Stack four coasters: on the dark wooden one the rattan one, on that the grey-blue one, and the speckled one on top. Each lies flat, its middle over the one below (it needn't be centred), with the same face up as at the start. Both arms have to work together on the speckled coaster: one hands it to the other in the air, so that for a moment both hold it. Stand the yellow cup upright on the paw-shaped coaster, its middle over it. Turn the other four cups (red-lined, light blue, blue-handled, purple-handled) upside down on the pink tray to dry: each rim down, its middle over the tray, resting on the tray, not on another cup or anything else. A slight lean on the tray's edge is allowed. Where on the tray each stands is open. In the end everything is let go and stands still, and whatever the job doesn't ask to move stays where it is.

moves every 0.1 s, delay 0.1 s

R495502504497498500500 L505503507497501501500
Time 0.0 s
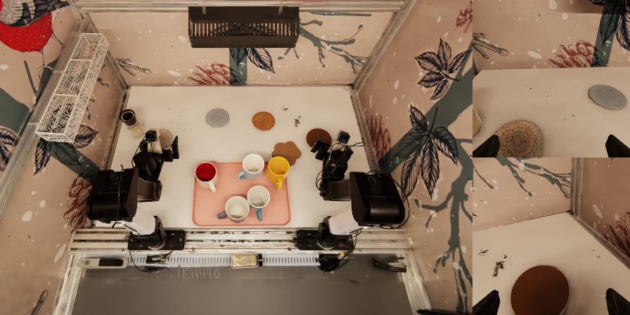C563 R595711379529522593595507469093 L431709382512518598599498488093

R489504508494497499500 L509505513494502501500
R480505515490494499500 L517507525489504502500
R472502523488492499500 L522509533485505503500
R474500521489492499500 L520512530484504503500
R473503519486492498500 L521520528480504504500
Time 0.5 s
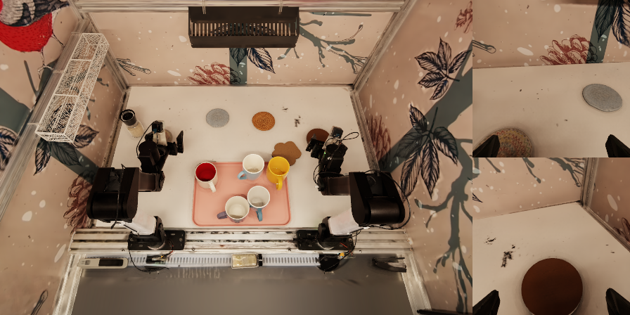C563 R589714383523532592596505474093 L437709390517525595599498483093

R472507517483492497500 L521527527476504505500
R473505516484492497500 L520525524478504505500
R472506516482492497500 L521522524477504505478
R471512514479491497500 L523524522476504505478
R473514511481492497500 L520521519478504505488
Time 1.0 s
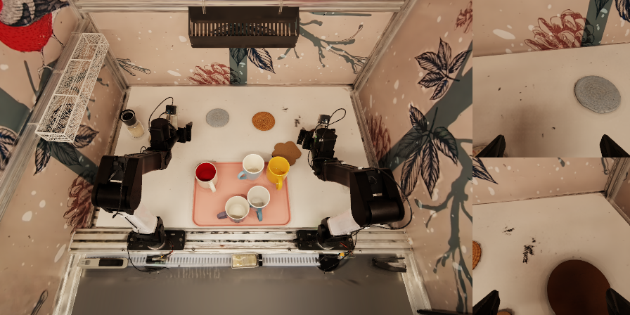C563 R579714391515547587599500484093 L446713402520546586598498478077

R471514510480491497500 L522521519478505505500
R469515509478490497500 L523522518476505506500
R473511509481491498500 L520520516479504505500
R470509508481491498500 L523519515478505506500
R469512506479490497500 L523521514475505506500
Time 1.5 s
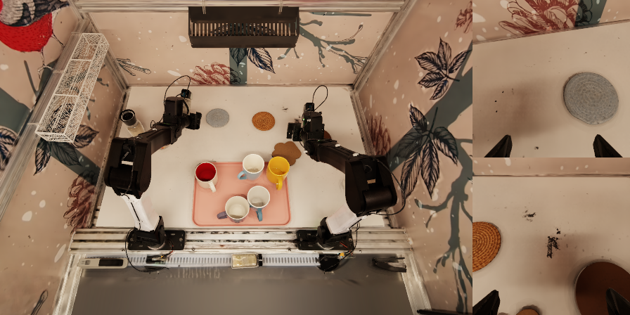C563 R568716398507564576600496495093 L456716413522565572596497473071

R472511505481491497500 L520519512479504505500
R469510505480490497500 L522520510478505505500
R467511503477490497500 L524524506475505506500
R474509502482492497500 L518519505480504505500
R472511500480490497500 L519520501480505505500
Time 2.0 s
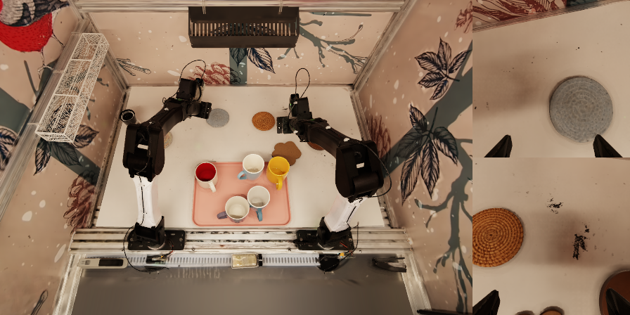C563 R557718404501579562600494507093 L465720424522580556595495469071

R471514497477489497500 L518522496478505506500
R465515502475488497500 L517518501481504505500
R465516499475488497500 L513519494484504504500
R474516490478490497500 L506519484485503504500
R482518486479491497500 L502514485489502503500
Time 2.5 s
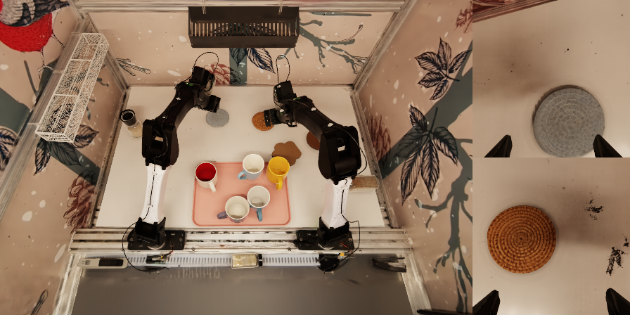C563 R544721410496590543598495520093 L472723429520589541594494466071

R487517485481492497500 L501509490493502502500
R488515489483492497500 L501507492495502501500
R488513489486493498500 L502505495497502501500
R489511488487494498500 L502504497
R492508488490495498500 L503504497
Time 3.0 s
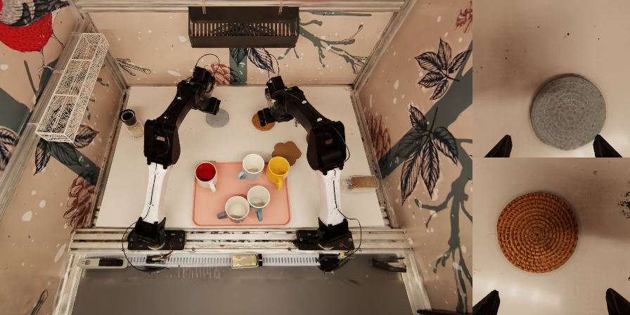C563 R539726410495596527596497527093 L472725426519592535594494466071

R492508490491495499500 L503504498
R493509491491495499500 L502504498
R492510493491495499500 L502503498
R492510493492495499500
R494508490493496499500
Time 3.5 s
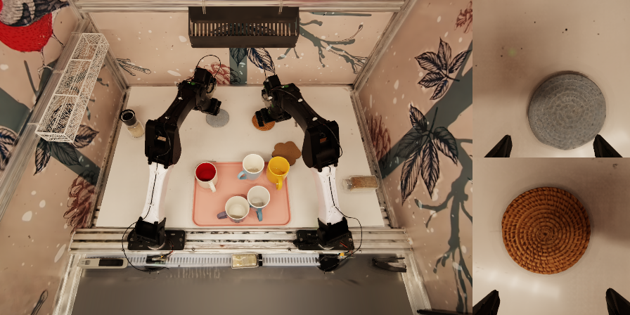C563 R537728410495598520595499530093 L472726425518592534593494464071

R496505490494497499500
R496502492495497499500
R496502494496498499500
R496503494497498499500
R497504493497498499500
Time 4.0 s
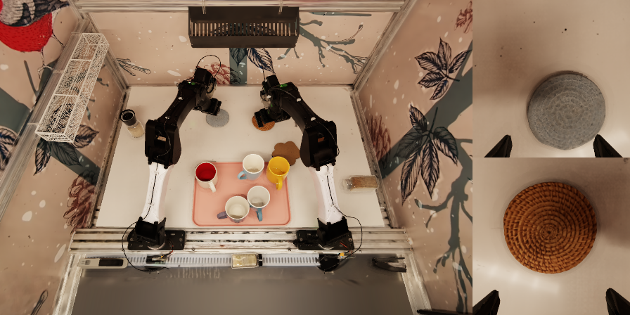C563 R537729409495598517595499532093 L473726425519592534593494464071

R498503495
R500502497
hold
hold
R500498502
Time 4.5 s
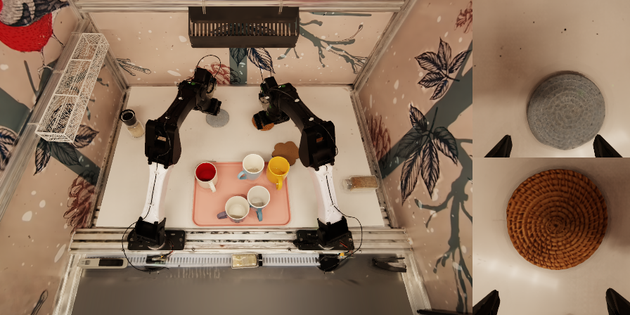C563 R536730407496599513594500534093 L473726425519592534593494464071

R500498502
R500498502
R500498502
R500498502 L500498501
R500499502 L500498501
L500498501
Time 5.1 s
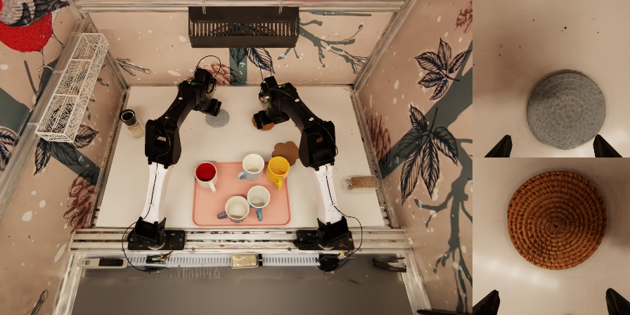C563 R536730407496599514594500534093 L473727425519592533593494464071

L500498501
L500498501
hold
L500498501
hold
L500498501
L500498501
hold
R501507502498500500500
R501513504497500499500
R501514503496500499500
R502516498494500498500
R503513496494500498500
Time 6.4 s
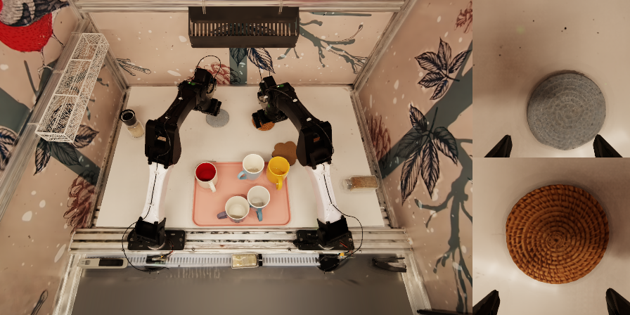C563 R535732410495599514594500534093 L473727425519592533593494464071

R503511496495500498500
R504511496495500498500
R504510495495500498500
R504510495495500498500
R505511493495500498500
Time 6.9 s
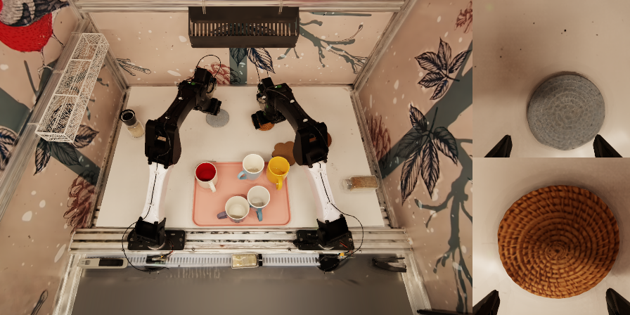C563 R534736411497599511594499534093 L473726426519592534593494464071

R505510493495500498500
R505507493496500499500
R504505494496500499500
R504503494497500499500
R504503494497500499500
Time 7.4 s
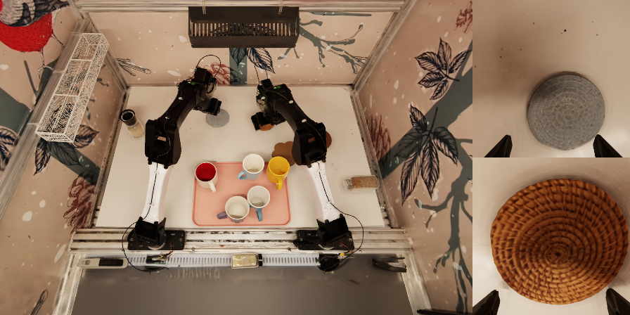C563 R535738411497600509594499534093 L473726426519592534593494464071

R504503495497500499500
R504503495497500499500
R503503496
R503502498
hold
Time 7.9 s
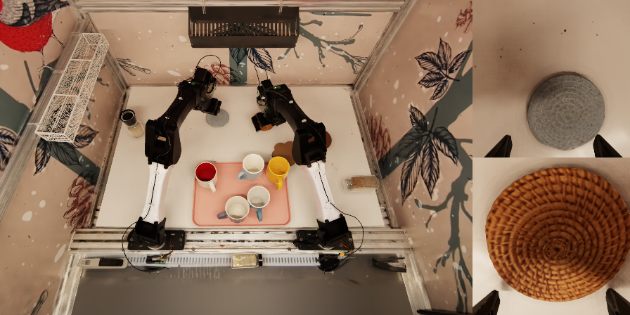C563 R535739409498600507594499534093 L473726426519592534593494464071

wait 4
R499501500
R499503500
R499505500
R499506500
R499508501
R498510503501500501500
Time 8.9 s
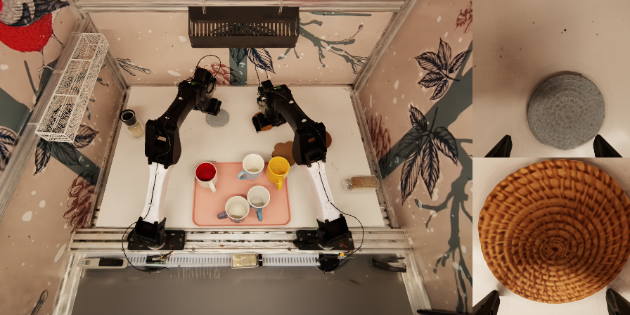C563 R536739409498600506594500534093 L473726425519592534593494464071

R497512507502500501500
R495511510504500502500
R494510513505500502500
R493508516507500503500
R493507516507499503500
R493509515506499503500
R494508512505500502500
R495510510504500502500
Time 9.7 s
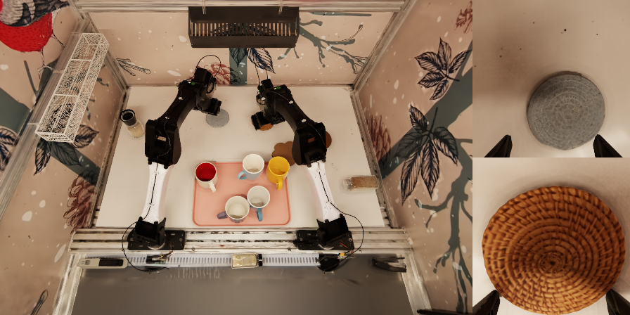C563 R535740413496599512594500534093 L473726425519592534593494464071

R495509510504500502500
R495510509504500502500
R496511508503500501500
R496510507
R497509506
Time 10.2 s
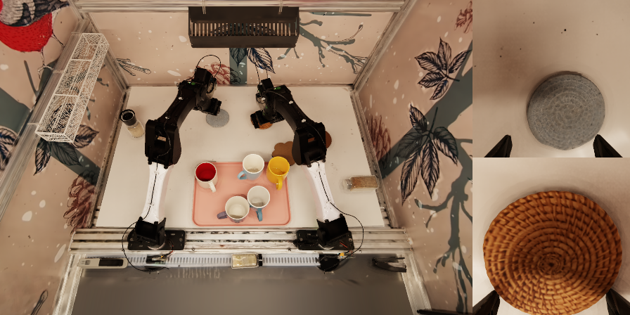C563 R534739415495599515594500534093 L473726425519592534593494464071

R497508506
R497509505
R497508505
R497508505
R497508504
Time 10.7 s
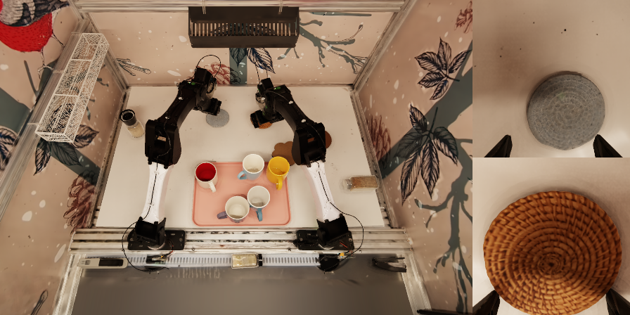C563 R533739416495599516594500534093 L473726425519592534593494464071

R500500500
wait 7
R499500501
R499501502
R499501503501500500485
R499500503501500501485
R498500504502500501487
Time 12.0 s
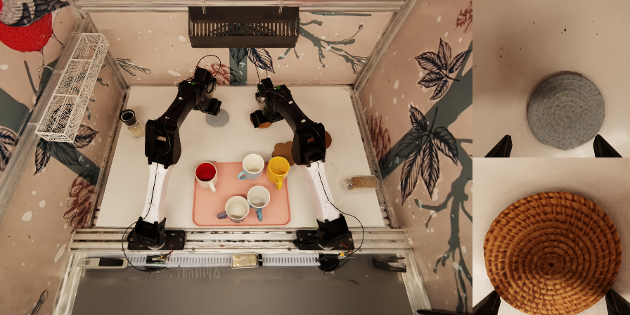C563 R533739416495599516594500534092 L473726425519592534593494464071

R498501504502500501487
R498500504502500501487
R498501504
R498500504
R498500504
R498501504
R499501502
hold
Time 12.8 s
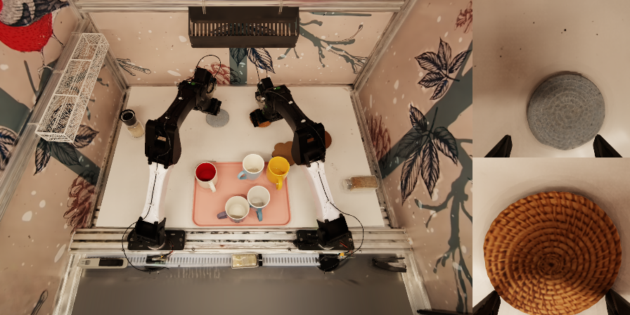C563 R533739417494598518594500534092 L473726425519592534593494464071

hold
R501501498
R500496499500500500490 L500505502
R500490500502500500490 L501511503
R501477502504500501490 L501522506500499499500
R502464503506501502490 L502533510
R511453501506502502490 L502539508498499500500
R521442499507504502490 L501541503497499500500
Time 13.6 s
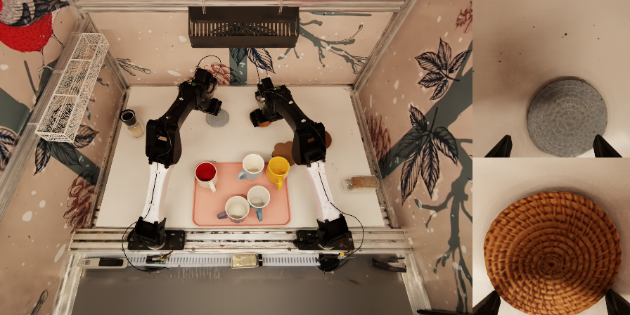C563 R533739417493598519594500534092 L473729427519592535593494464071

R523440500507504502490 L501530501
R529442498507505502490 L501518502499499500500
R533450493506505501490 L501514501
R537458486503505500490 L500516499
R539461487504505500490 L500515500
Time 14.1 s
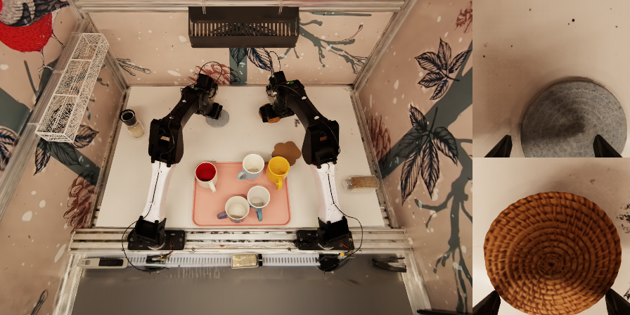C563 R544728415494598521596500528092 L473736427519593533593494464071

R539463489505505501490 L499514500
R539465486505504501490 L499514499
R539469486506504501490 L499514498
R538472485506504501490 L499514498
R537474485507504501490 L499514498
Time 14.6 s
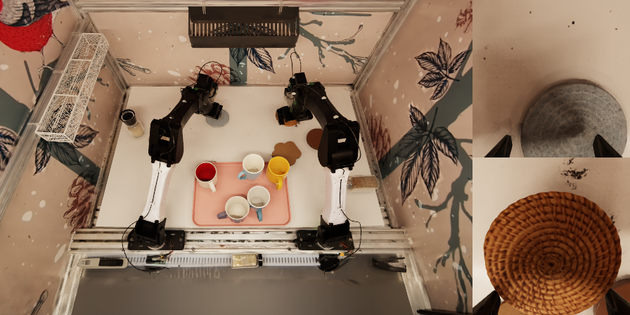C563 R561724407496598519598500520092 L474736428519592533593494464071

R536478485507504500490 L499514497
R536481485507504500490 L499511497
R536483485507504500490 L500506498
R536486486508504500490 L499505498
R535489485508504500490 L499505497
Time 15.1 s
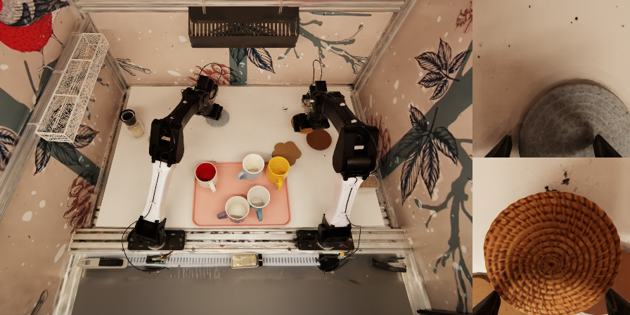C563 R577725398498598519599499513092 L474738428519592533593493465071

R534492486508503500490 L499505497
R530496488508503500490 L499505497
R525498491508503500490 L498505497
R519498494507502500490 L498505497
R513493499507501500490 L498505497
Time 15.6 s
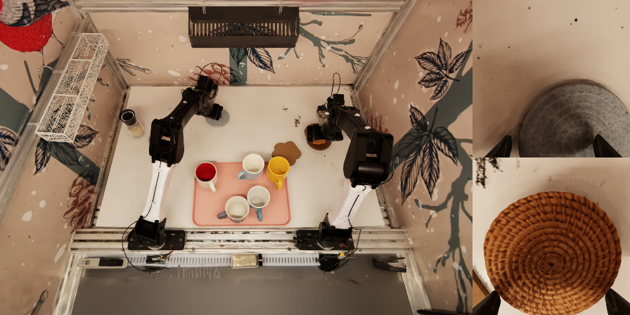C563 R590732389499598519600500506092 L474738428519592533593493465071

R507492503506500500490 L498504497
R504492503505500500490 L498504497
R502494502504500500490 L499504497
R502496500502500500490 L499504496
R502497499 L499504497
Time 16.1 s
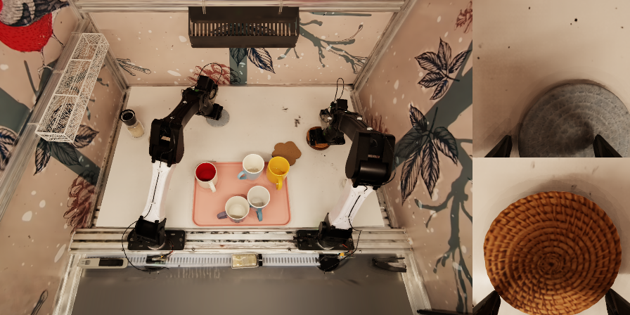C563 R593735388499598521600500505092 L474738428519592533593493465071

R502496499 L499504497
R501499498500500500490 L499504496
R500500498499500500490 L499504497
R500502498498500500490 L499504497
L499504497
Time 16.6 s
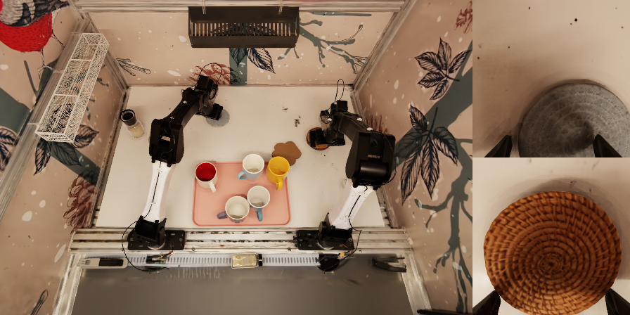C563 R593736387499598521600500505092 L474738428519592533593493465071

L499504497
L499504497
L499504496
L499504497
L499504497
L499504497
L499504496
L499504497
L501503496
L503503496498501500500
L515502491498504500500
L526502487498506500500
L539502482498509501500
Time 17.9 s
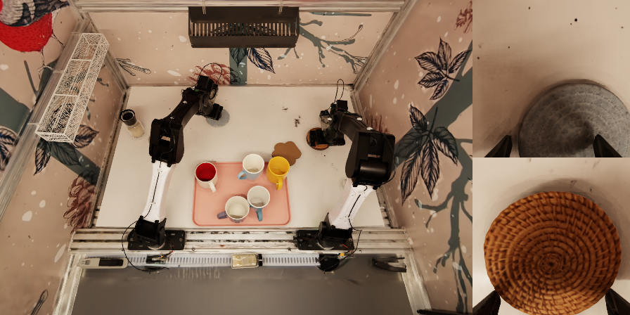C563 R593736387499598520600500505092 L474738428519592534593493465071

L551502477498511501500
L547502477498510501500
L544502477497510501500
L539503477497509501500
L531502480497508501500
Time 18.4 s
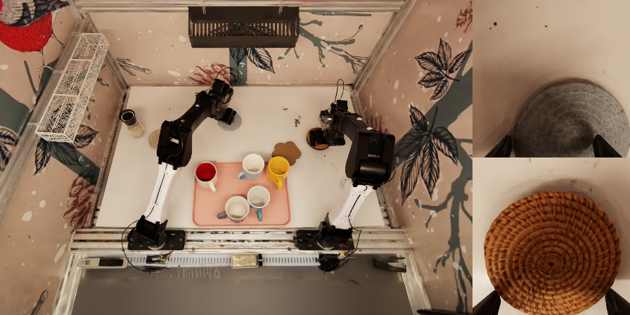C563 R593736387499598520600500505092 L490738423523592532589494455071

R500500500500500500514 L535502476497509501500
L540502473497510501500
L536502475498509501500
L538502472497510501500
R500498500 L539502470497510501500
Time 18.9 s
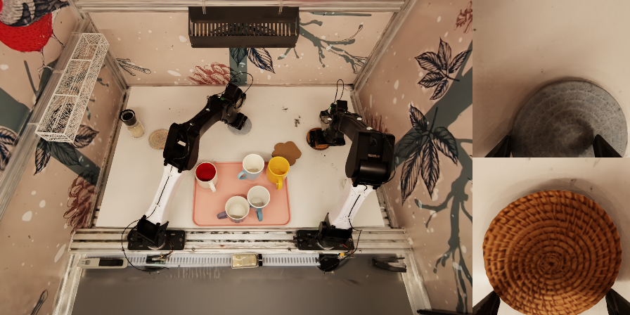C563 R593736387499598520600500505093 L501738417525592530585493448071

L533502473497509501500
R500496500 L535502470497510501500
R500495499 L537502468497510501500
R500494499 L532502470497509501500
R500484500504500500500 L531502470498509501500
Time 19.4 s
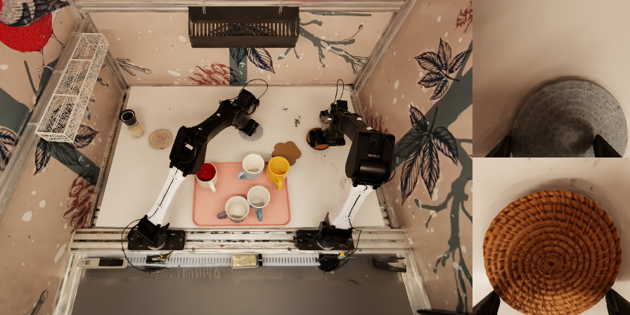C563 R593736387499598520600500505093 L515738408529592527579493439071

R500474502507499499500 L529501471498509502500
R492464504507495499500 L520493478499507501500
R484455507508490498500 L514485484500505500500
R472454510506484497500 L499475491500502500500
R460456514505479496500 L486466495499499500500
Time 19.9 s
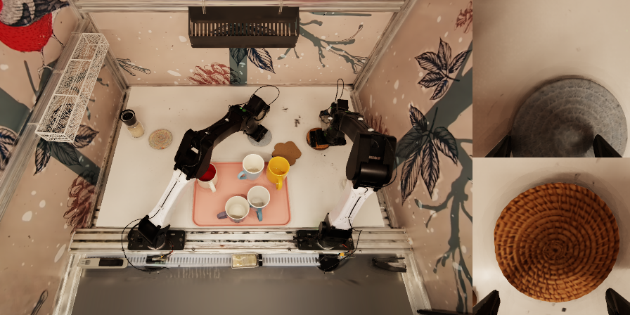C563 R591733386499598519600499509093 L524738402531592525575494434071

R467465511504483497500 L486466496
R470473507502484497500 L475463497498496500500
R473481503500486497500 L465461502498494500500
R469483505500484497500 L455458505498491500500
R463488506500483497500 L451457508498489500523
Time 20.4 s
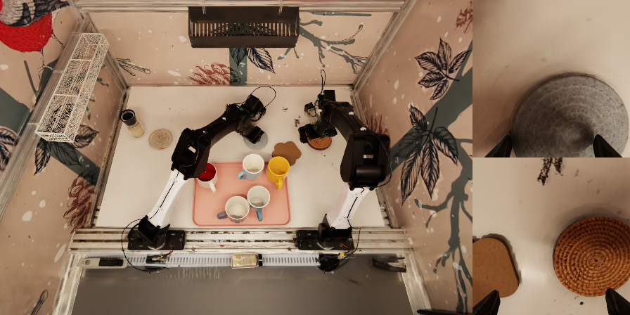C563 R579725389498598518595497531093 L516738398525595519577492436071

R461491505499483497500 L453455507500489499523
R462492505498483496500 L457453506501490499512
R474491505500488497500 L473454506503493498500
R474492504500488497500 L473454507504493497500
R473493503500488497500 L469457504504492498500
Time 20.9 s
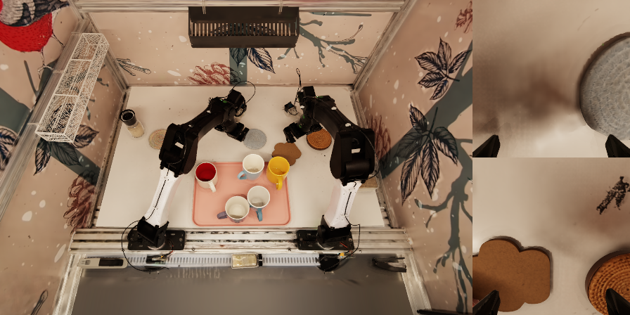C563 R565725390497599513587497550093 L498736398517598513584492447092

R466494505500485497500 L460458502503491499500
R472494505500488498500 L470457507505492498500
R473496503500488498500 L469457508505492497500
R474497503499487498500 L468460505505492498500
R469499504499485498500 L460462501503491499500
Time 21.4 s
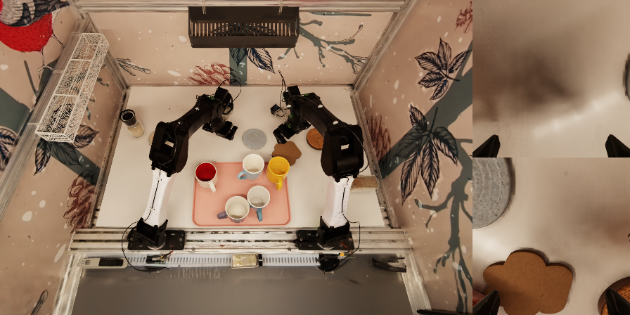C563 R554727391498600508578496563093 L484735397513599509589492456092

R473497503500487499500 L470462504505493498500
R475499501500487498500 L469461505506492498500
R477501502500487498500 L468463503506492498500
R474504504499486498500 L461463501505491499500
R478502503500488499500 L470463505506493499500
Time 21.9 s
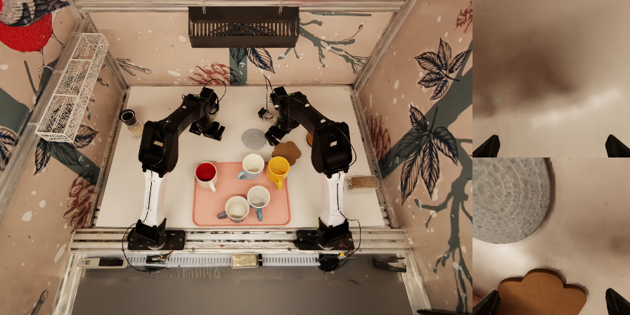C563 R545731391500600504566497575093 L470734394510599505593493465092

R484499501500491499500 L468464505506492499500
R488496501501492499500 L467466502506493499500
R488496504501493499500 L461468498505492500500
R489496503501494500500 L469467503506493499500
R491495502501496500500 L468467504507493500500
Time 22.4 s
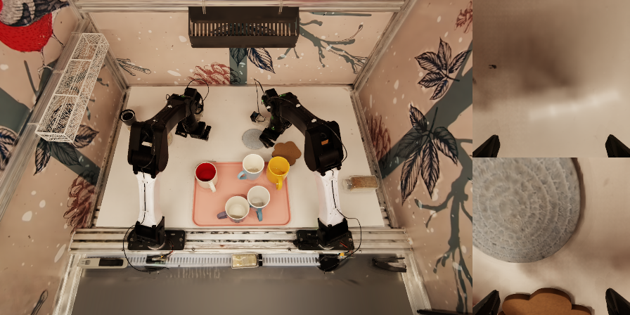C563 R540734392501600501558498581093 L456733392508600503597493476092

R495492501502497500500 L467469501506493500500
R495491502503498500500 L460470498505492501500
R495491503503498500500 L468469502506494500500
R495490503503498501500 L467471501507494501500
R495491503503499501500 L466474499506494501500
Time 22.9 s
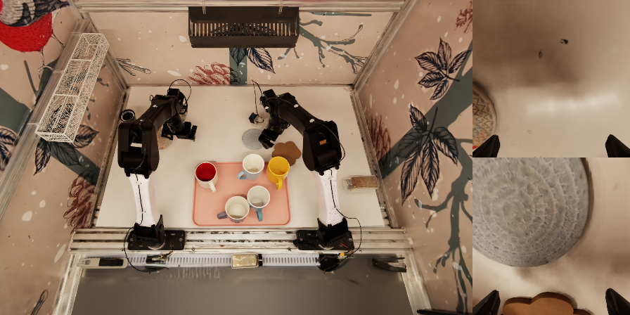C563 R539735391502600501556498583093 L442733390505600501599495488092

R496491502 L460475497506493502500
R498492503 L468473503507494501500
R498492503 L470476504507494502500
R499492503 L475478505507495502500
R500493502 L475480503507495502500
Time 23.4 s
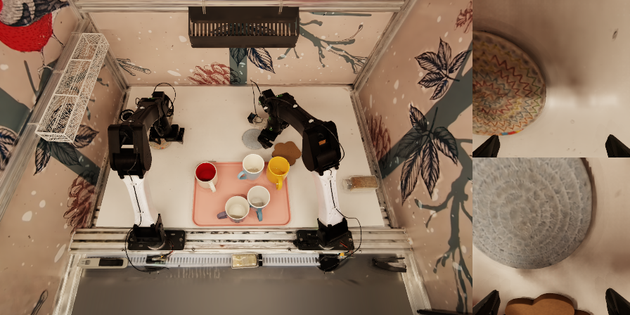C563 R538734391502600501555498583093 L430734387504600498600496498092

R500493502 L474480504507494502500
R500494502 L477479506508495502500
R500497501 L483477509509497502500
L487477510509498502500
L488477510509498502500
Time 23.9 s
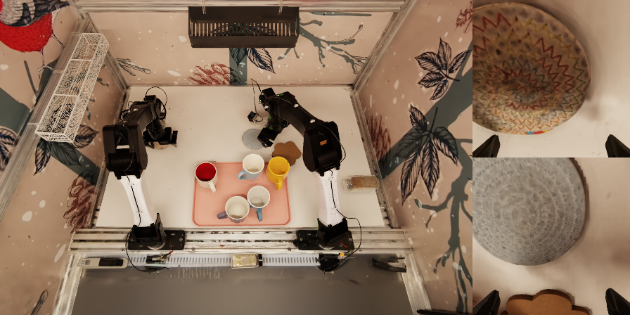C563 R538732392501600503555497583093 L423737384503600495600498504092

L488477510508498502500
L487478509508497502500
L487479509508497502500
L487480509508497502500
L490479510508498502500
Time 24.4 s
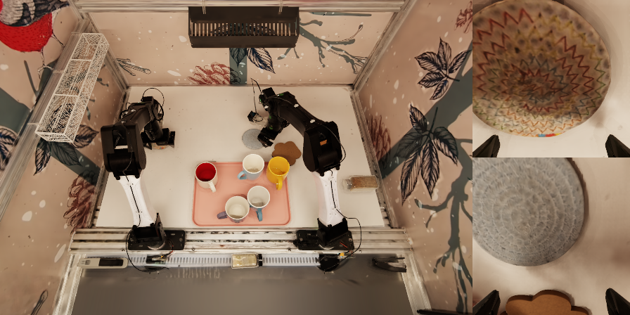C563 R538732392501600503555497583093 L420738383502600496600499507092

L492477511508499501500
L494477511508499501500
L495477511508499501500
L495477511508499501500
L495477511508500501500
L496478510507500501500
L497481509506500501500
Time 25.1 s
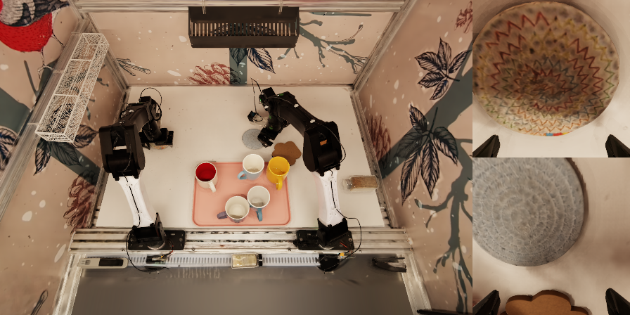C563 R538732392501600503555497583093 L418736384501600498600499508092

L499488507504500501500
L499495505
L499499502
hold
hold
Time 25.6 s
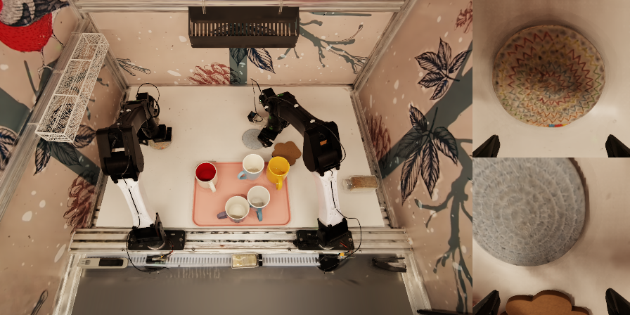C563 R538733392501600503555497583093 L418732386500600503600499509092

hold
R492502500498496497500 L499505499497500499500
R486504499498493495500 L498509498494500499500
R483505499497492494500 L498511496493500499500
R485517495495492494500 L499519491491500499500
R493525492492494493500 L500524487489500498500
R498527491492495493500 L500524487489501498500
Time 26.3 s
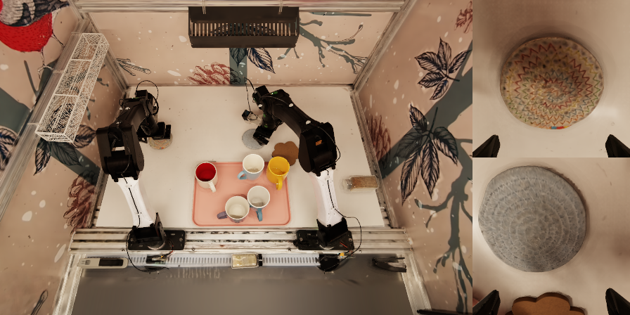C563 R533730393504600505551494586093 L417732388500600502600500509092

R498524494493496494500 L500522489490500499500
R497519495494496496500 L500518490492500499500
R497518496495496497500 L501517490492500499500
R498519495495496497500 L501517491493500499500
R499520494494497497500 L501518491493500499500
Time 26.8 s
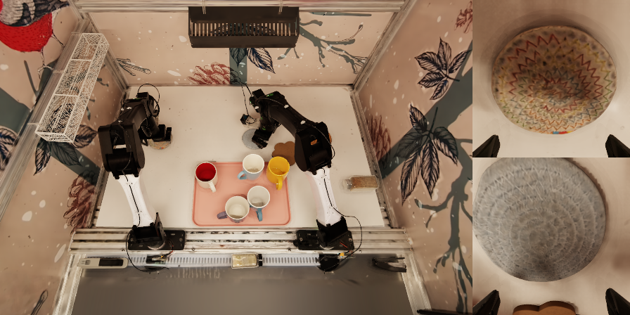C563 R533734392507600501549496587093 L417735386501600497600500509092

R499520494494497497500 L501517491493500499500
R499519495495497497500 L501515491493500499500
R498515496496497497500 L501514491494500499500
R498514496496497498500 L501513491494500499500
R498513497496497498500 L501513491494500499500
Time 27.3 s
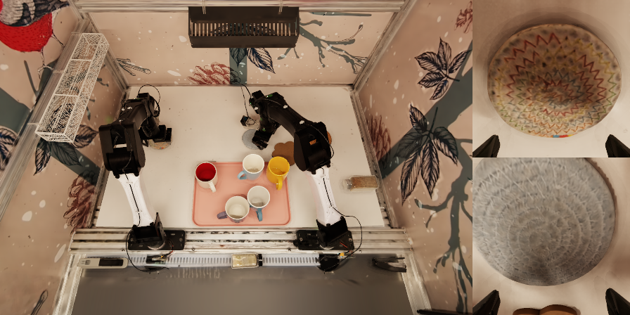C563 R533736391508600499549496587093 L417736386501600495600500509092

R498513496496497498500 L501512492495500499500
R498512496496498498500 L500508494496500499500
R499508496497498499500 L500503497
R499502499 L500501498
hold
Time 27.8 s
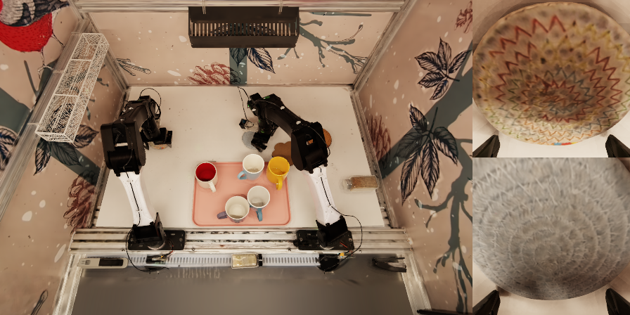C563 R533739390510599496547499588093 L417739384501600491600499509092

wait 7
R501501500 L500501500
R501504499 L500503500
R501505499 L500505500
R501507499 L500506499
R500508500 L500507502
R498508501500501502500 L500506505503500500500
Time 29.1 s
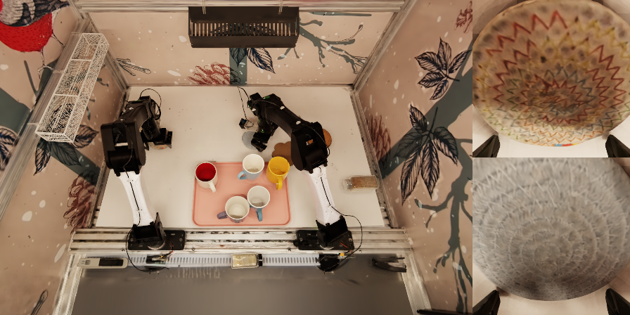C563 R533739391510599496546498589093 L417739384502599490600499509092

R494508502501501504500 L499505509504500501500
R491508504502501505500 L499505512506500501500
R487508506502501507500 L498504515507500501500
R485507506502501509500 L498504518509500501500
R485507506502501509500 L498503518509500501500
R485506506502501508500 L498502521510500501500
R486507506502501508500 L498502522510500501500
R487506505502501507500 L498501520509500501500
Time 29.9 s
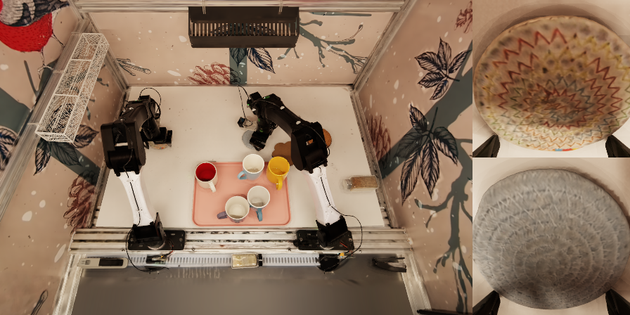C563 R530740392505600498546499589093 L416739386501600493600500509092

R488506505502501507500 L499501518508500501500
R487505505502501508500 L499503515507500501500
R486505505502501508500 L499505513506500501500
R485504506502501508500 L499506511505500500500
R486503505502500508500 L500506509505500500500
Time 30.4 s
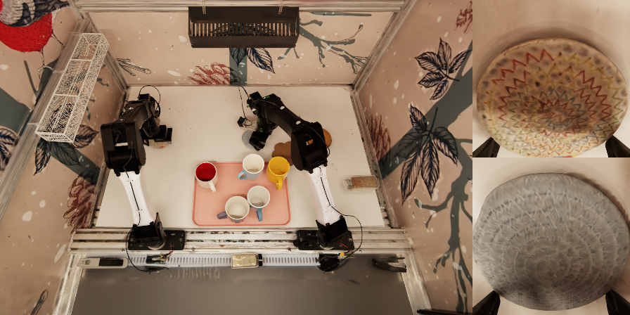C563 R529740393503600499547499588093 L416740389500600499600500508092

R490503503501500506500 L500505509504500500500
R493503501500500504500 L500506508504500500500
R495505500500500503500 L500505508504500500500
R495507500 L500505509504500500500
R495508500 L500504509504500500500
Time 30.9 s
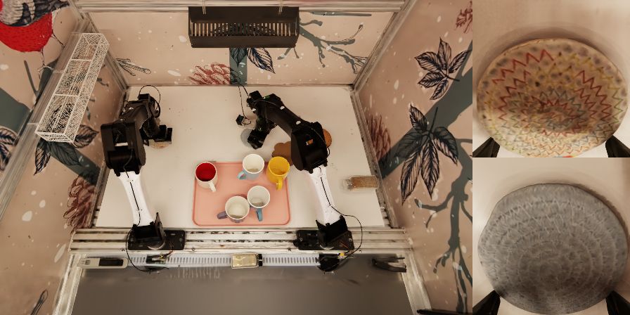C563 R527740394499600501547500588093 L416740390500600499600500508092

R500500500500500500500 L500500500500500500500
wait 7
R498500501 L500500502
R497500502501500502500 L500500503501500500500
R497500502501500502486 L500500503502500500486
R496500502501500502486 L499500504502500500486
R495500502501500503488 L499500504502500500489
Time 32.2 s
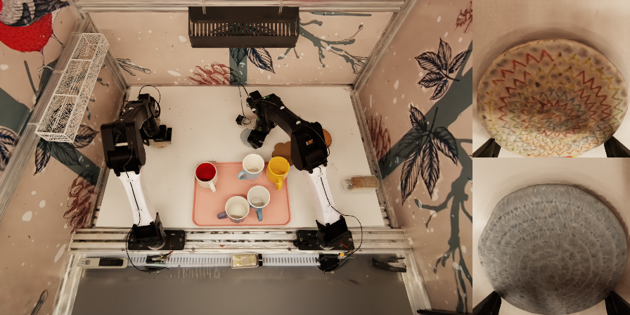C563 R527740395499600501547500588091 L416740390500600499600500508090

R494500503501500503489 L500500504502500500489
R494500503501500503489 L500500503502500500489
R494500503501500503490 L500500503
R494500503501500503490 L500500503
R494500503501500503490 L500500503
R495500503 L500500503
R496500502 L500500502
R498500500
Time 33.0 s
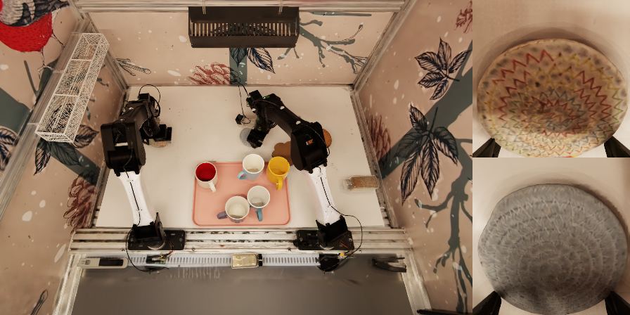C563 R526740395497600502547500588091 L416740391500600501600500508090

hold
hold
hold
hold
R501501498
R501501498
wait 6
R500495500501500500490 L500495502502500500490
R500489501502500501490 L499489503503500501490
R501476503505500502490 L500475506507501501490
R502463505507501504490 L501462509510502501490
R517453505507503504490 L510450510511508502490
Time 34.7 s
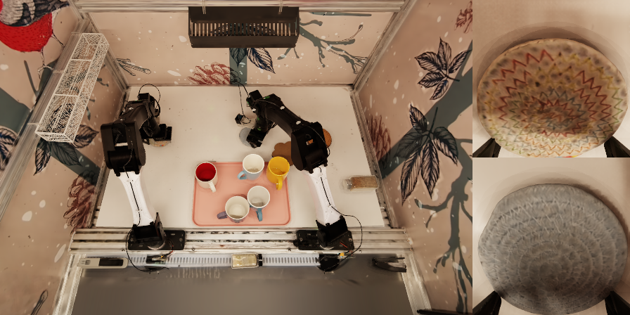C563 R525739395496600503547500588091 L416739392500600503600500508090

R530444508508506504490 L519442509511513502490
R541448508507508503490 L527447507509517502490
R550457508506509502490 L533454505506519501490
R552468505504508501490 L535459503505520501490
R536477503503504500490 L525467500503515501490
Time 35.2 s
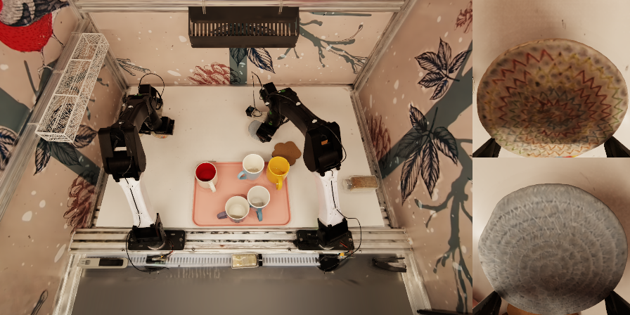C563 R537728395493600507554497584090 L422727395500599513600501493090

R533478504504503500490 L525467499503514501490
R536478503504504500490 L528465501504515501490
R543476501504505500490 L534463502505517501490
R535475505505504501490 L528465501505514500490
R538476506506505501490 L529466501505514500490
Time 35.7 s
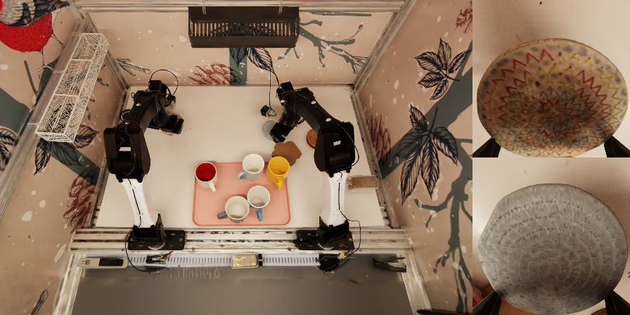C563 R551726394495600505559499581090 L432722396501599515597502475090

R538479504505504501490 L531467500505515500490
R544481502504505500490 L536466501506517501490
R534480504505503500490 L529468500505514500490
R537481504506504500490 L532468500505514500490
R538482502506504500490 L532467500505514500490
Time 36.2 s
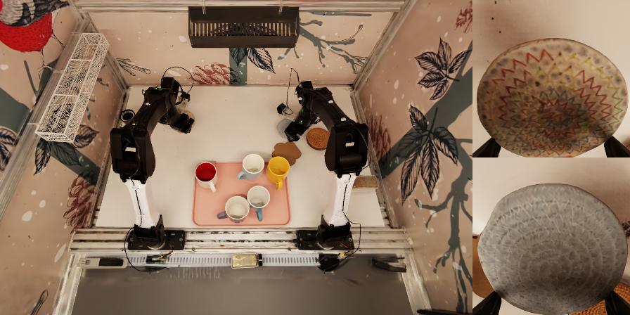C563 R566725393495600505565499576090 L443718397504598517591504458090

R544483501506505500490 L537467500506516500490
R535482504506504500490 L529471499505513500490
R537484504506504499490 L532473497504514500490
R538487503506504499490 L532473497504515500490
R544489501506505499490 L538472498505517500490
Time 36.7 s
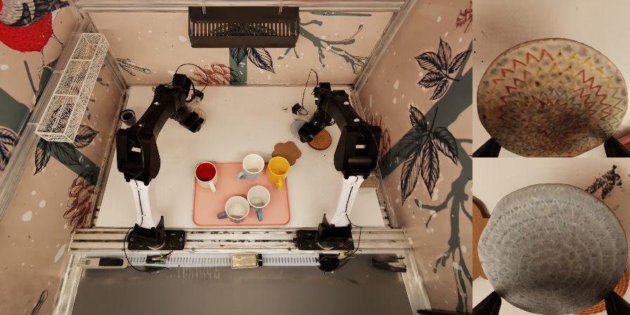C563 R579726392496600506570499571090 L453713398506598520583506444090

R535487502506504499490 L530477498504514500490
R536491503506504499490 L535479496504515500490
R534496503505504499490 L538481496503517500490
R533498502504504499490 L539481497504517500490
R527503501502504499490 L544482498504519500490
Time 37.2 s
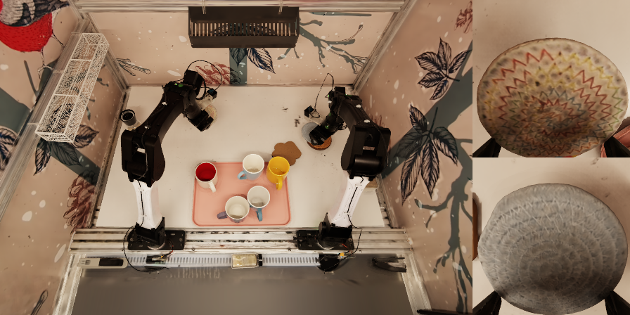C563 R592729390496600507575498566090 L465708399510596525571511430090

R520509501500502499490 L546486496503520501490
R512512499498501500490 L541488496502518501490
R508513499 L538489494502517501490
R506511499 L532490493502515501490
R506507499498500500490 L528490494502513501490
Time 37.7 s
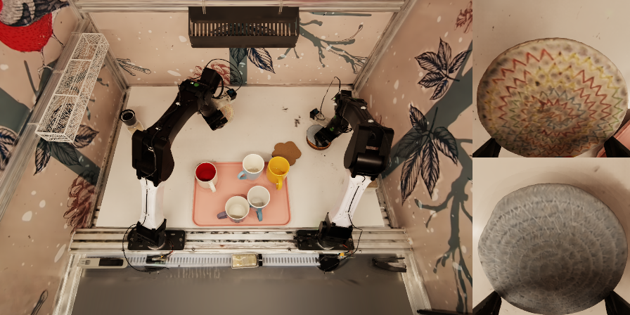C563 R597733390497600506577499564090 L480704399515595528554515417090

R506504501 L525490495502511500490
R506503501 L521491495501510500490
R506501501 L516492495500507500490
R506501501 L514492495500506500490
R506501501 L514493494500506500490
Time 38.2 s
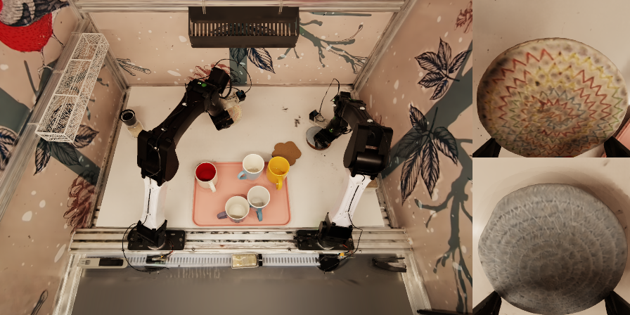C563 R597735389496600504577500564090 L487703399518594529544518412090

R506501501 L515493494500507500490
R506501501 L516493494500507500490
R506501501 L517493495500507499490
R506501501 L514493494500505499490
R505501501 L511493494500504499490
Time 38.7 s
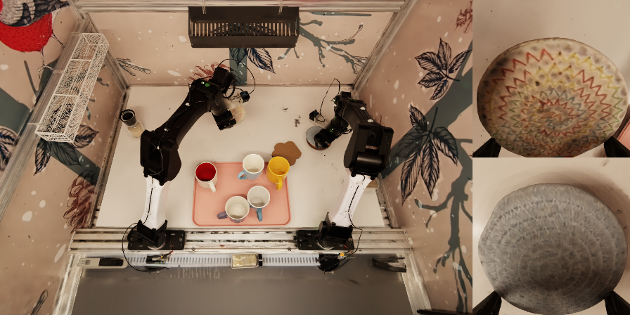C563 R597735389496600505577500564090 L490703399519594529539519410090

R504501501 L508493494
R503501500 L507493494
R502501500 L507494495
R502501500 L507494495
L506494495
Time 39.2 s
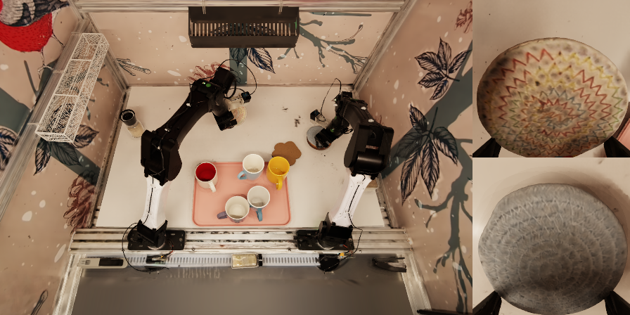C563 R598735389496600504577500564090 L491703398519594528538519410090

L504494496
L502496498
L500497499
L500497500
hold
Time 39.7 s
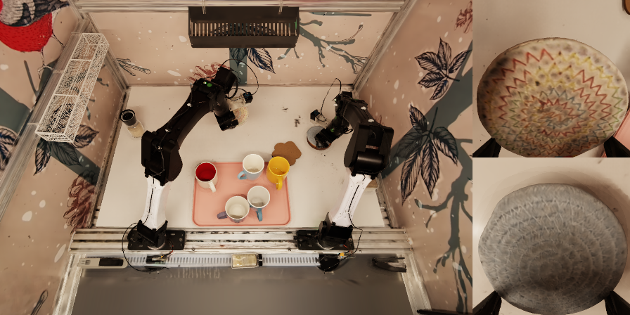C563 R598735390496600504577500564090 L493701397520594528537519409090

hold
hold
hold
R500500500500500500514
hold
R501499499
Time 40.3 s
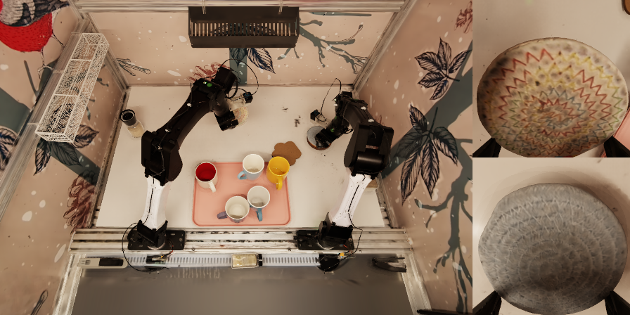C563 R598735390496600504577500564091 L493701397520594527537519409090

R501497498
R501488499502500500500
R501479501505500500500
R496468502508503503500
R490457503512505507500
R477451502513508514500
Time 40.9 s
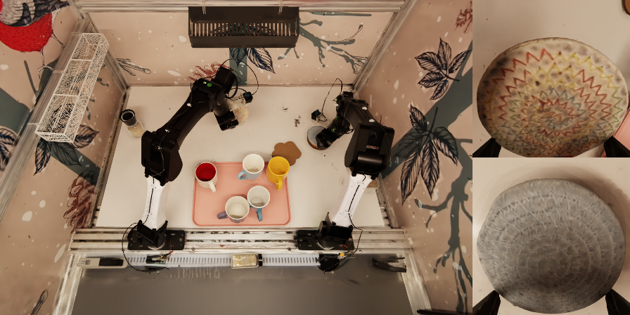C563 R599734389497600505578499563092 L493701397520594528537519409090

R465449501514510520500
R455456501513511525500
R449463499511512527500
R444467500510512529500
R442467502511512530500
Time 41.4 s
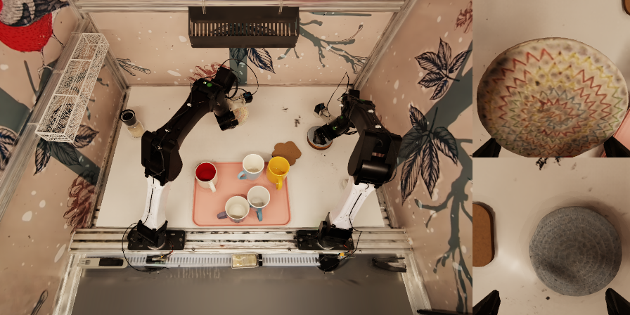C563 R590725388479596516585510552092 L493701397520594528537519409090

R437465505511511530500
R435463506511510531500
R436461508511510531500
R437461507511510532500
R438460507511509532460
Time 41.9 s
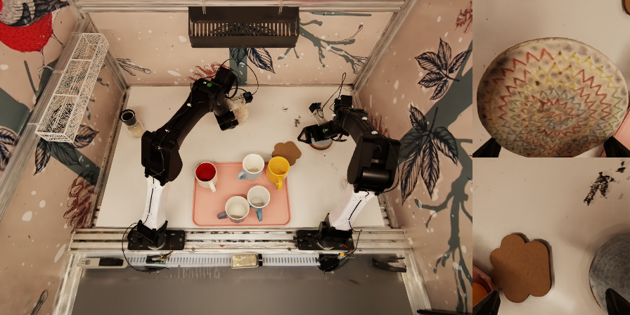C563 R572722387455585526586534538092 L493701397520594528537519409090

R439458507511508533460
R440455508510507533467
R441453508510507533487
R442451508510506533493
R442449506510505534500
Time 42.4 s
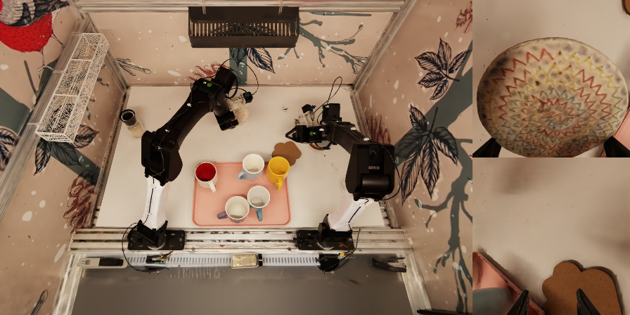C563 R553719387434567536575560527041 L493701397520594528537519409090

R444445507510504534500
R446442506510503535500
R449439506510502534500
R453440505510501532500
R462446503510499526500
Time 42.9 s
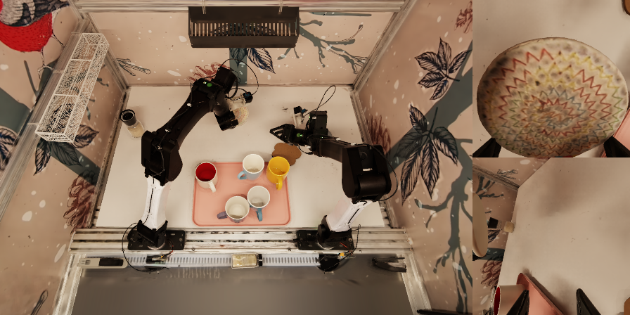C563 R535712388420541544553582520041 L493701397520594528537519409090

R468454501509498523500
R473461498507498520500
R475465496507497518500
R477466495507497515500
R480468495507497513500
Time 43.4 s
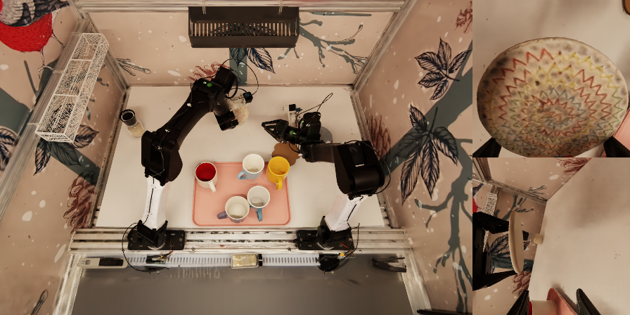C563 R526705391414522547534592520041 L493701397520594528537519409090

R484470494507498510500
R486473494507498509500
R486476494507498509500
R485477494506498509500
R485478493506498508500
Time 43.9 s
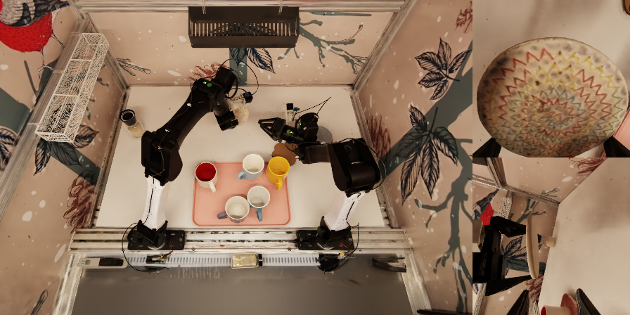C563 R522702391413513547525595520041 L493701397520594528537519409090

R488477493507498507500
R491478493507498505500
R493480493507498504500
R494482493507498503500
R493483493506498502500
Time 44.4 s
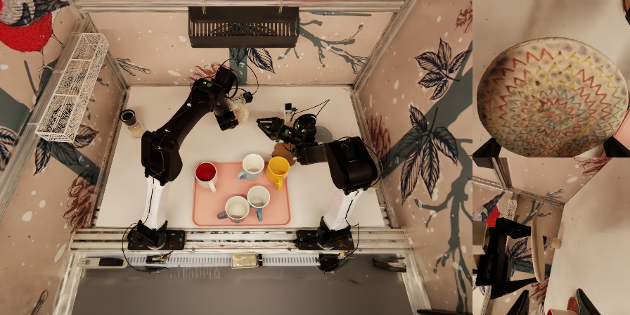C563 R521701391412509547521596520041 L493701397520594528537519409090

R494483493506498502500
R494484494506498502500
R497485495505499502500
R499486497504499501500
R500489498503500501500
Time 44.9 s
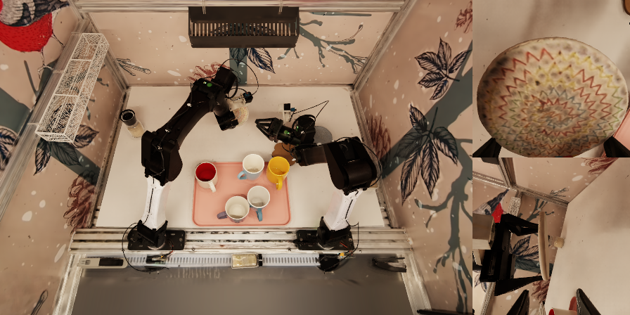C563 R519699390412507546520595523041 L493701397520594528537519409090

R500492499
R499497500
hold
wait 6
R494502504
R488502507
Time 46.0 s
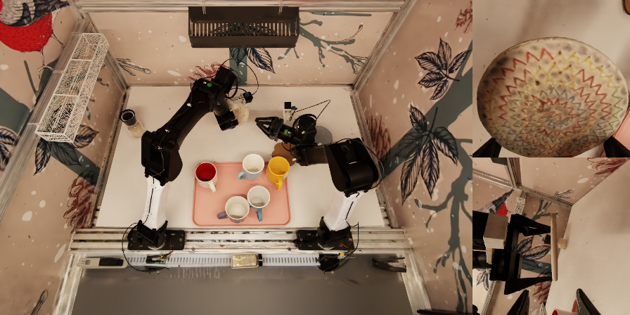C563 R519696389412505546519595526041 L493701397520594528537519409090

R482502510
R481502513
R484507514
R488510513
R491510512
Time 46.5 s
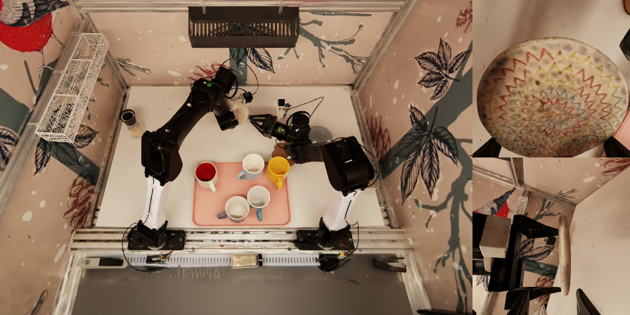C563 R513694391411503546518594528041 L493701397520594528537519409090

R492509511
R492509511
R491509511
R491509510
R493509508
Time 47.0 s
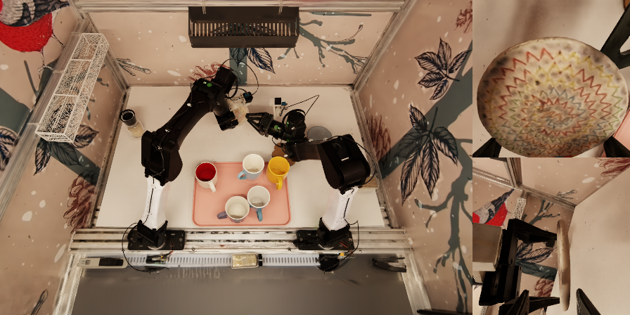C563 R510695393411504546518594527041 L493701397520594528537519409089

R496509507499500499460
R498509507499500499460
R498507506499500499483
R496501503 L500504501
R496501503 L500504501
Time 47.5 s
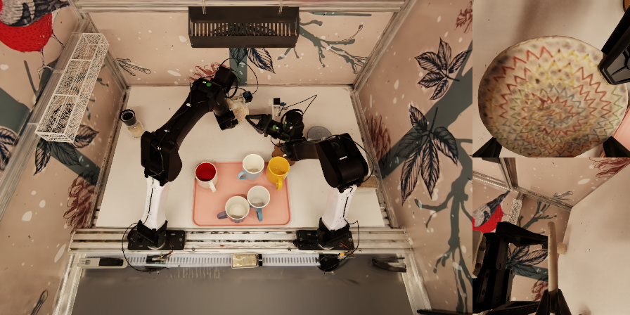C563 R509697395412506548520595526005 L493700397521594528537519409089

R497501503 L500504501
R497501502 L501504500
R498502501 L502504499
R499502500 L502504498
L503504498
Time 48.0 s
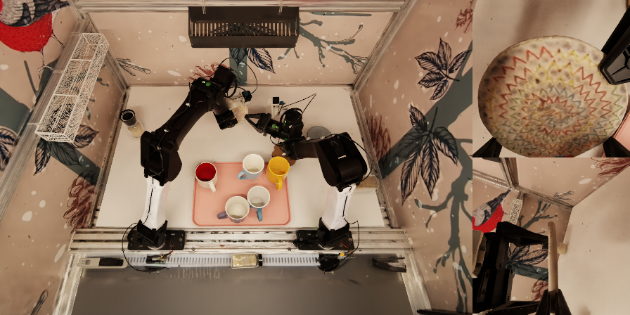C563 R508697396412505547520594527005 L492700398520594529538520409089

L503504498
L503504498
L503503498
L503503498
L503503498
L502503498
L502503498
L502503498
L502502499
L503501499
L503501499
L502501499499501500514
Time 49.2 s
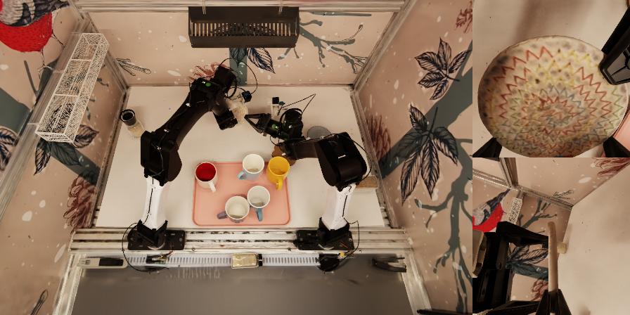C563 R508697395412506546520594526005 L492701398520594528538519410089

L503501499499501500505
L502499499
L501497500500500499500
L500486497502499498500
L498476495504499497500
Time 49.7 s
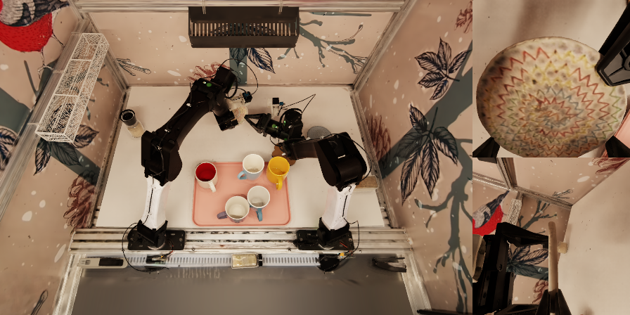C563 R508697395412506547519595524005 L492701398519594528537519409093

R504499500502501500496 L492468488503493496500
R508499500501502499496 L486461481503487494500
R524501500498507499496 L481461475501482494500
R541504503495512499496 L477465471499479494500
R546502502495513499496 L474475477498478496500
R553494505496516500496 L468490480495476499500
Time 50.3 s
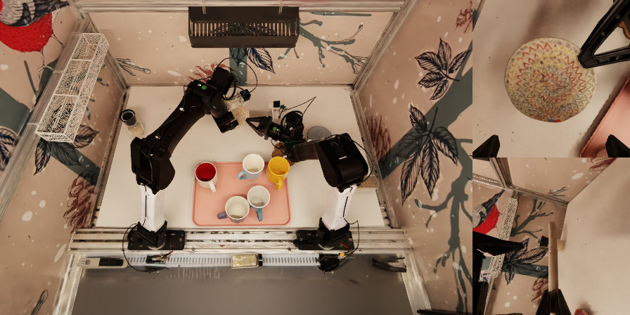C563 R512700394413509548521596519005 L491692390522592532547518414093

R554492504497516501496 L467498481494476500500
R556494501495517501496 L464500480494475501500
R543495501496513501496 L468495485496479502500
R543497500496513501496 L469493486498479501500
R546498499496514501496 L469495484498478501500
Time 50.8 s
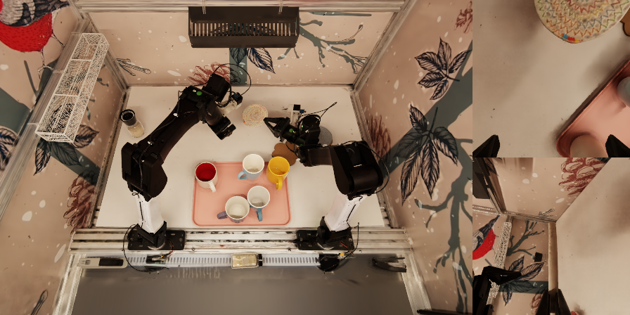C563 R528700395422513561524597509005 L486694382519594528564510423093

R554501497494516501496 L467499479497477501500
R545498499496514501496 L472495486499480501500
R543497498496514501496 L473495487500480501460
R545500496495514501496 L472497486500478501460
R552502495494516501496 L469500482498477501465
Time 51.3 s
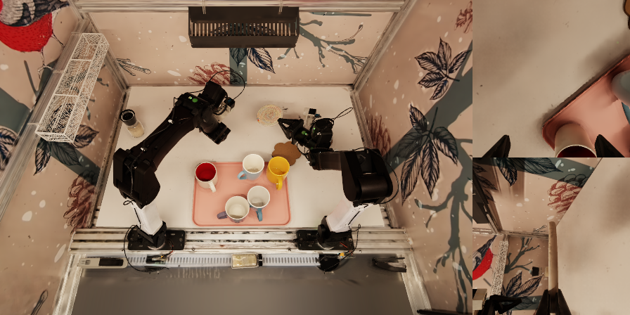C563 R542701394432518571524597499005 L482696375515596525575505435063

R544501497496514501496 L472497488500480501485
R543502496496514501496 L473497489500479501492
R544504494495514501496 L473500486500478502500
R551504492494516502496 L471503481499477502500
R543501494496513501496 L474499487500480502500
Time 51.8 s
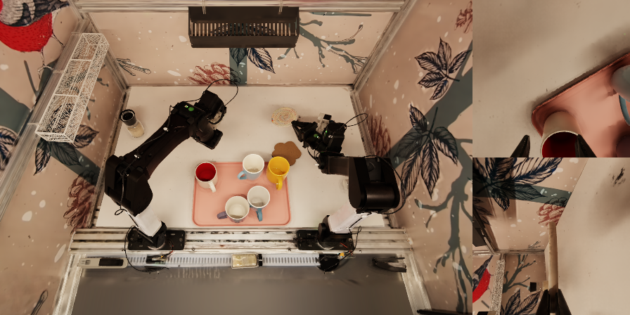C563 R557703393444523580522597488005 L477699367512597522586501449039

R541503493496513501496 L473499488500479502500
R542506491495514501496 L473501487500478502500
R550508489493517502496 L470506480498476502500
R540504491495514501496 L474502486499481502500
R539506491495514501496 L475502488500479502500
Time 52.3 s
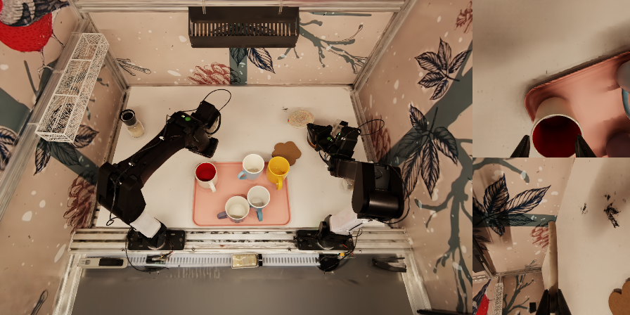C563 R573705392458528586518596477005 L473703359509598519593498464039

R540511490494515501496 L474505486500478502500
R545514489493517501496 L472509482498477503500
R545518488492517501496 L472512482498475503500
R539519488492515501496 L474512485499475502500
R533520489492514501496 L475512486499476503500
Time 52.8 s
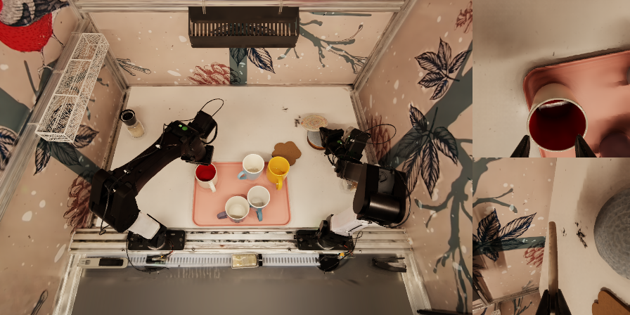C563 R586710390472536589513593467005 L469708352507599515598496483039

R524516490494511501496 L478505493500481503500
R517518491494508501496 L481501498501484503500
R513521491494506501496 L482501499502486503500
R512523491494505501496 L481502498501487504500
R512521491494505501496 L481501497501488504500
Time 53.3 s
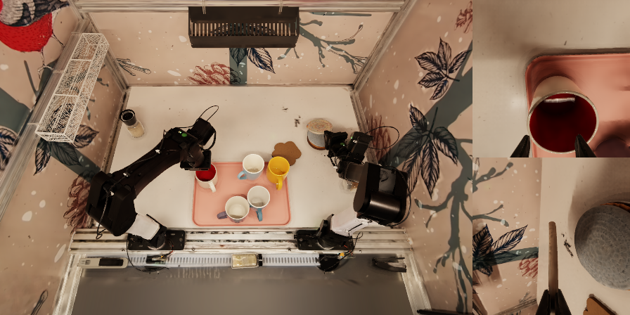C563 R591715389479541589510591460005 L468712348506599513600494497039

R512518492495505501496 L482499498502489504500
R511513493496504500496 L482499499502491504500
R510513493496504500496 L482497500502492504500
R510513493497504500496 L482496501502493504500
R510514493497504500496 L482496501502493505500
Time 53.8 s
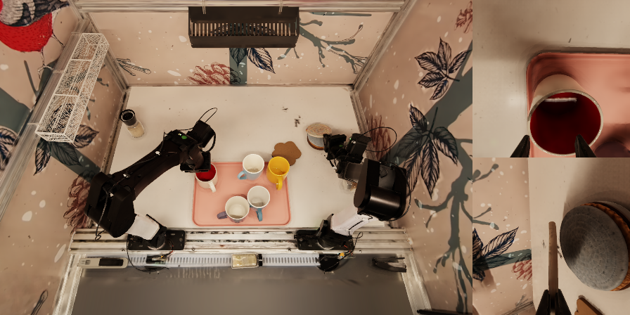C563 R591719388479546587508589455005 L467714348506599513600494501039

R510512493497503500496 L482496500501493505500
R509508494498503500496 L482496500501493505500
R509505494499503500496 L484497499501494505500
R510505494499503500496 L486498499500496504500
R509505494499503499496 L490500499499497503500
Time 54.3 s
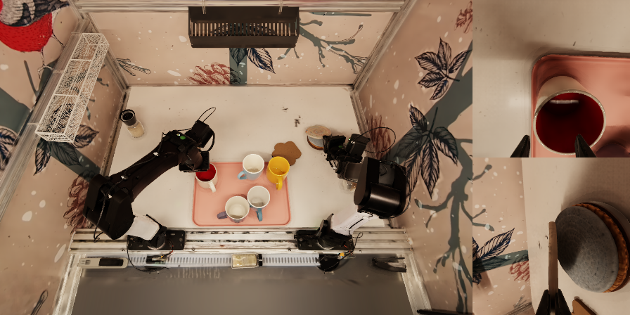C563 R591721388480547586508588453005 L465712348504599516600496505039

R510505494499503499496 L494501499
R507505494 L498501499
R504504495
R502504496
R501503497
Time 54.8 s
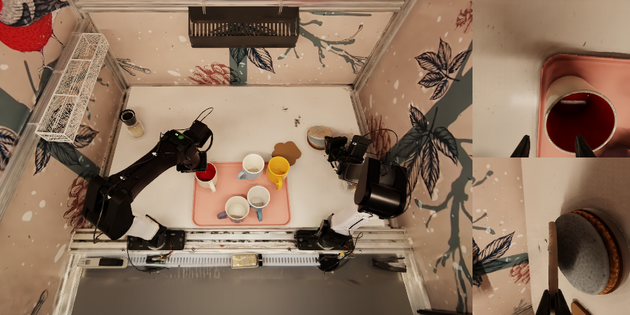C563 R593722387482547586507588453005 L463712347501599515600498507039

R501503497
R500503498
R500503498
R500503498
R500503498
R500503498
R500503498
R500503498
R500502498
R500502498
R500502499
R500503499
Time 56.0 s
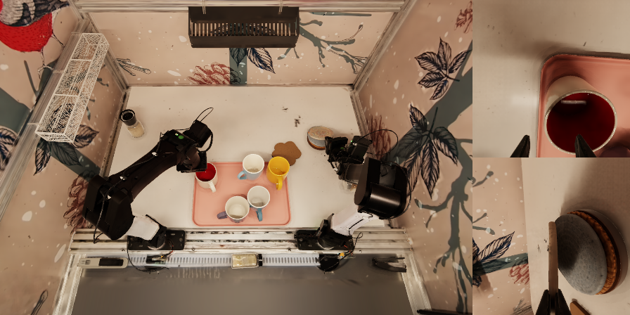C563 R594722387482547586508588453005 L463712347501599515600498507039

R499502499
R499502499
R499502499
R499502499
R499502499499500501526
R500502499499500501526
R500499501501500500518
R501488509506499499500
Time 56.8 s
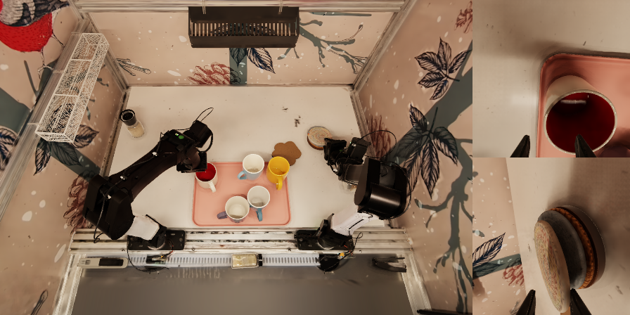C563 R593726384482553583505585447030 L463712347501599515600498507039

R501484511508499498500
R501484511508499499500
R502485510507499499531
R501488509506499499531
R501492507504499500516
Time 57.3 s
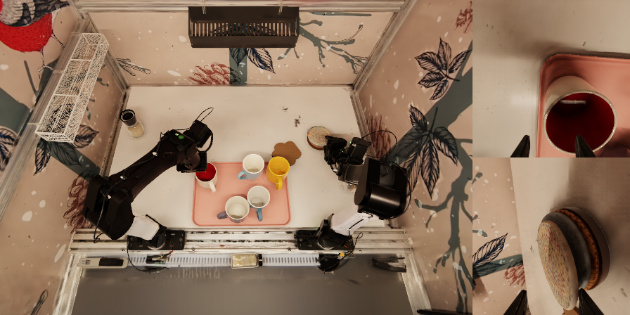C563 R594724385483551585506586450052 L463712347501599515600498507039

R500494505
R499497502
hold
R499501499499500501533
R500501499499500500533
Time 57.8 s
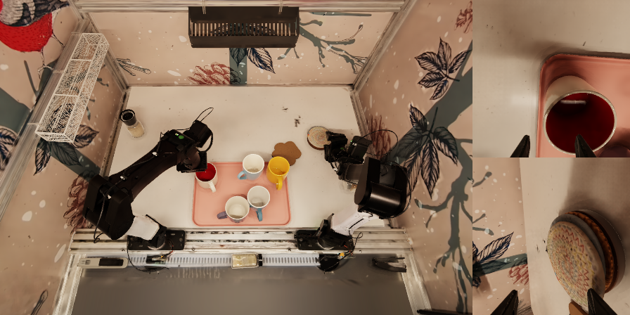C563 R594722387482548586507588453068 L463712347501599515600498507039

R500501499499501500517
R500507495497501500500
R500508495497501500500
R500507495497501501500
R500507495497501501500
R499507495497501501500
R500509492497501500500
R501511490
R502511485
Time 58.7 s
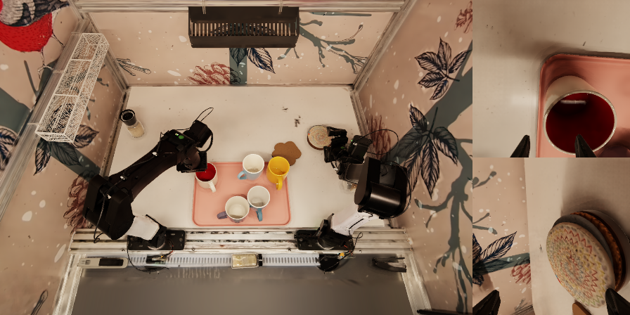C563 R594721387482546587507589455092 L463712347501599515600498507039

R503510481
R502495483502500499500
R502470492510498497500
R499450502516495493500
R496442506518493491500
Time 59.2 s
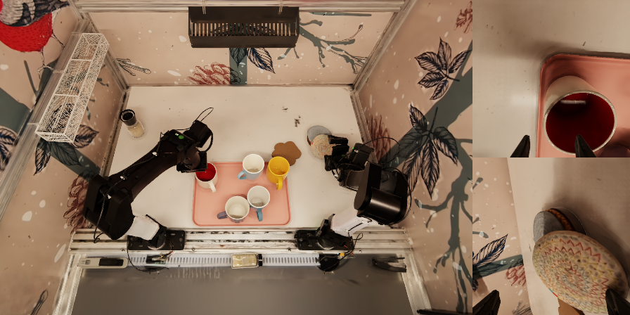C563 R595723380484549586504587451092 L463712347501599515600498507039

R488452504512488487500
R483461503506484484500
R477470502501481481500
R473474501499479480500
R469481497497478479500
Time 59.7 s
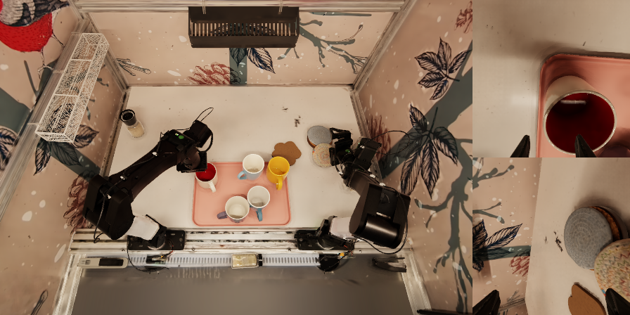C563 R592710380481545587523588459092 L463712347501599515600498507039

R469485494495478479500
R470487493495478479500
R472486492495479478500
R473487491495480478500
R474487489495480478500
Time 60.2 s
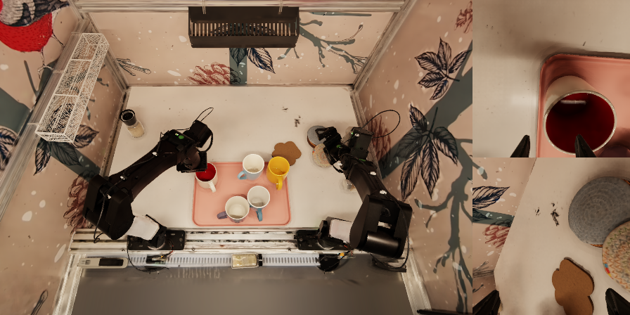C563 R581708376471560575552575460092 L463712347501599515600498507039

R475487489496480478460
R477487488496480479460
R477487488496480479465
R478486488496480479485
R478486488496480480492
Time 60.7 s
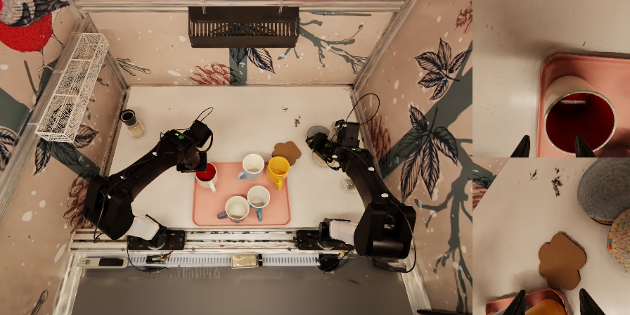C563 R570707370470575559577556468043 L463712347501599515600498507039

R479488488496481480500
R481491488495481480500
R481494488494481480500
R483494488493481481500
R483494488494481481500
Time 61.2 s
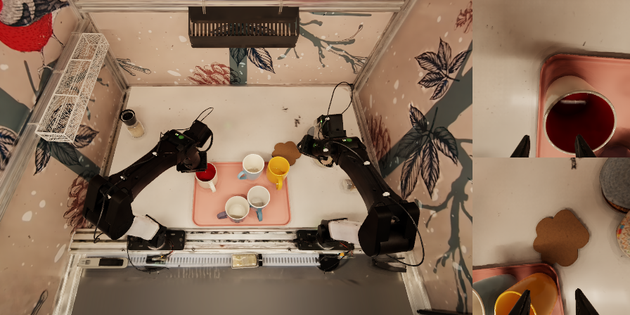C563 R561705364475586544593534486039 L463712347501599515600498507039

R484495488494481481500
R484496488494481481500
R486498489494481482500
R488499491494483483500
R492499495496487487500
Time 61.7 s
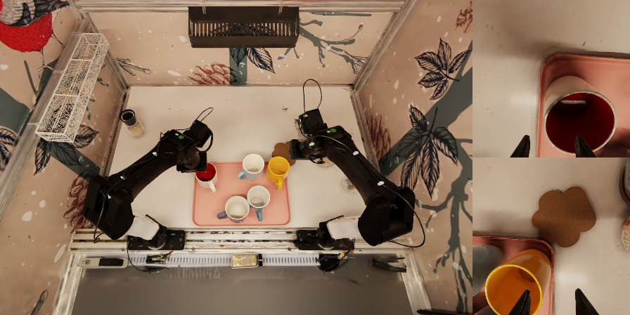C563 R555706358487595528599511507039 L463712347501599515600498507039

R493499497497489489500
R494498499498490491500
R492498500499490492500
R491498501499490492500
R493497502500492494500
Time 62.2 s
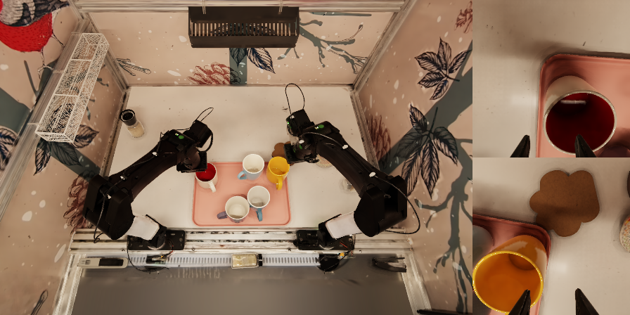C563 R553708355497598519598499519039 L463712347501599515600498507039

R493497503500493495500
R493497503500493495500
R492496504501494496500
R493495505501495498500
R494494506502497499500
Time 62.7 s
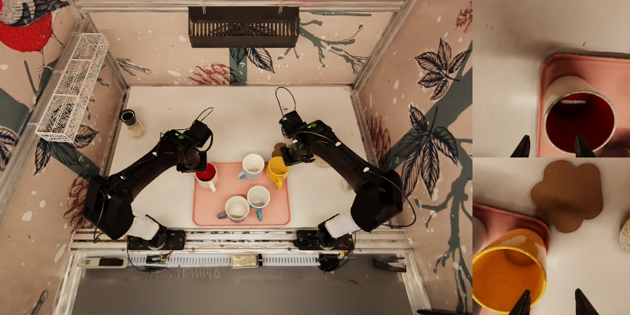C563 R552710354503599516596493526039 L463712347501599515600498507039

R494493507503497500500
R494494506503497501500
R494494506503497501500
R495495505
R496496504
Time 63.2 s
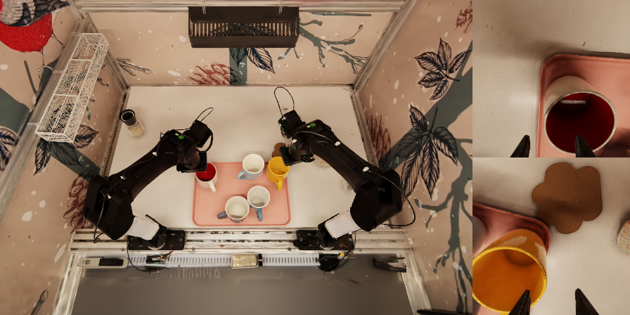C563 R551709354504598517596492528039 L463712347501599515600498507039

R497498502
R499500502
hold
hold
hold
hold
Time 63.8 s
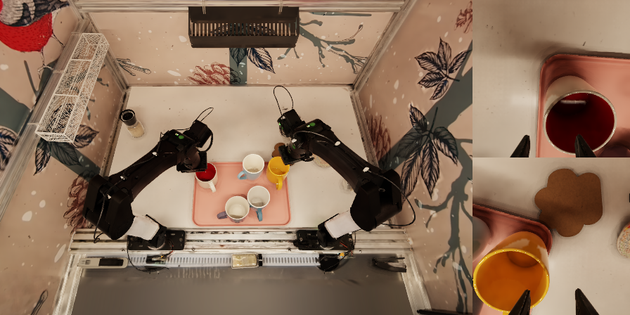C563 R551708355503598518595492529039 L463712347501599515600498507039

hold
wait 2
R509498503500502501500
R518496506501503502500
R530497510502505503540
R537498512503506504540
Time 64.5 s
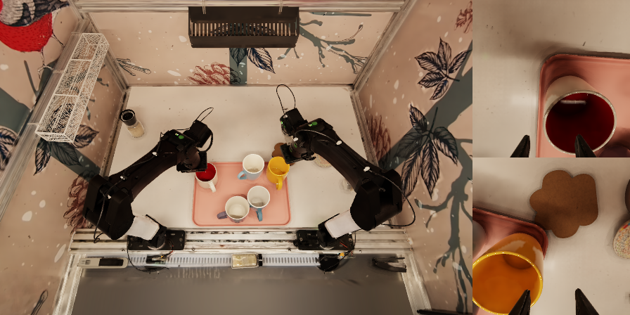C563 R554708357503598519596492527048 L463712347501599515600498507039

R538499510503505505535
R537507507503503505515
R535514505503502505508
R534518504504502505500
R521513503504500504500
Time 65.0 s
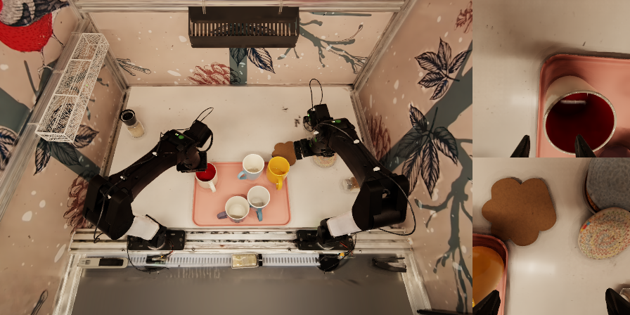C563 R571711362503598521599493515092 L463712347501599515600498507039

R519513505505500504500
R521516506506501504500
R527523505506502504500
R522518503505502503500
R517518505506501503500
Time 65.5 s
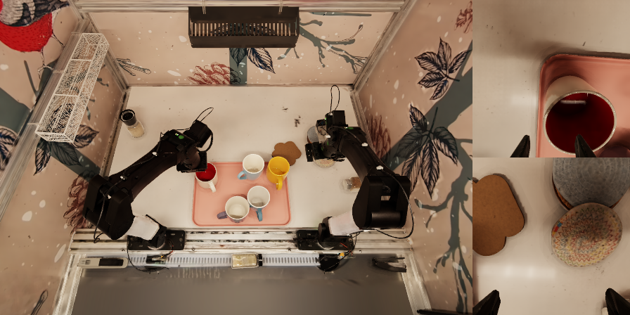C563 R584719363503597524599494509092 L463712347501599515600498507039

R514519506506501504500
R514523503505501504500
R514522502504501504500
R509519503503500504500
R504514502503499503500
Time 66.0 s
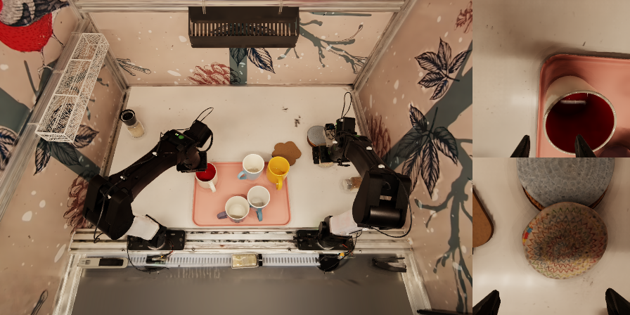C563 R591725365503596529600495505092 L463712347501599515600498507039

R502512501502500503500
R501512499502500503500
R502513498501500504500
R503514496501500504500
R502514496501500503500
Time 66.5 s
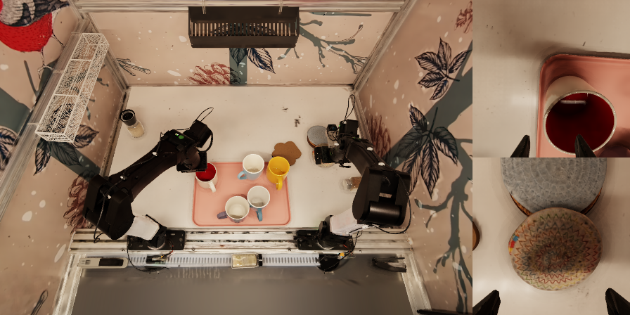C563 R594728366503595532600495504092 L463712347501599515600498507039

R501513496501500503500
R499511497500500503500
R498508497500500503500
R497507496500500503500
R496506495500499504500
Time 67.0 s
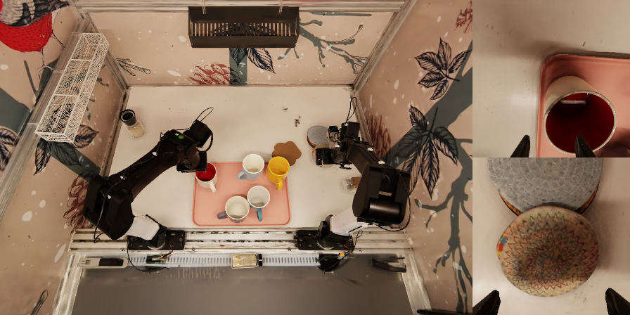C563 R596730366504594533600495503092 L463712347501599515600498507039

R496506495499499504500
R496507494499500503500
R496506495
R497504496
hold
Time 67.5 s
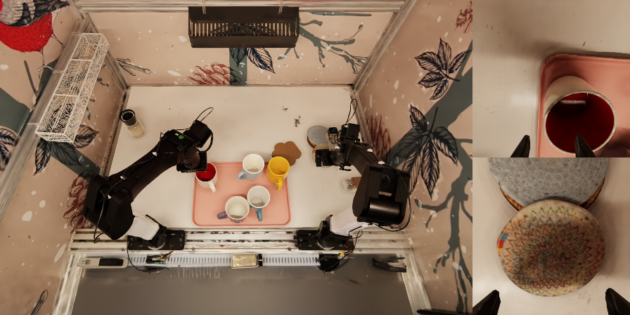C563 R595732365502594533600497504092 L463712347501599515600498507039

hold
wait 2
R502505499497500500500
R503509498494499500500
R504509498494499500500
R504507499494499500500
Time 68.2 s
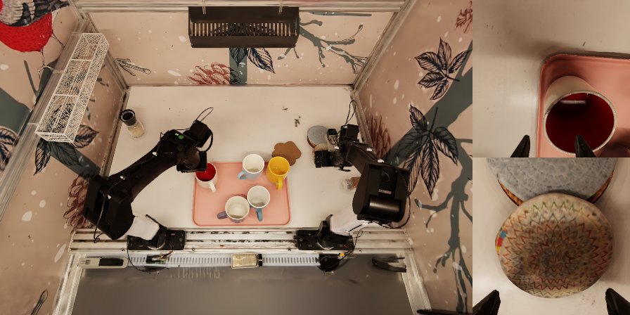C563 R595734364500596530600499504092 L463712347501599515600498507039

R504503501496499499500
R504503502496499499500
R504504501496499499500
R504504500496499499500
R503504500496499499500
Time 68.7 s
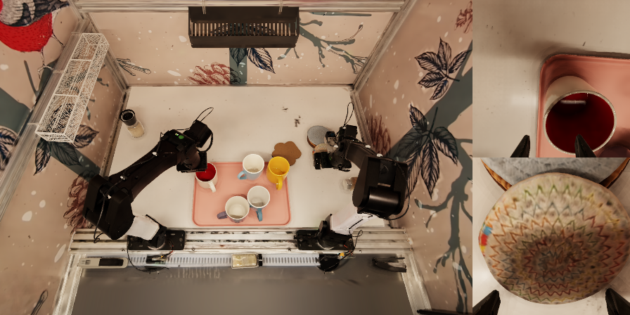C563 R595738363499597524600500504092 L463712347501599515600498507039

R503501500497499499500
R504499501
R503498501
R503498501
R503498501
R503498501
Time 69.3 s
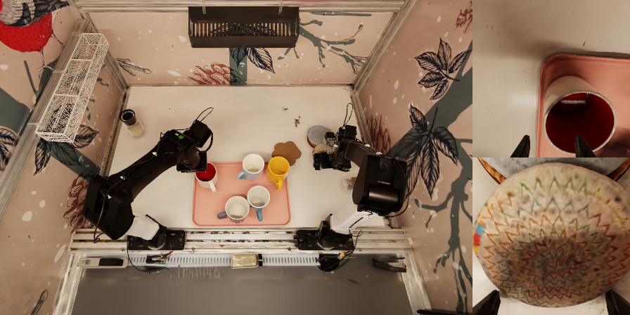C563 R595739363499598522600500505092 L463712347501599515600498507039

R503498501
R503498501
R502499500
hold
hold
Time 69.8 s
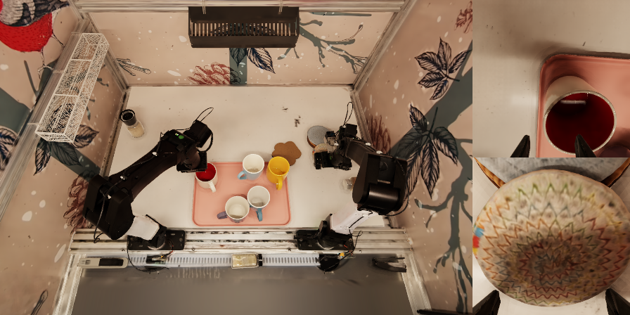C563 R595738363499598521600500505092 L463712347501599515600498507039

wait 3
R500501500
R500504500
R500505500
R500506501
R500509503
R499511504
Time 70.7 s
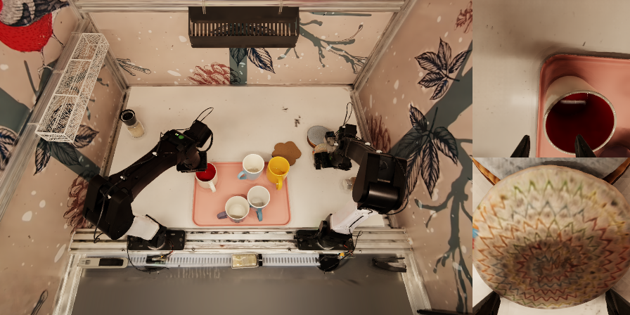C563 R596739363499598520600499505092 L463712347501599515600498507039

R498511507501500501500
R498511510503500502500
R498508511504500502500
R497504510505499502500
R496503509505499502500
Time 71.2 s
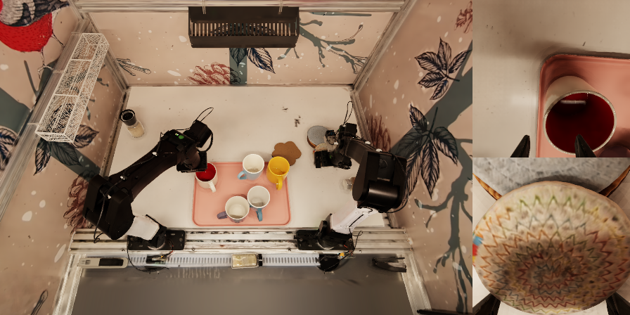C563 R596739365499597522600500505092 L463712347501599515600498507039

R496502509505499502500
R496502508504499502500
R495503507504499502500
R495503507504499502500
R495503505504499502500
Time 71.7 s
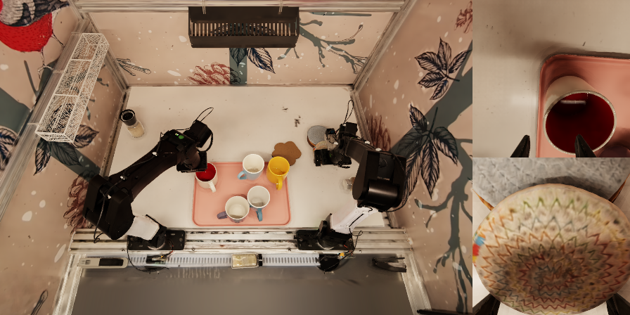C563 R596739368499596526600499506092 L463712347501599515600498507039

R495504504503499502500
R495504502
R494506500
R494508500
R494507500
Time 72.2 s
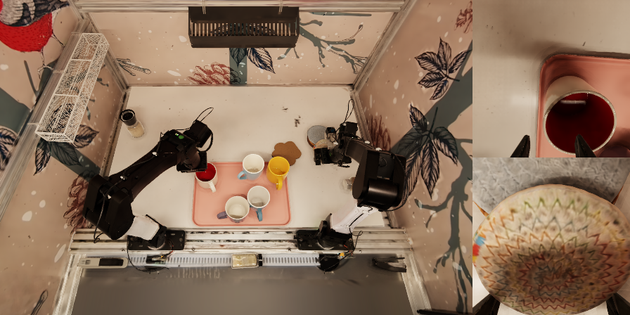C563 R596739370500596529600499506092 L463712347501599515600498507039

R500500500500500500500
R500500500
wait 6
R499500501
R499500502501500500500
R499500502501500500486
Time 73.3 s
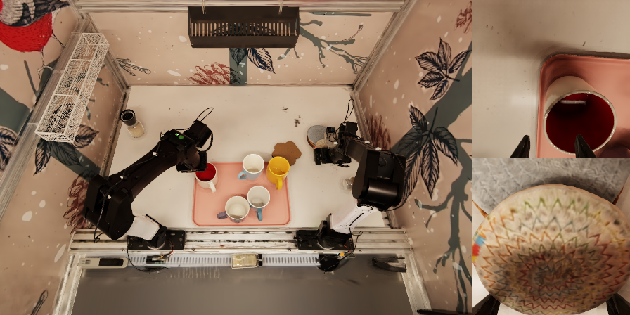C563 R596739370499596529600499506092 L463712348501599515600498507039

R500500503502500500486
R500500504502500501489
R499500505502500501489
R499500505502500500489
R499500504
R499500504
R500500504
R500500504
R500500503
R500500502
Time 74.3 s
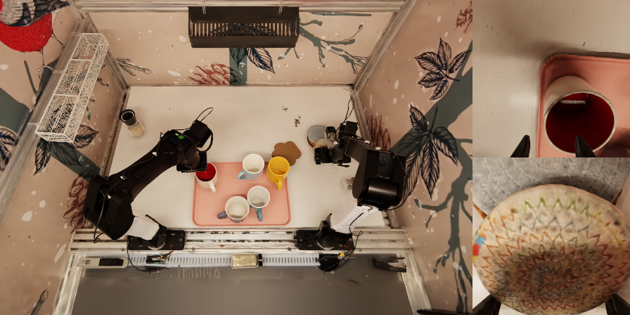C563 R597739371499595530600499506090 L463712348501599515600498507039

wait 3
R499501498
R499501498
R499501498
R499501498
R499501498
R500501498
R500501498
R499501498
R499501498
hold
R500495500502500500490
R500489502504499500490
R500477507507499499490
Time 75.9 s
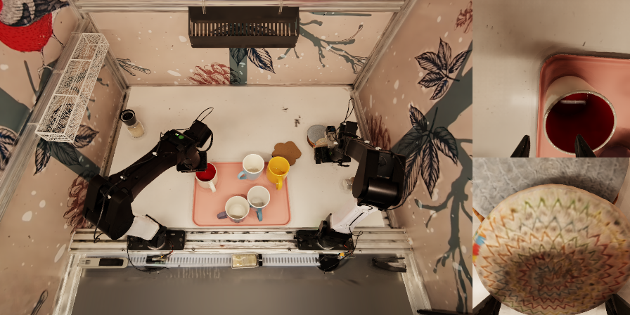C563 R597739372500595531600499505090 L463712348501599515600498507039

R500465512509499499490
R498463521504499498490
R497467528497500498490
R495475535488500498490
R493489530480500498490
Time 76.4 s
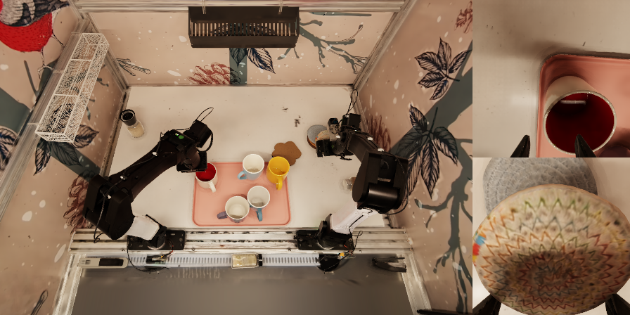C563 R597729378501594534600497506090 L463712348501599515600498507039

R494500512480501499490
R495504502478501499490
R496502499479501499490
R497500505482501498490
R496502500485500499490
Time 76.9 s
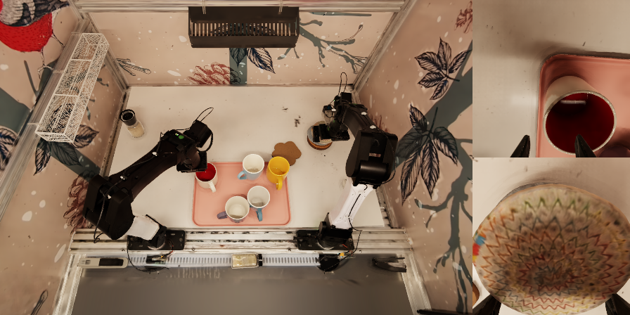C563 R595729389501599514600499506090 L463712348501599515600498507039

R497505493487500499490
R498506491489500499490
R499507494491500499490
R499503497494499499490
R499502499496499499490
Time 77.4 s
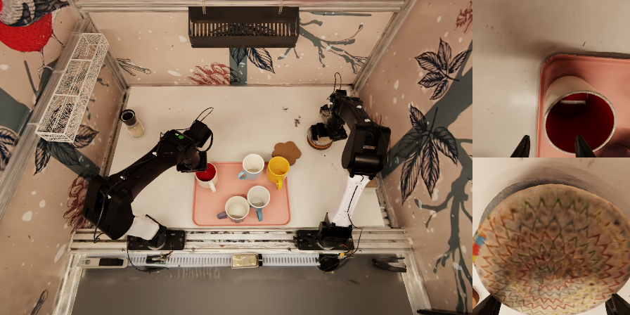C563 R594733388500600501600500505090 L463712348501599515600498507039

R499502499497499499490
R499502500497499499490
R499502500
hold
hold
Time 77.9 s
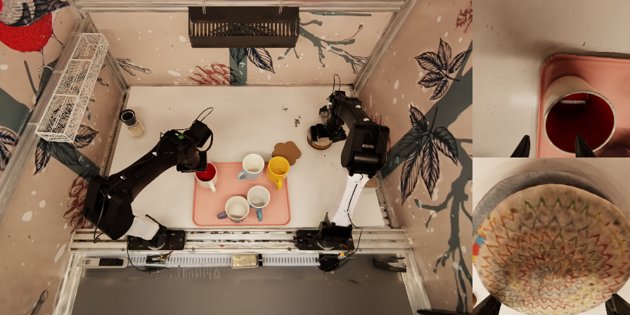C563 R594734388500600499600500505090 L463712348501599515600498507039

hold
hold
hold
hold
hold
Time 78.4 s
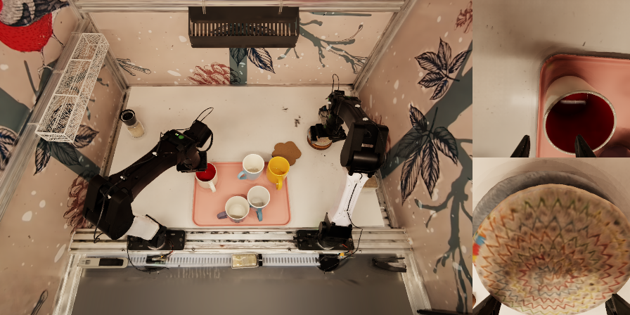C563 R594734388501600497600499506090 L463712348501599515600498507039

hold
hold
R499499500500500500514
hold
hold
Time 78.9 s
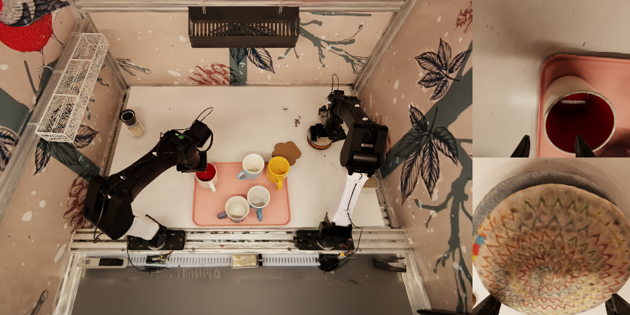C563 R594734388501600497600499506091 L463712348501599515600498507039

R500498500
R501497498
R501496497
R501488497504500500500
R502479498506500499500
R498465497509499499500
R494451498513499498500
R482444488512497498500
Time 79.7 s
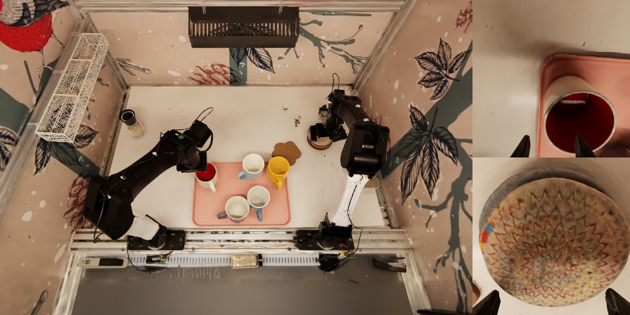C563 R593730387501600500600499506092 L463712348501599515600498507039

R471445478510495498500
R466456470507495499460
R468467467504496499460
R473474468503497499465
R475478469503498499485
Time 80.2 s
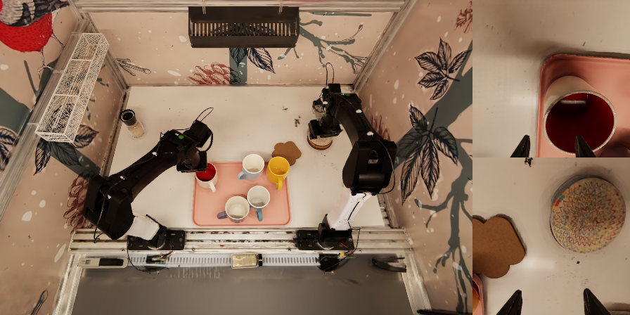C563 R581713380502599511599496514050 L463712348501599515600498507039

R474479468504498500492
R473479468505498500500
R471482469505498500500
R470486470504498499500
R470490471503498499500
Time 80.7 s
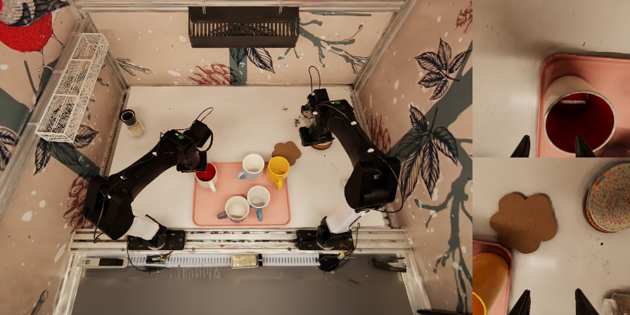C563 R567706369501599514598496521039 L463712348501599515600498507039

R474497474503498499500
R480501478503499499500
R485503482503500498500
R488501488504500499500
R490500492505501499500
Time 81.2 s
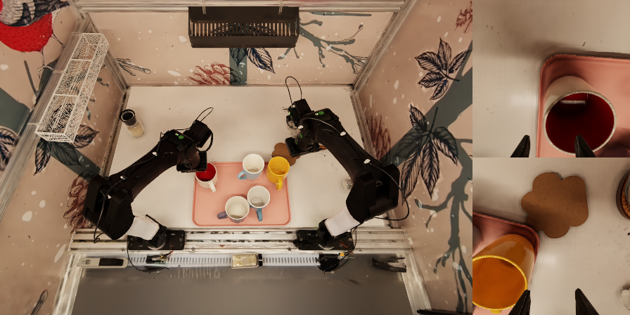C563 R556706359502599513596494528039 L463712348501599515600498507039

R494498495506501500500
R496499496506501500500
R498499497505501500500
R497500497505501500500
R497500497505500500500
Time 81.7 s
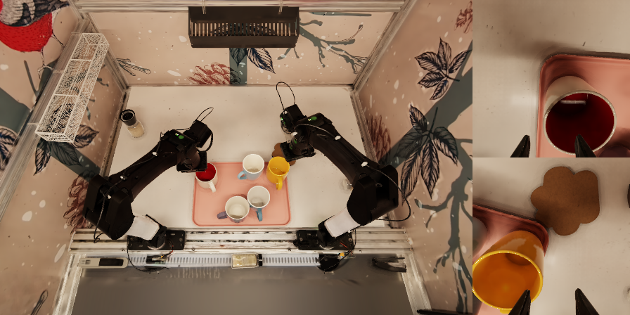C563 R552708356503599513596493529039 L463712348501599515600498507039

R497501496505500500500
R498500497505500501500
R500498500505501501500
R501497501505501501500
R502496502505501501500
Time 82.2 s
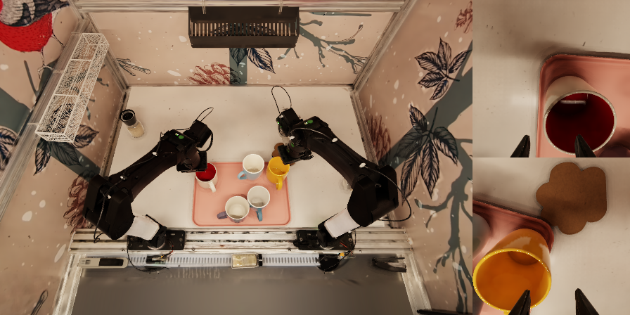C563 R550709355504599514595492530039 L463712348501599515600498507039

R502496501505501501500
R503496501505501501500
R503496501504500501500
R502496501504500500500
R501498502
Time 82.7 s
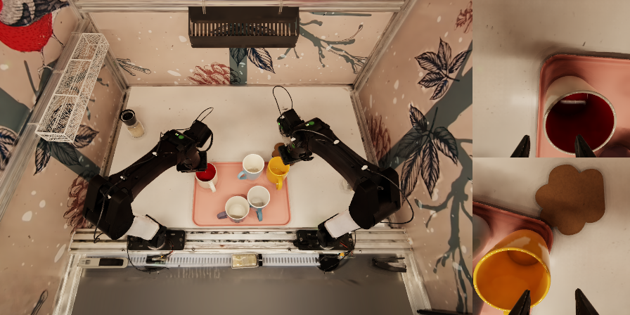C563 R550709355503599516595492529039 L463712348501599515600498507039

hold
hold
hold
hold
hold
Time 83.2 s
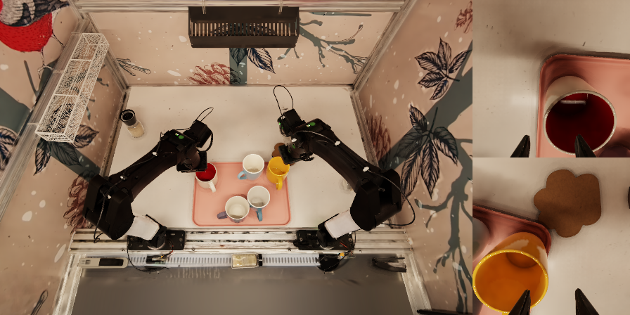C563 R551708355503598518595491529039 L463712348501599515600498507039

hold
R499505500498500500500 L499506500499500501500
R498510500496500499500 L498511500498500501500
R498521499492500497500 L497522498494500503500
R498530498489500496500 L496530497492500505500
R499530498489500496500 L495530495491501505500
R499526497491500497500 L496526494492501504500
R499520497492500498500 L496521494493501503500
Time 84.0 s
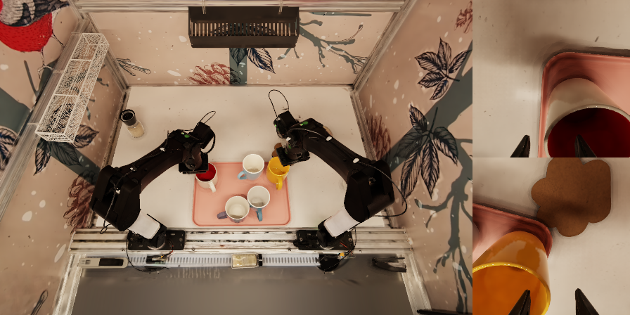C563 R551715355507599511595490530039 L463719347497600508600503507039

R499518497492500498500 L497519494493501503500
R499518497492500498500 L497519493493500503500
R499515497493500499500 L497517492493500503500
R499513498494500499500 L497515493494500502500
R499512498494501499500 L497513493494500502500
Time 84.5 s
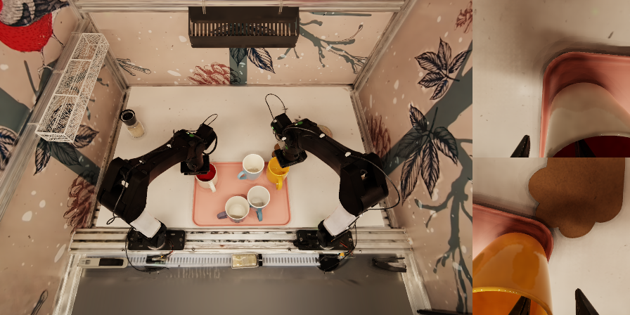C563 R551720355510599506595489530039 L462725347493600503600507507039

R499512498494501499500 L497513493494500502500
R499510498495501500500 L497513493494500502500
R499507498496501500462 L498510493495500502462
R499505499497501501462 L498507494497500501462
R499505498496501501485 L498505495498500500485
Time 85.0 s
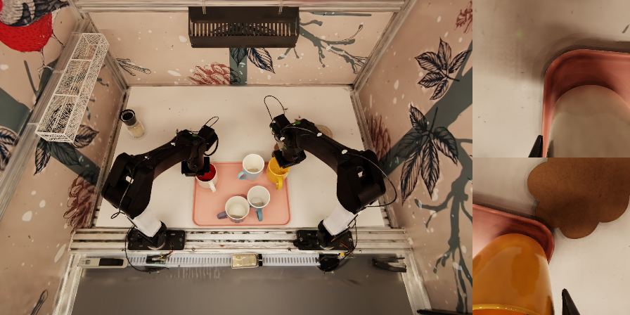C563 R551722355511599503595489530011 L462728347491600498599509507011

R500506498496500500495 L499504495498500500495
R500506498496500500495 L499504495498500500495
R500505498496500500495 L499504495498500500495
R500505498497500499495 L499504495
R500505498 L499504496
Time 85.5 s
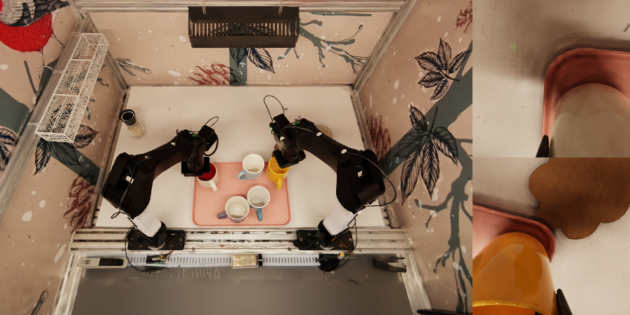C563 R550722355511599503595489531007 L462728347491600498599509507007

R500505498 L499504496
R501505498 L498504496
R500505498 L498504496
R500505498 L498504496
R501505498 L498504496
R501505498 L498504496
R501505498 L498504496
R501505498 L498504496
R500500499499500501495 L499497498501500499495
R500494499502500502495 L499490499504500498495
R501482504505501503495 L502477502508500493495
R502470509509501505495 L506464504512500489495
R509465521509502505495 L512458508513500483495
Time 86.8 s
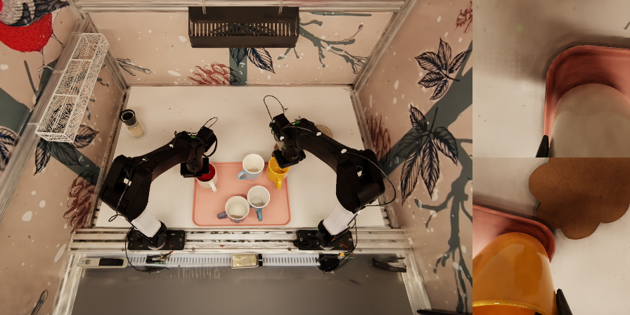C563 R551722355511599503595489530007 L461726346493600501600507507007

R514461533509503504495 L517460508511499479495
R514465536507502504495 L516471506507500482495
R515476538505501502495 L519477505504501481495
R517489536501500500495 L522478506505501480495
R519495535499500499495 L524476507506501478495
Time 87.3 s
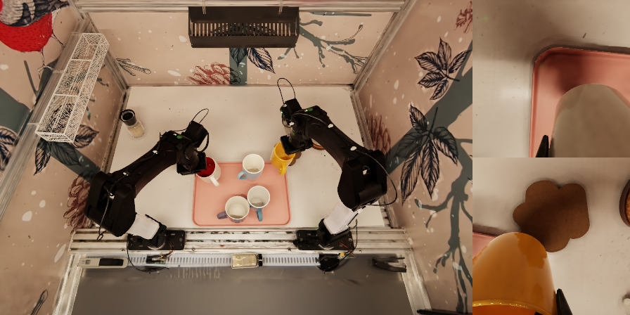C563 R556713366508599509596490524007 L464717346511599507599488509007

R520499537499500499495 L528473509507501475495
R519501538500500500495 L532471510508501472495
R514500530 L529474511508501476495
R510506520499499500495 L533472511508502473495
R505510513497499499495 L537470513508502470495
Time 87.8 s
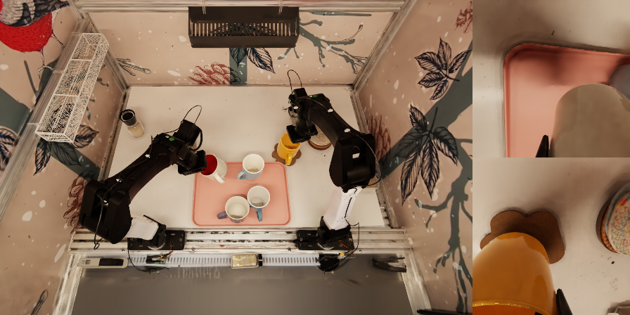C563 R563718378510599504597489522007 L470714346531595508594468511007

R502509510497499499495 L541467514508502466495
R501506507498499500495 L544464514509502464495
R502504504 L546461515509503463495
R502504504 L546458515510503462495
R502504505 L546455516510504461495
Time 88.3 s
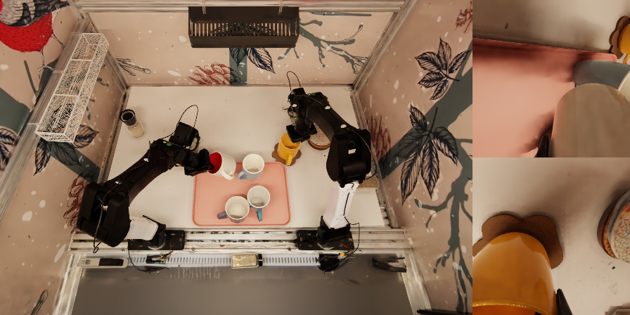C563 R564721380511599499597489523007 L480712347559581508580441512007

R502504505 L545453516510505460495
R502504505 L544449516511506460495
R502504505 L543447516511507460495
R501504504 L541446515511509461495
R501504503 L537447513511510464495
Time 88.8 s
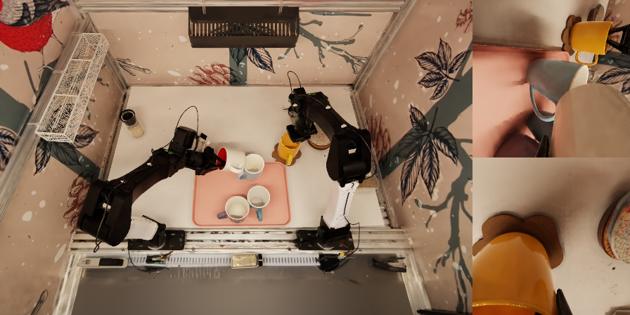C563 R564721380510599499597490523007 L492708349583555509554417514007

R501503503 L531449510511510469495
R501503503 L526448507512510472495
R501504503 L522450505513510475495
R501504503 L520453503513510477495
R501504503 L517456501512510480495
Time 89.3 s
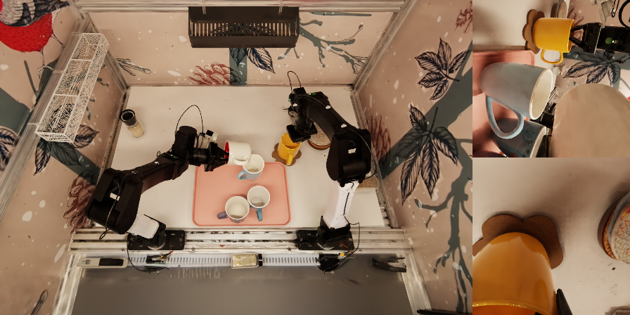C563 R564721380510599499597490524007 L499702353594532507531406514007

R501504503 L515459500512509482495
R501504503 L514459499512509483495
R501504503 L513461498512509483495
R501504503 L511464498512509485495
R501504503 L509466496513508488495
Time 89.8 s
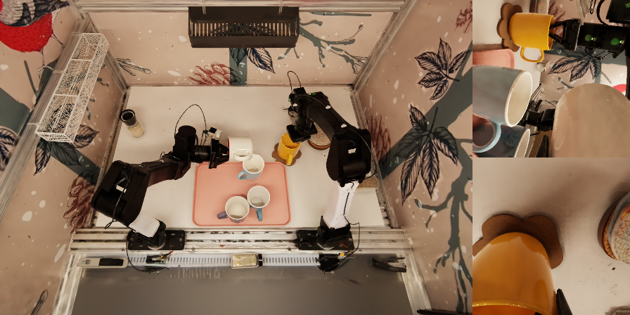C563 R564721380510599499597490524007 L502698355598519504518403514007

R501504503 L507468496513507491495
R501504503 L506470496513506492495
R501504503 L506472496512505493495
R501504503 L506473496512505493495
R501503503 L505475497511504494495
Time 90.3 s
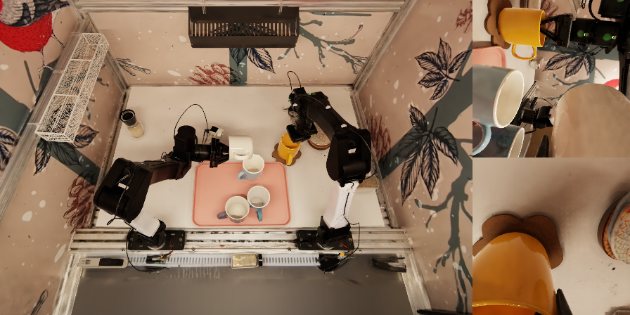C563 R564721380510599499597490524007 L503696354599515502514402512007

R501504502 L504478499510503495495
R501503502 L502482501509501496495
R501503502 L502485502507500497495
R501504502 L501488503505500498495
R501504502 L501493503
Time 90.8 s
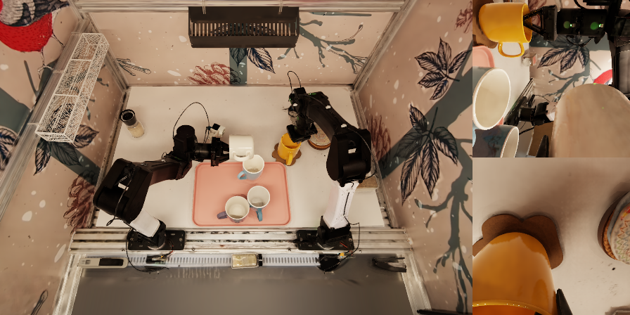C563 R565721380510599499597490524007 L504692353600510499510401503007

R501504502 L500498502
R501504502 L500502501
R501504502 L499503501
R501503502 L500503501
R501503502 L500503501
R501503502 L499503501
R501503502 L499503501
R501503502 L500503501
R501504502 L500503501
R501503502 L500502501
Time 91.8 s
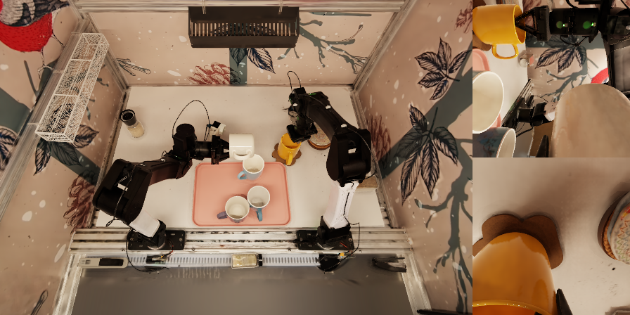C563 R565721380510599499597490524007 L504690353600509499509400501007

R501503502 L500502501
R501503502
R501503502
R501503502
R501503502
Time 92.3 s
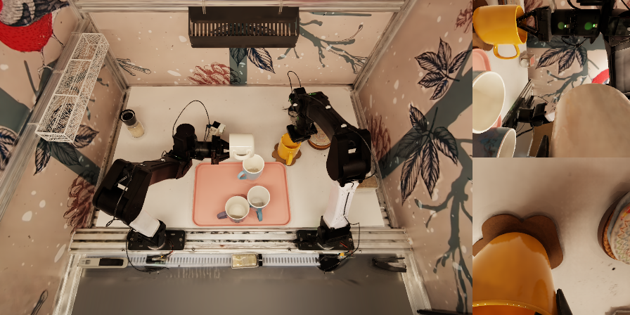C563 R565721380510599499597490524007 L504690354600509499509400502007

R501504502500500499532
R501503502500500499532
R501502502500500499522
R501496500
R501493500
R501494500
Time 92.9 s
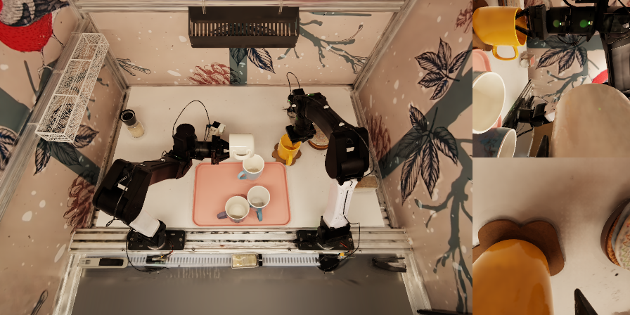C563 R564724381510599498597490524037 L504690354600509500509400502007

R501492500
R501490500502500500500
R501478501506500501500
R500466502510500502500
R498454502513501505500
R496449501514502508500
R491456498511504514500
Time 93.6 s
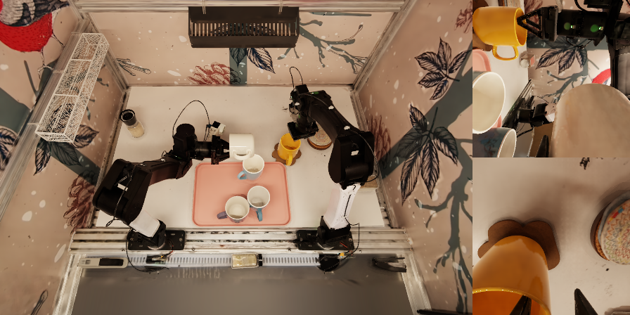C563 R565715382509599507597490523037 L504690354600509500509400502007

R485465495508505520500
R479473493506506525500
R474477491504506528500
R469480491503506529540
R466480493503506531540
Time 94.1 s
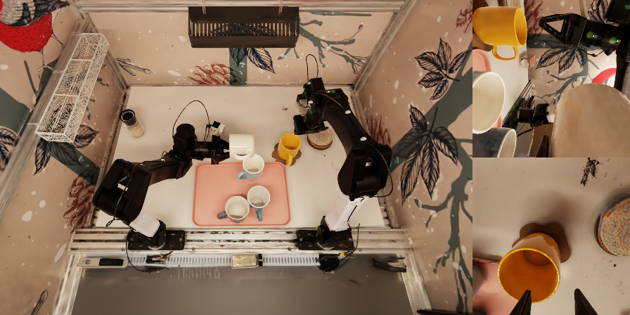C563 R561704381489598517598508515047 L504690354600509500509400502007

R464481494503506532536
R464481495504506532516
R463480496504506533508
R463480497504505533500
R464478498504505534500
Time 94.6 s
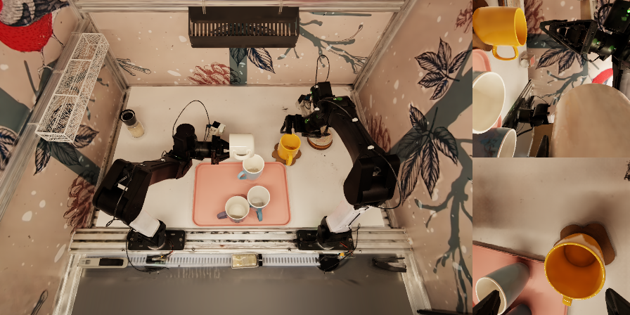C563 R552700378460589521592540507092 L504690354600509500509400502007

R464478498504504534500
R465476498504504534500
R465475498505503534500
R467472498505503534500
R469471498505502534500
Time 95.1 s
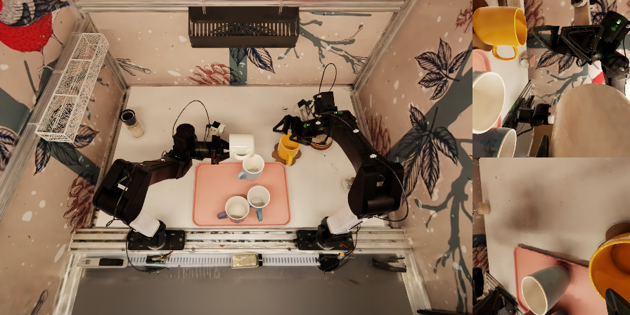C563 R542698375434571526573568500092 L504690354600509500509400502007

R471468498504501534500
R472466498504499534500
R474464496504498534500
R476462494504497534500
R479460491504495533500
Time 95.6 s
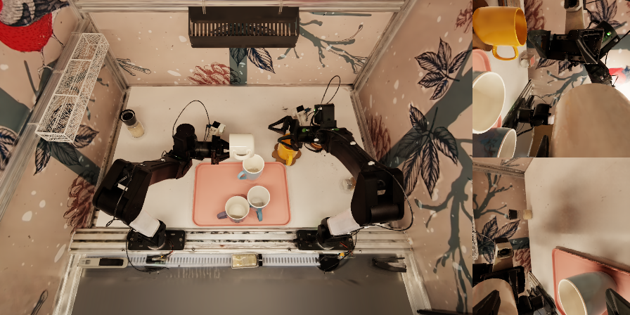C563 R534695374415544530545589494092 L504690354600509500509400502007

R481457490505494532500
R484455488505493530500
R486455486506492528500
R489459486506492522500
R491466487506492517500
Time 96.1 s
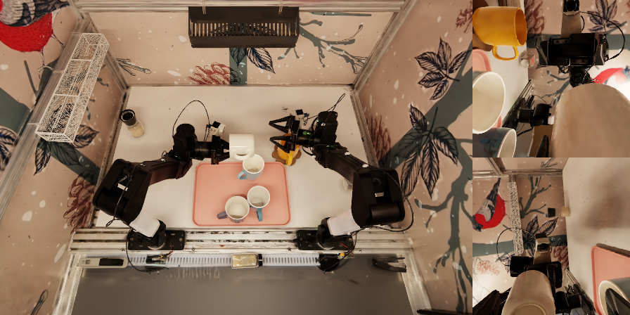C563 R530687372406514530512599491092 L504690354600509500509400502007

R492477488505493511500
R493486489504494507500
R494492490503495504500
R494496491503495502500
R494499491502495501500
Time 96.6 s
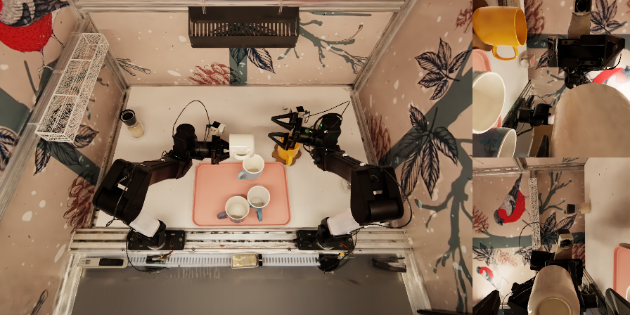C563 R529680372404503529501600495092 L504690354600509500509400502007

R494500491502495501500
R496501492502496500500
R498500495
R499499498
hold
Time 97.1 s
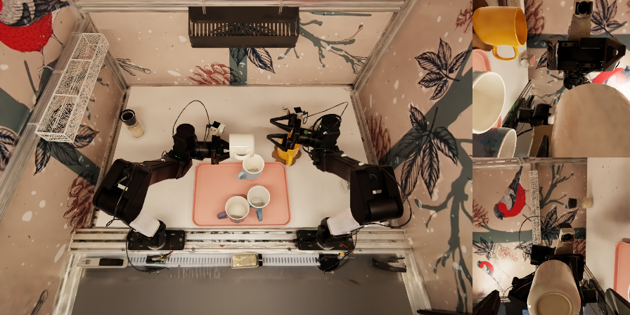C563 R528680370403502525501600495092 L504690354600509500509400502007

hold
hold
R494499496501499500500
R489500491500497500500
R478500482500493500500
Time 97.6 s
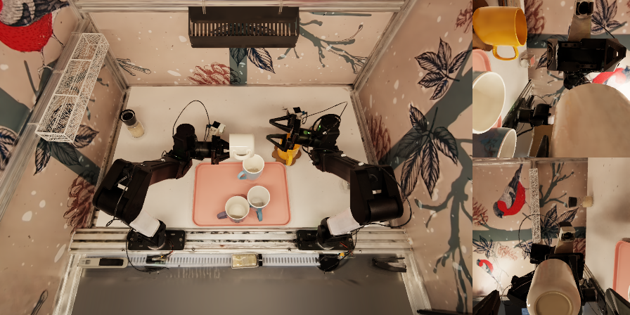C563 R526680369403502523501600496092 L504690354600509500509400502007

R473500478500491500500
R479498482501493500500
R482498484501494500500
R485498486501495500500
R484498484501494500500
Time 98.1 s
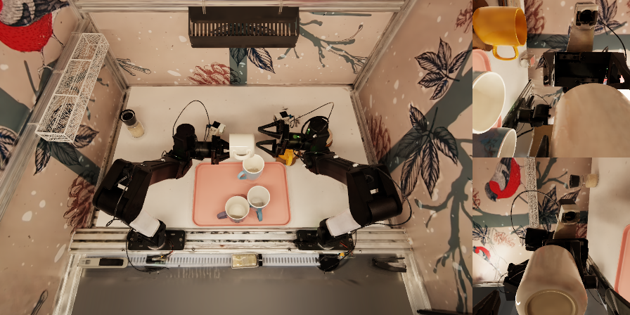C563 R517681361401502511501600496092 L504690354600509500509400502007

R486498486500495500500
R493498492
R494498494500499500500
R495498494500499500500
R494498493500498500500
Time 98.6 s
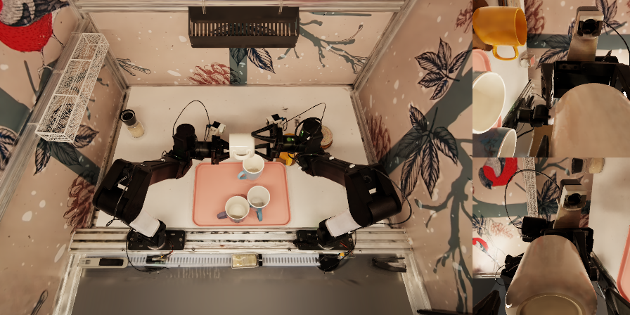C563 R512680356400502504502600497092 L504690354600509500509400502007

R495498494
R495498494500499500500
R495498494500499500500
R496498496
R498498498
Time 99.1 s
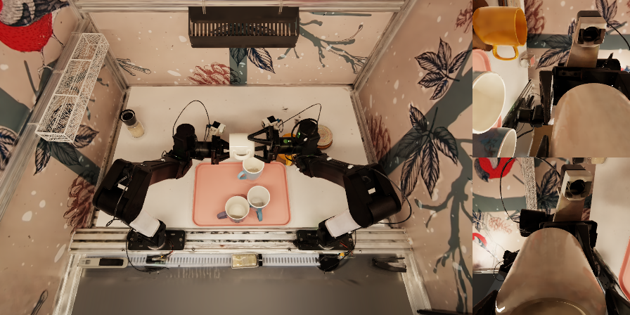C563 R509680354400502500502600497092 L504690354600509500509400502007

R500498499
R500498500
R501498500
R501497500500501500460
R501497500500501500460
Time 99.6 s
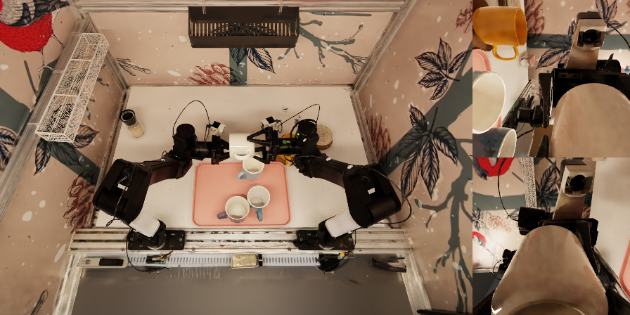C563 R508680353400502499502600497087 L504690354600510499510400502007

R500499501499500500460
R500499500499500500460
R500499500499500500460
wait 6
L499500500500499500523
L499501500500499500523
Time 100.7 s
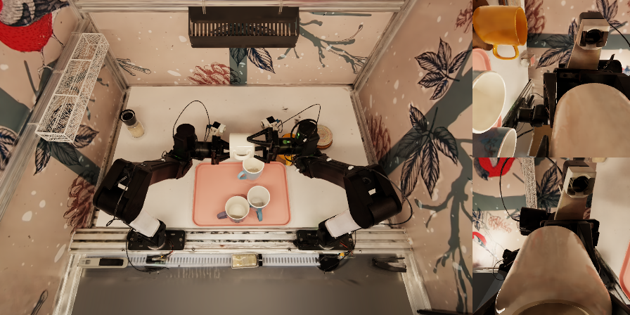C563 R509680353400502500502600497083 L504690354600509499509400502009

L499503500500500500517
R500496501504500501490 L499508499
R500495501504500502490 L493508499496500502500
R500495501504500502490 L488508498496500502500
R496497501503501499490 L476505501496498502500
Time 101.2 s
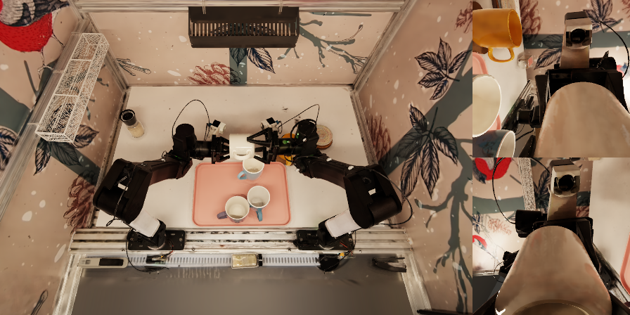C563 R509681353400503500503600493083 L504689354600508499508400498029

R492500501501502497490 L464502504495497501500
R485505500498503492490 L459500511495493501500
R481510501494504487490 L460498518495490500500
R482515501492505486490 L468498517495490499500
R482521501490506483490 L469497520495488499540
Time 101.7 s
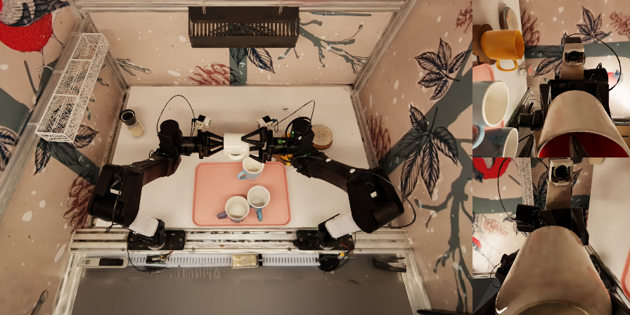C563 R503679352400507502507600496083 L492686360599506508507400497029

R483523500490506481490 L469496522495487498540
R481521496490504480490 L468494526495485497540
R480523490489502479490 L467491527497484497525
R483520495491504479490 L466491527496484496515
R487514501495505481490 L467494525495485496500
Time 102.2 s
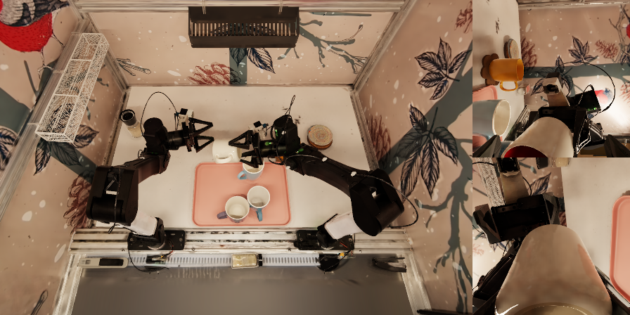C563 R496686351404529506528595484083 L480682370597503524504400497091

R486515502495505479490 L472495522494487496500
R484519500494505476490 L476498519494489497500
R483521499494505473490 L484503514493492498500
R485522497494505472490 L490507510492495498500
R489523496494506471490 L495509507492496499500
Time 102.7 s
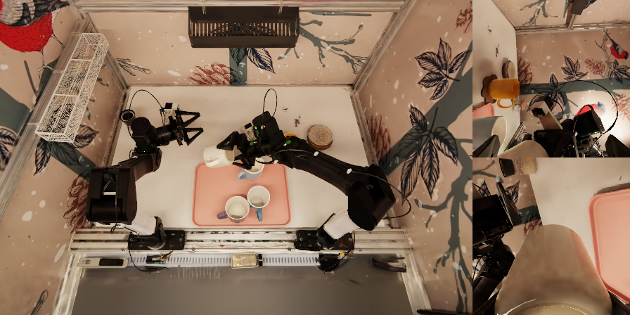C563 R488690350416553508550583476083 L471678376593499536501400495092

R492525495493506471490 L496510506492497499500
R494527494493506470490 L496511506492497499500
R495527493492507470490 L496511506492497499500
R498529492493508470490 L496511506492497499500
R501530490493508469490 L497510505493498499500
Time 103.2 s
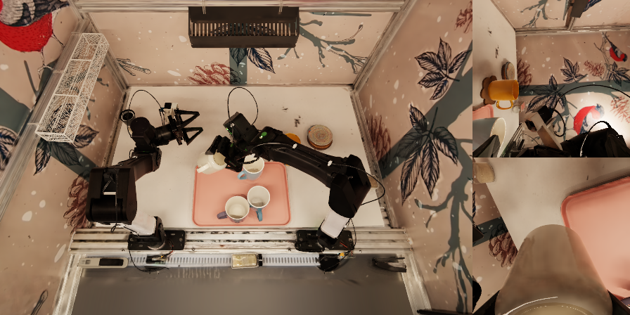C563 R481697348438578507573561468083 L471678376593499537500400496092

R506533489493509469490 L499508503494499500500
R510535488493509468490 L500505501497500500500
R515538488494509468490
R519540488494509467490
R522541489495508469490
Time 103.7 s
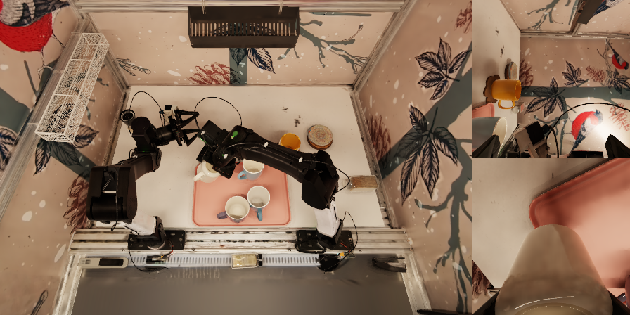C563 R477708344466594506586533460083 L470680377592501539500400503092

R523538491495507472490
R523530492496506477490
R521524494496504482490
R519519495496503485490
R517518495496502487490
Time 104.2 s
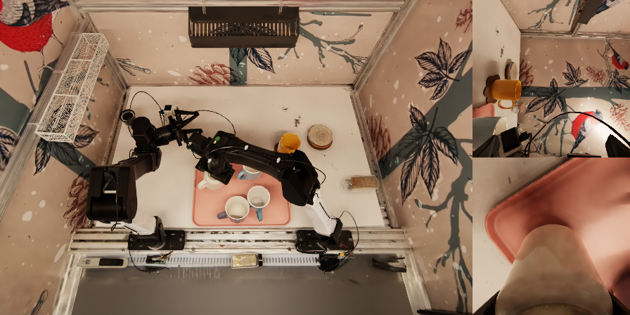C563 R479719342488599503588512454083 L470680377592501539500400503092

R515517496497501488490
R516517495497501488490
R516513495497501489490
R515513495497501489490
R515513494497501489490
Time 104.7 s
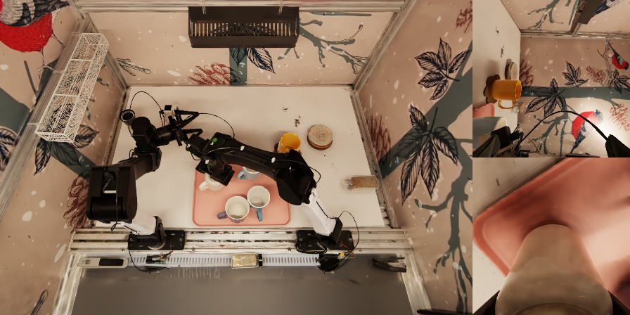C563 R480723342492600502588508453083 L470680377592501539500400503092

R516515494496501489490
R516514494496501489490
R516512494497500490490
R516512494497500490490
R516512494497500490490
R516512494497500490490
R516512494497500490490
R516511494497500490490
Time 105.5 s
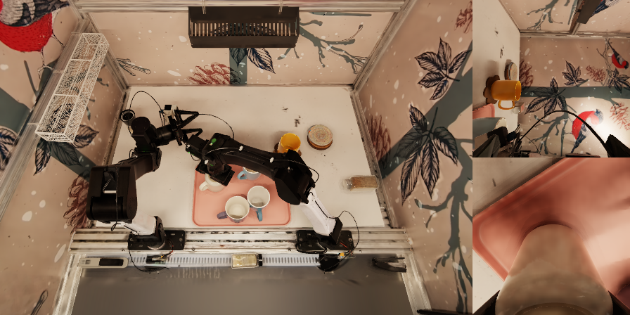C563 R480724343493600501588507453083 L470680377592501539500400501092

R516511494497501490490
R516511494497501491490
R516511494497500491490
R515510494497500492490
R514510495497500492490
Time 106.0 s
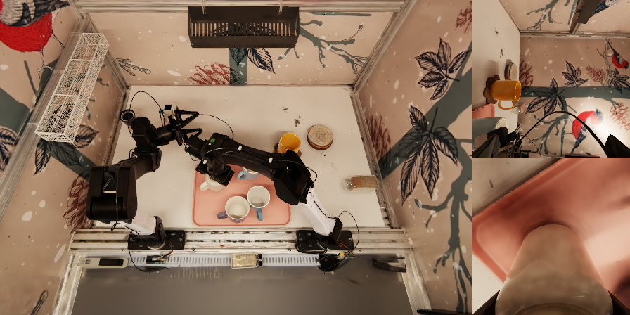C563 R480724342495600501588505453083 L470680377592501539500400501092

R513510495497500493490
R512510495497500494490
R511509495497500494490
R511509495497500494490
R509507496497500494514
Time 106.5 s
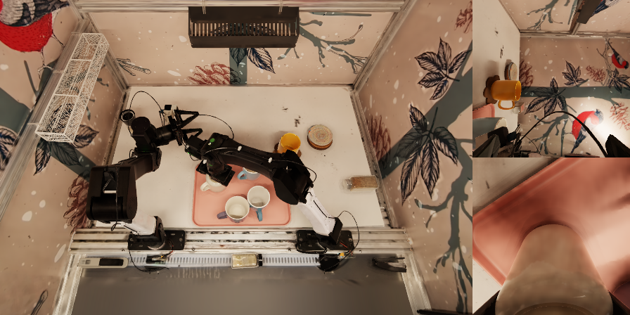C563 R481725342496600501588504452083 L470680377592501539500400501092

R507505497497499495511
R505498498498499496510
R496482501500500502500
R490459503504500509500
R487445505506500514500
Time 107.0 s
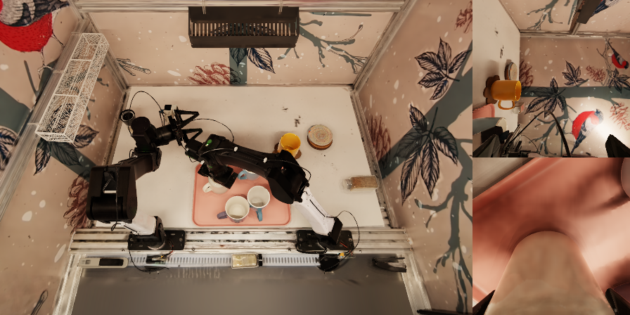C563 R484728341506600497588494452092 L470680377592501539500400501092

R490439503507499516500
R491429502509499519500
R504421496509497519500
R517423490508496517500
R526436485507495514500
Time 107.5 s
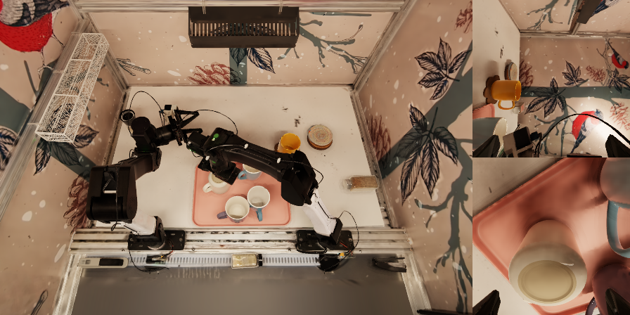C563 R486713340498600503588503453092 L470680377592501539500400501092

R528448485506495512500
R528456486505495510500
R516465491504496510500
R518470491504496510460
R523474489504496509460
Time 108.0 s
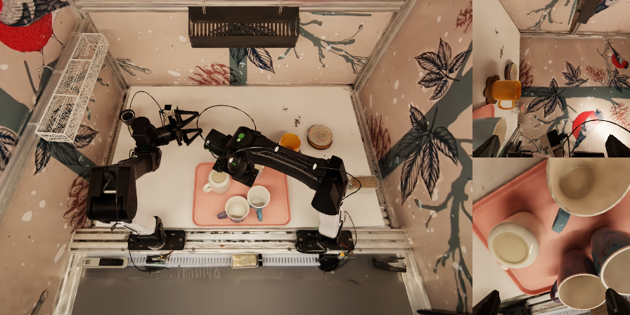C563 R499701334495600505590507457083 L470680377592501539500400501092

R530474486505496509465
R519473491505496511485
R520479491505496511492
R522488490505496510500
R529494487505496509500
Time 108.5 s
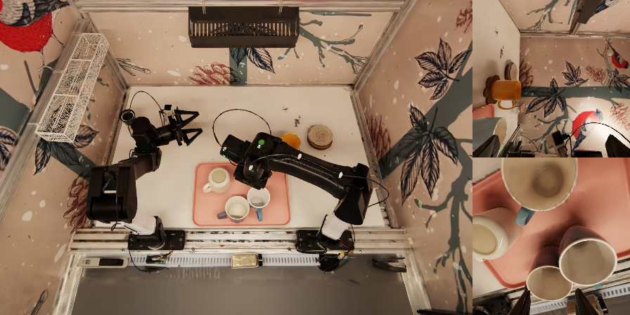C563 R512698327496600505592506461039 L470680377592501539500400501092

R516489493505497511500
R510492496506497513500
R507498498505497512500
R510504497505497511500
R506500500505498512500
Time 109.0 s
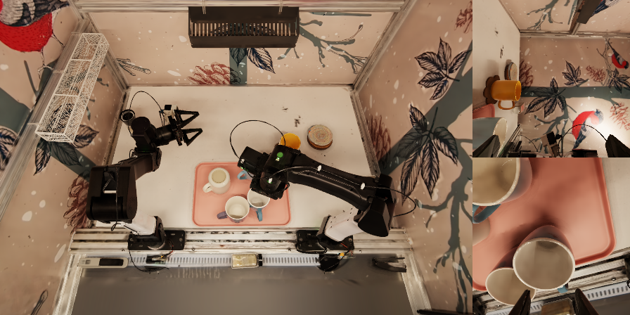C563 R525703320498600504593504465039 L470680377592501539500400501092

R500496502506498513500
R495493504505498513500
R493493504505498512500
R493493505505499512500
R493494504505499511500
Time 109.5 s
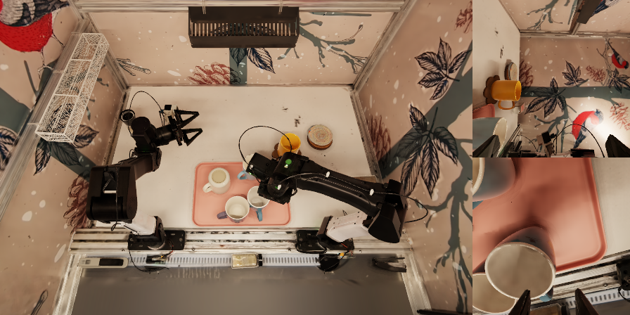C563 R530706318497600505594504467039 L470680377592501539500400501092

R493494504505499512500
R493494505505499512500
R493494504505499512500
R491492505505500512500
R490490506505500512500
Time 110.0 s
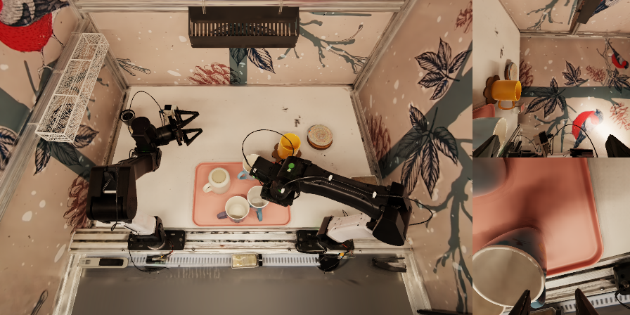C563 R532709316497600505595504468039 L470680377592501539500400501092

R488488507504500511500
R488488507504500511500
R488488507504500511500
R488488507504500511500
R489489505504500510500
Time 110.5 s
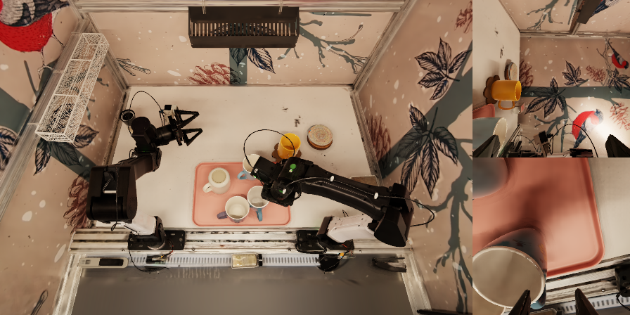C563 R532709317495600507594507468039 L470680377592501539500400501092

R491492503502500507500
R494497501500499504500
R496499500
R498500499
hold
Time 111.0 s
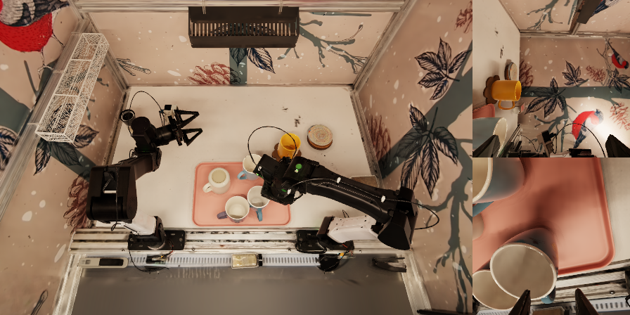C563 R530707318488599509594514468039 L470680377592501539500400501092

hold
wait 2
R498505500499500498500
R495510500498500497500
R495521499496500493500
R495526498495501491500
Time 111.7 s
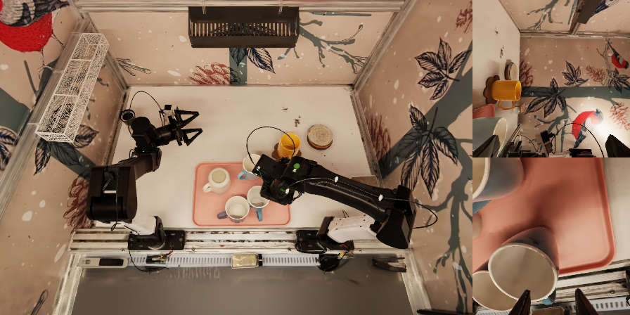C563 R529708318489599507594512468039 L470680377592501539500400501092

R497523498495501492500
R500521497495501492500
R502519496495501492500
R503518496495501492500
R503516496496501493500
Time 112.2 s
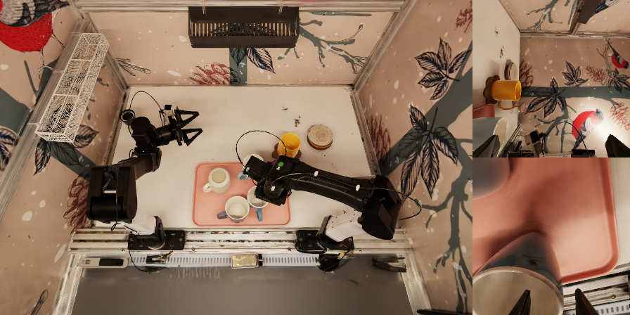C563 R528716319499600501595502468039 L470680377592501539500400501092

R503514496497501494500
R503513496497501494500
R504512496497501494500
R504512496497501494500
R504511496497501494500
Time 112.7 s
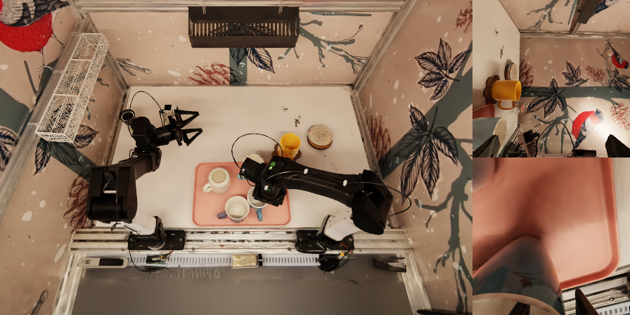C563 R528720318504600498595495468039 L470680377592501539500400501092

R504509496498501495462
R504506496498501496462
R503504497499501497485
R503503497499500498494
R503503497499500498494
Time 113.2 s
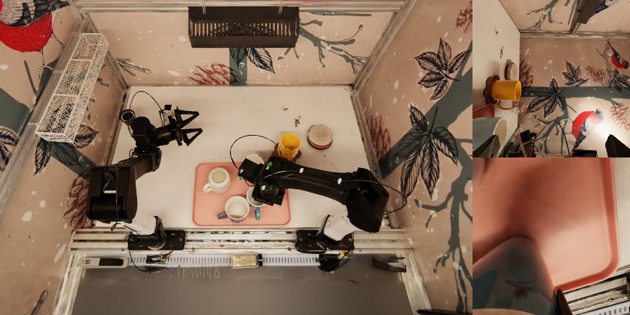C563 R528722318507600496594492468007 L470680377592501539500400501092

R503503497499500498494
R503503497
R503503497
R503503497
R503503497
R503503497
R503503498
R503502498
R503502498
R503502498
R503502498
R502496498501500501494
R501489499502500504494
R499474500505500511494
R497459502507500518494
R492445506508500525494
R487439511508499530494
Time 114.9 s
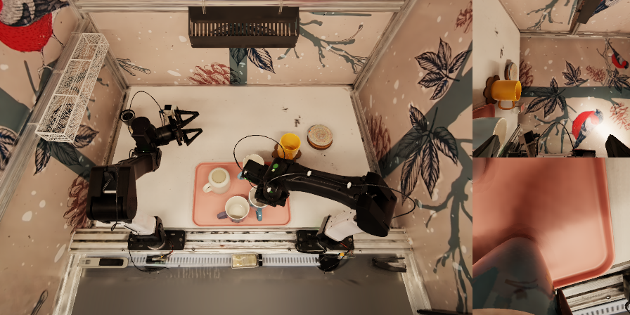C563 R529718317501600499595499468007 L470680377592501539500400501092

R484443515506498531494
R481446518506497533494
R475449521507496535494
R470450524509495537494
R466455528511494539494
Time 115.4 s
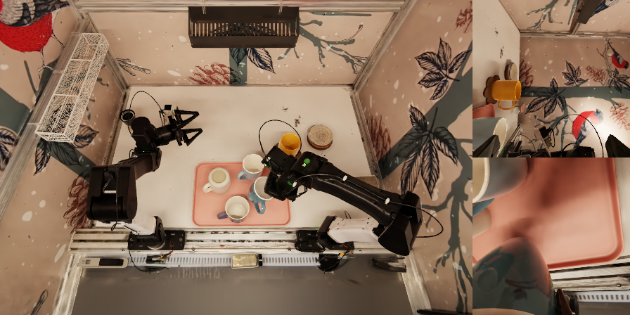C563 R529705320474596501590525465007 L470680377592501539500400501092

R464460530512493539494
R464464531513493539494
R462462533515492541494
R461459536517492543494
R461455538519492544494
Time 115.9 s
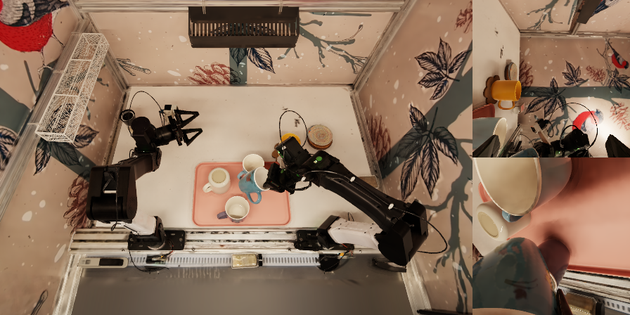C563 R524704327446584501578551465007 L470680377592501539500400501092

R461451540521491544494
R463449540522490544494
R466449541522489544494
R470448540523489544494
R474445538524489542494
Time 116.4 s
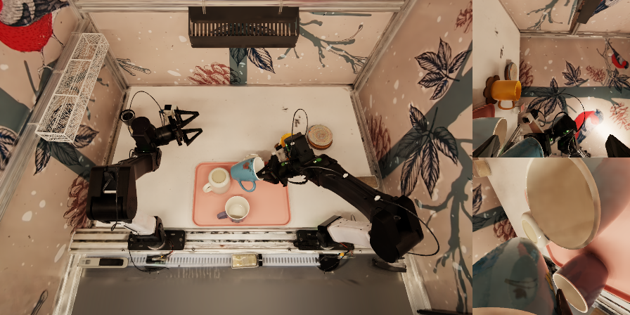C563 R517705337420560504555576467007 L470680377592501539500400501092

R478442534525489540494
R482440528525489535494
R487440524525489531494
R491442519524490527494
R494446517523491524494
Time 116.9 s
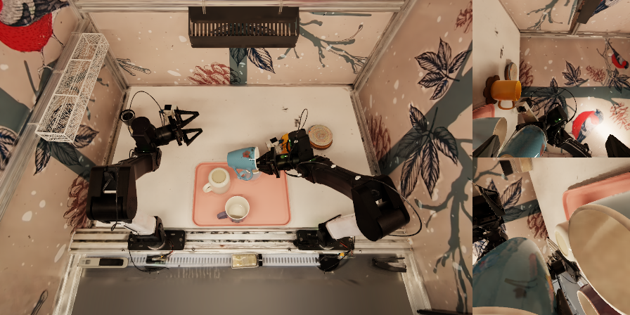C563 R512703347406534504532591474007 L470680377592501539500400501092

R496451514522491522494
R497454512521492519494
R499456511521492518494
R500456511521493518494
R500459509520494515494
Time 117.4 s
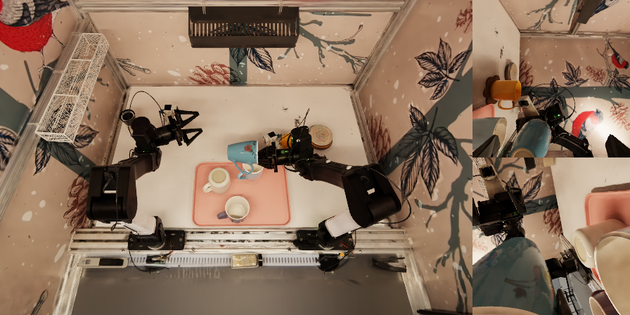C563 R511700351402520502519596479007 L470680377592501539500400501092

R501461506519495513494
R501461503519495511494
R502463503519496509494
R502467503518496508494
R502468504517497508494
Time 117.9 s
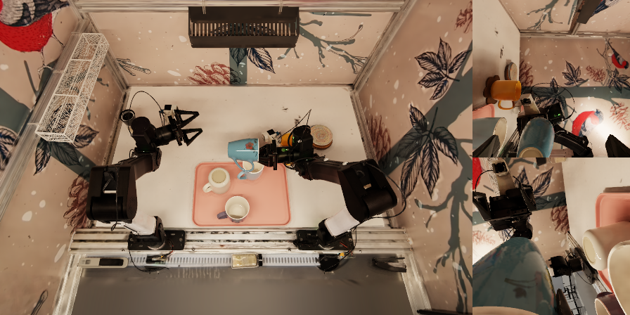C563 R511697352401514500513597482007 L470680377592501539500400501092

R501469504517498507494
R500472504516498506494
R499476504513499505494
R499480504511500504494
R499488503507501502494
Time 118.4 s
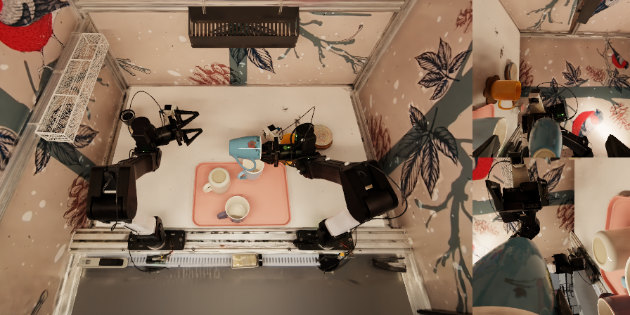C563 R511692352400509498509599493007 L470680377592501539500400501092

R500496502
R500501502
R500503502
R500503502
R500503502
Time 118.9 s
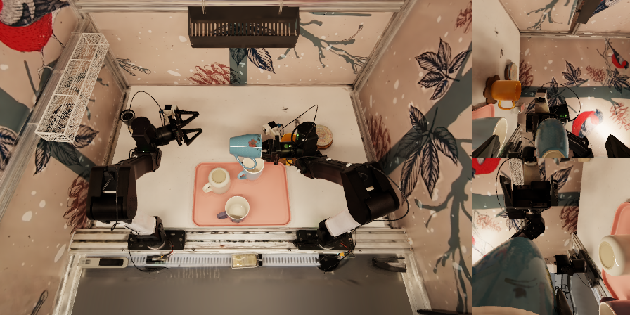C563 R511689353400507499507600498007 L470680377592501539500400501092

R500503502
R500503502
R500503502
R500502501
R500502501
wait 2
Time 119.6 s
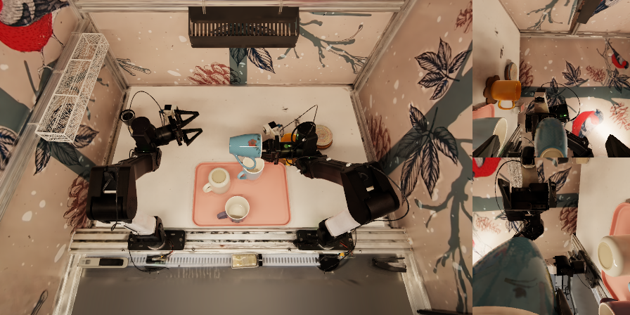C563 R511689353400508500508600497007 L470680377592501539500400501092

L506500496500502500500
L513500492500504500500
L524500485499508500500
L534500478500511500500
L527500482500509500500
L527499480500509500500
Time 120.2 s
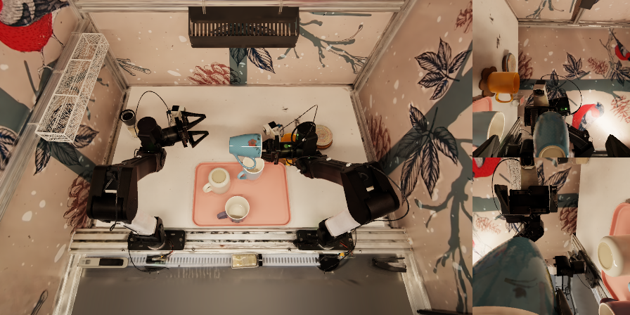C563 R511689353400508500508600497007 L477680374595501531500400502092

L529499478500509500500
L524499481500508500500
L527499477500509500500
L527499476500510500500
L522499480500508500500
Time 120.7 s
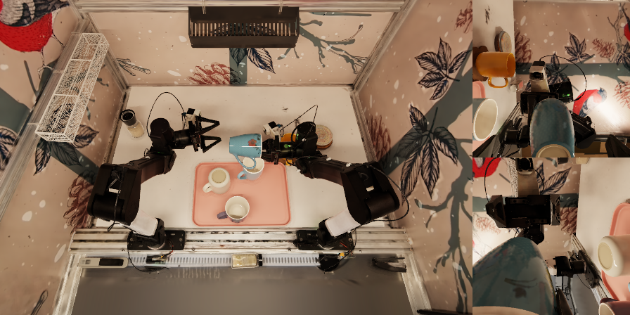C563 R511689353400508500508600497007 L488680367598500519500400502092

L522499478500508500500
L518499480500507500500
L517499480500507500500
L516499481500507500500
L509499487500504500500
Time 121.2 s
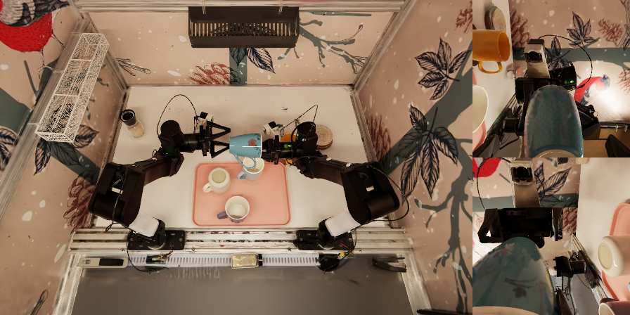C563 R511689353400508500508600497007 L497680360600500508500400502092

L507499489500503500500
L506499490500503500500
L507499488500503500500
L507499488500503500500
L507499489500503500500
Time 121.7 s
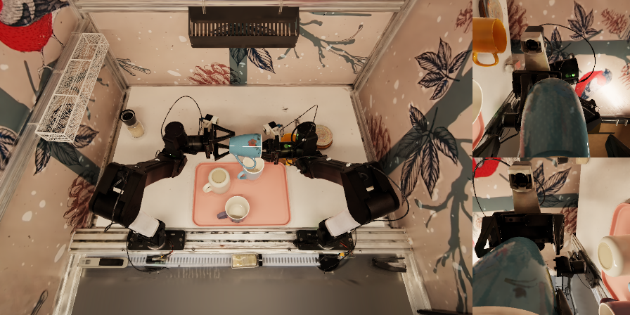C563 R511689353400508500508600497007 L500680356600500503500400502092

L506499489500503500500
L504499490
L503499492
L502499493
L501499494
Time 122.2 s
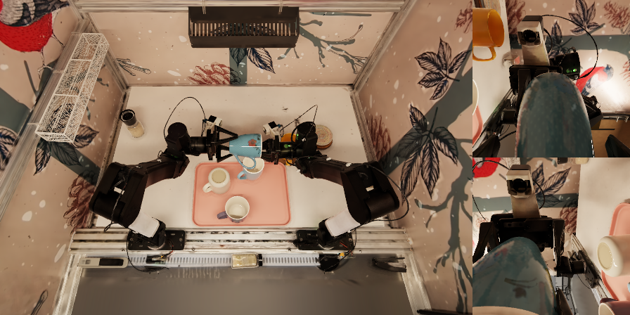C563 R511690353400508500508600497007 L502680354600500500500400502092

L500499495
L500499495500501500460
L500499495500501500460
L500499495500501500460
L500500496500501500460
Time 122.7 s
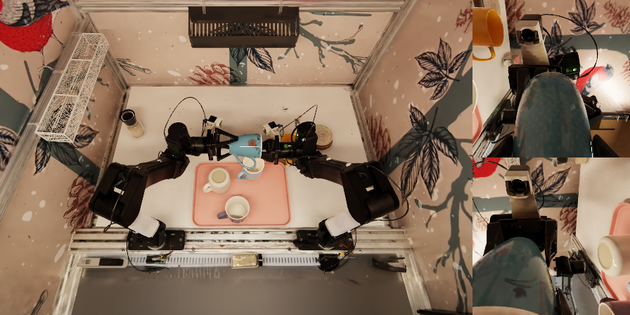C563 R511690353400508499508600497007 L502680354600500500500400502068

L500500497500501500460
L500500497500501500460
L500500497
L500500497
L500500498
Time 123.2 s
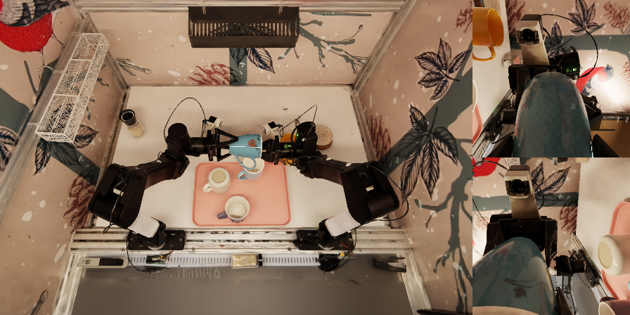C563 R511690353400508499508600497007 L502680354600500501500400502068

L500500498
L500500498
L500500498
L500500498
L500500498
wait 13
R500500500500500500522
R500501500500500500522
R500503499499500500517
R501509498496499499500 L500496507502496499490
R508508498496499499500 L500496507502496499490
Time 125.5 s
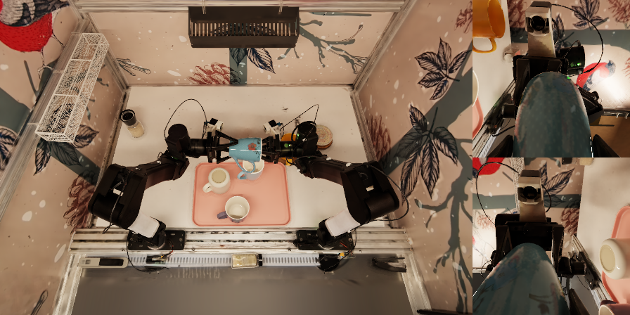C563 R511688353400506500506600500028 L502681351600501497501400503068

R514508498496499499500 L500496507502496500490
R526505503495502499500 L505498504502497502490
R535501505495503499500 L510499501502498503490
R535496512495507499540 L519501495503499508490
R532493520495511500540 L526505490502501512490
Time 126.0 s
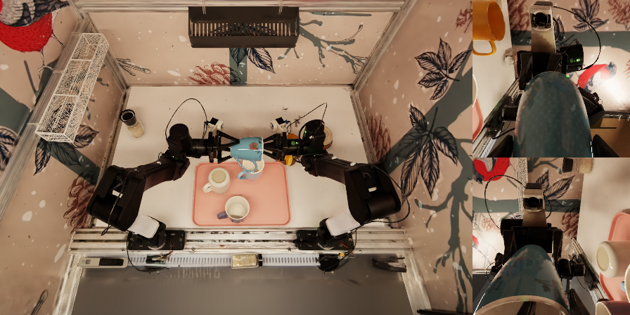C563 R519687357400505504505600501038 L504680352600503499503400502068

R523495521494511500540 L525507488502502513490
R521491527495514502526 L528516480499505516490
R523486534496518503516 L530526473497508520490
R523484536497518503500 L528533470493509522490
R521484537498518503500 L527542466491509527490
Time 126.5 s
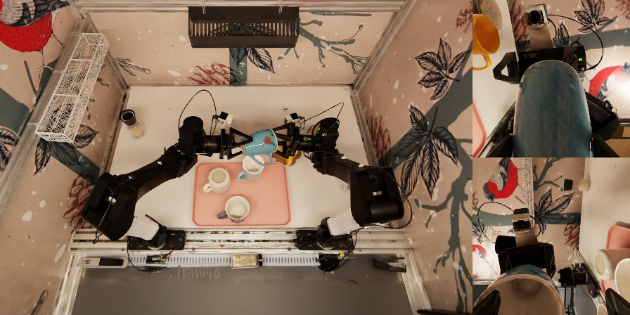C563 R528684363401504514503600499092 L514675351599513504513401489068

R520484536498518503500 L526549463489509531490
R510491522497511502500 L525545468493506533490
R504505509493505501500 L521529485502502531490
R501512503491502501500 L517518495508500529490
R501512501492500500500 L515516497510500529490
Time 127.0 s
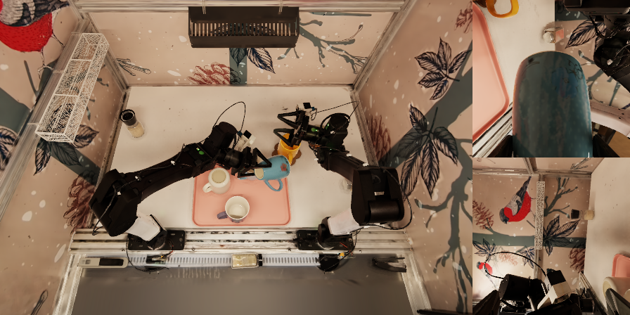C563 R534677373405499531500600504092 L526688334588546487546411495068

R500513500492500500500 L512520495510501530490
R500515500491500500500 L509523493509501530490
R500515499491499500500 L506525493509501531490
R500514499492499499500 L504524494509501531490
R500511498494499499500 L502524494509502530490
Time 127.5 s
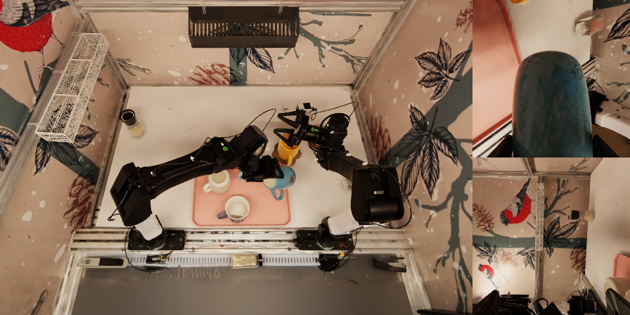C563 R534678374405500532500600501092 L533693328567574488572432485068

R500507498497499499500 L499525494510502530490
R500503497 L495529494510502531490
R500502498 L492531494511502531490
R500501498 L488534496511503531490
L484536497511503532490
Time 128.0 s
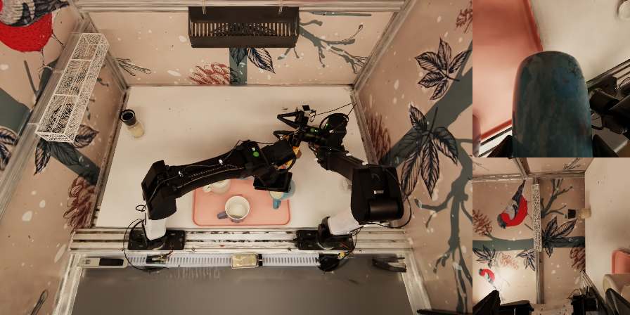C563 R534680374405502532500600496092 L537701321539592491588460475068

L482537501510503530490
L481535504509502527490
L481527507508501522490
L482522509506501517490
L485517509505500514490
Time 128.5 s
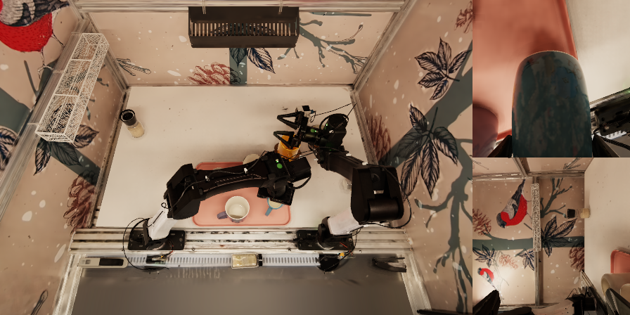C563 R534680373405502532501600496092 L535713317513599496594486469068

L487516509504500512490
L488517508504501511490
L488516507504501511490
L488513507504501510490
L488513507503501510490
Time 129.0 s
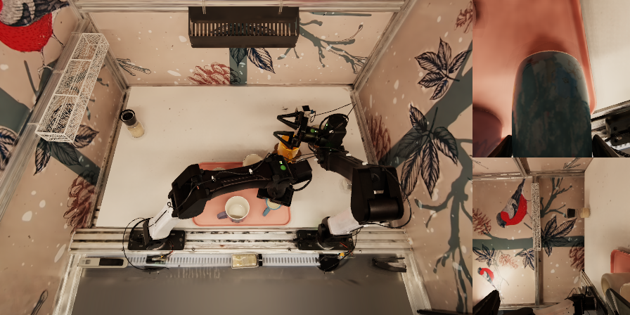C563 R534680373405502531501600496092 L535717318508600496595491469068

L488514507503501510490
L488517507503501511490
L488517507503501511490
L487517506503501511490
L487517506503501511490
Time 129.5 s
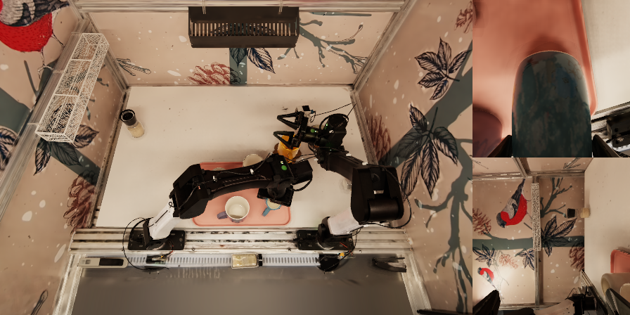C563 R534680373405502531501600496092 L535718318507600496595492469068

L487517506503501510490
L487517506503501510490
L487517506503501510490
L488517506503501510490
L488517506503501509490
L488517507503500509490
L488517507503500509490
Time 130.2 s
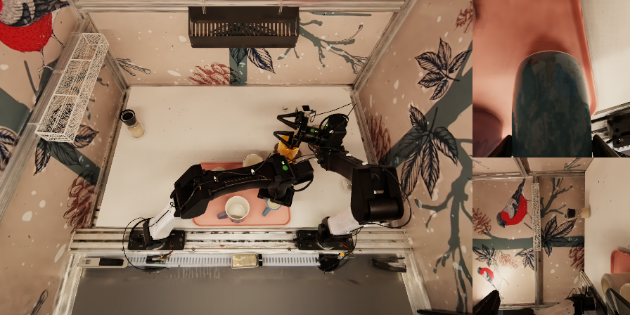C563 R534680373405502531501600497092 L535718318506600496594493468068

L488517507503500509490
L489517509502499509490
L489517511502497509490
L490517516501495509490
L490517517500493509490
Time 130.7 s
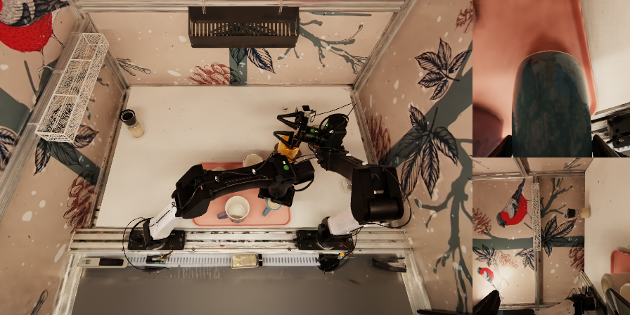C563 R534680373405502531501600497092 L535718318505600496594494468068

L490517517500493508490
L489517519500492508490
L490517521500492507490
L490517523500491508490
L490517523501491507490
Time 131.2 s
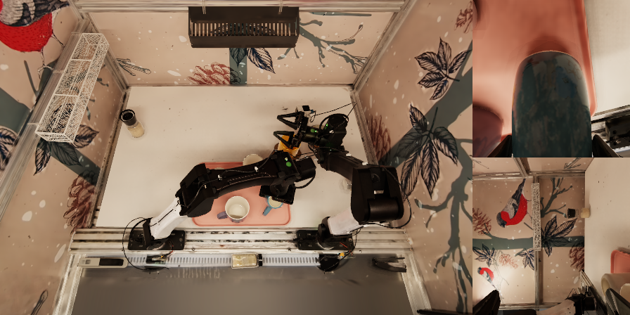C563 R534680373405502531501600497092 L536718319503600493596495471068

L490517523501491507490
L490517522502492507490
L490517520502493507490
L490517519503494507490
L490517518503495507490
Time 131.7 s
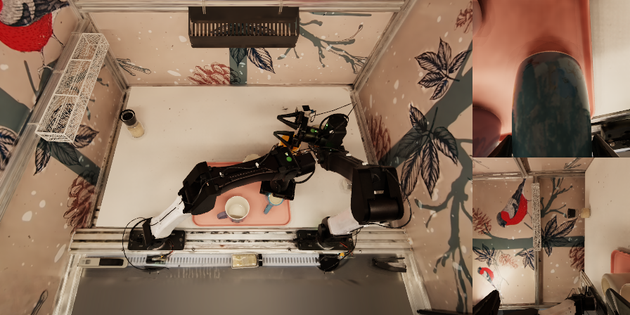C563 R534680373405502531501600497092 L536718322503599490597495476068

L490517517504495507490
L490517517504496507490
L489517517504496507490
L489517517504496507490
L489517517504496507490
L489517517504496507509
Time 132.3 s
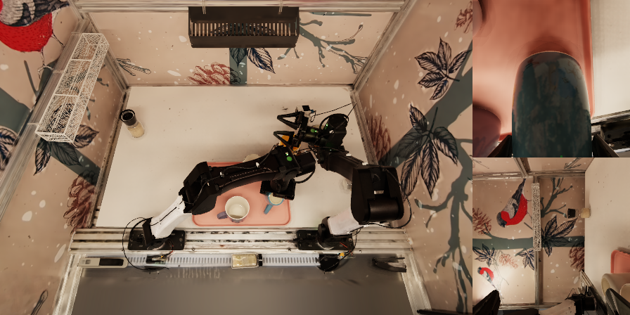C563 R534680373405502531501600497092 L536718322503599490597495477068

L488517518504496507500
L487517518505496507500
L485517516505496507500
L485517512504496507500
L485516507502497507500
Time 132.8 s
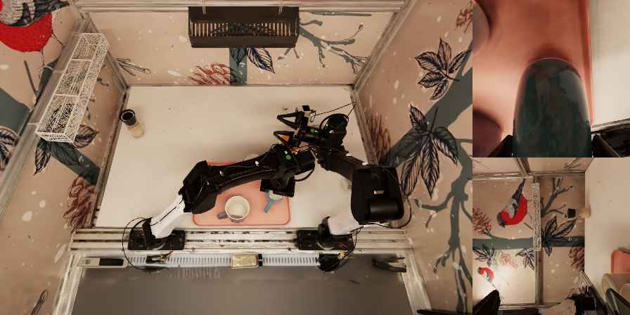C563 R534680373405502531501600497092 L537718326504600495597495478068

L484514501500498507500
L483512498498498507500
L483510496497498507500
L483509495496498507500
L484509494496498507500
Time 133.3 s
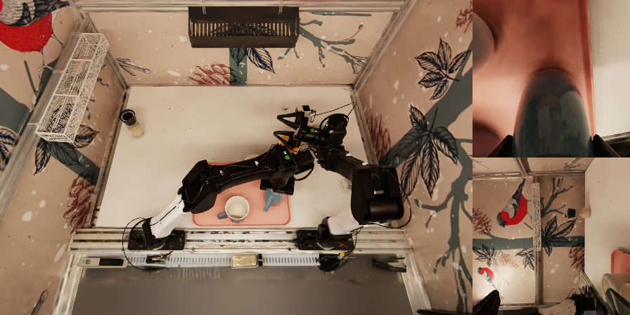C563 R534680373405502531501600497092 L537720328505600500598496479068

L484509494496498507500
L484509494496498507500
L484509494496498507500
L484508494496498507500
L484509494496498507500
L484509494496498507500
L484509494496498507500
L485507495496498507525
L487505495496498507526
L492498498497498505514
L499492502499499503500
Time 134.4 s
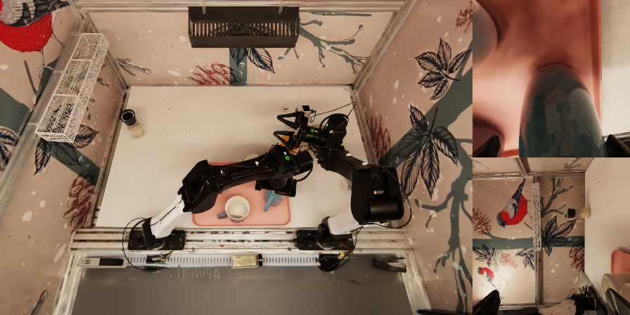C563 R534680373405502531501600497092 L535721327501600497598498479092

L501477503501499498500
L500466503502499495500
L496459501503499493500
L496448501504499490500
L490440500506503488500
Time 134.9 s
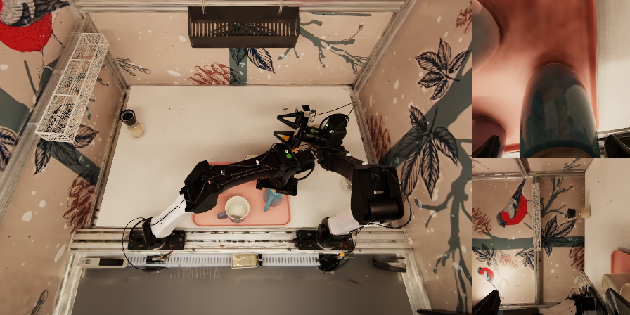C563 R534680373405502531501600497092 L536717327502600498598497479092

L482439497506507489500
L470449494506513493500
L464460493507517495500
L467473495506516498500
L465482496507516498460
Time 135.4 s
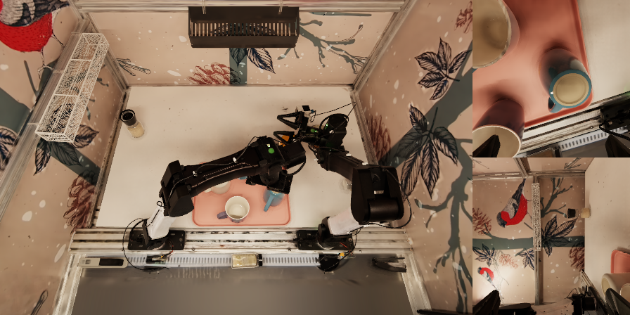C563 R534680373405502531501600497092 L527700324511599501594490468092

L464488498508517499460
L462492498508516499465
L465494501509516498486
L466500503510517498493
L467505503509516499500
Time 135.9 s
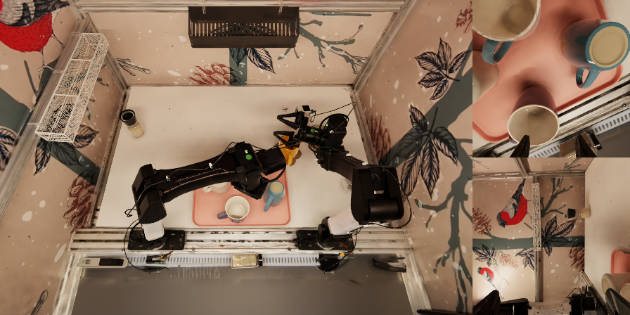C563 R534680373405502531501600497092 L511700320509600502586493450039

L472509505509515499500
L480509507509513498500
L485509508509511497500
L490506508508510497500
L492503509508508496500
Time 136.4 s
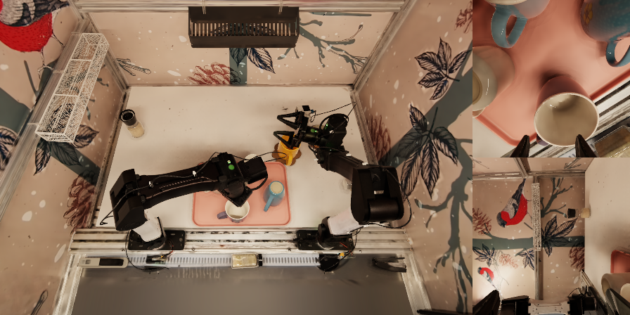C563 R534680373405502531501600497092 L499708318506600506576499435039

L496499509507506496500
L496498509506504496500
L497497509506503497500
L496499508505503497500
L495499507505503497500
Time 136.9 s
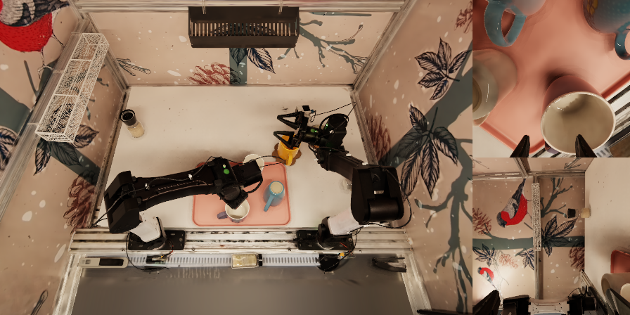C563 R534680373405502531501600497092 L497711318507599508571501430039

L495499507505503497500
L496497507505502497500
L498495508505501497500
L499493508504500497500
L500492507504500497500
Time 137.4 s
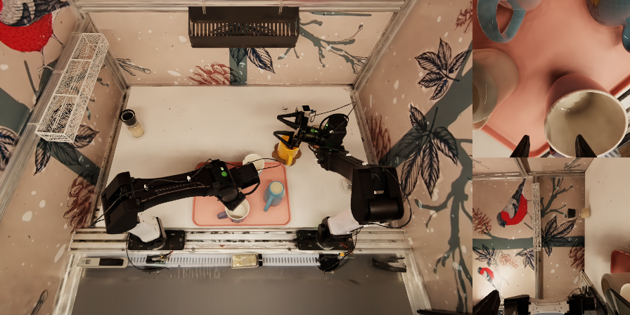C563 R534680373405502531501600497092 L496713318507599509569502427039

L499492507504500497500
L499492507504499497500
L499494506503499498500
L500497504
hold
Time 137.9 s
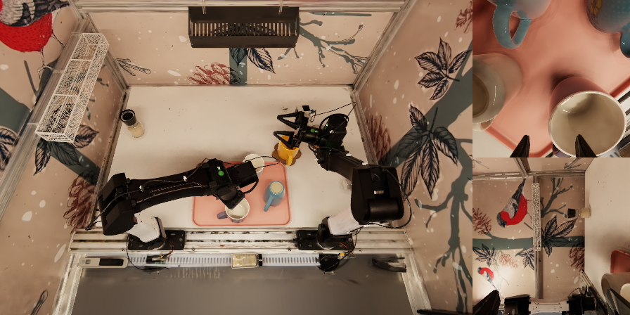C563 R534680373405502531501600497092 L495711319509599512569502428039

hold
hold
hold
L500506499
L499511499499500502500
L497522498497500506500
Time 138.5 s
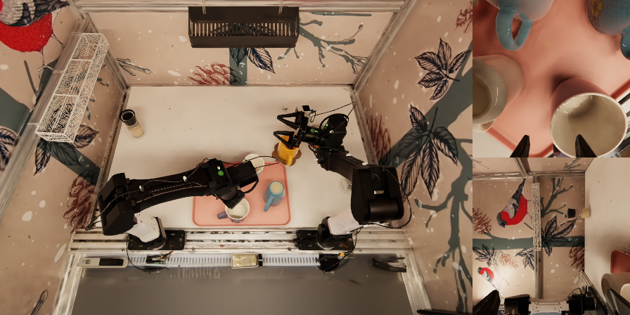C563 R534680373405502531501600497092 L495712320510599513569503428039

L497527498495500508500
L497528498495500509500
L496526498495500508500
L496521497496500507500
L496519497496500506500
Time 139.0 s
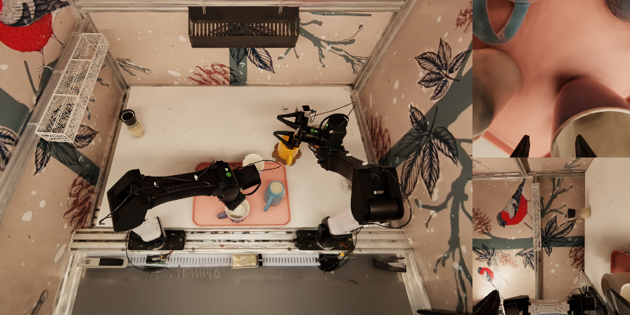C563 R534680373405502531501600497092 L494720320501600509569506428039

L496518496496500506500
L496516496496500506500
L496515496496500506500
L496514496496500505500
L496512496496500505500
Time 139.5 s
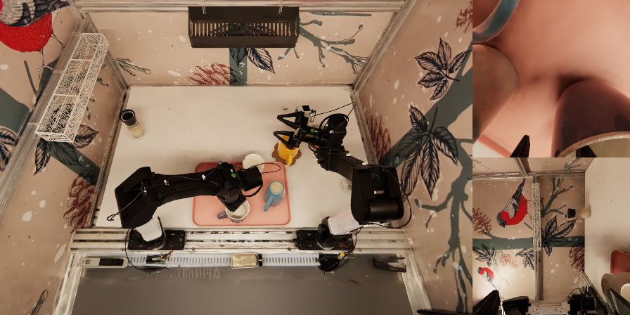C563 R534680373405502531501600497092 L494724320496600507568508428039

L496512496496500505500
L497510496496500504461
L497508496497500503461
L498505496497500502485
L498504497497500502495
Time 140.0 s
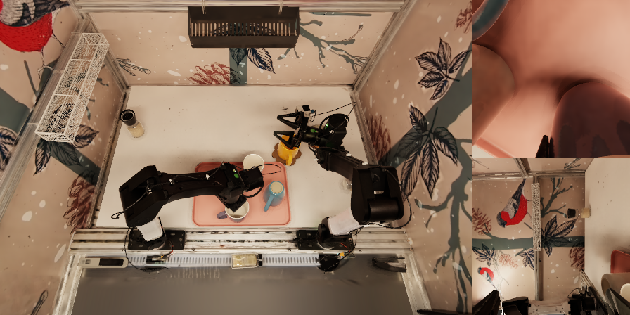C563 R534680373405502531501600497092 L494726319494600506568508427007

L497505497498500502495
L497505497498500502495
L497504497498500502495
L497504497498500502495
L498504497498500502495
L498504497498500502495
L497504498498500502495
L497504498498500502495
L497504498
L497504498
L497504498
L497504498
L498497498500500500495
L500490499502500498495
L502477501503499492495
L504464503504498486495
L504457505501495479495
L506454509499492474495
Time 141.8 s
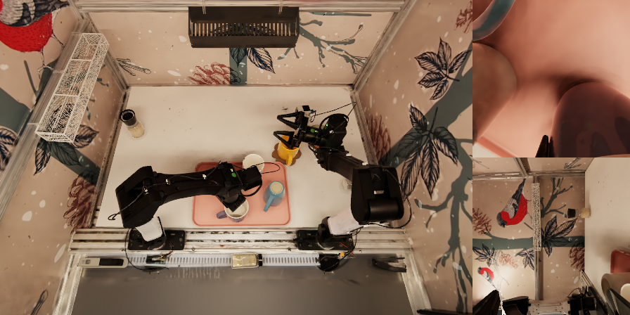C563 R534680373405502531501600497092 L493724320498600506569506428007

L507461510496491472495
L510468509494491472495
L516471509493492471495
L522470510493492469495
L526468511494493466495
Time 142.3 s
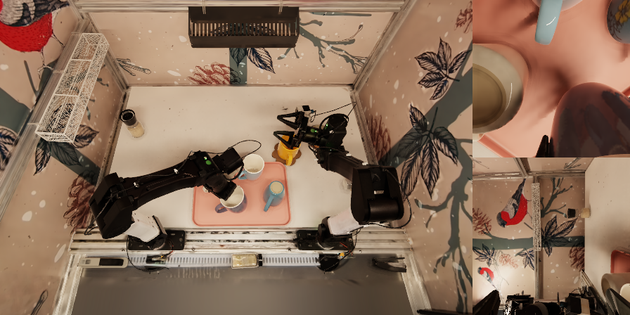C563 R534680373405502531501600497092 L491715324521598499579482441007

L528467512495493465495
L530465513495492464495
L532463514495492463495
L533462516495492462495
L533459517496493462495
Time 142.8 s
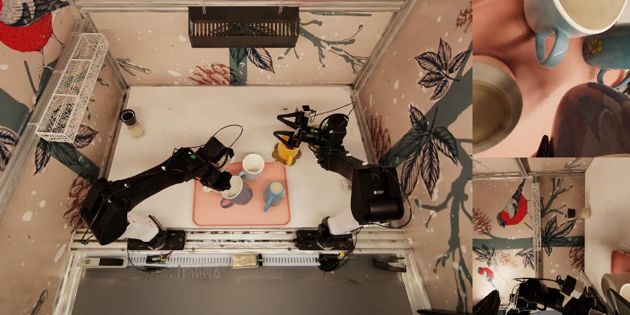C563 R534680373405502531501600497092 L494713329548587493578454457007

L533457519497493462495
L532454520497494461495
L530451522497494460495
L528449524498494460495
L526447525498495460495
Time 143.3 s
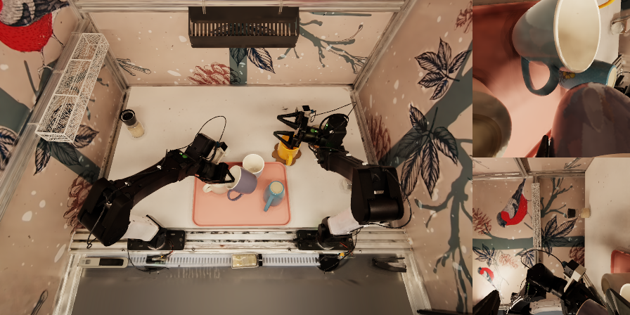C563 R534680373405502531501600497092 L498711335573568494566428478007

L524446525498497461495
L521445527498498461495
L518444527498499461495
L513441527499500462495
L509437526500501463495
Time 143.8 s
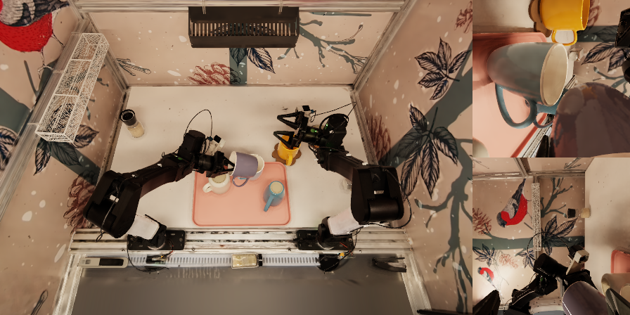C563 R534680373405502531501600497092 L502707345591541499541409501007

L507437521504503468495
L506440514507504473495
L506446504511506480495
L505454498512507485495
L504461495513506489495
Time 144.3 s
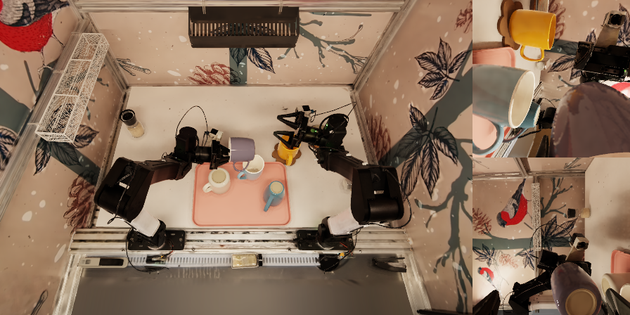C563 R534680373405502531501600497092 L503700354598518503517402513007

L503467496512505491495
L503470497512505492495
L503471497512504493495
L502474498512504494495
L502477499511502495495
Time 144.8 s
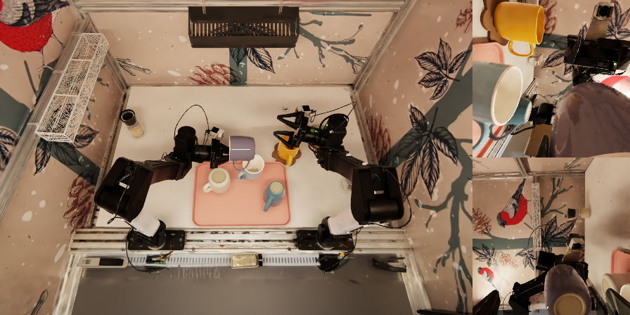C563 R534680373405502531501600497092 L503696353599513500513402511007

L502479500510501495495
L501482502508500496495
L501488502506500498495
L501494502
L501498502
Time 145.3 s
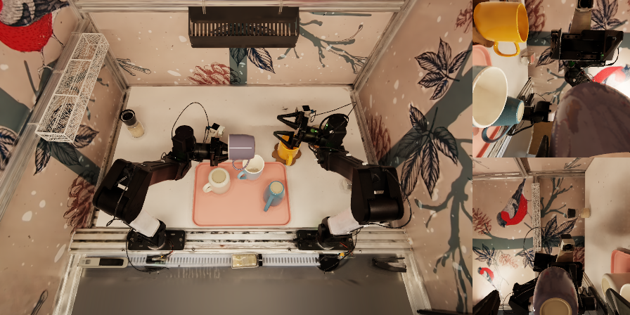C563 R534680373405502531501600497092 L503691352600509498509400503007

L501500502
L500502502
L500502502
L500502501
L500503501
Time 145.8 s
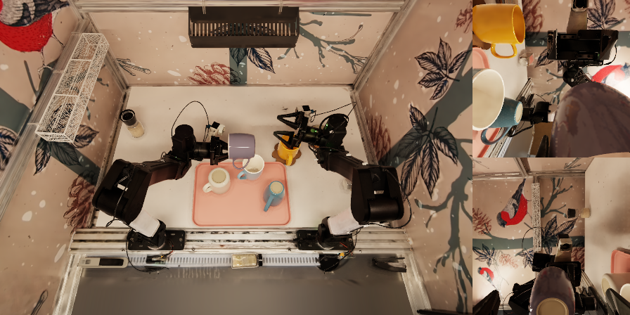C563 R534680373405502531501600497092 L504690353600508498508400501007

L500503501
hold
hold
hold
R494500496500498500500
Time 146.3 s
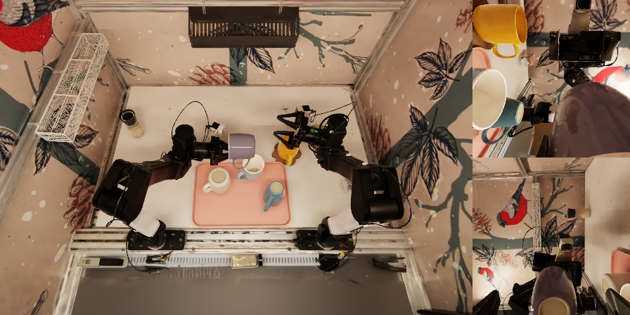C563 R534680373405502531501600497092 L504691353600509499509400502007

R488500491500496500500
R476500483500492500500
R466500475500489500500
R472500479500491500500
R473500478500491500500
R473500478500491500500
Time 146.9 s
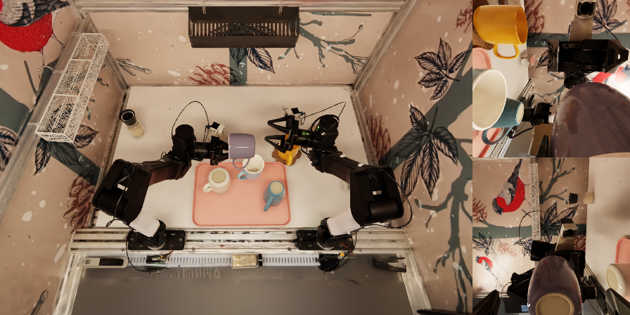C563 R525680367402501521501600497092 L504691353600509499509400502007

R475500479499491500500
R477500479500491500500
R481500482500493500500
R480500481500493500500
R482500482500493500500
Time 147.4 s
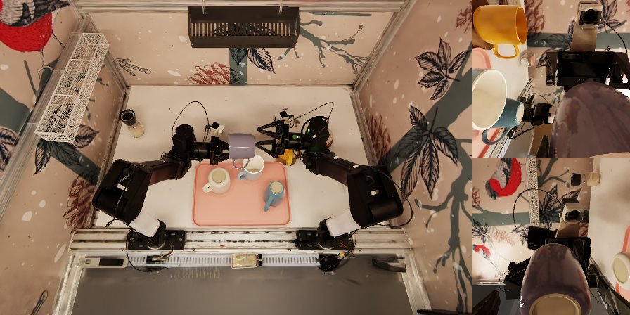C563 R516680360401501510501600497092 L504691353600509499509400502007

R489500488500496500500
R491500490500497500500
R491500490500497500500
R490500489500496500500
R491500489500497500500
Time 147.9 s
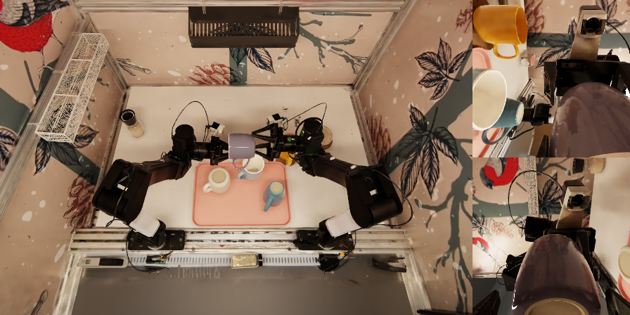C563 R512680356400501504501600497092 L504691353600509499509400502007

R492500490500497500500
R491500490500497500500
R493500492
R494500494
R496500496
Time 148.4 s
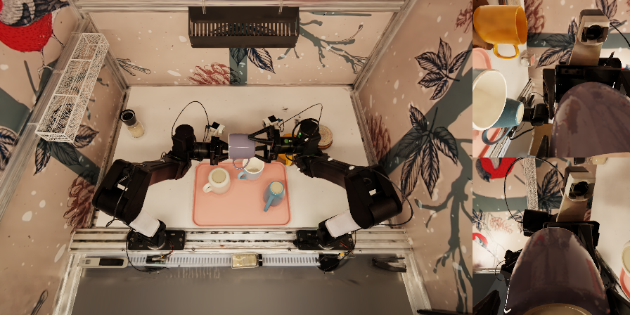C563 R510680354400501500501600497092 L504691353600509499509400502007

R497500496
R497500496
R497500496500499500460
R498500497500499500460
R498499498500499500460
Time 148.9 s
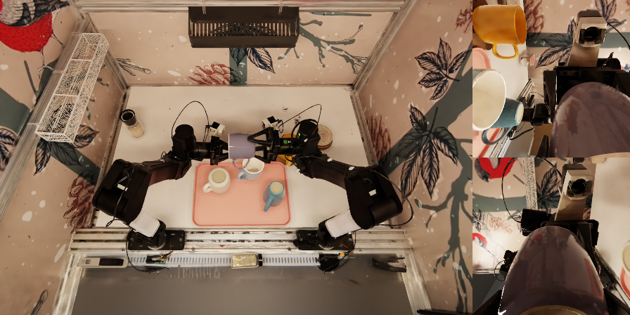C563 R509680353400502500502600496084 L504690353600509499509400501007

R498499498500499500460
R499499498500499500460
R499499498
R499499499
R499499498
R499499499
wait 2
L500502500499499500523
L500502500499500500523
L500504500499500500517
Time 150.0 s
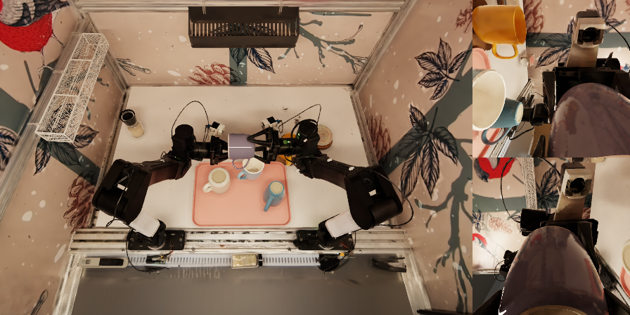C563 R508680352400502500502600495084 L504690353600508499508400500020

R503496504503501501490 L499507500
R503495504504501502490 L493508499
R503495504504501502490 L486508499497500501500
R502495503503501501490 L472505500496499501500
R502496503 L461502499496499501500
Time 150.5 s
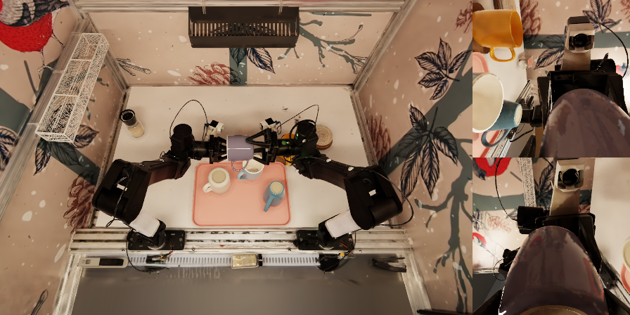C563 R508680352400502499502600495084 L502689355600507500507400499028

R501498502 L469503494496501502500
R499499499502500499490 L474501499496499501540
R497502496502500498490 L477499507495496499540
R497502496 L480500509495495499540
R493505489503499494490 L483494516495492497525
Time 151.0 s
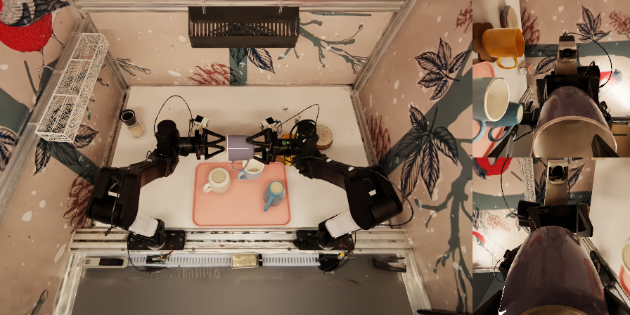C563 R508681352400503499503600497084 L490686359600506508506400498073

R488508482504498490490 L486488522496489496515
R487508481504498490490 L487488523497489496500
R484512477506497486490 L487490523497489496500
R484519475507497482490 L489493521497490496500
R484522470508496477490 L492499516496493497500
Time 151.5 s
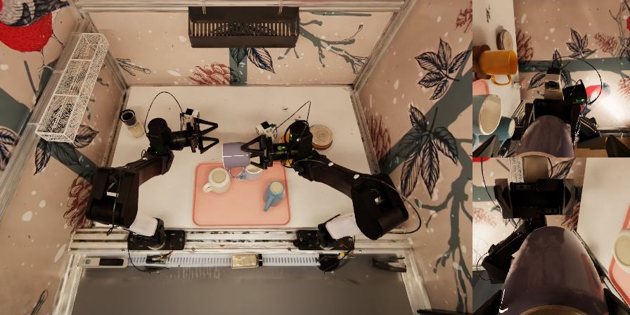C563 R504683346401513496513599503084 L486680366598501518502400498092

R486524467508495475490 L494502511496495499500
R491525468508495473490 L496504507496497499500
R495527469508494472490 L497506505496498500500
R498526470508493472490 L497507504496498500500
R500524470509493472490 L497508504495498500500
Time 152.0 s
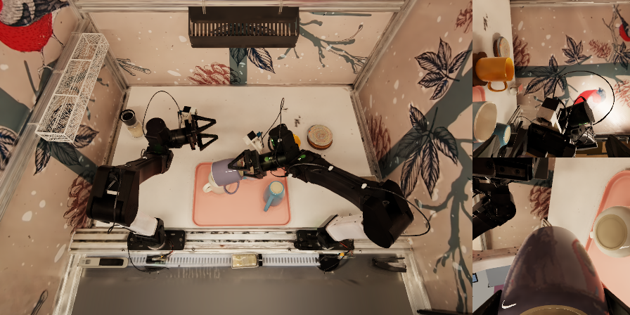C563 R497690334409541491539591515084 L485678368598499522500400498092

R502523471509492472490 L497507504496499500500
R504523472508492472490 L499507502496499500500
R506525475507492471490 L500505501
R507527476507493470490 L500502499
R508528477507493470490 L500502499
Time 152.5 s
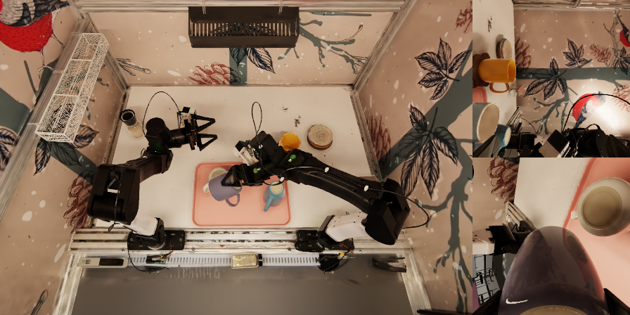C563 R495695324426567489561572531084 L484679370597500524500400501092

R509527478507492470490 L500502499
R510526482508492471490 L500502499
R511526485508493470490 L500502499
R511528488509493470490 L500502499
R511529490510493470490 L500502499
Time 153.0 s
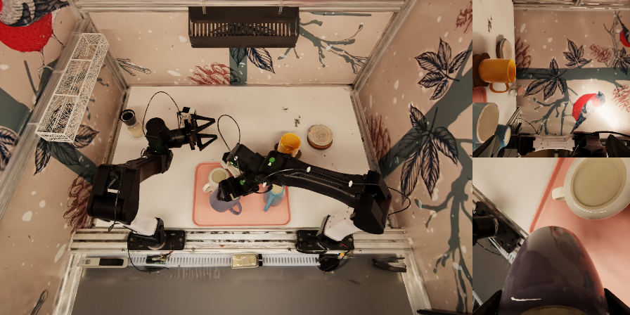C563 R493703317451587491576547545084 L484679370597500524500400501092

R512531496510493470490 L500502499
R512531500511493470490 L500501499
R514533503510494471490
R516532503508495473490
R519525500505497478490
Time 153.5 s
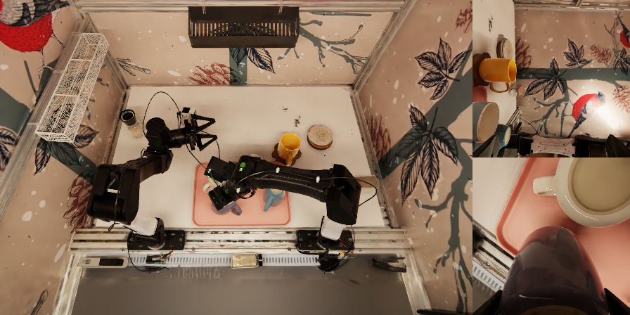C563 R490713317477597499581519556084 L484680370597500524500400502092

R521522498502498481490
R520518496501498484490
R519517495500498485490
R518516494499498486490
R518515494499498486490
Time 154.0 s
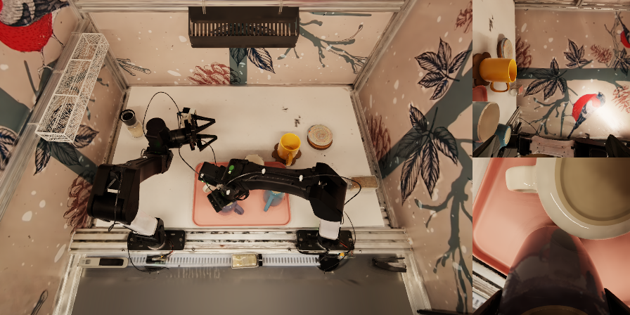C563 R491720319489599501582509557084 L484680370597500524500400502092

R517511494499498488490
R517511494499498488490
R518511493499499488490
R518514493499499487490
R518512493499499487490
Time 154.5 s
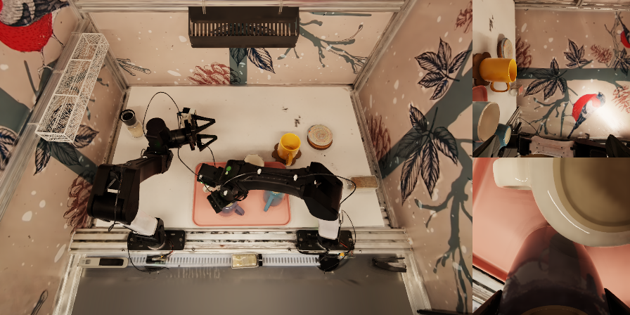C563 R491723319492600500581507558084 L484680370597500524500400502092

R518511493499499488490
R518511493499499488490
R519511493499499488490
R519511493499499488490
R519511493499499488490
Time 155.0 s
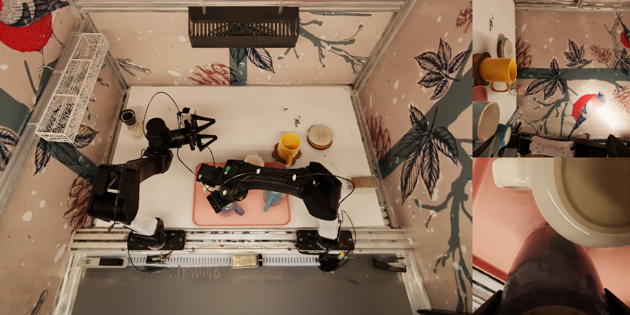C563 R491723319492600500581506558084 L484680370597500524500400502092

R518511494499499489490
R517510494499499490490
R518510495498500491490
R518510495498500491490
R518510495497500491490
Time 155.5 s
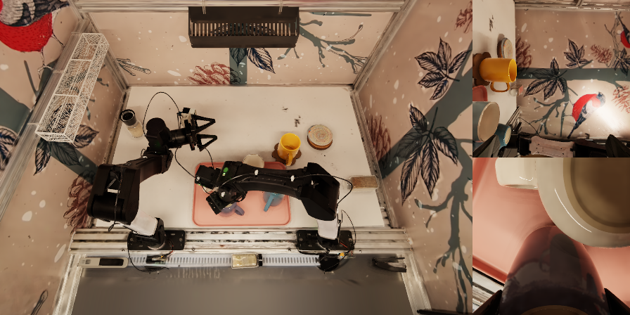C563 R491723318494600502581504559084 L484680370597500524500400502092

R518510495497500491490
R516508496497500491514
R514505497497500492510
R512499498498500493509
R505488500499500497500
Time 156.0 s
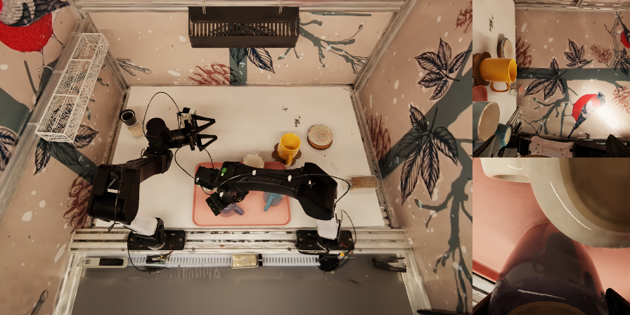C563 R492725318499600500581501559092 L484680370597500524500400502092

R501470502502501504500
R499460502503501508500
R502453501504501511500
R501445502504502514500
R505447506504507513500
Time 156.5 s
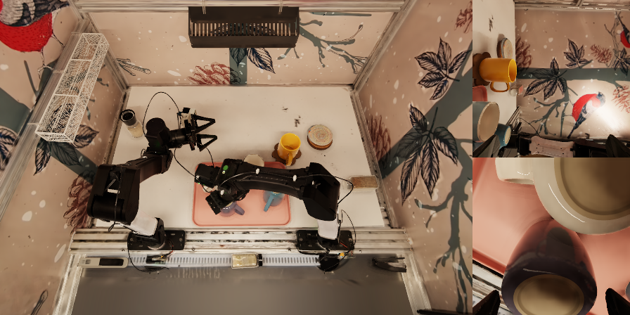C563 R492718318495600502581503559092 L484680370597500524500400502092

R510455510502512509500
R518465516501519506500
R524470522499524504500
R530473527499527503500
R532475528499528503500
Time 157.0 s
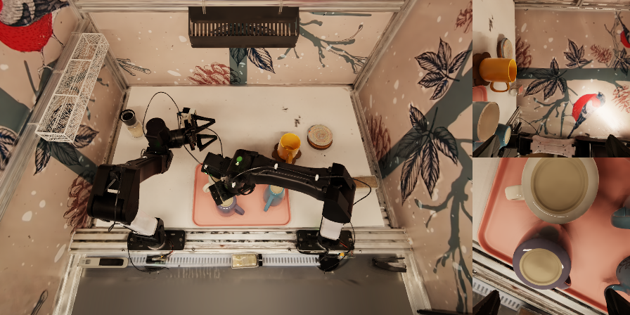C563 R496707322488599505589508545092 L484680370597500524500400502092

R532478527499528503460
R533481527499528503460
R534485527499528502465
R536488526499528501485
R537492524499528501492
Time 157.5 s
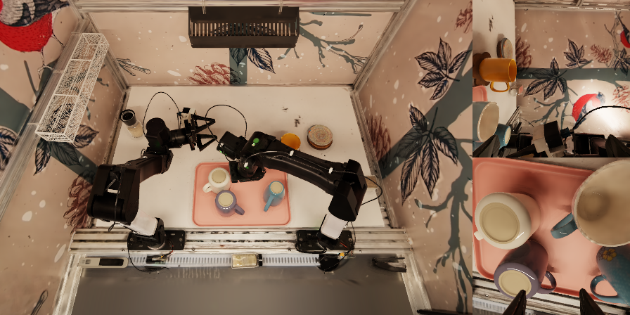C563 R506703334489599508599510512043 L484680370597500524500400502092

R537495523498528501500
R536498521498527501500
R531499519499525501500
R525499512499520501500
R519498509500517501500
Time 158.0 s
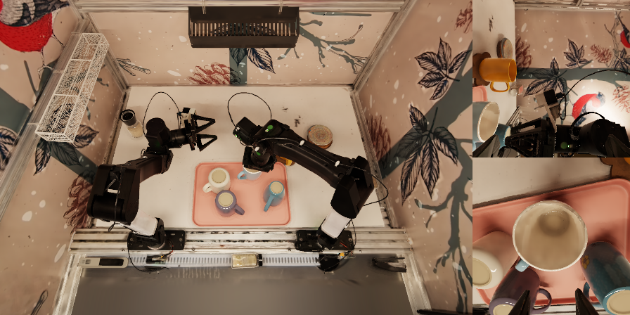C563 R517704344493600507598508479039 L484680370597500524500400502092

R517499508500515501500
R515500507501514501500
R515501507501512501500
R513500506501511501500
R511498505501509501500
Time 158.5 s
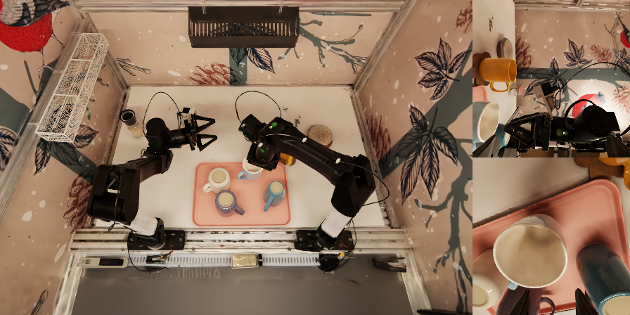C563 R522706347495600507593507464039 L484680370597500524500400502092

R510498504501508501500
R510500504500508501500
R511502504500509501500
R511501503500507500500
R508500501500505500500
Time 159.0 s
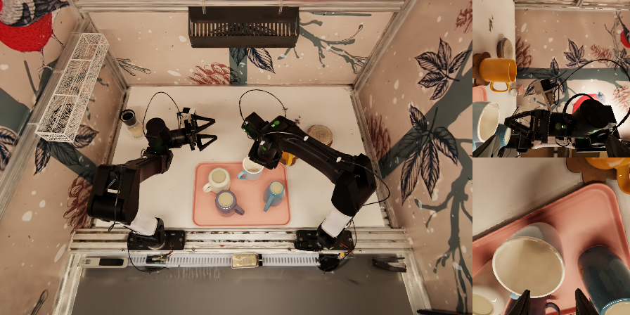C563 R523707349495600507590508457039 L484680370597500524500400502092

R507499500500504500500
R506499500500503500500
R506499500
R506499500
R506499499
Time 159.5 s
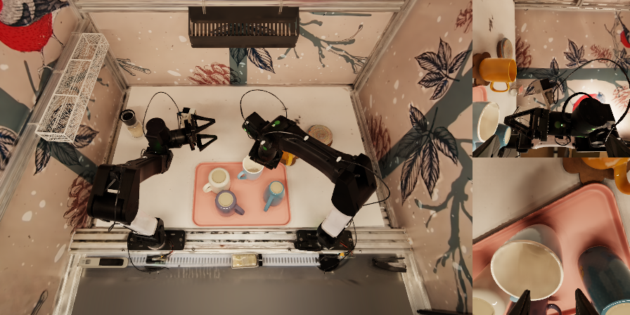C563 R524707350495600507589508455039 L484680370597500524500400502092

R505498499
R503497499
R501495500
R500495500
R500497500
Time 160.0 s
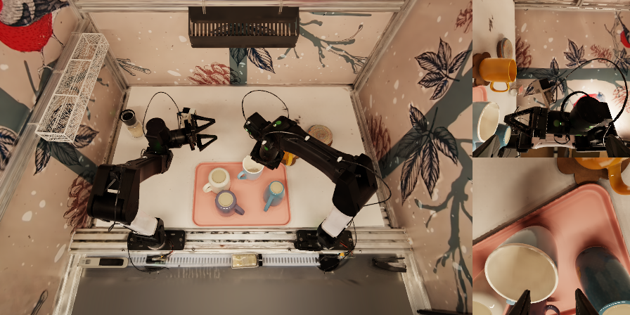C563 R525708349496600507588507454039 L484680370597500524500400502092

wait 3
R500505500
R500510500498500498500
R500520500496500496500
R500525500494500495500
R500531499492500493500
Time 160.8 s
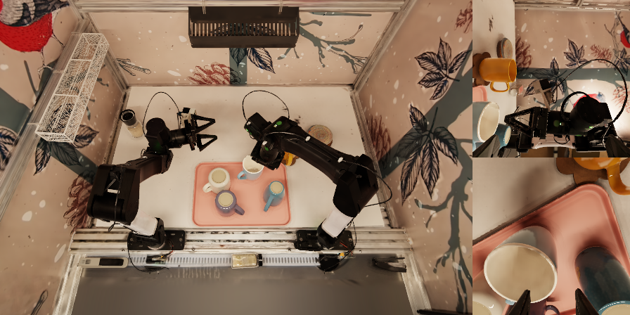C563 R525708349496600507588506453039 L484680370597500524500400502092

R500527499493500494500
R500524499494500495500
R500520499495500496500
R500521499495500496500
R501522498494500495500
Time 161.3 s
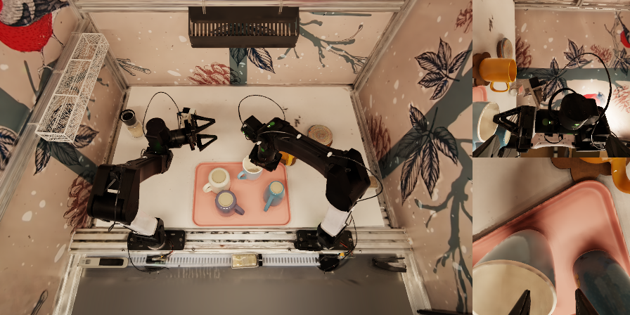C563 R525714349501600501588500453039 L484680370597500524500400502092

R501521498494500495500
R501520498495500496500
R501518498495500496500
R501516498496500497500
R501516498496500497500
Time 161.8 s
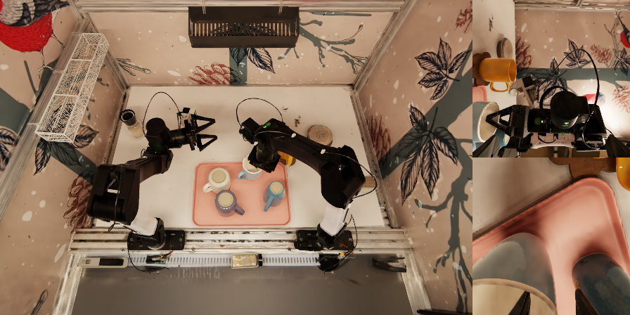C563 R525718349504600498588495453039 L484680370597500524500400502092

R501514498496500497462
R501513498496500497462
R501512498496500497485
R501512498496500497495
R501512498496500497495
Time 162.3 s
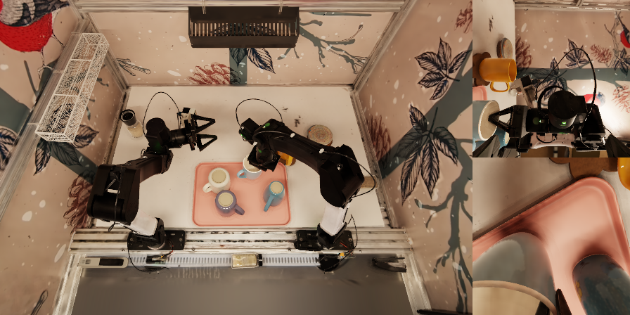C563 R525719349505600498588495453006 L484680370597500524500400502092

R501512498496500497495
R502512498497500498495
R502512498497500498495
R502512498497500498495
R502512498497500498495
R502512498497500498495
R502512498497500498495
R502512498497500498495
R502512498497500498495
R502512498497500498495
R502512498497500498495
R501505498499500499495
R501499498500500501495
R500485500504500505495
R499471501507499509495
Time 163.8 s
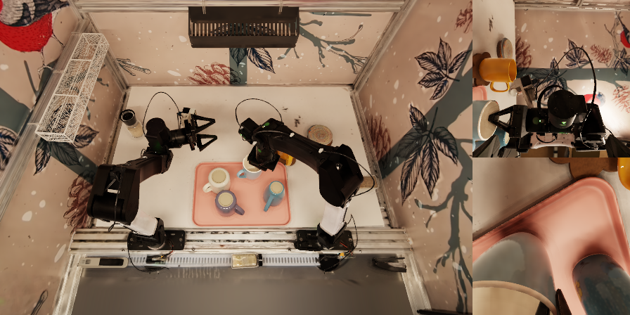C563 R525719349505600497588494453006 L484680370597500524500400502092

R497462502509498516495
R493455505511498522495
R489457506510496527495
R485463506509494530495
R483470506509493531495
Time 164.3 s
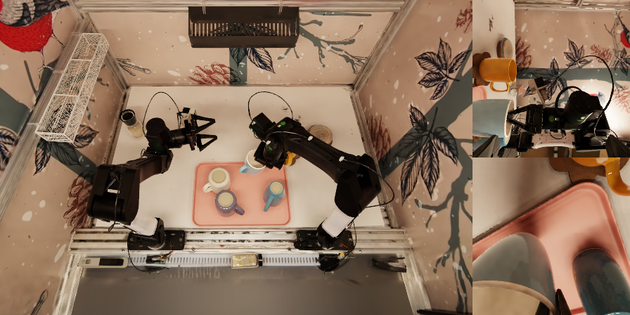C563 R528710349490599504587510452006 L484680370597500524500400502092

R480472506510492533495
R477470507511491534495
R474467510513490536495
R472466511514490537495
R471465511515490537495
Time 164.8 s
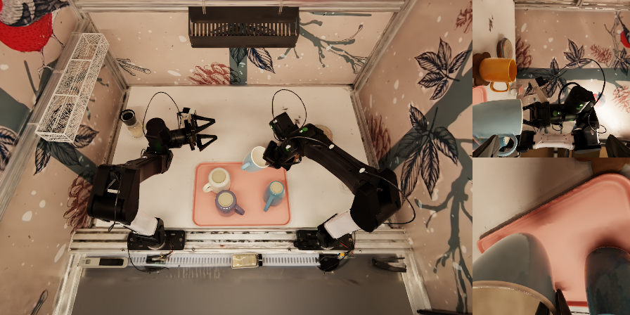C563 R528708349463593507581536454006 L484680370597500524500400502092

R470463511516489538495
R468460512517488539495
R467458512519488539495
R467456512520487539495
R467453510521487540495
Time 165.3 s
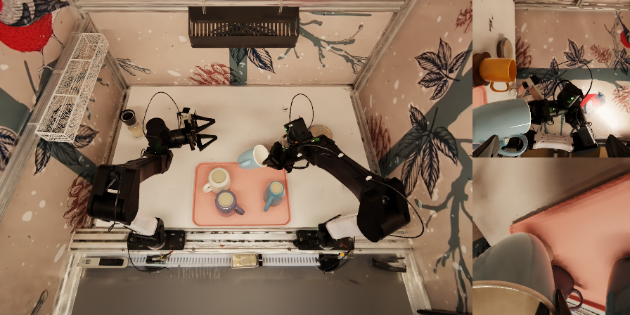C563 R525708350437577511567561459006 L484680370597500524500400502092

R468450510521486540495
R469447509522486540495
R470444509522485540495
R473443507523484540495
R476444505522482539495
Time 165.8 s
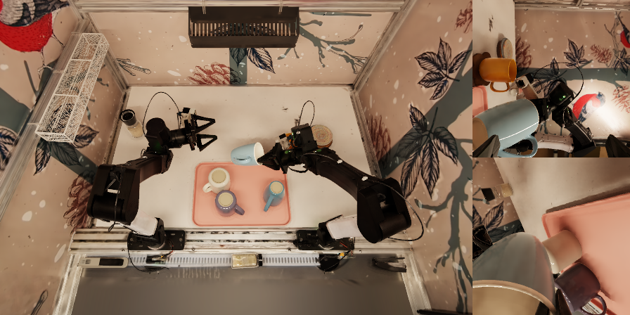C563 R519706352415551513545584469006 L484680370597500524500400502092

R481445502522481536495
R484444499523480534495
R488446496523482529495
R491449493522483524495
R494455491520486518495
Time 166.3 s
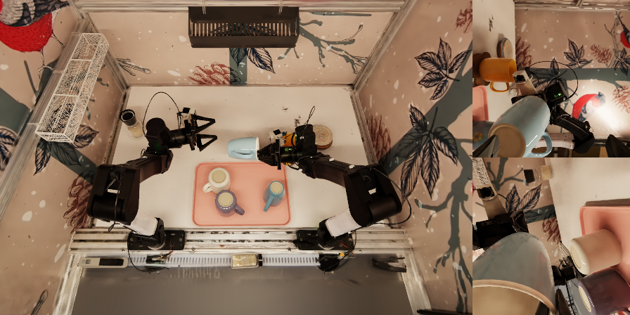C563 R515700355403521508519596479006 L484680370597500524500400502092

R496461491518489514495
R497468491516491510496
R498474492514492508496
R498477493513493507496
R499478493513493506495
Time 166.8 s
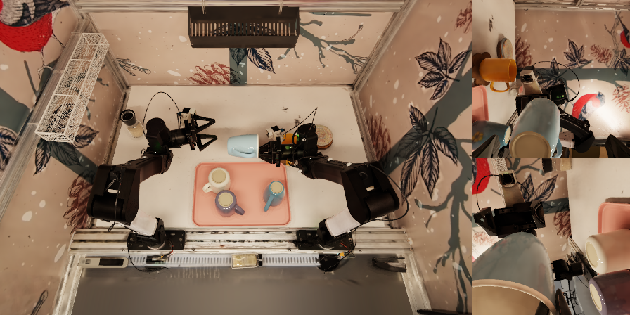C563 R514695355401512504511598485006 L484680370597500524500400502092

R499480494512494505496
R499484496510496504495
R499486499509498503495
R500488501508499503495
R500491502506500502495
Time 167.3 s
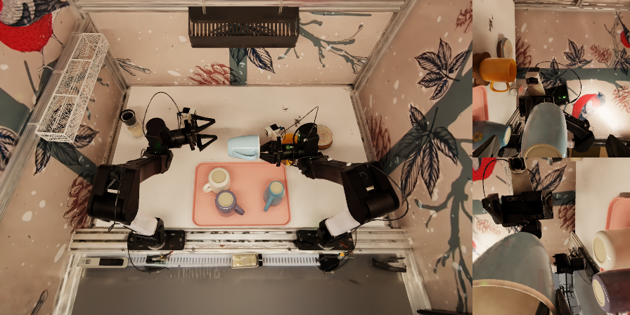C563 R513692353400508499508599492006 L484680370597500524500400502092

R500493502504501501495
R500496503
R500497503
R500498503
R500499503
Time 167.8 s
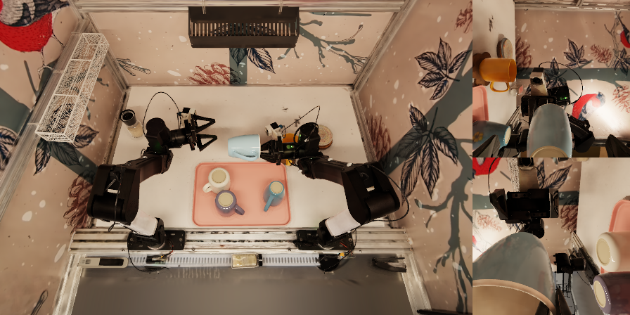C563 R513690352400507498507600497006 L484680370597500524500400502092

R500499503
R500500502
R500501502
R500502501
R500502501
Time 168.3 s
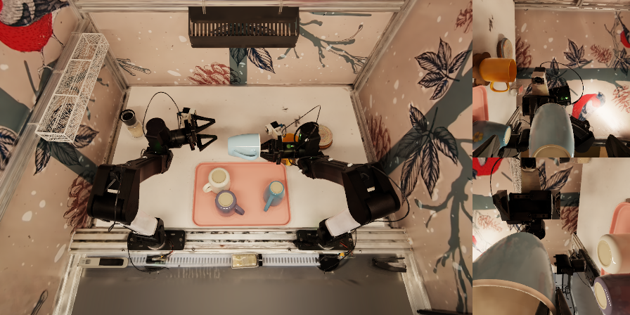C563 R513689353400506499506600498006 L484680370597500524500400502092

hold
hold
hold
L506500495500502500500
L513500491500504500500
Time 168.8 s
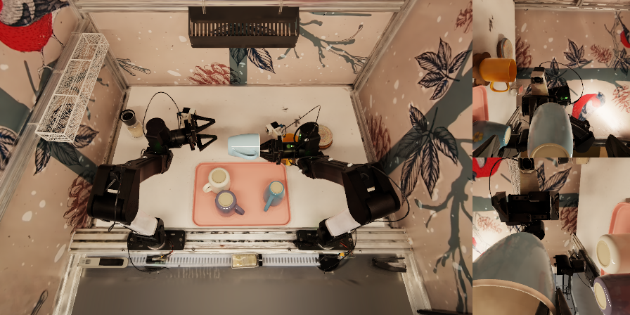C563 R513690353400507500507600497006 L484680370597500524500400502092

L524500482500508500500
L532500475500511500500
L526500478500509501500
L522501480500508501500
L519502483500507501500
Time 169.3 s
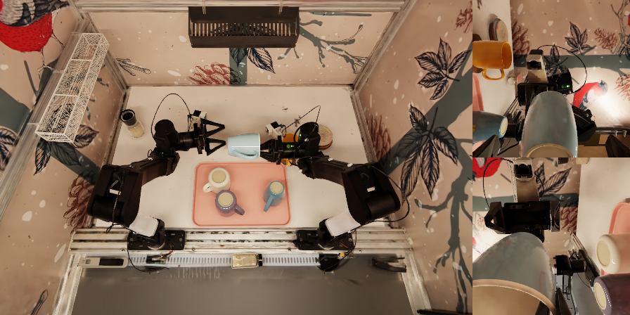C563 R513690353400507500507600497006 L492679363599500513500400502092

L520503483499507500500
L519504484499507500500
L515504487499506501500
L511503490499504500500
L510503491499504500500
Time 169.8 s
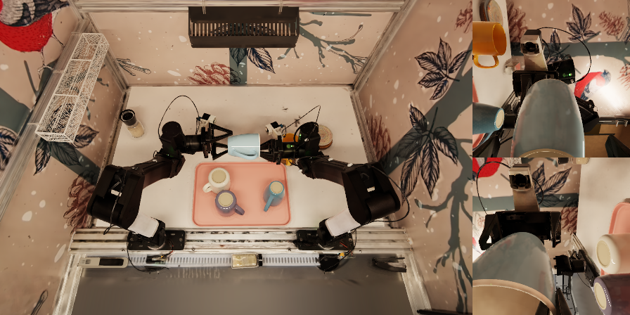C563 R513690353400507500507600497006 L498679357600500505500400501092

L509503491499504500500
L509503491499504500500
L509503492499503500500
L508503493
L506503495499502501500
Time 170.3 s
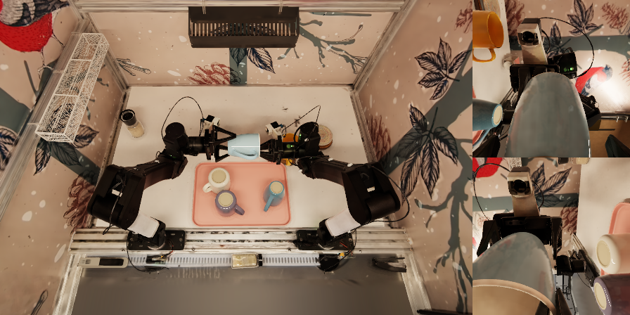C563 R513690353400507500507600497006 L501679354600500501500400501092

L505502496
L504502497
L504501497
L503501498500501500460
L503500498500501500460
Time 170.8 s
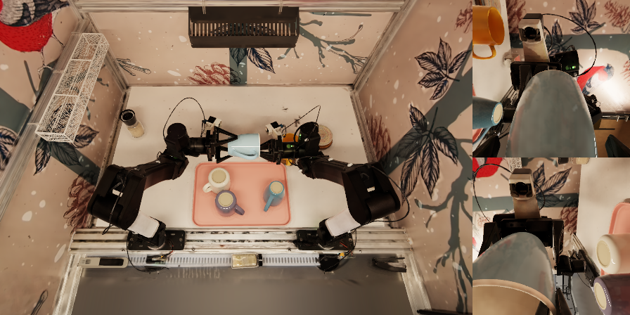C563 R513689353400507500507600497006 L502680353600501500501400502083

L502500498501501500460
L503500498501501500460
L502500498501501500460
L502500498
L502500498
L502500499
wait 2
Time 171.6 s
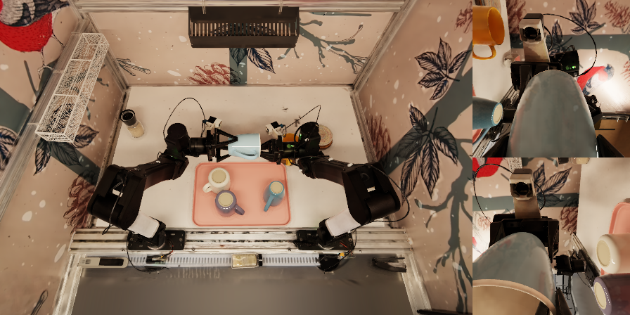C563 R514689353400507499507600497006 L502680353600501501501400502074

hold
R499501500499500500523
R499502500499500500523
R500504501499500500517
R502509499 L497498503
R511510499496500498500 L497497504
R520510498496500498500 L498497503
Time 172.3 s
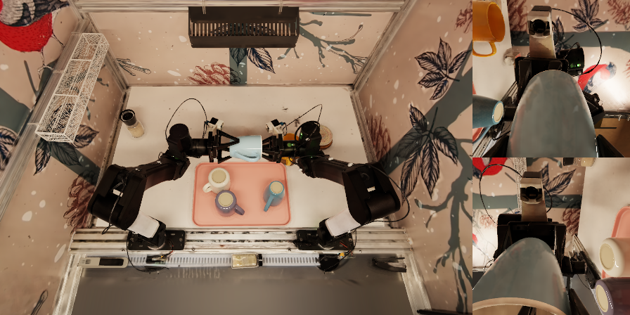C563 R514688354400505500505600500027 L503681352600502499502400502074

R533507501496501498500 L498497502
R540503502496502498500 L498497502
R530503498496501499500 L498496501
R521500506495504499540 L500498501501499501490
R516500516494509500540 L502501500501499502490
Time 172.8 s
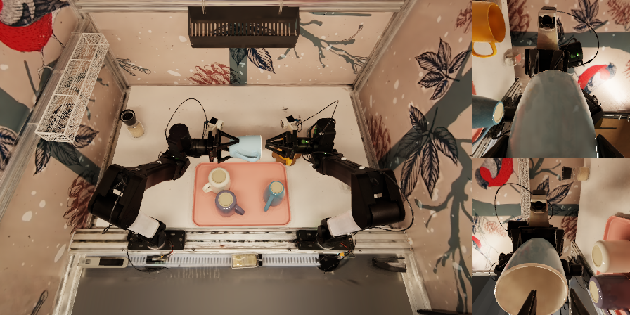C563 R526686358400506507506600501037 L503681352600502499502400502074

R513499518495509500540 L502502500500499503490
R515495526495514501526 L505505499501499507490
R514491532496517503516 L508508498502498511490
R512493530495516503500 L508505497503498511490
R511494528495514504500 L510507494504499516490
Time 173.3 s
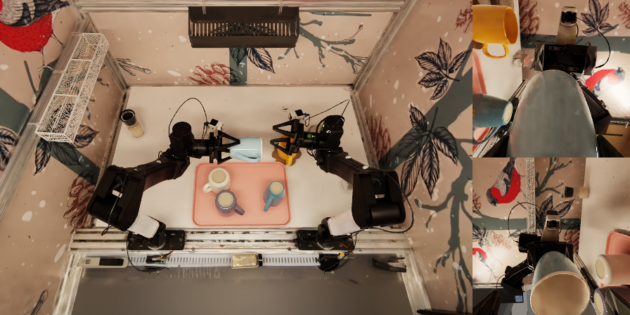C563 R531681366402504519504600501092 L504685353600509501509400504074

R511496525495513504500 L510512493504499520490
R509501518495510503500 L509516492504499525490
R506505512495507501500 L506519490503499528490
R504509508494504500500 L502521488502500529490
R503511506494503500500 L498521487502501530490
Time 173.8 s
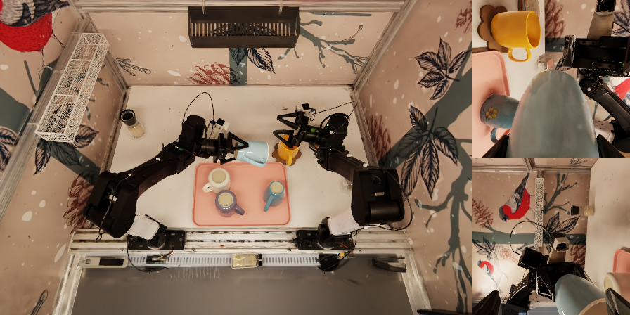C563 R533677372404500529500600502092 L508689352594533504533405499074

R503512505494503500500 L495520486502502531490
R503513504494503500500 L494520486501503531490
R502512503494502500500 L494522486500504531490
R501510501495501500500 L492525485499504532490
R500509500496501500500 L491525484499504532490
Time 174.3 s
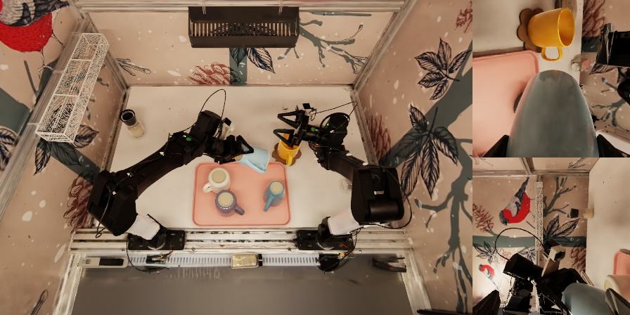C563 R534678373405500531500600499092 L510693351578562505562422494074

R500508499 L490522484499504532490
R500506498 L490520484499504532490
R500504498 L490520484499504532490
L490522482499503533490
L490524481499503533490
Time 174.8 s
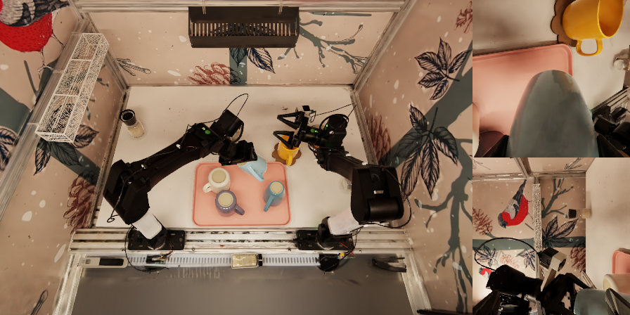C563 R534680373405501532500600496092 L511700348553585504585448489074

L491526481500503533490
L490527481500502534490
L488529483499501532490
L486529484498500529490
L482521487497499523490
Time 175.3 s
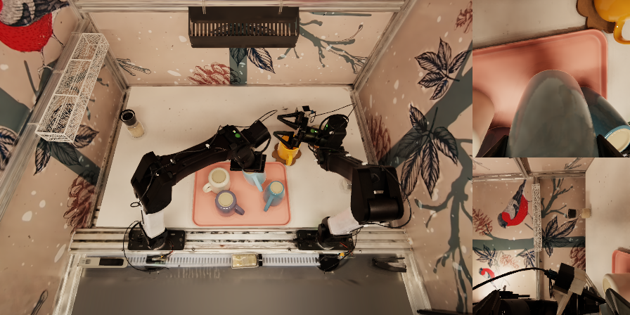C563 R534680373405501532500600496092 L515710344523597505596478482074

L479517489496499519490
L479513491496499516490
L481512490496499514490
L482512490496500513490
L483511489495500512490
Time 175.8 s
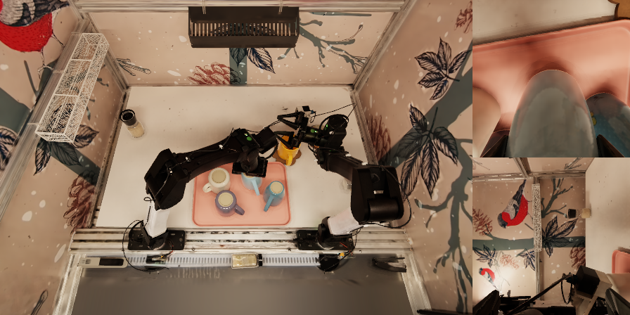C563 R534680373405501532500600496092 L514717343511599503598490483074

L483507488496500511490
L484507488496500511490
L484507488496500511490
L483509488495500512490
L484508488495500511490
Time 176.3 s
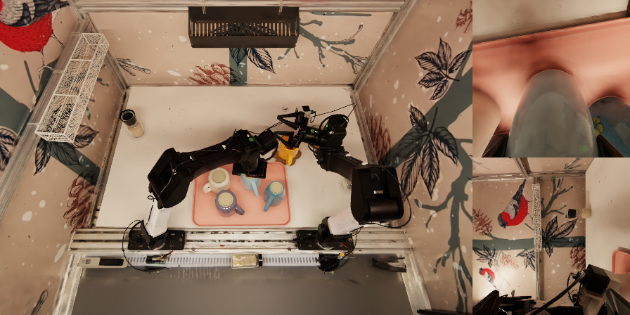C563 R534680373405501532500600496092 L514720343508600502598492483074

L483507488496500511490
L483507488496500511490
L483507488496501511490
L483506488496501511490
L483506488496501511490
L484506488496500510490
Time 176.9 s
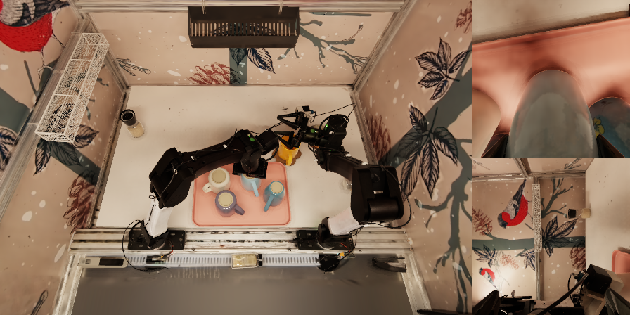C563 R534680373405501532500600496092 L514720343507600502598493483074

L484506489496500509490
L484506490495500508490
L485505491495500507490
L486505492496500506490
L489504493497500505490
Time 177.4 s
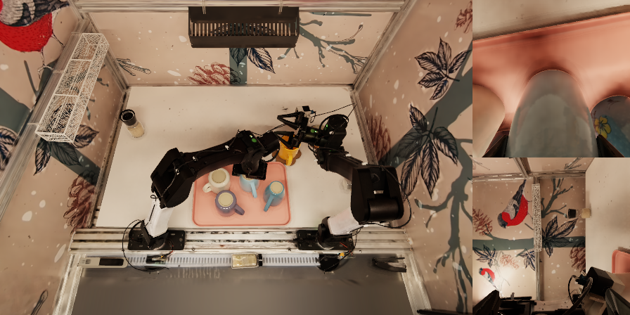C563 R534680373405501532500600496092 L513720342503600501598497483074

L492504495497500503490
L494503496498500502490
L495503497
L496503496
L497503497498500502520
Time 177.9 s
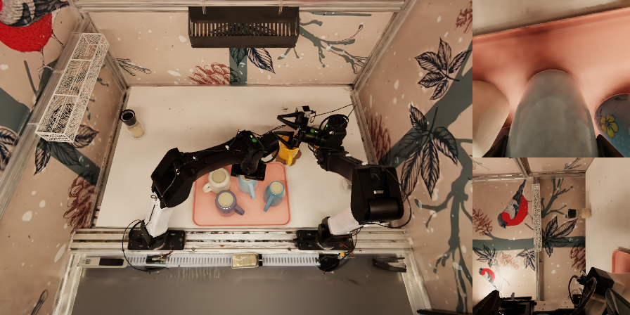C563 R534680373405501532500600496092 L511721341501600500598499483074

L498502497498500501520
L498498498499500500518
L506489503502500496500
L510472506506500491500
L511457507508500487500
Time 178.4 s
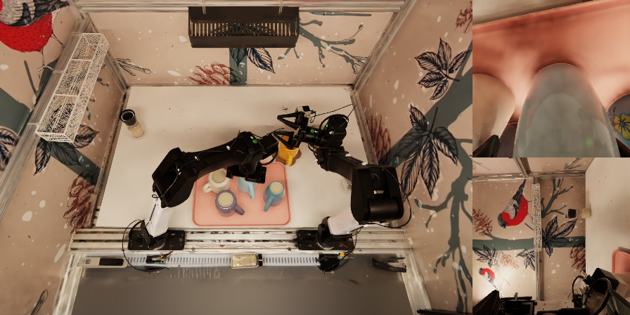C563 R534680373405501532500600496092 L509722340496600497598503483092

L511445507510500484500
L511436508512500481500
L511432507514500480500
L510433506514500480500
L510441506512500482500
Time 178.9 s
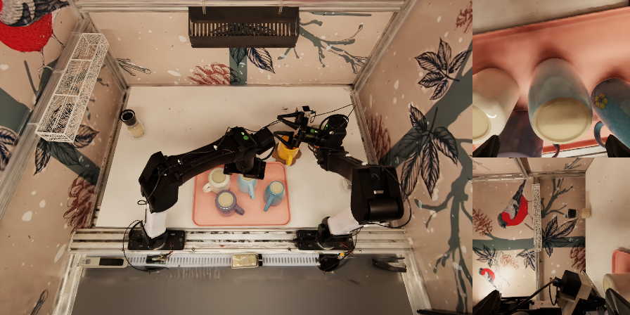C563 R534680373405501532500600496092 L508709339507600504598494483092

L510448506511500483500
L511461507509500486500
L512469508508500488500
L513473508507500489500
L513474508507500489500
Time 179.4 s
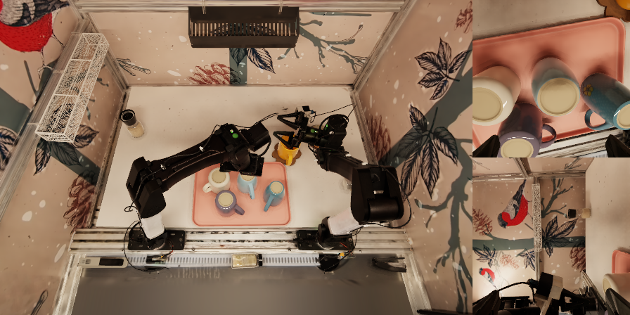C563 R534680373405501532500600496092 L507700339513599508598489482092

L513474508507500489500
L513474508507500489500
L513476508507500490500
L512481507506500492500
L509490505504500495500
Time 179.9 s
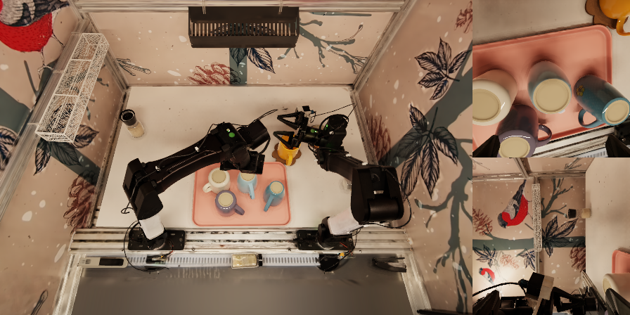C563 R534680373405501532500600496092 L509696340519597512597483482092

L505498503
L502501501
L500502500
L500502500
L500502500
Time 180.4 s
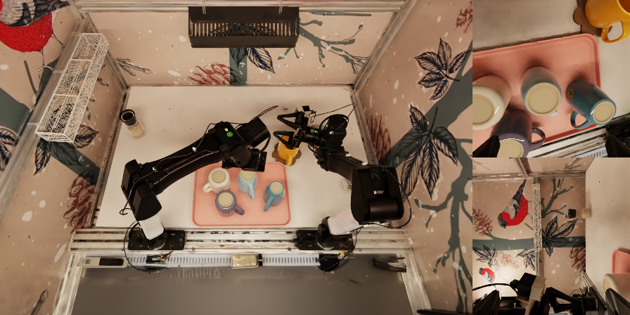C563 R534680373405501532500600496092 L511694341523596514596480481092

L499502500
L499502500
L499502500
L499502500
L500502500
L500502500
hold
L500502500
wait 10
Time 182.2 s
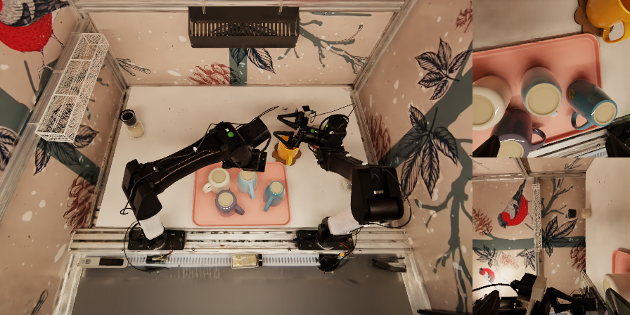C563 R534680373405501532500600496092 L511694341522596514596481481092

hold
hold
hold
hold
hold
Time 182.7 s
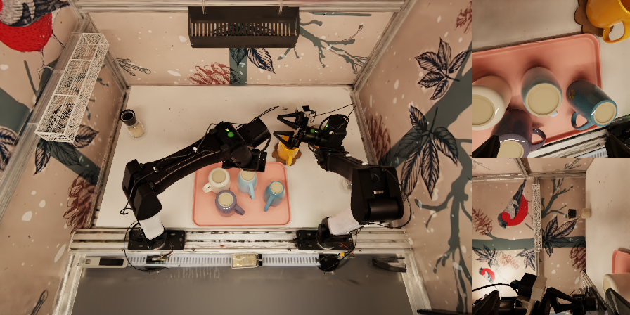C563 R534680373405501532500600496092 L511694341522596514596481481092

done
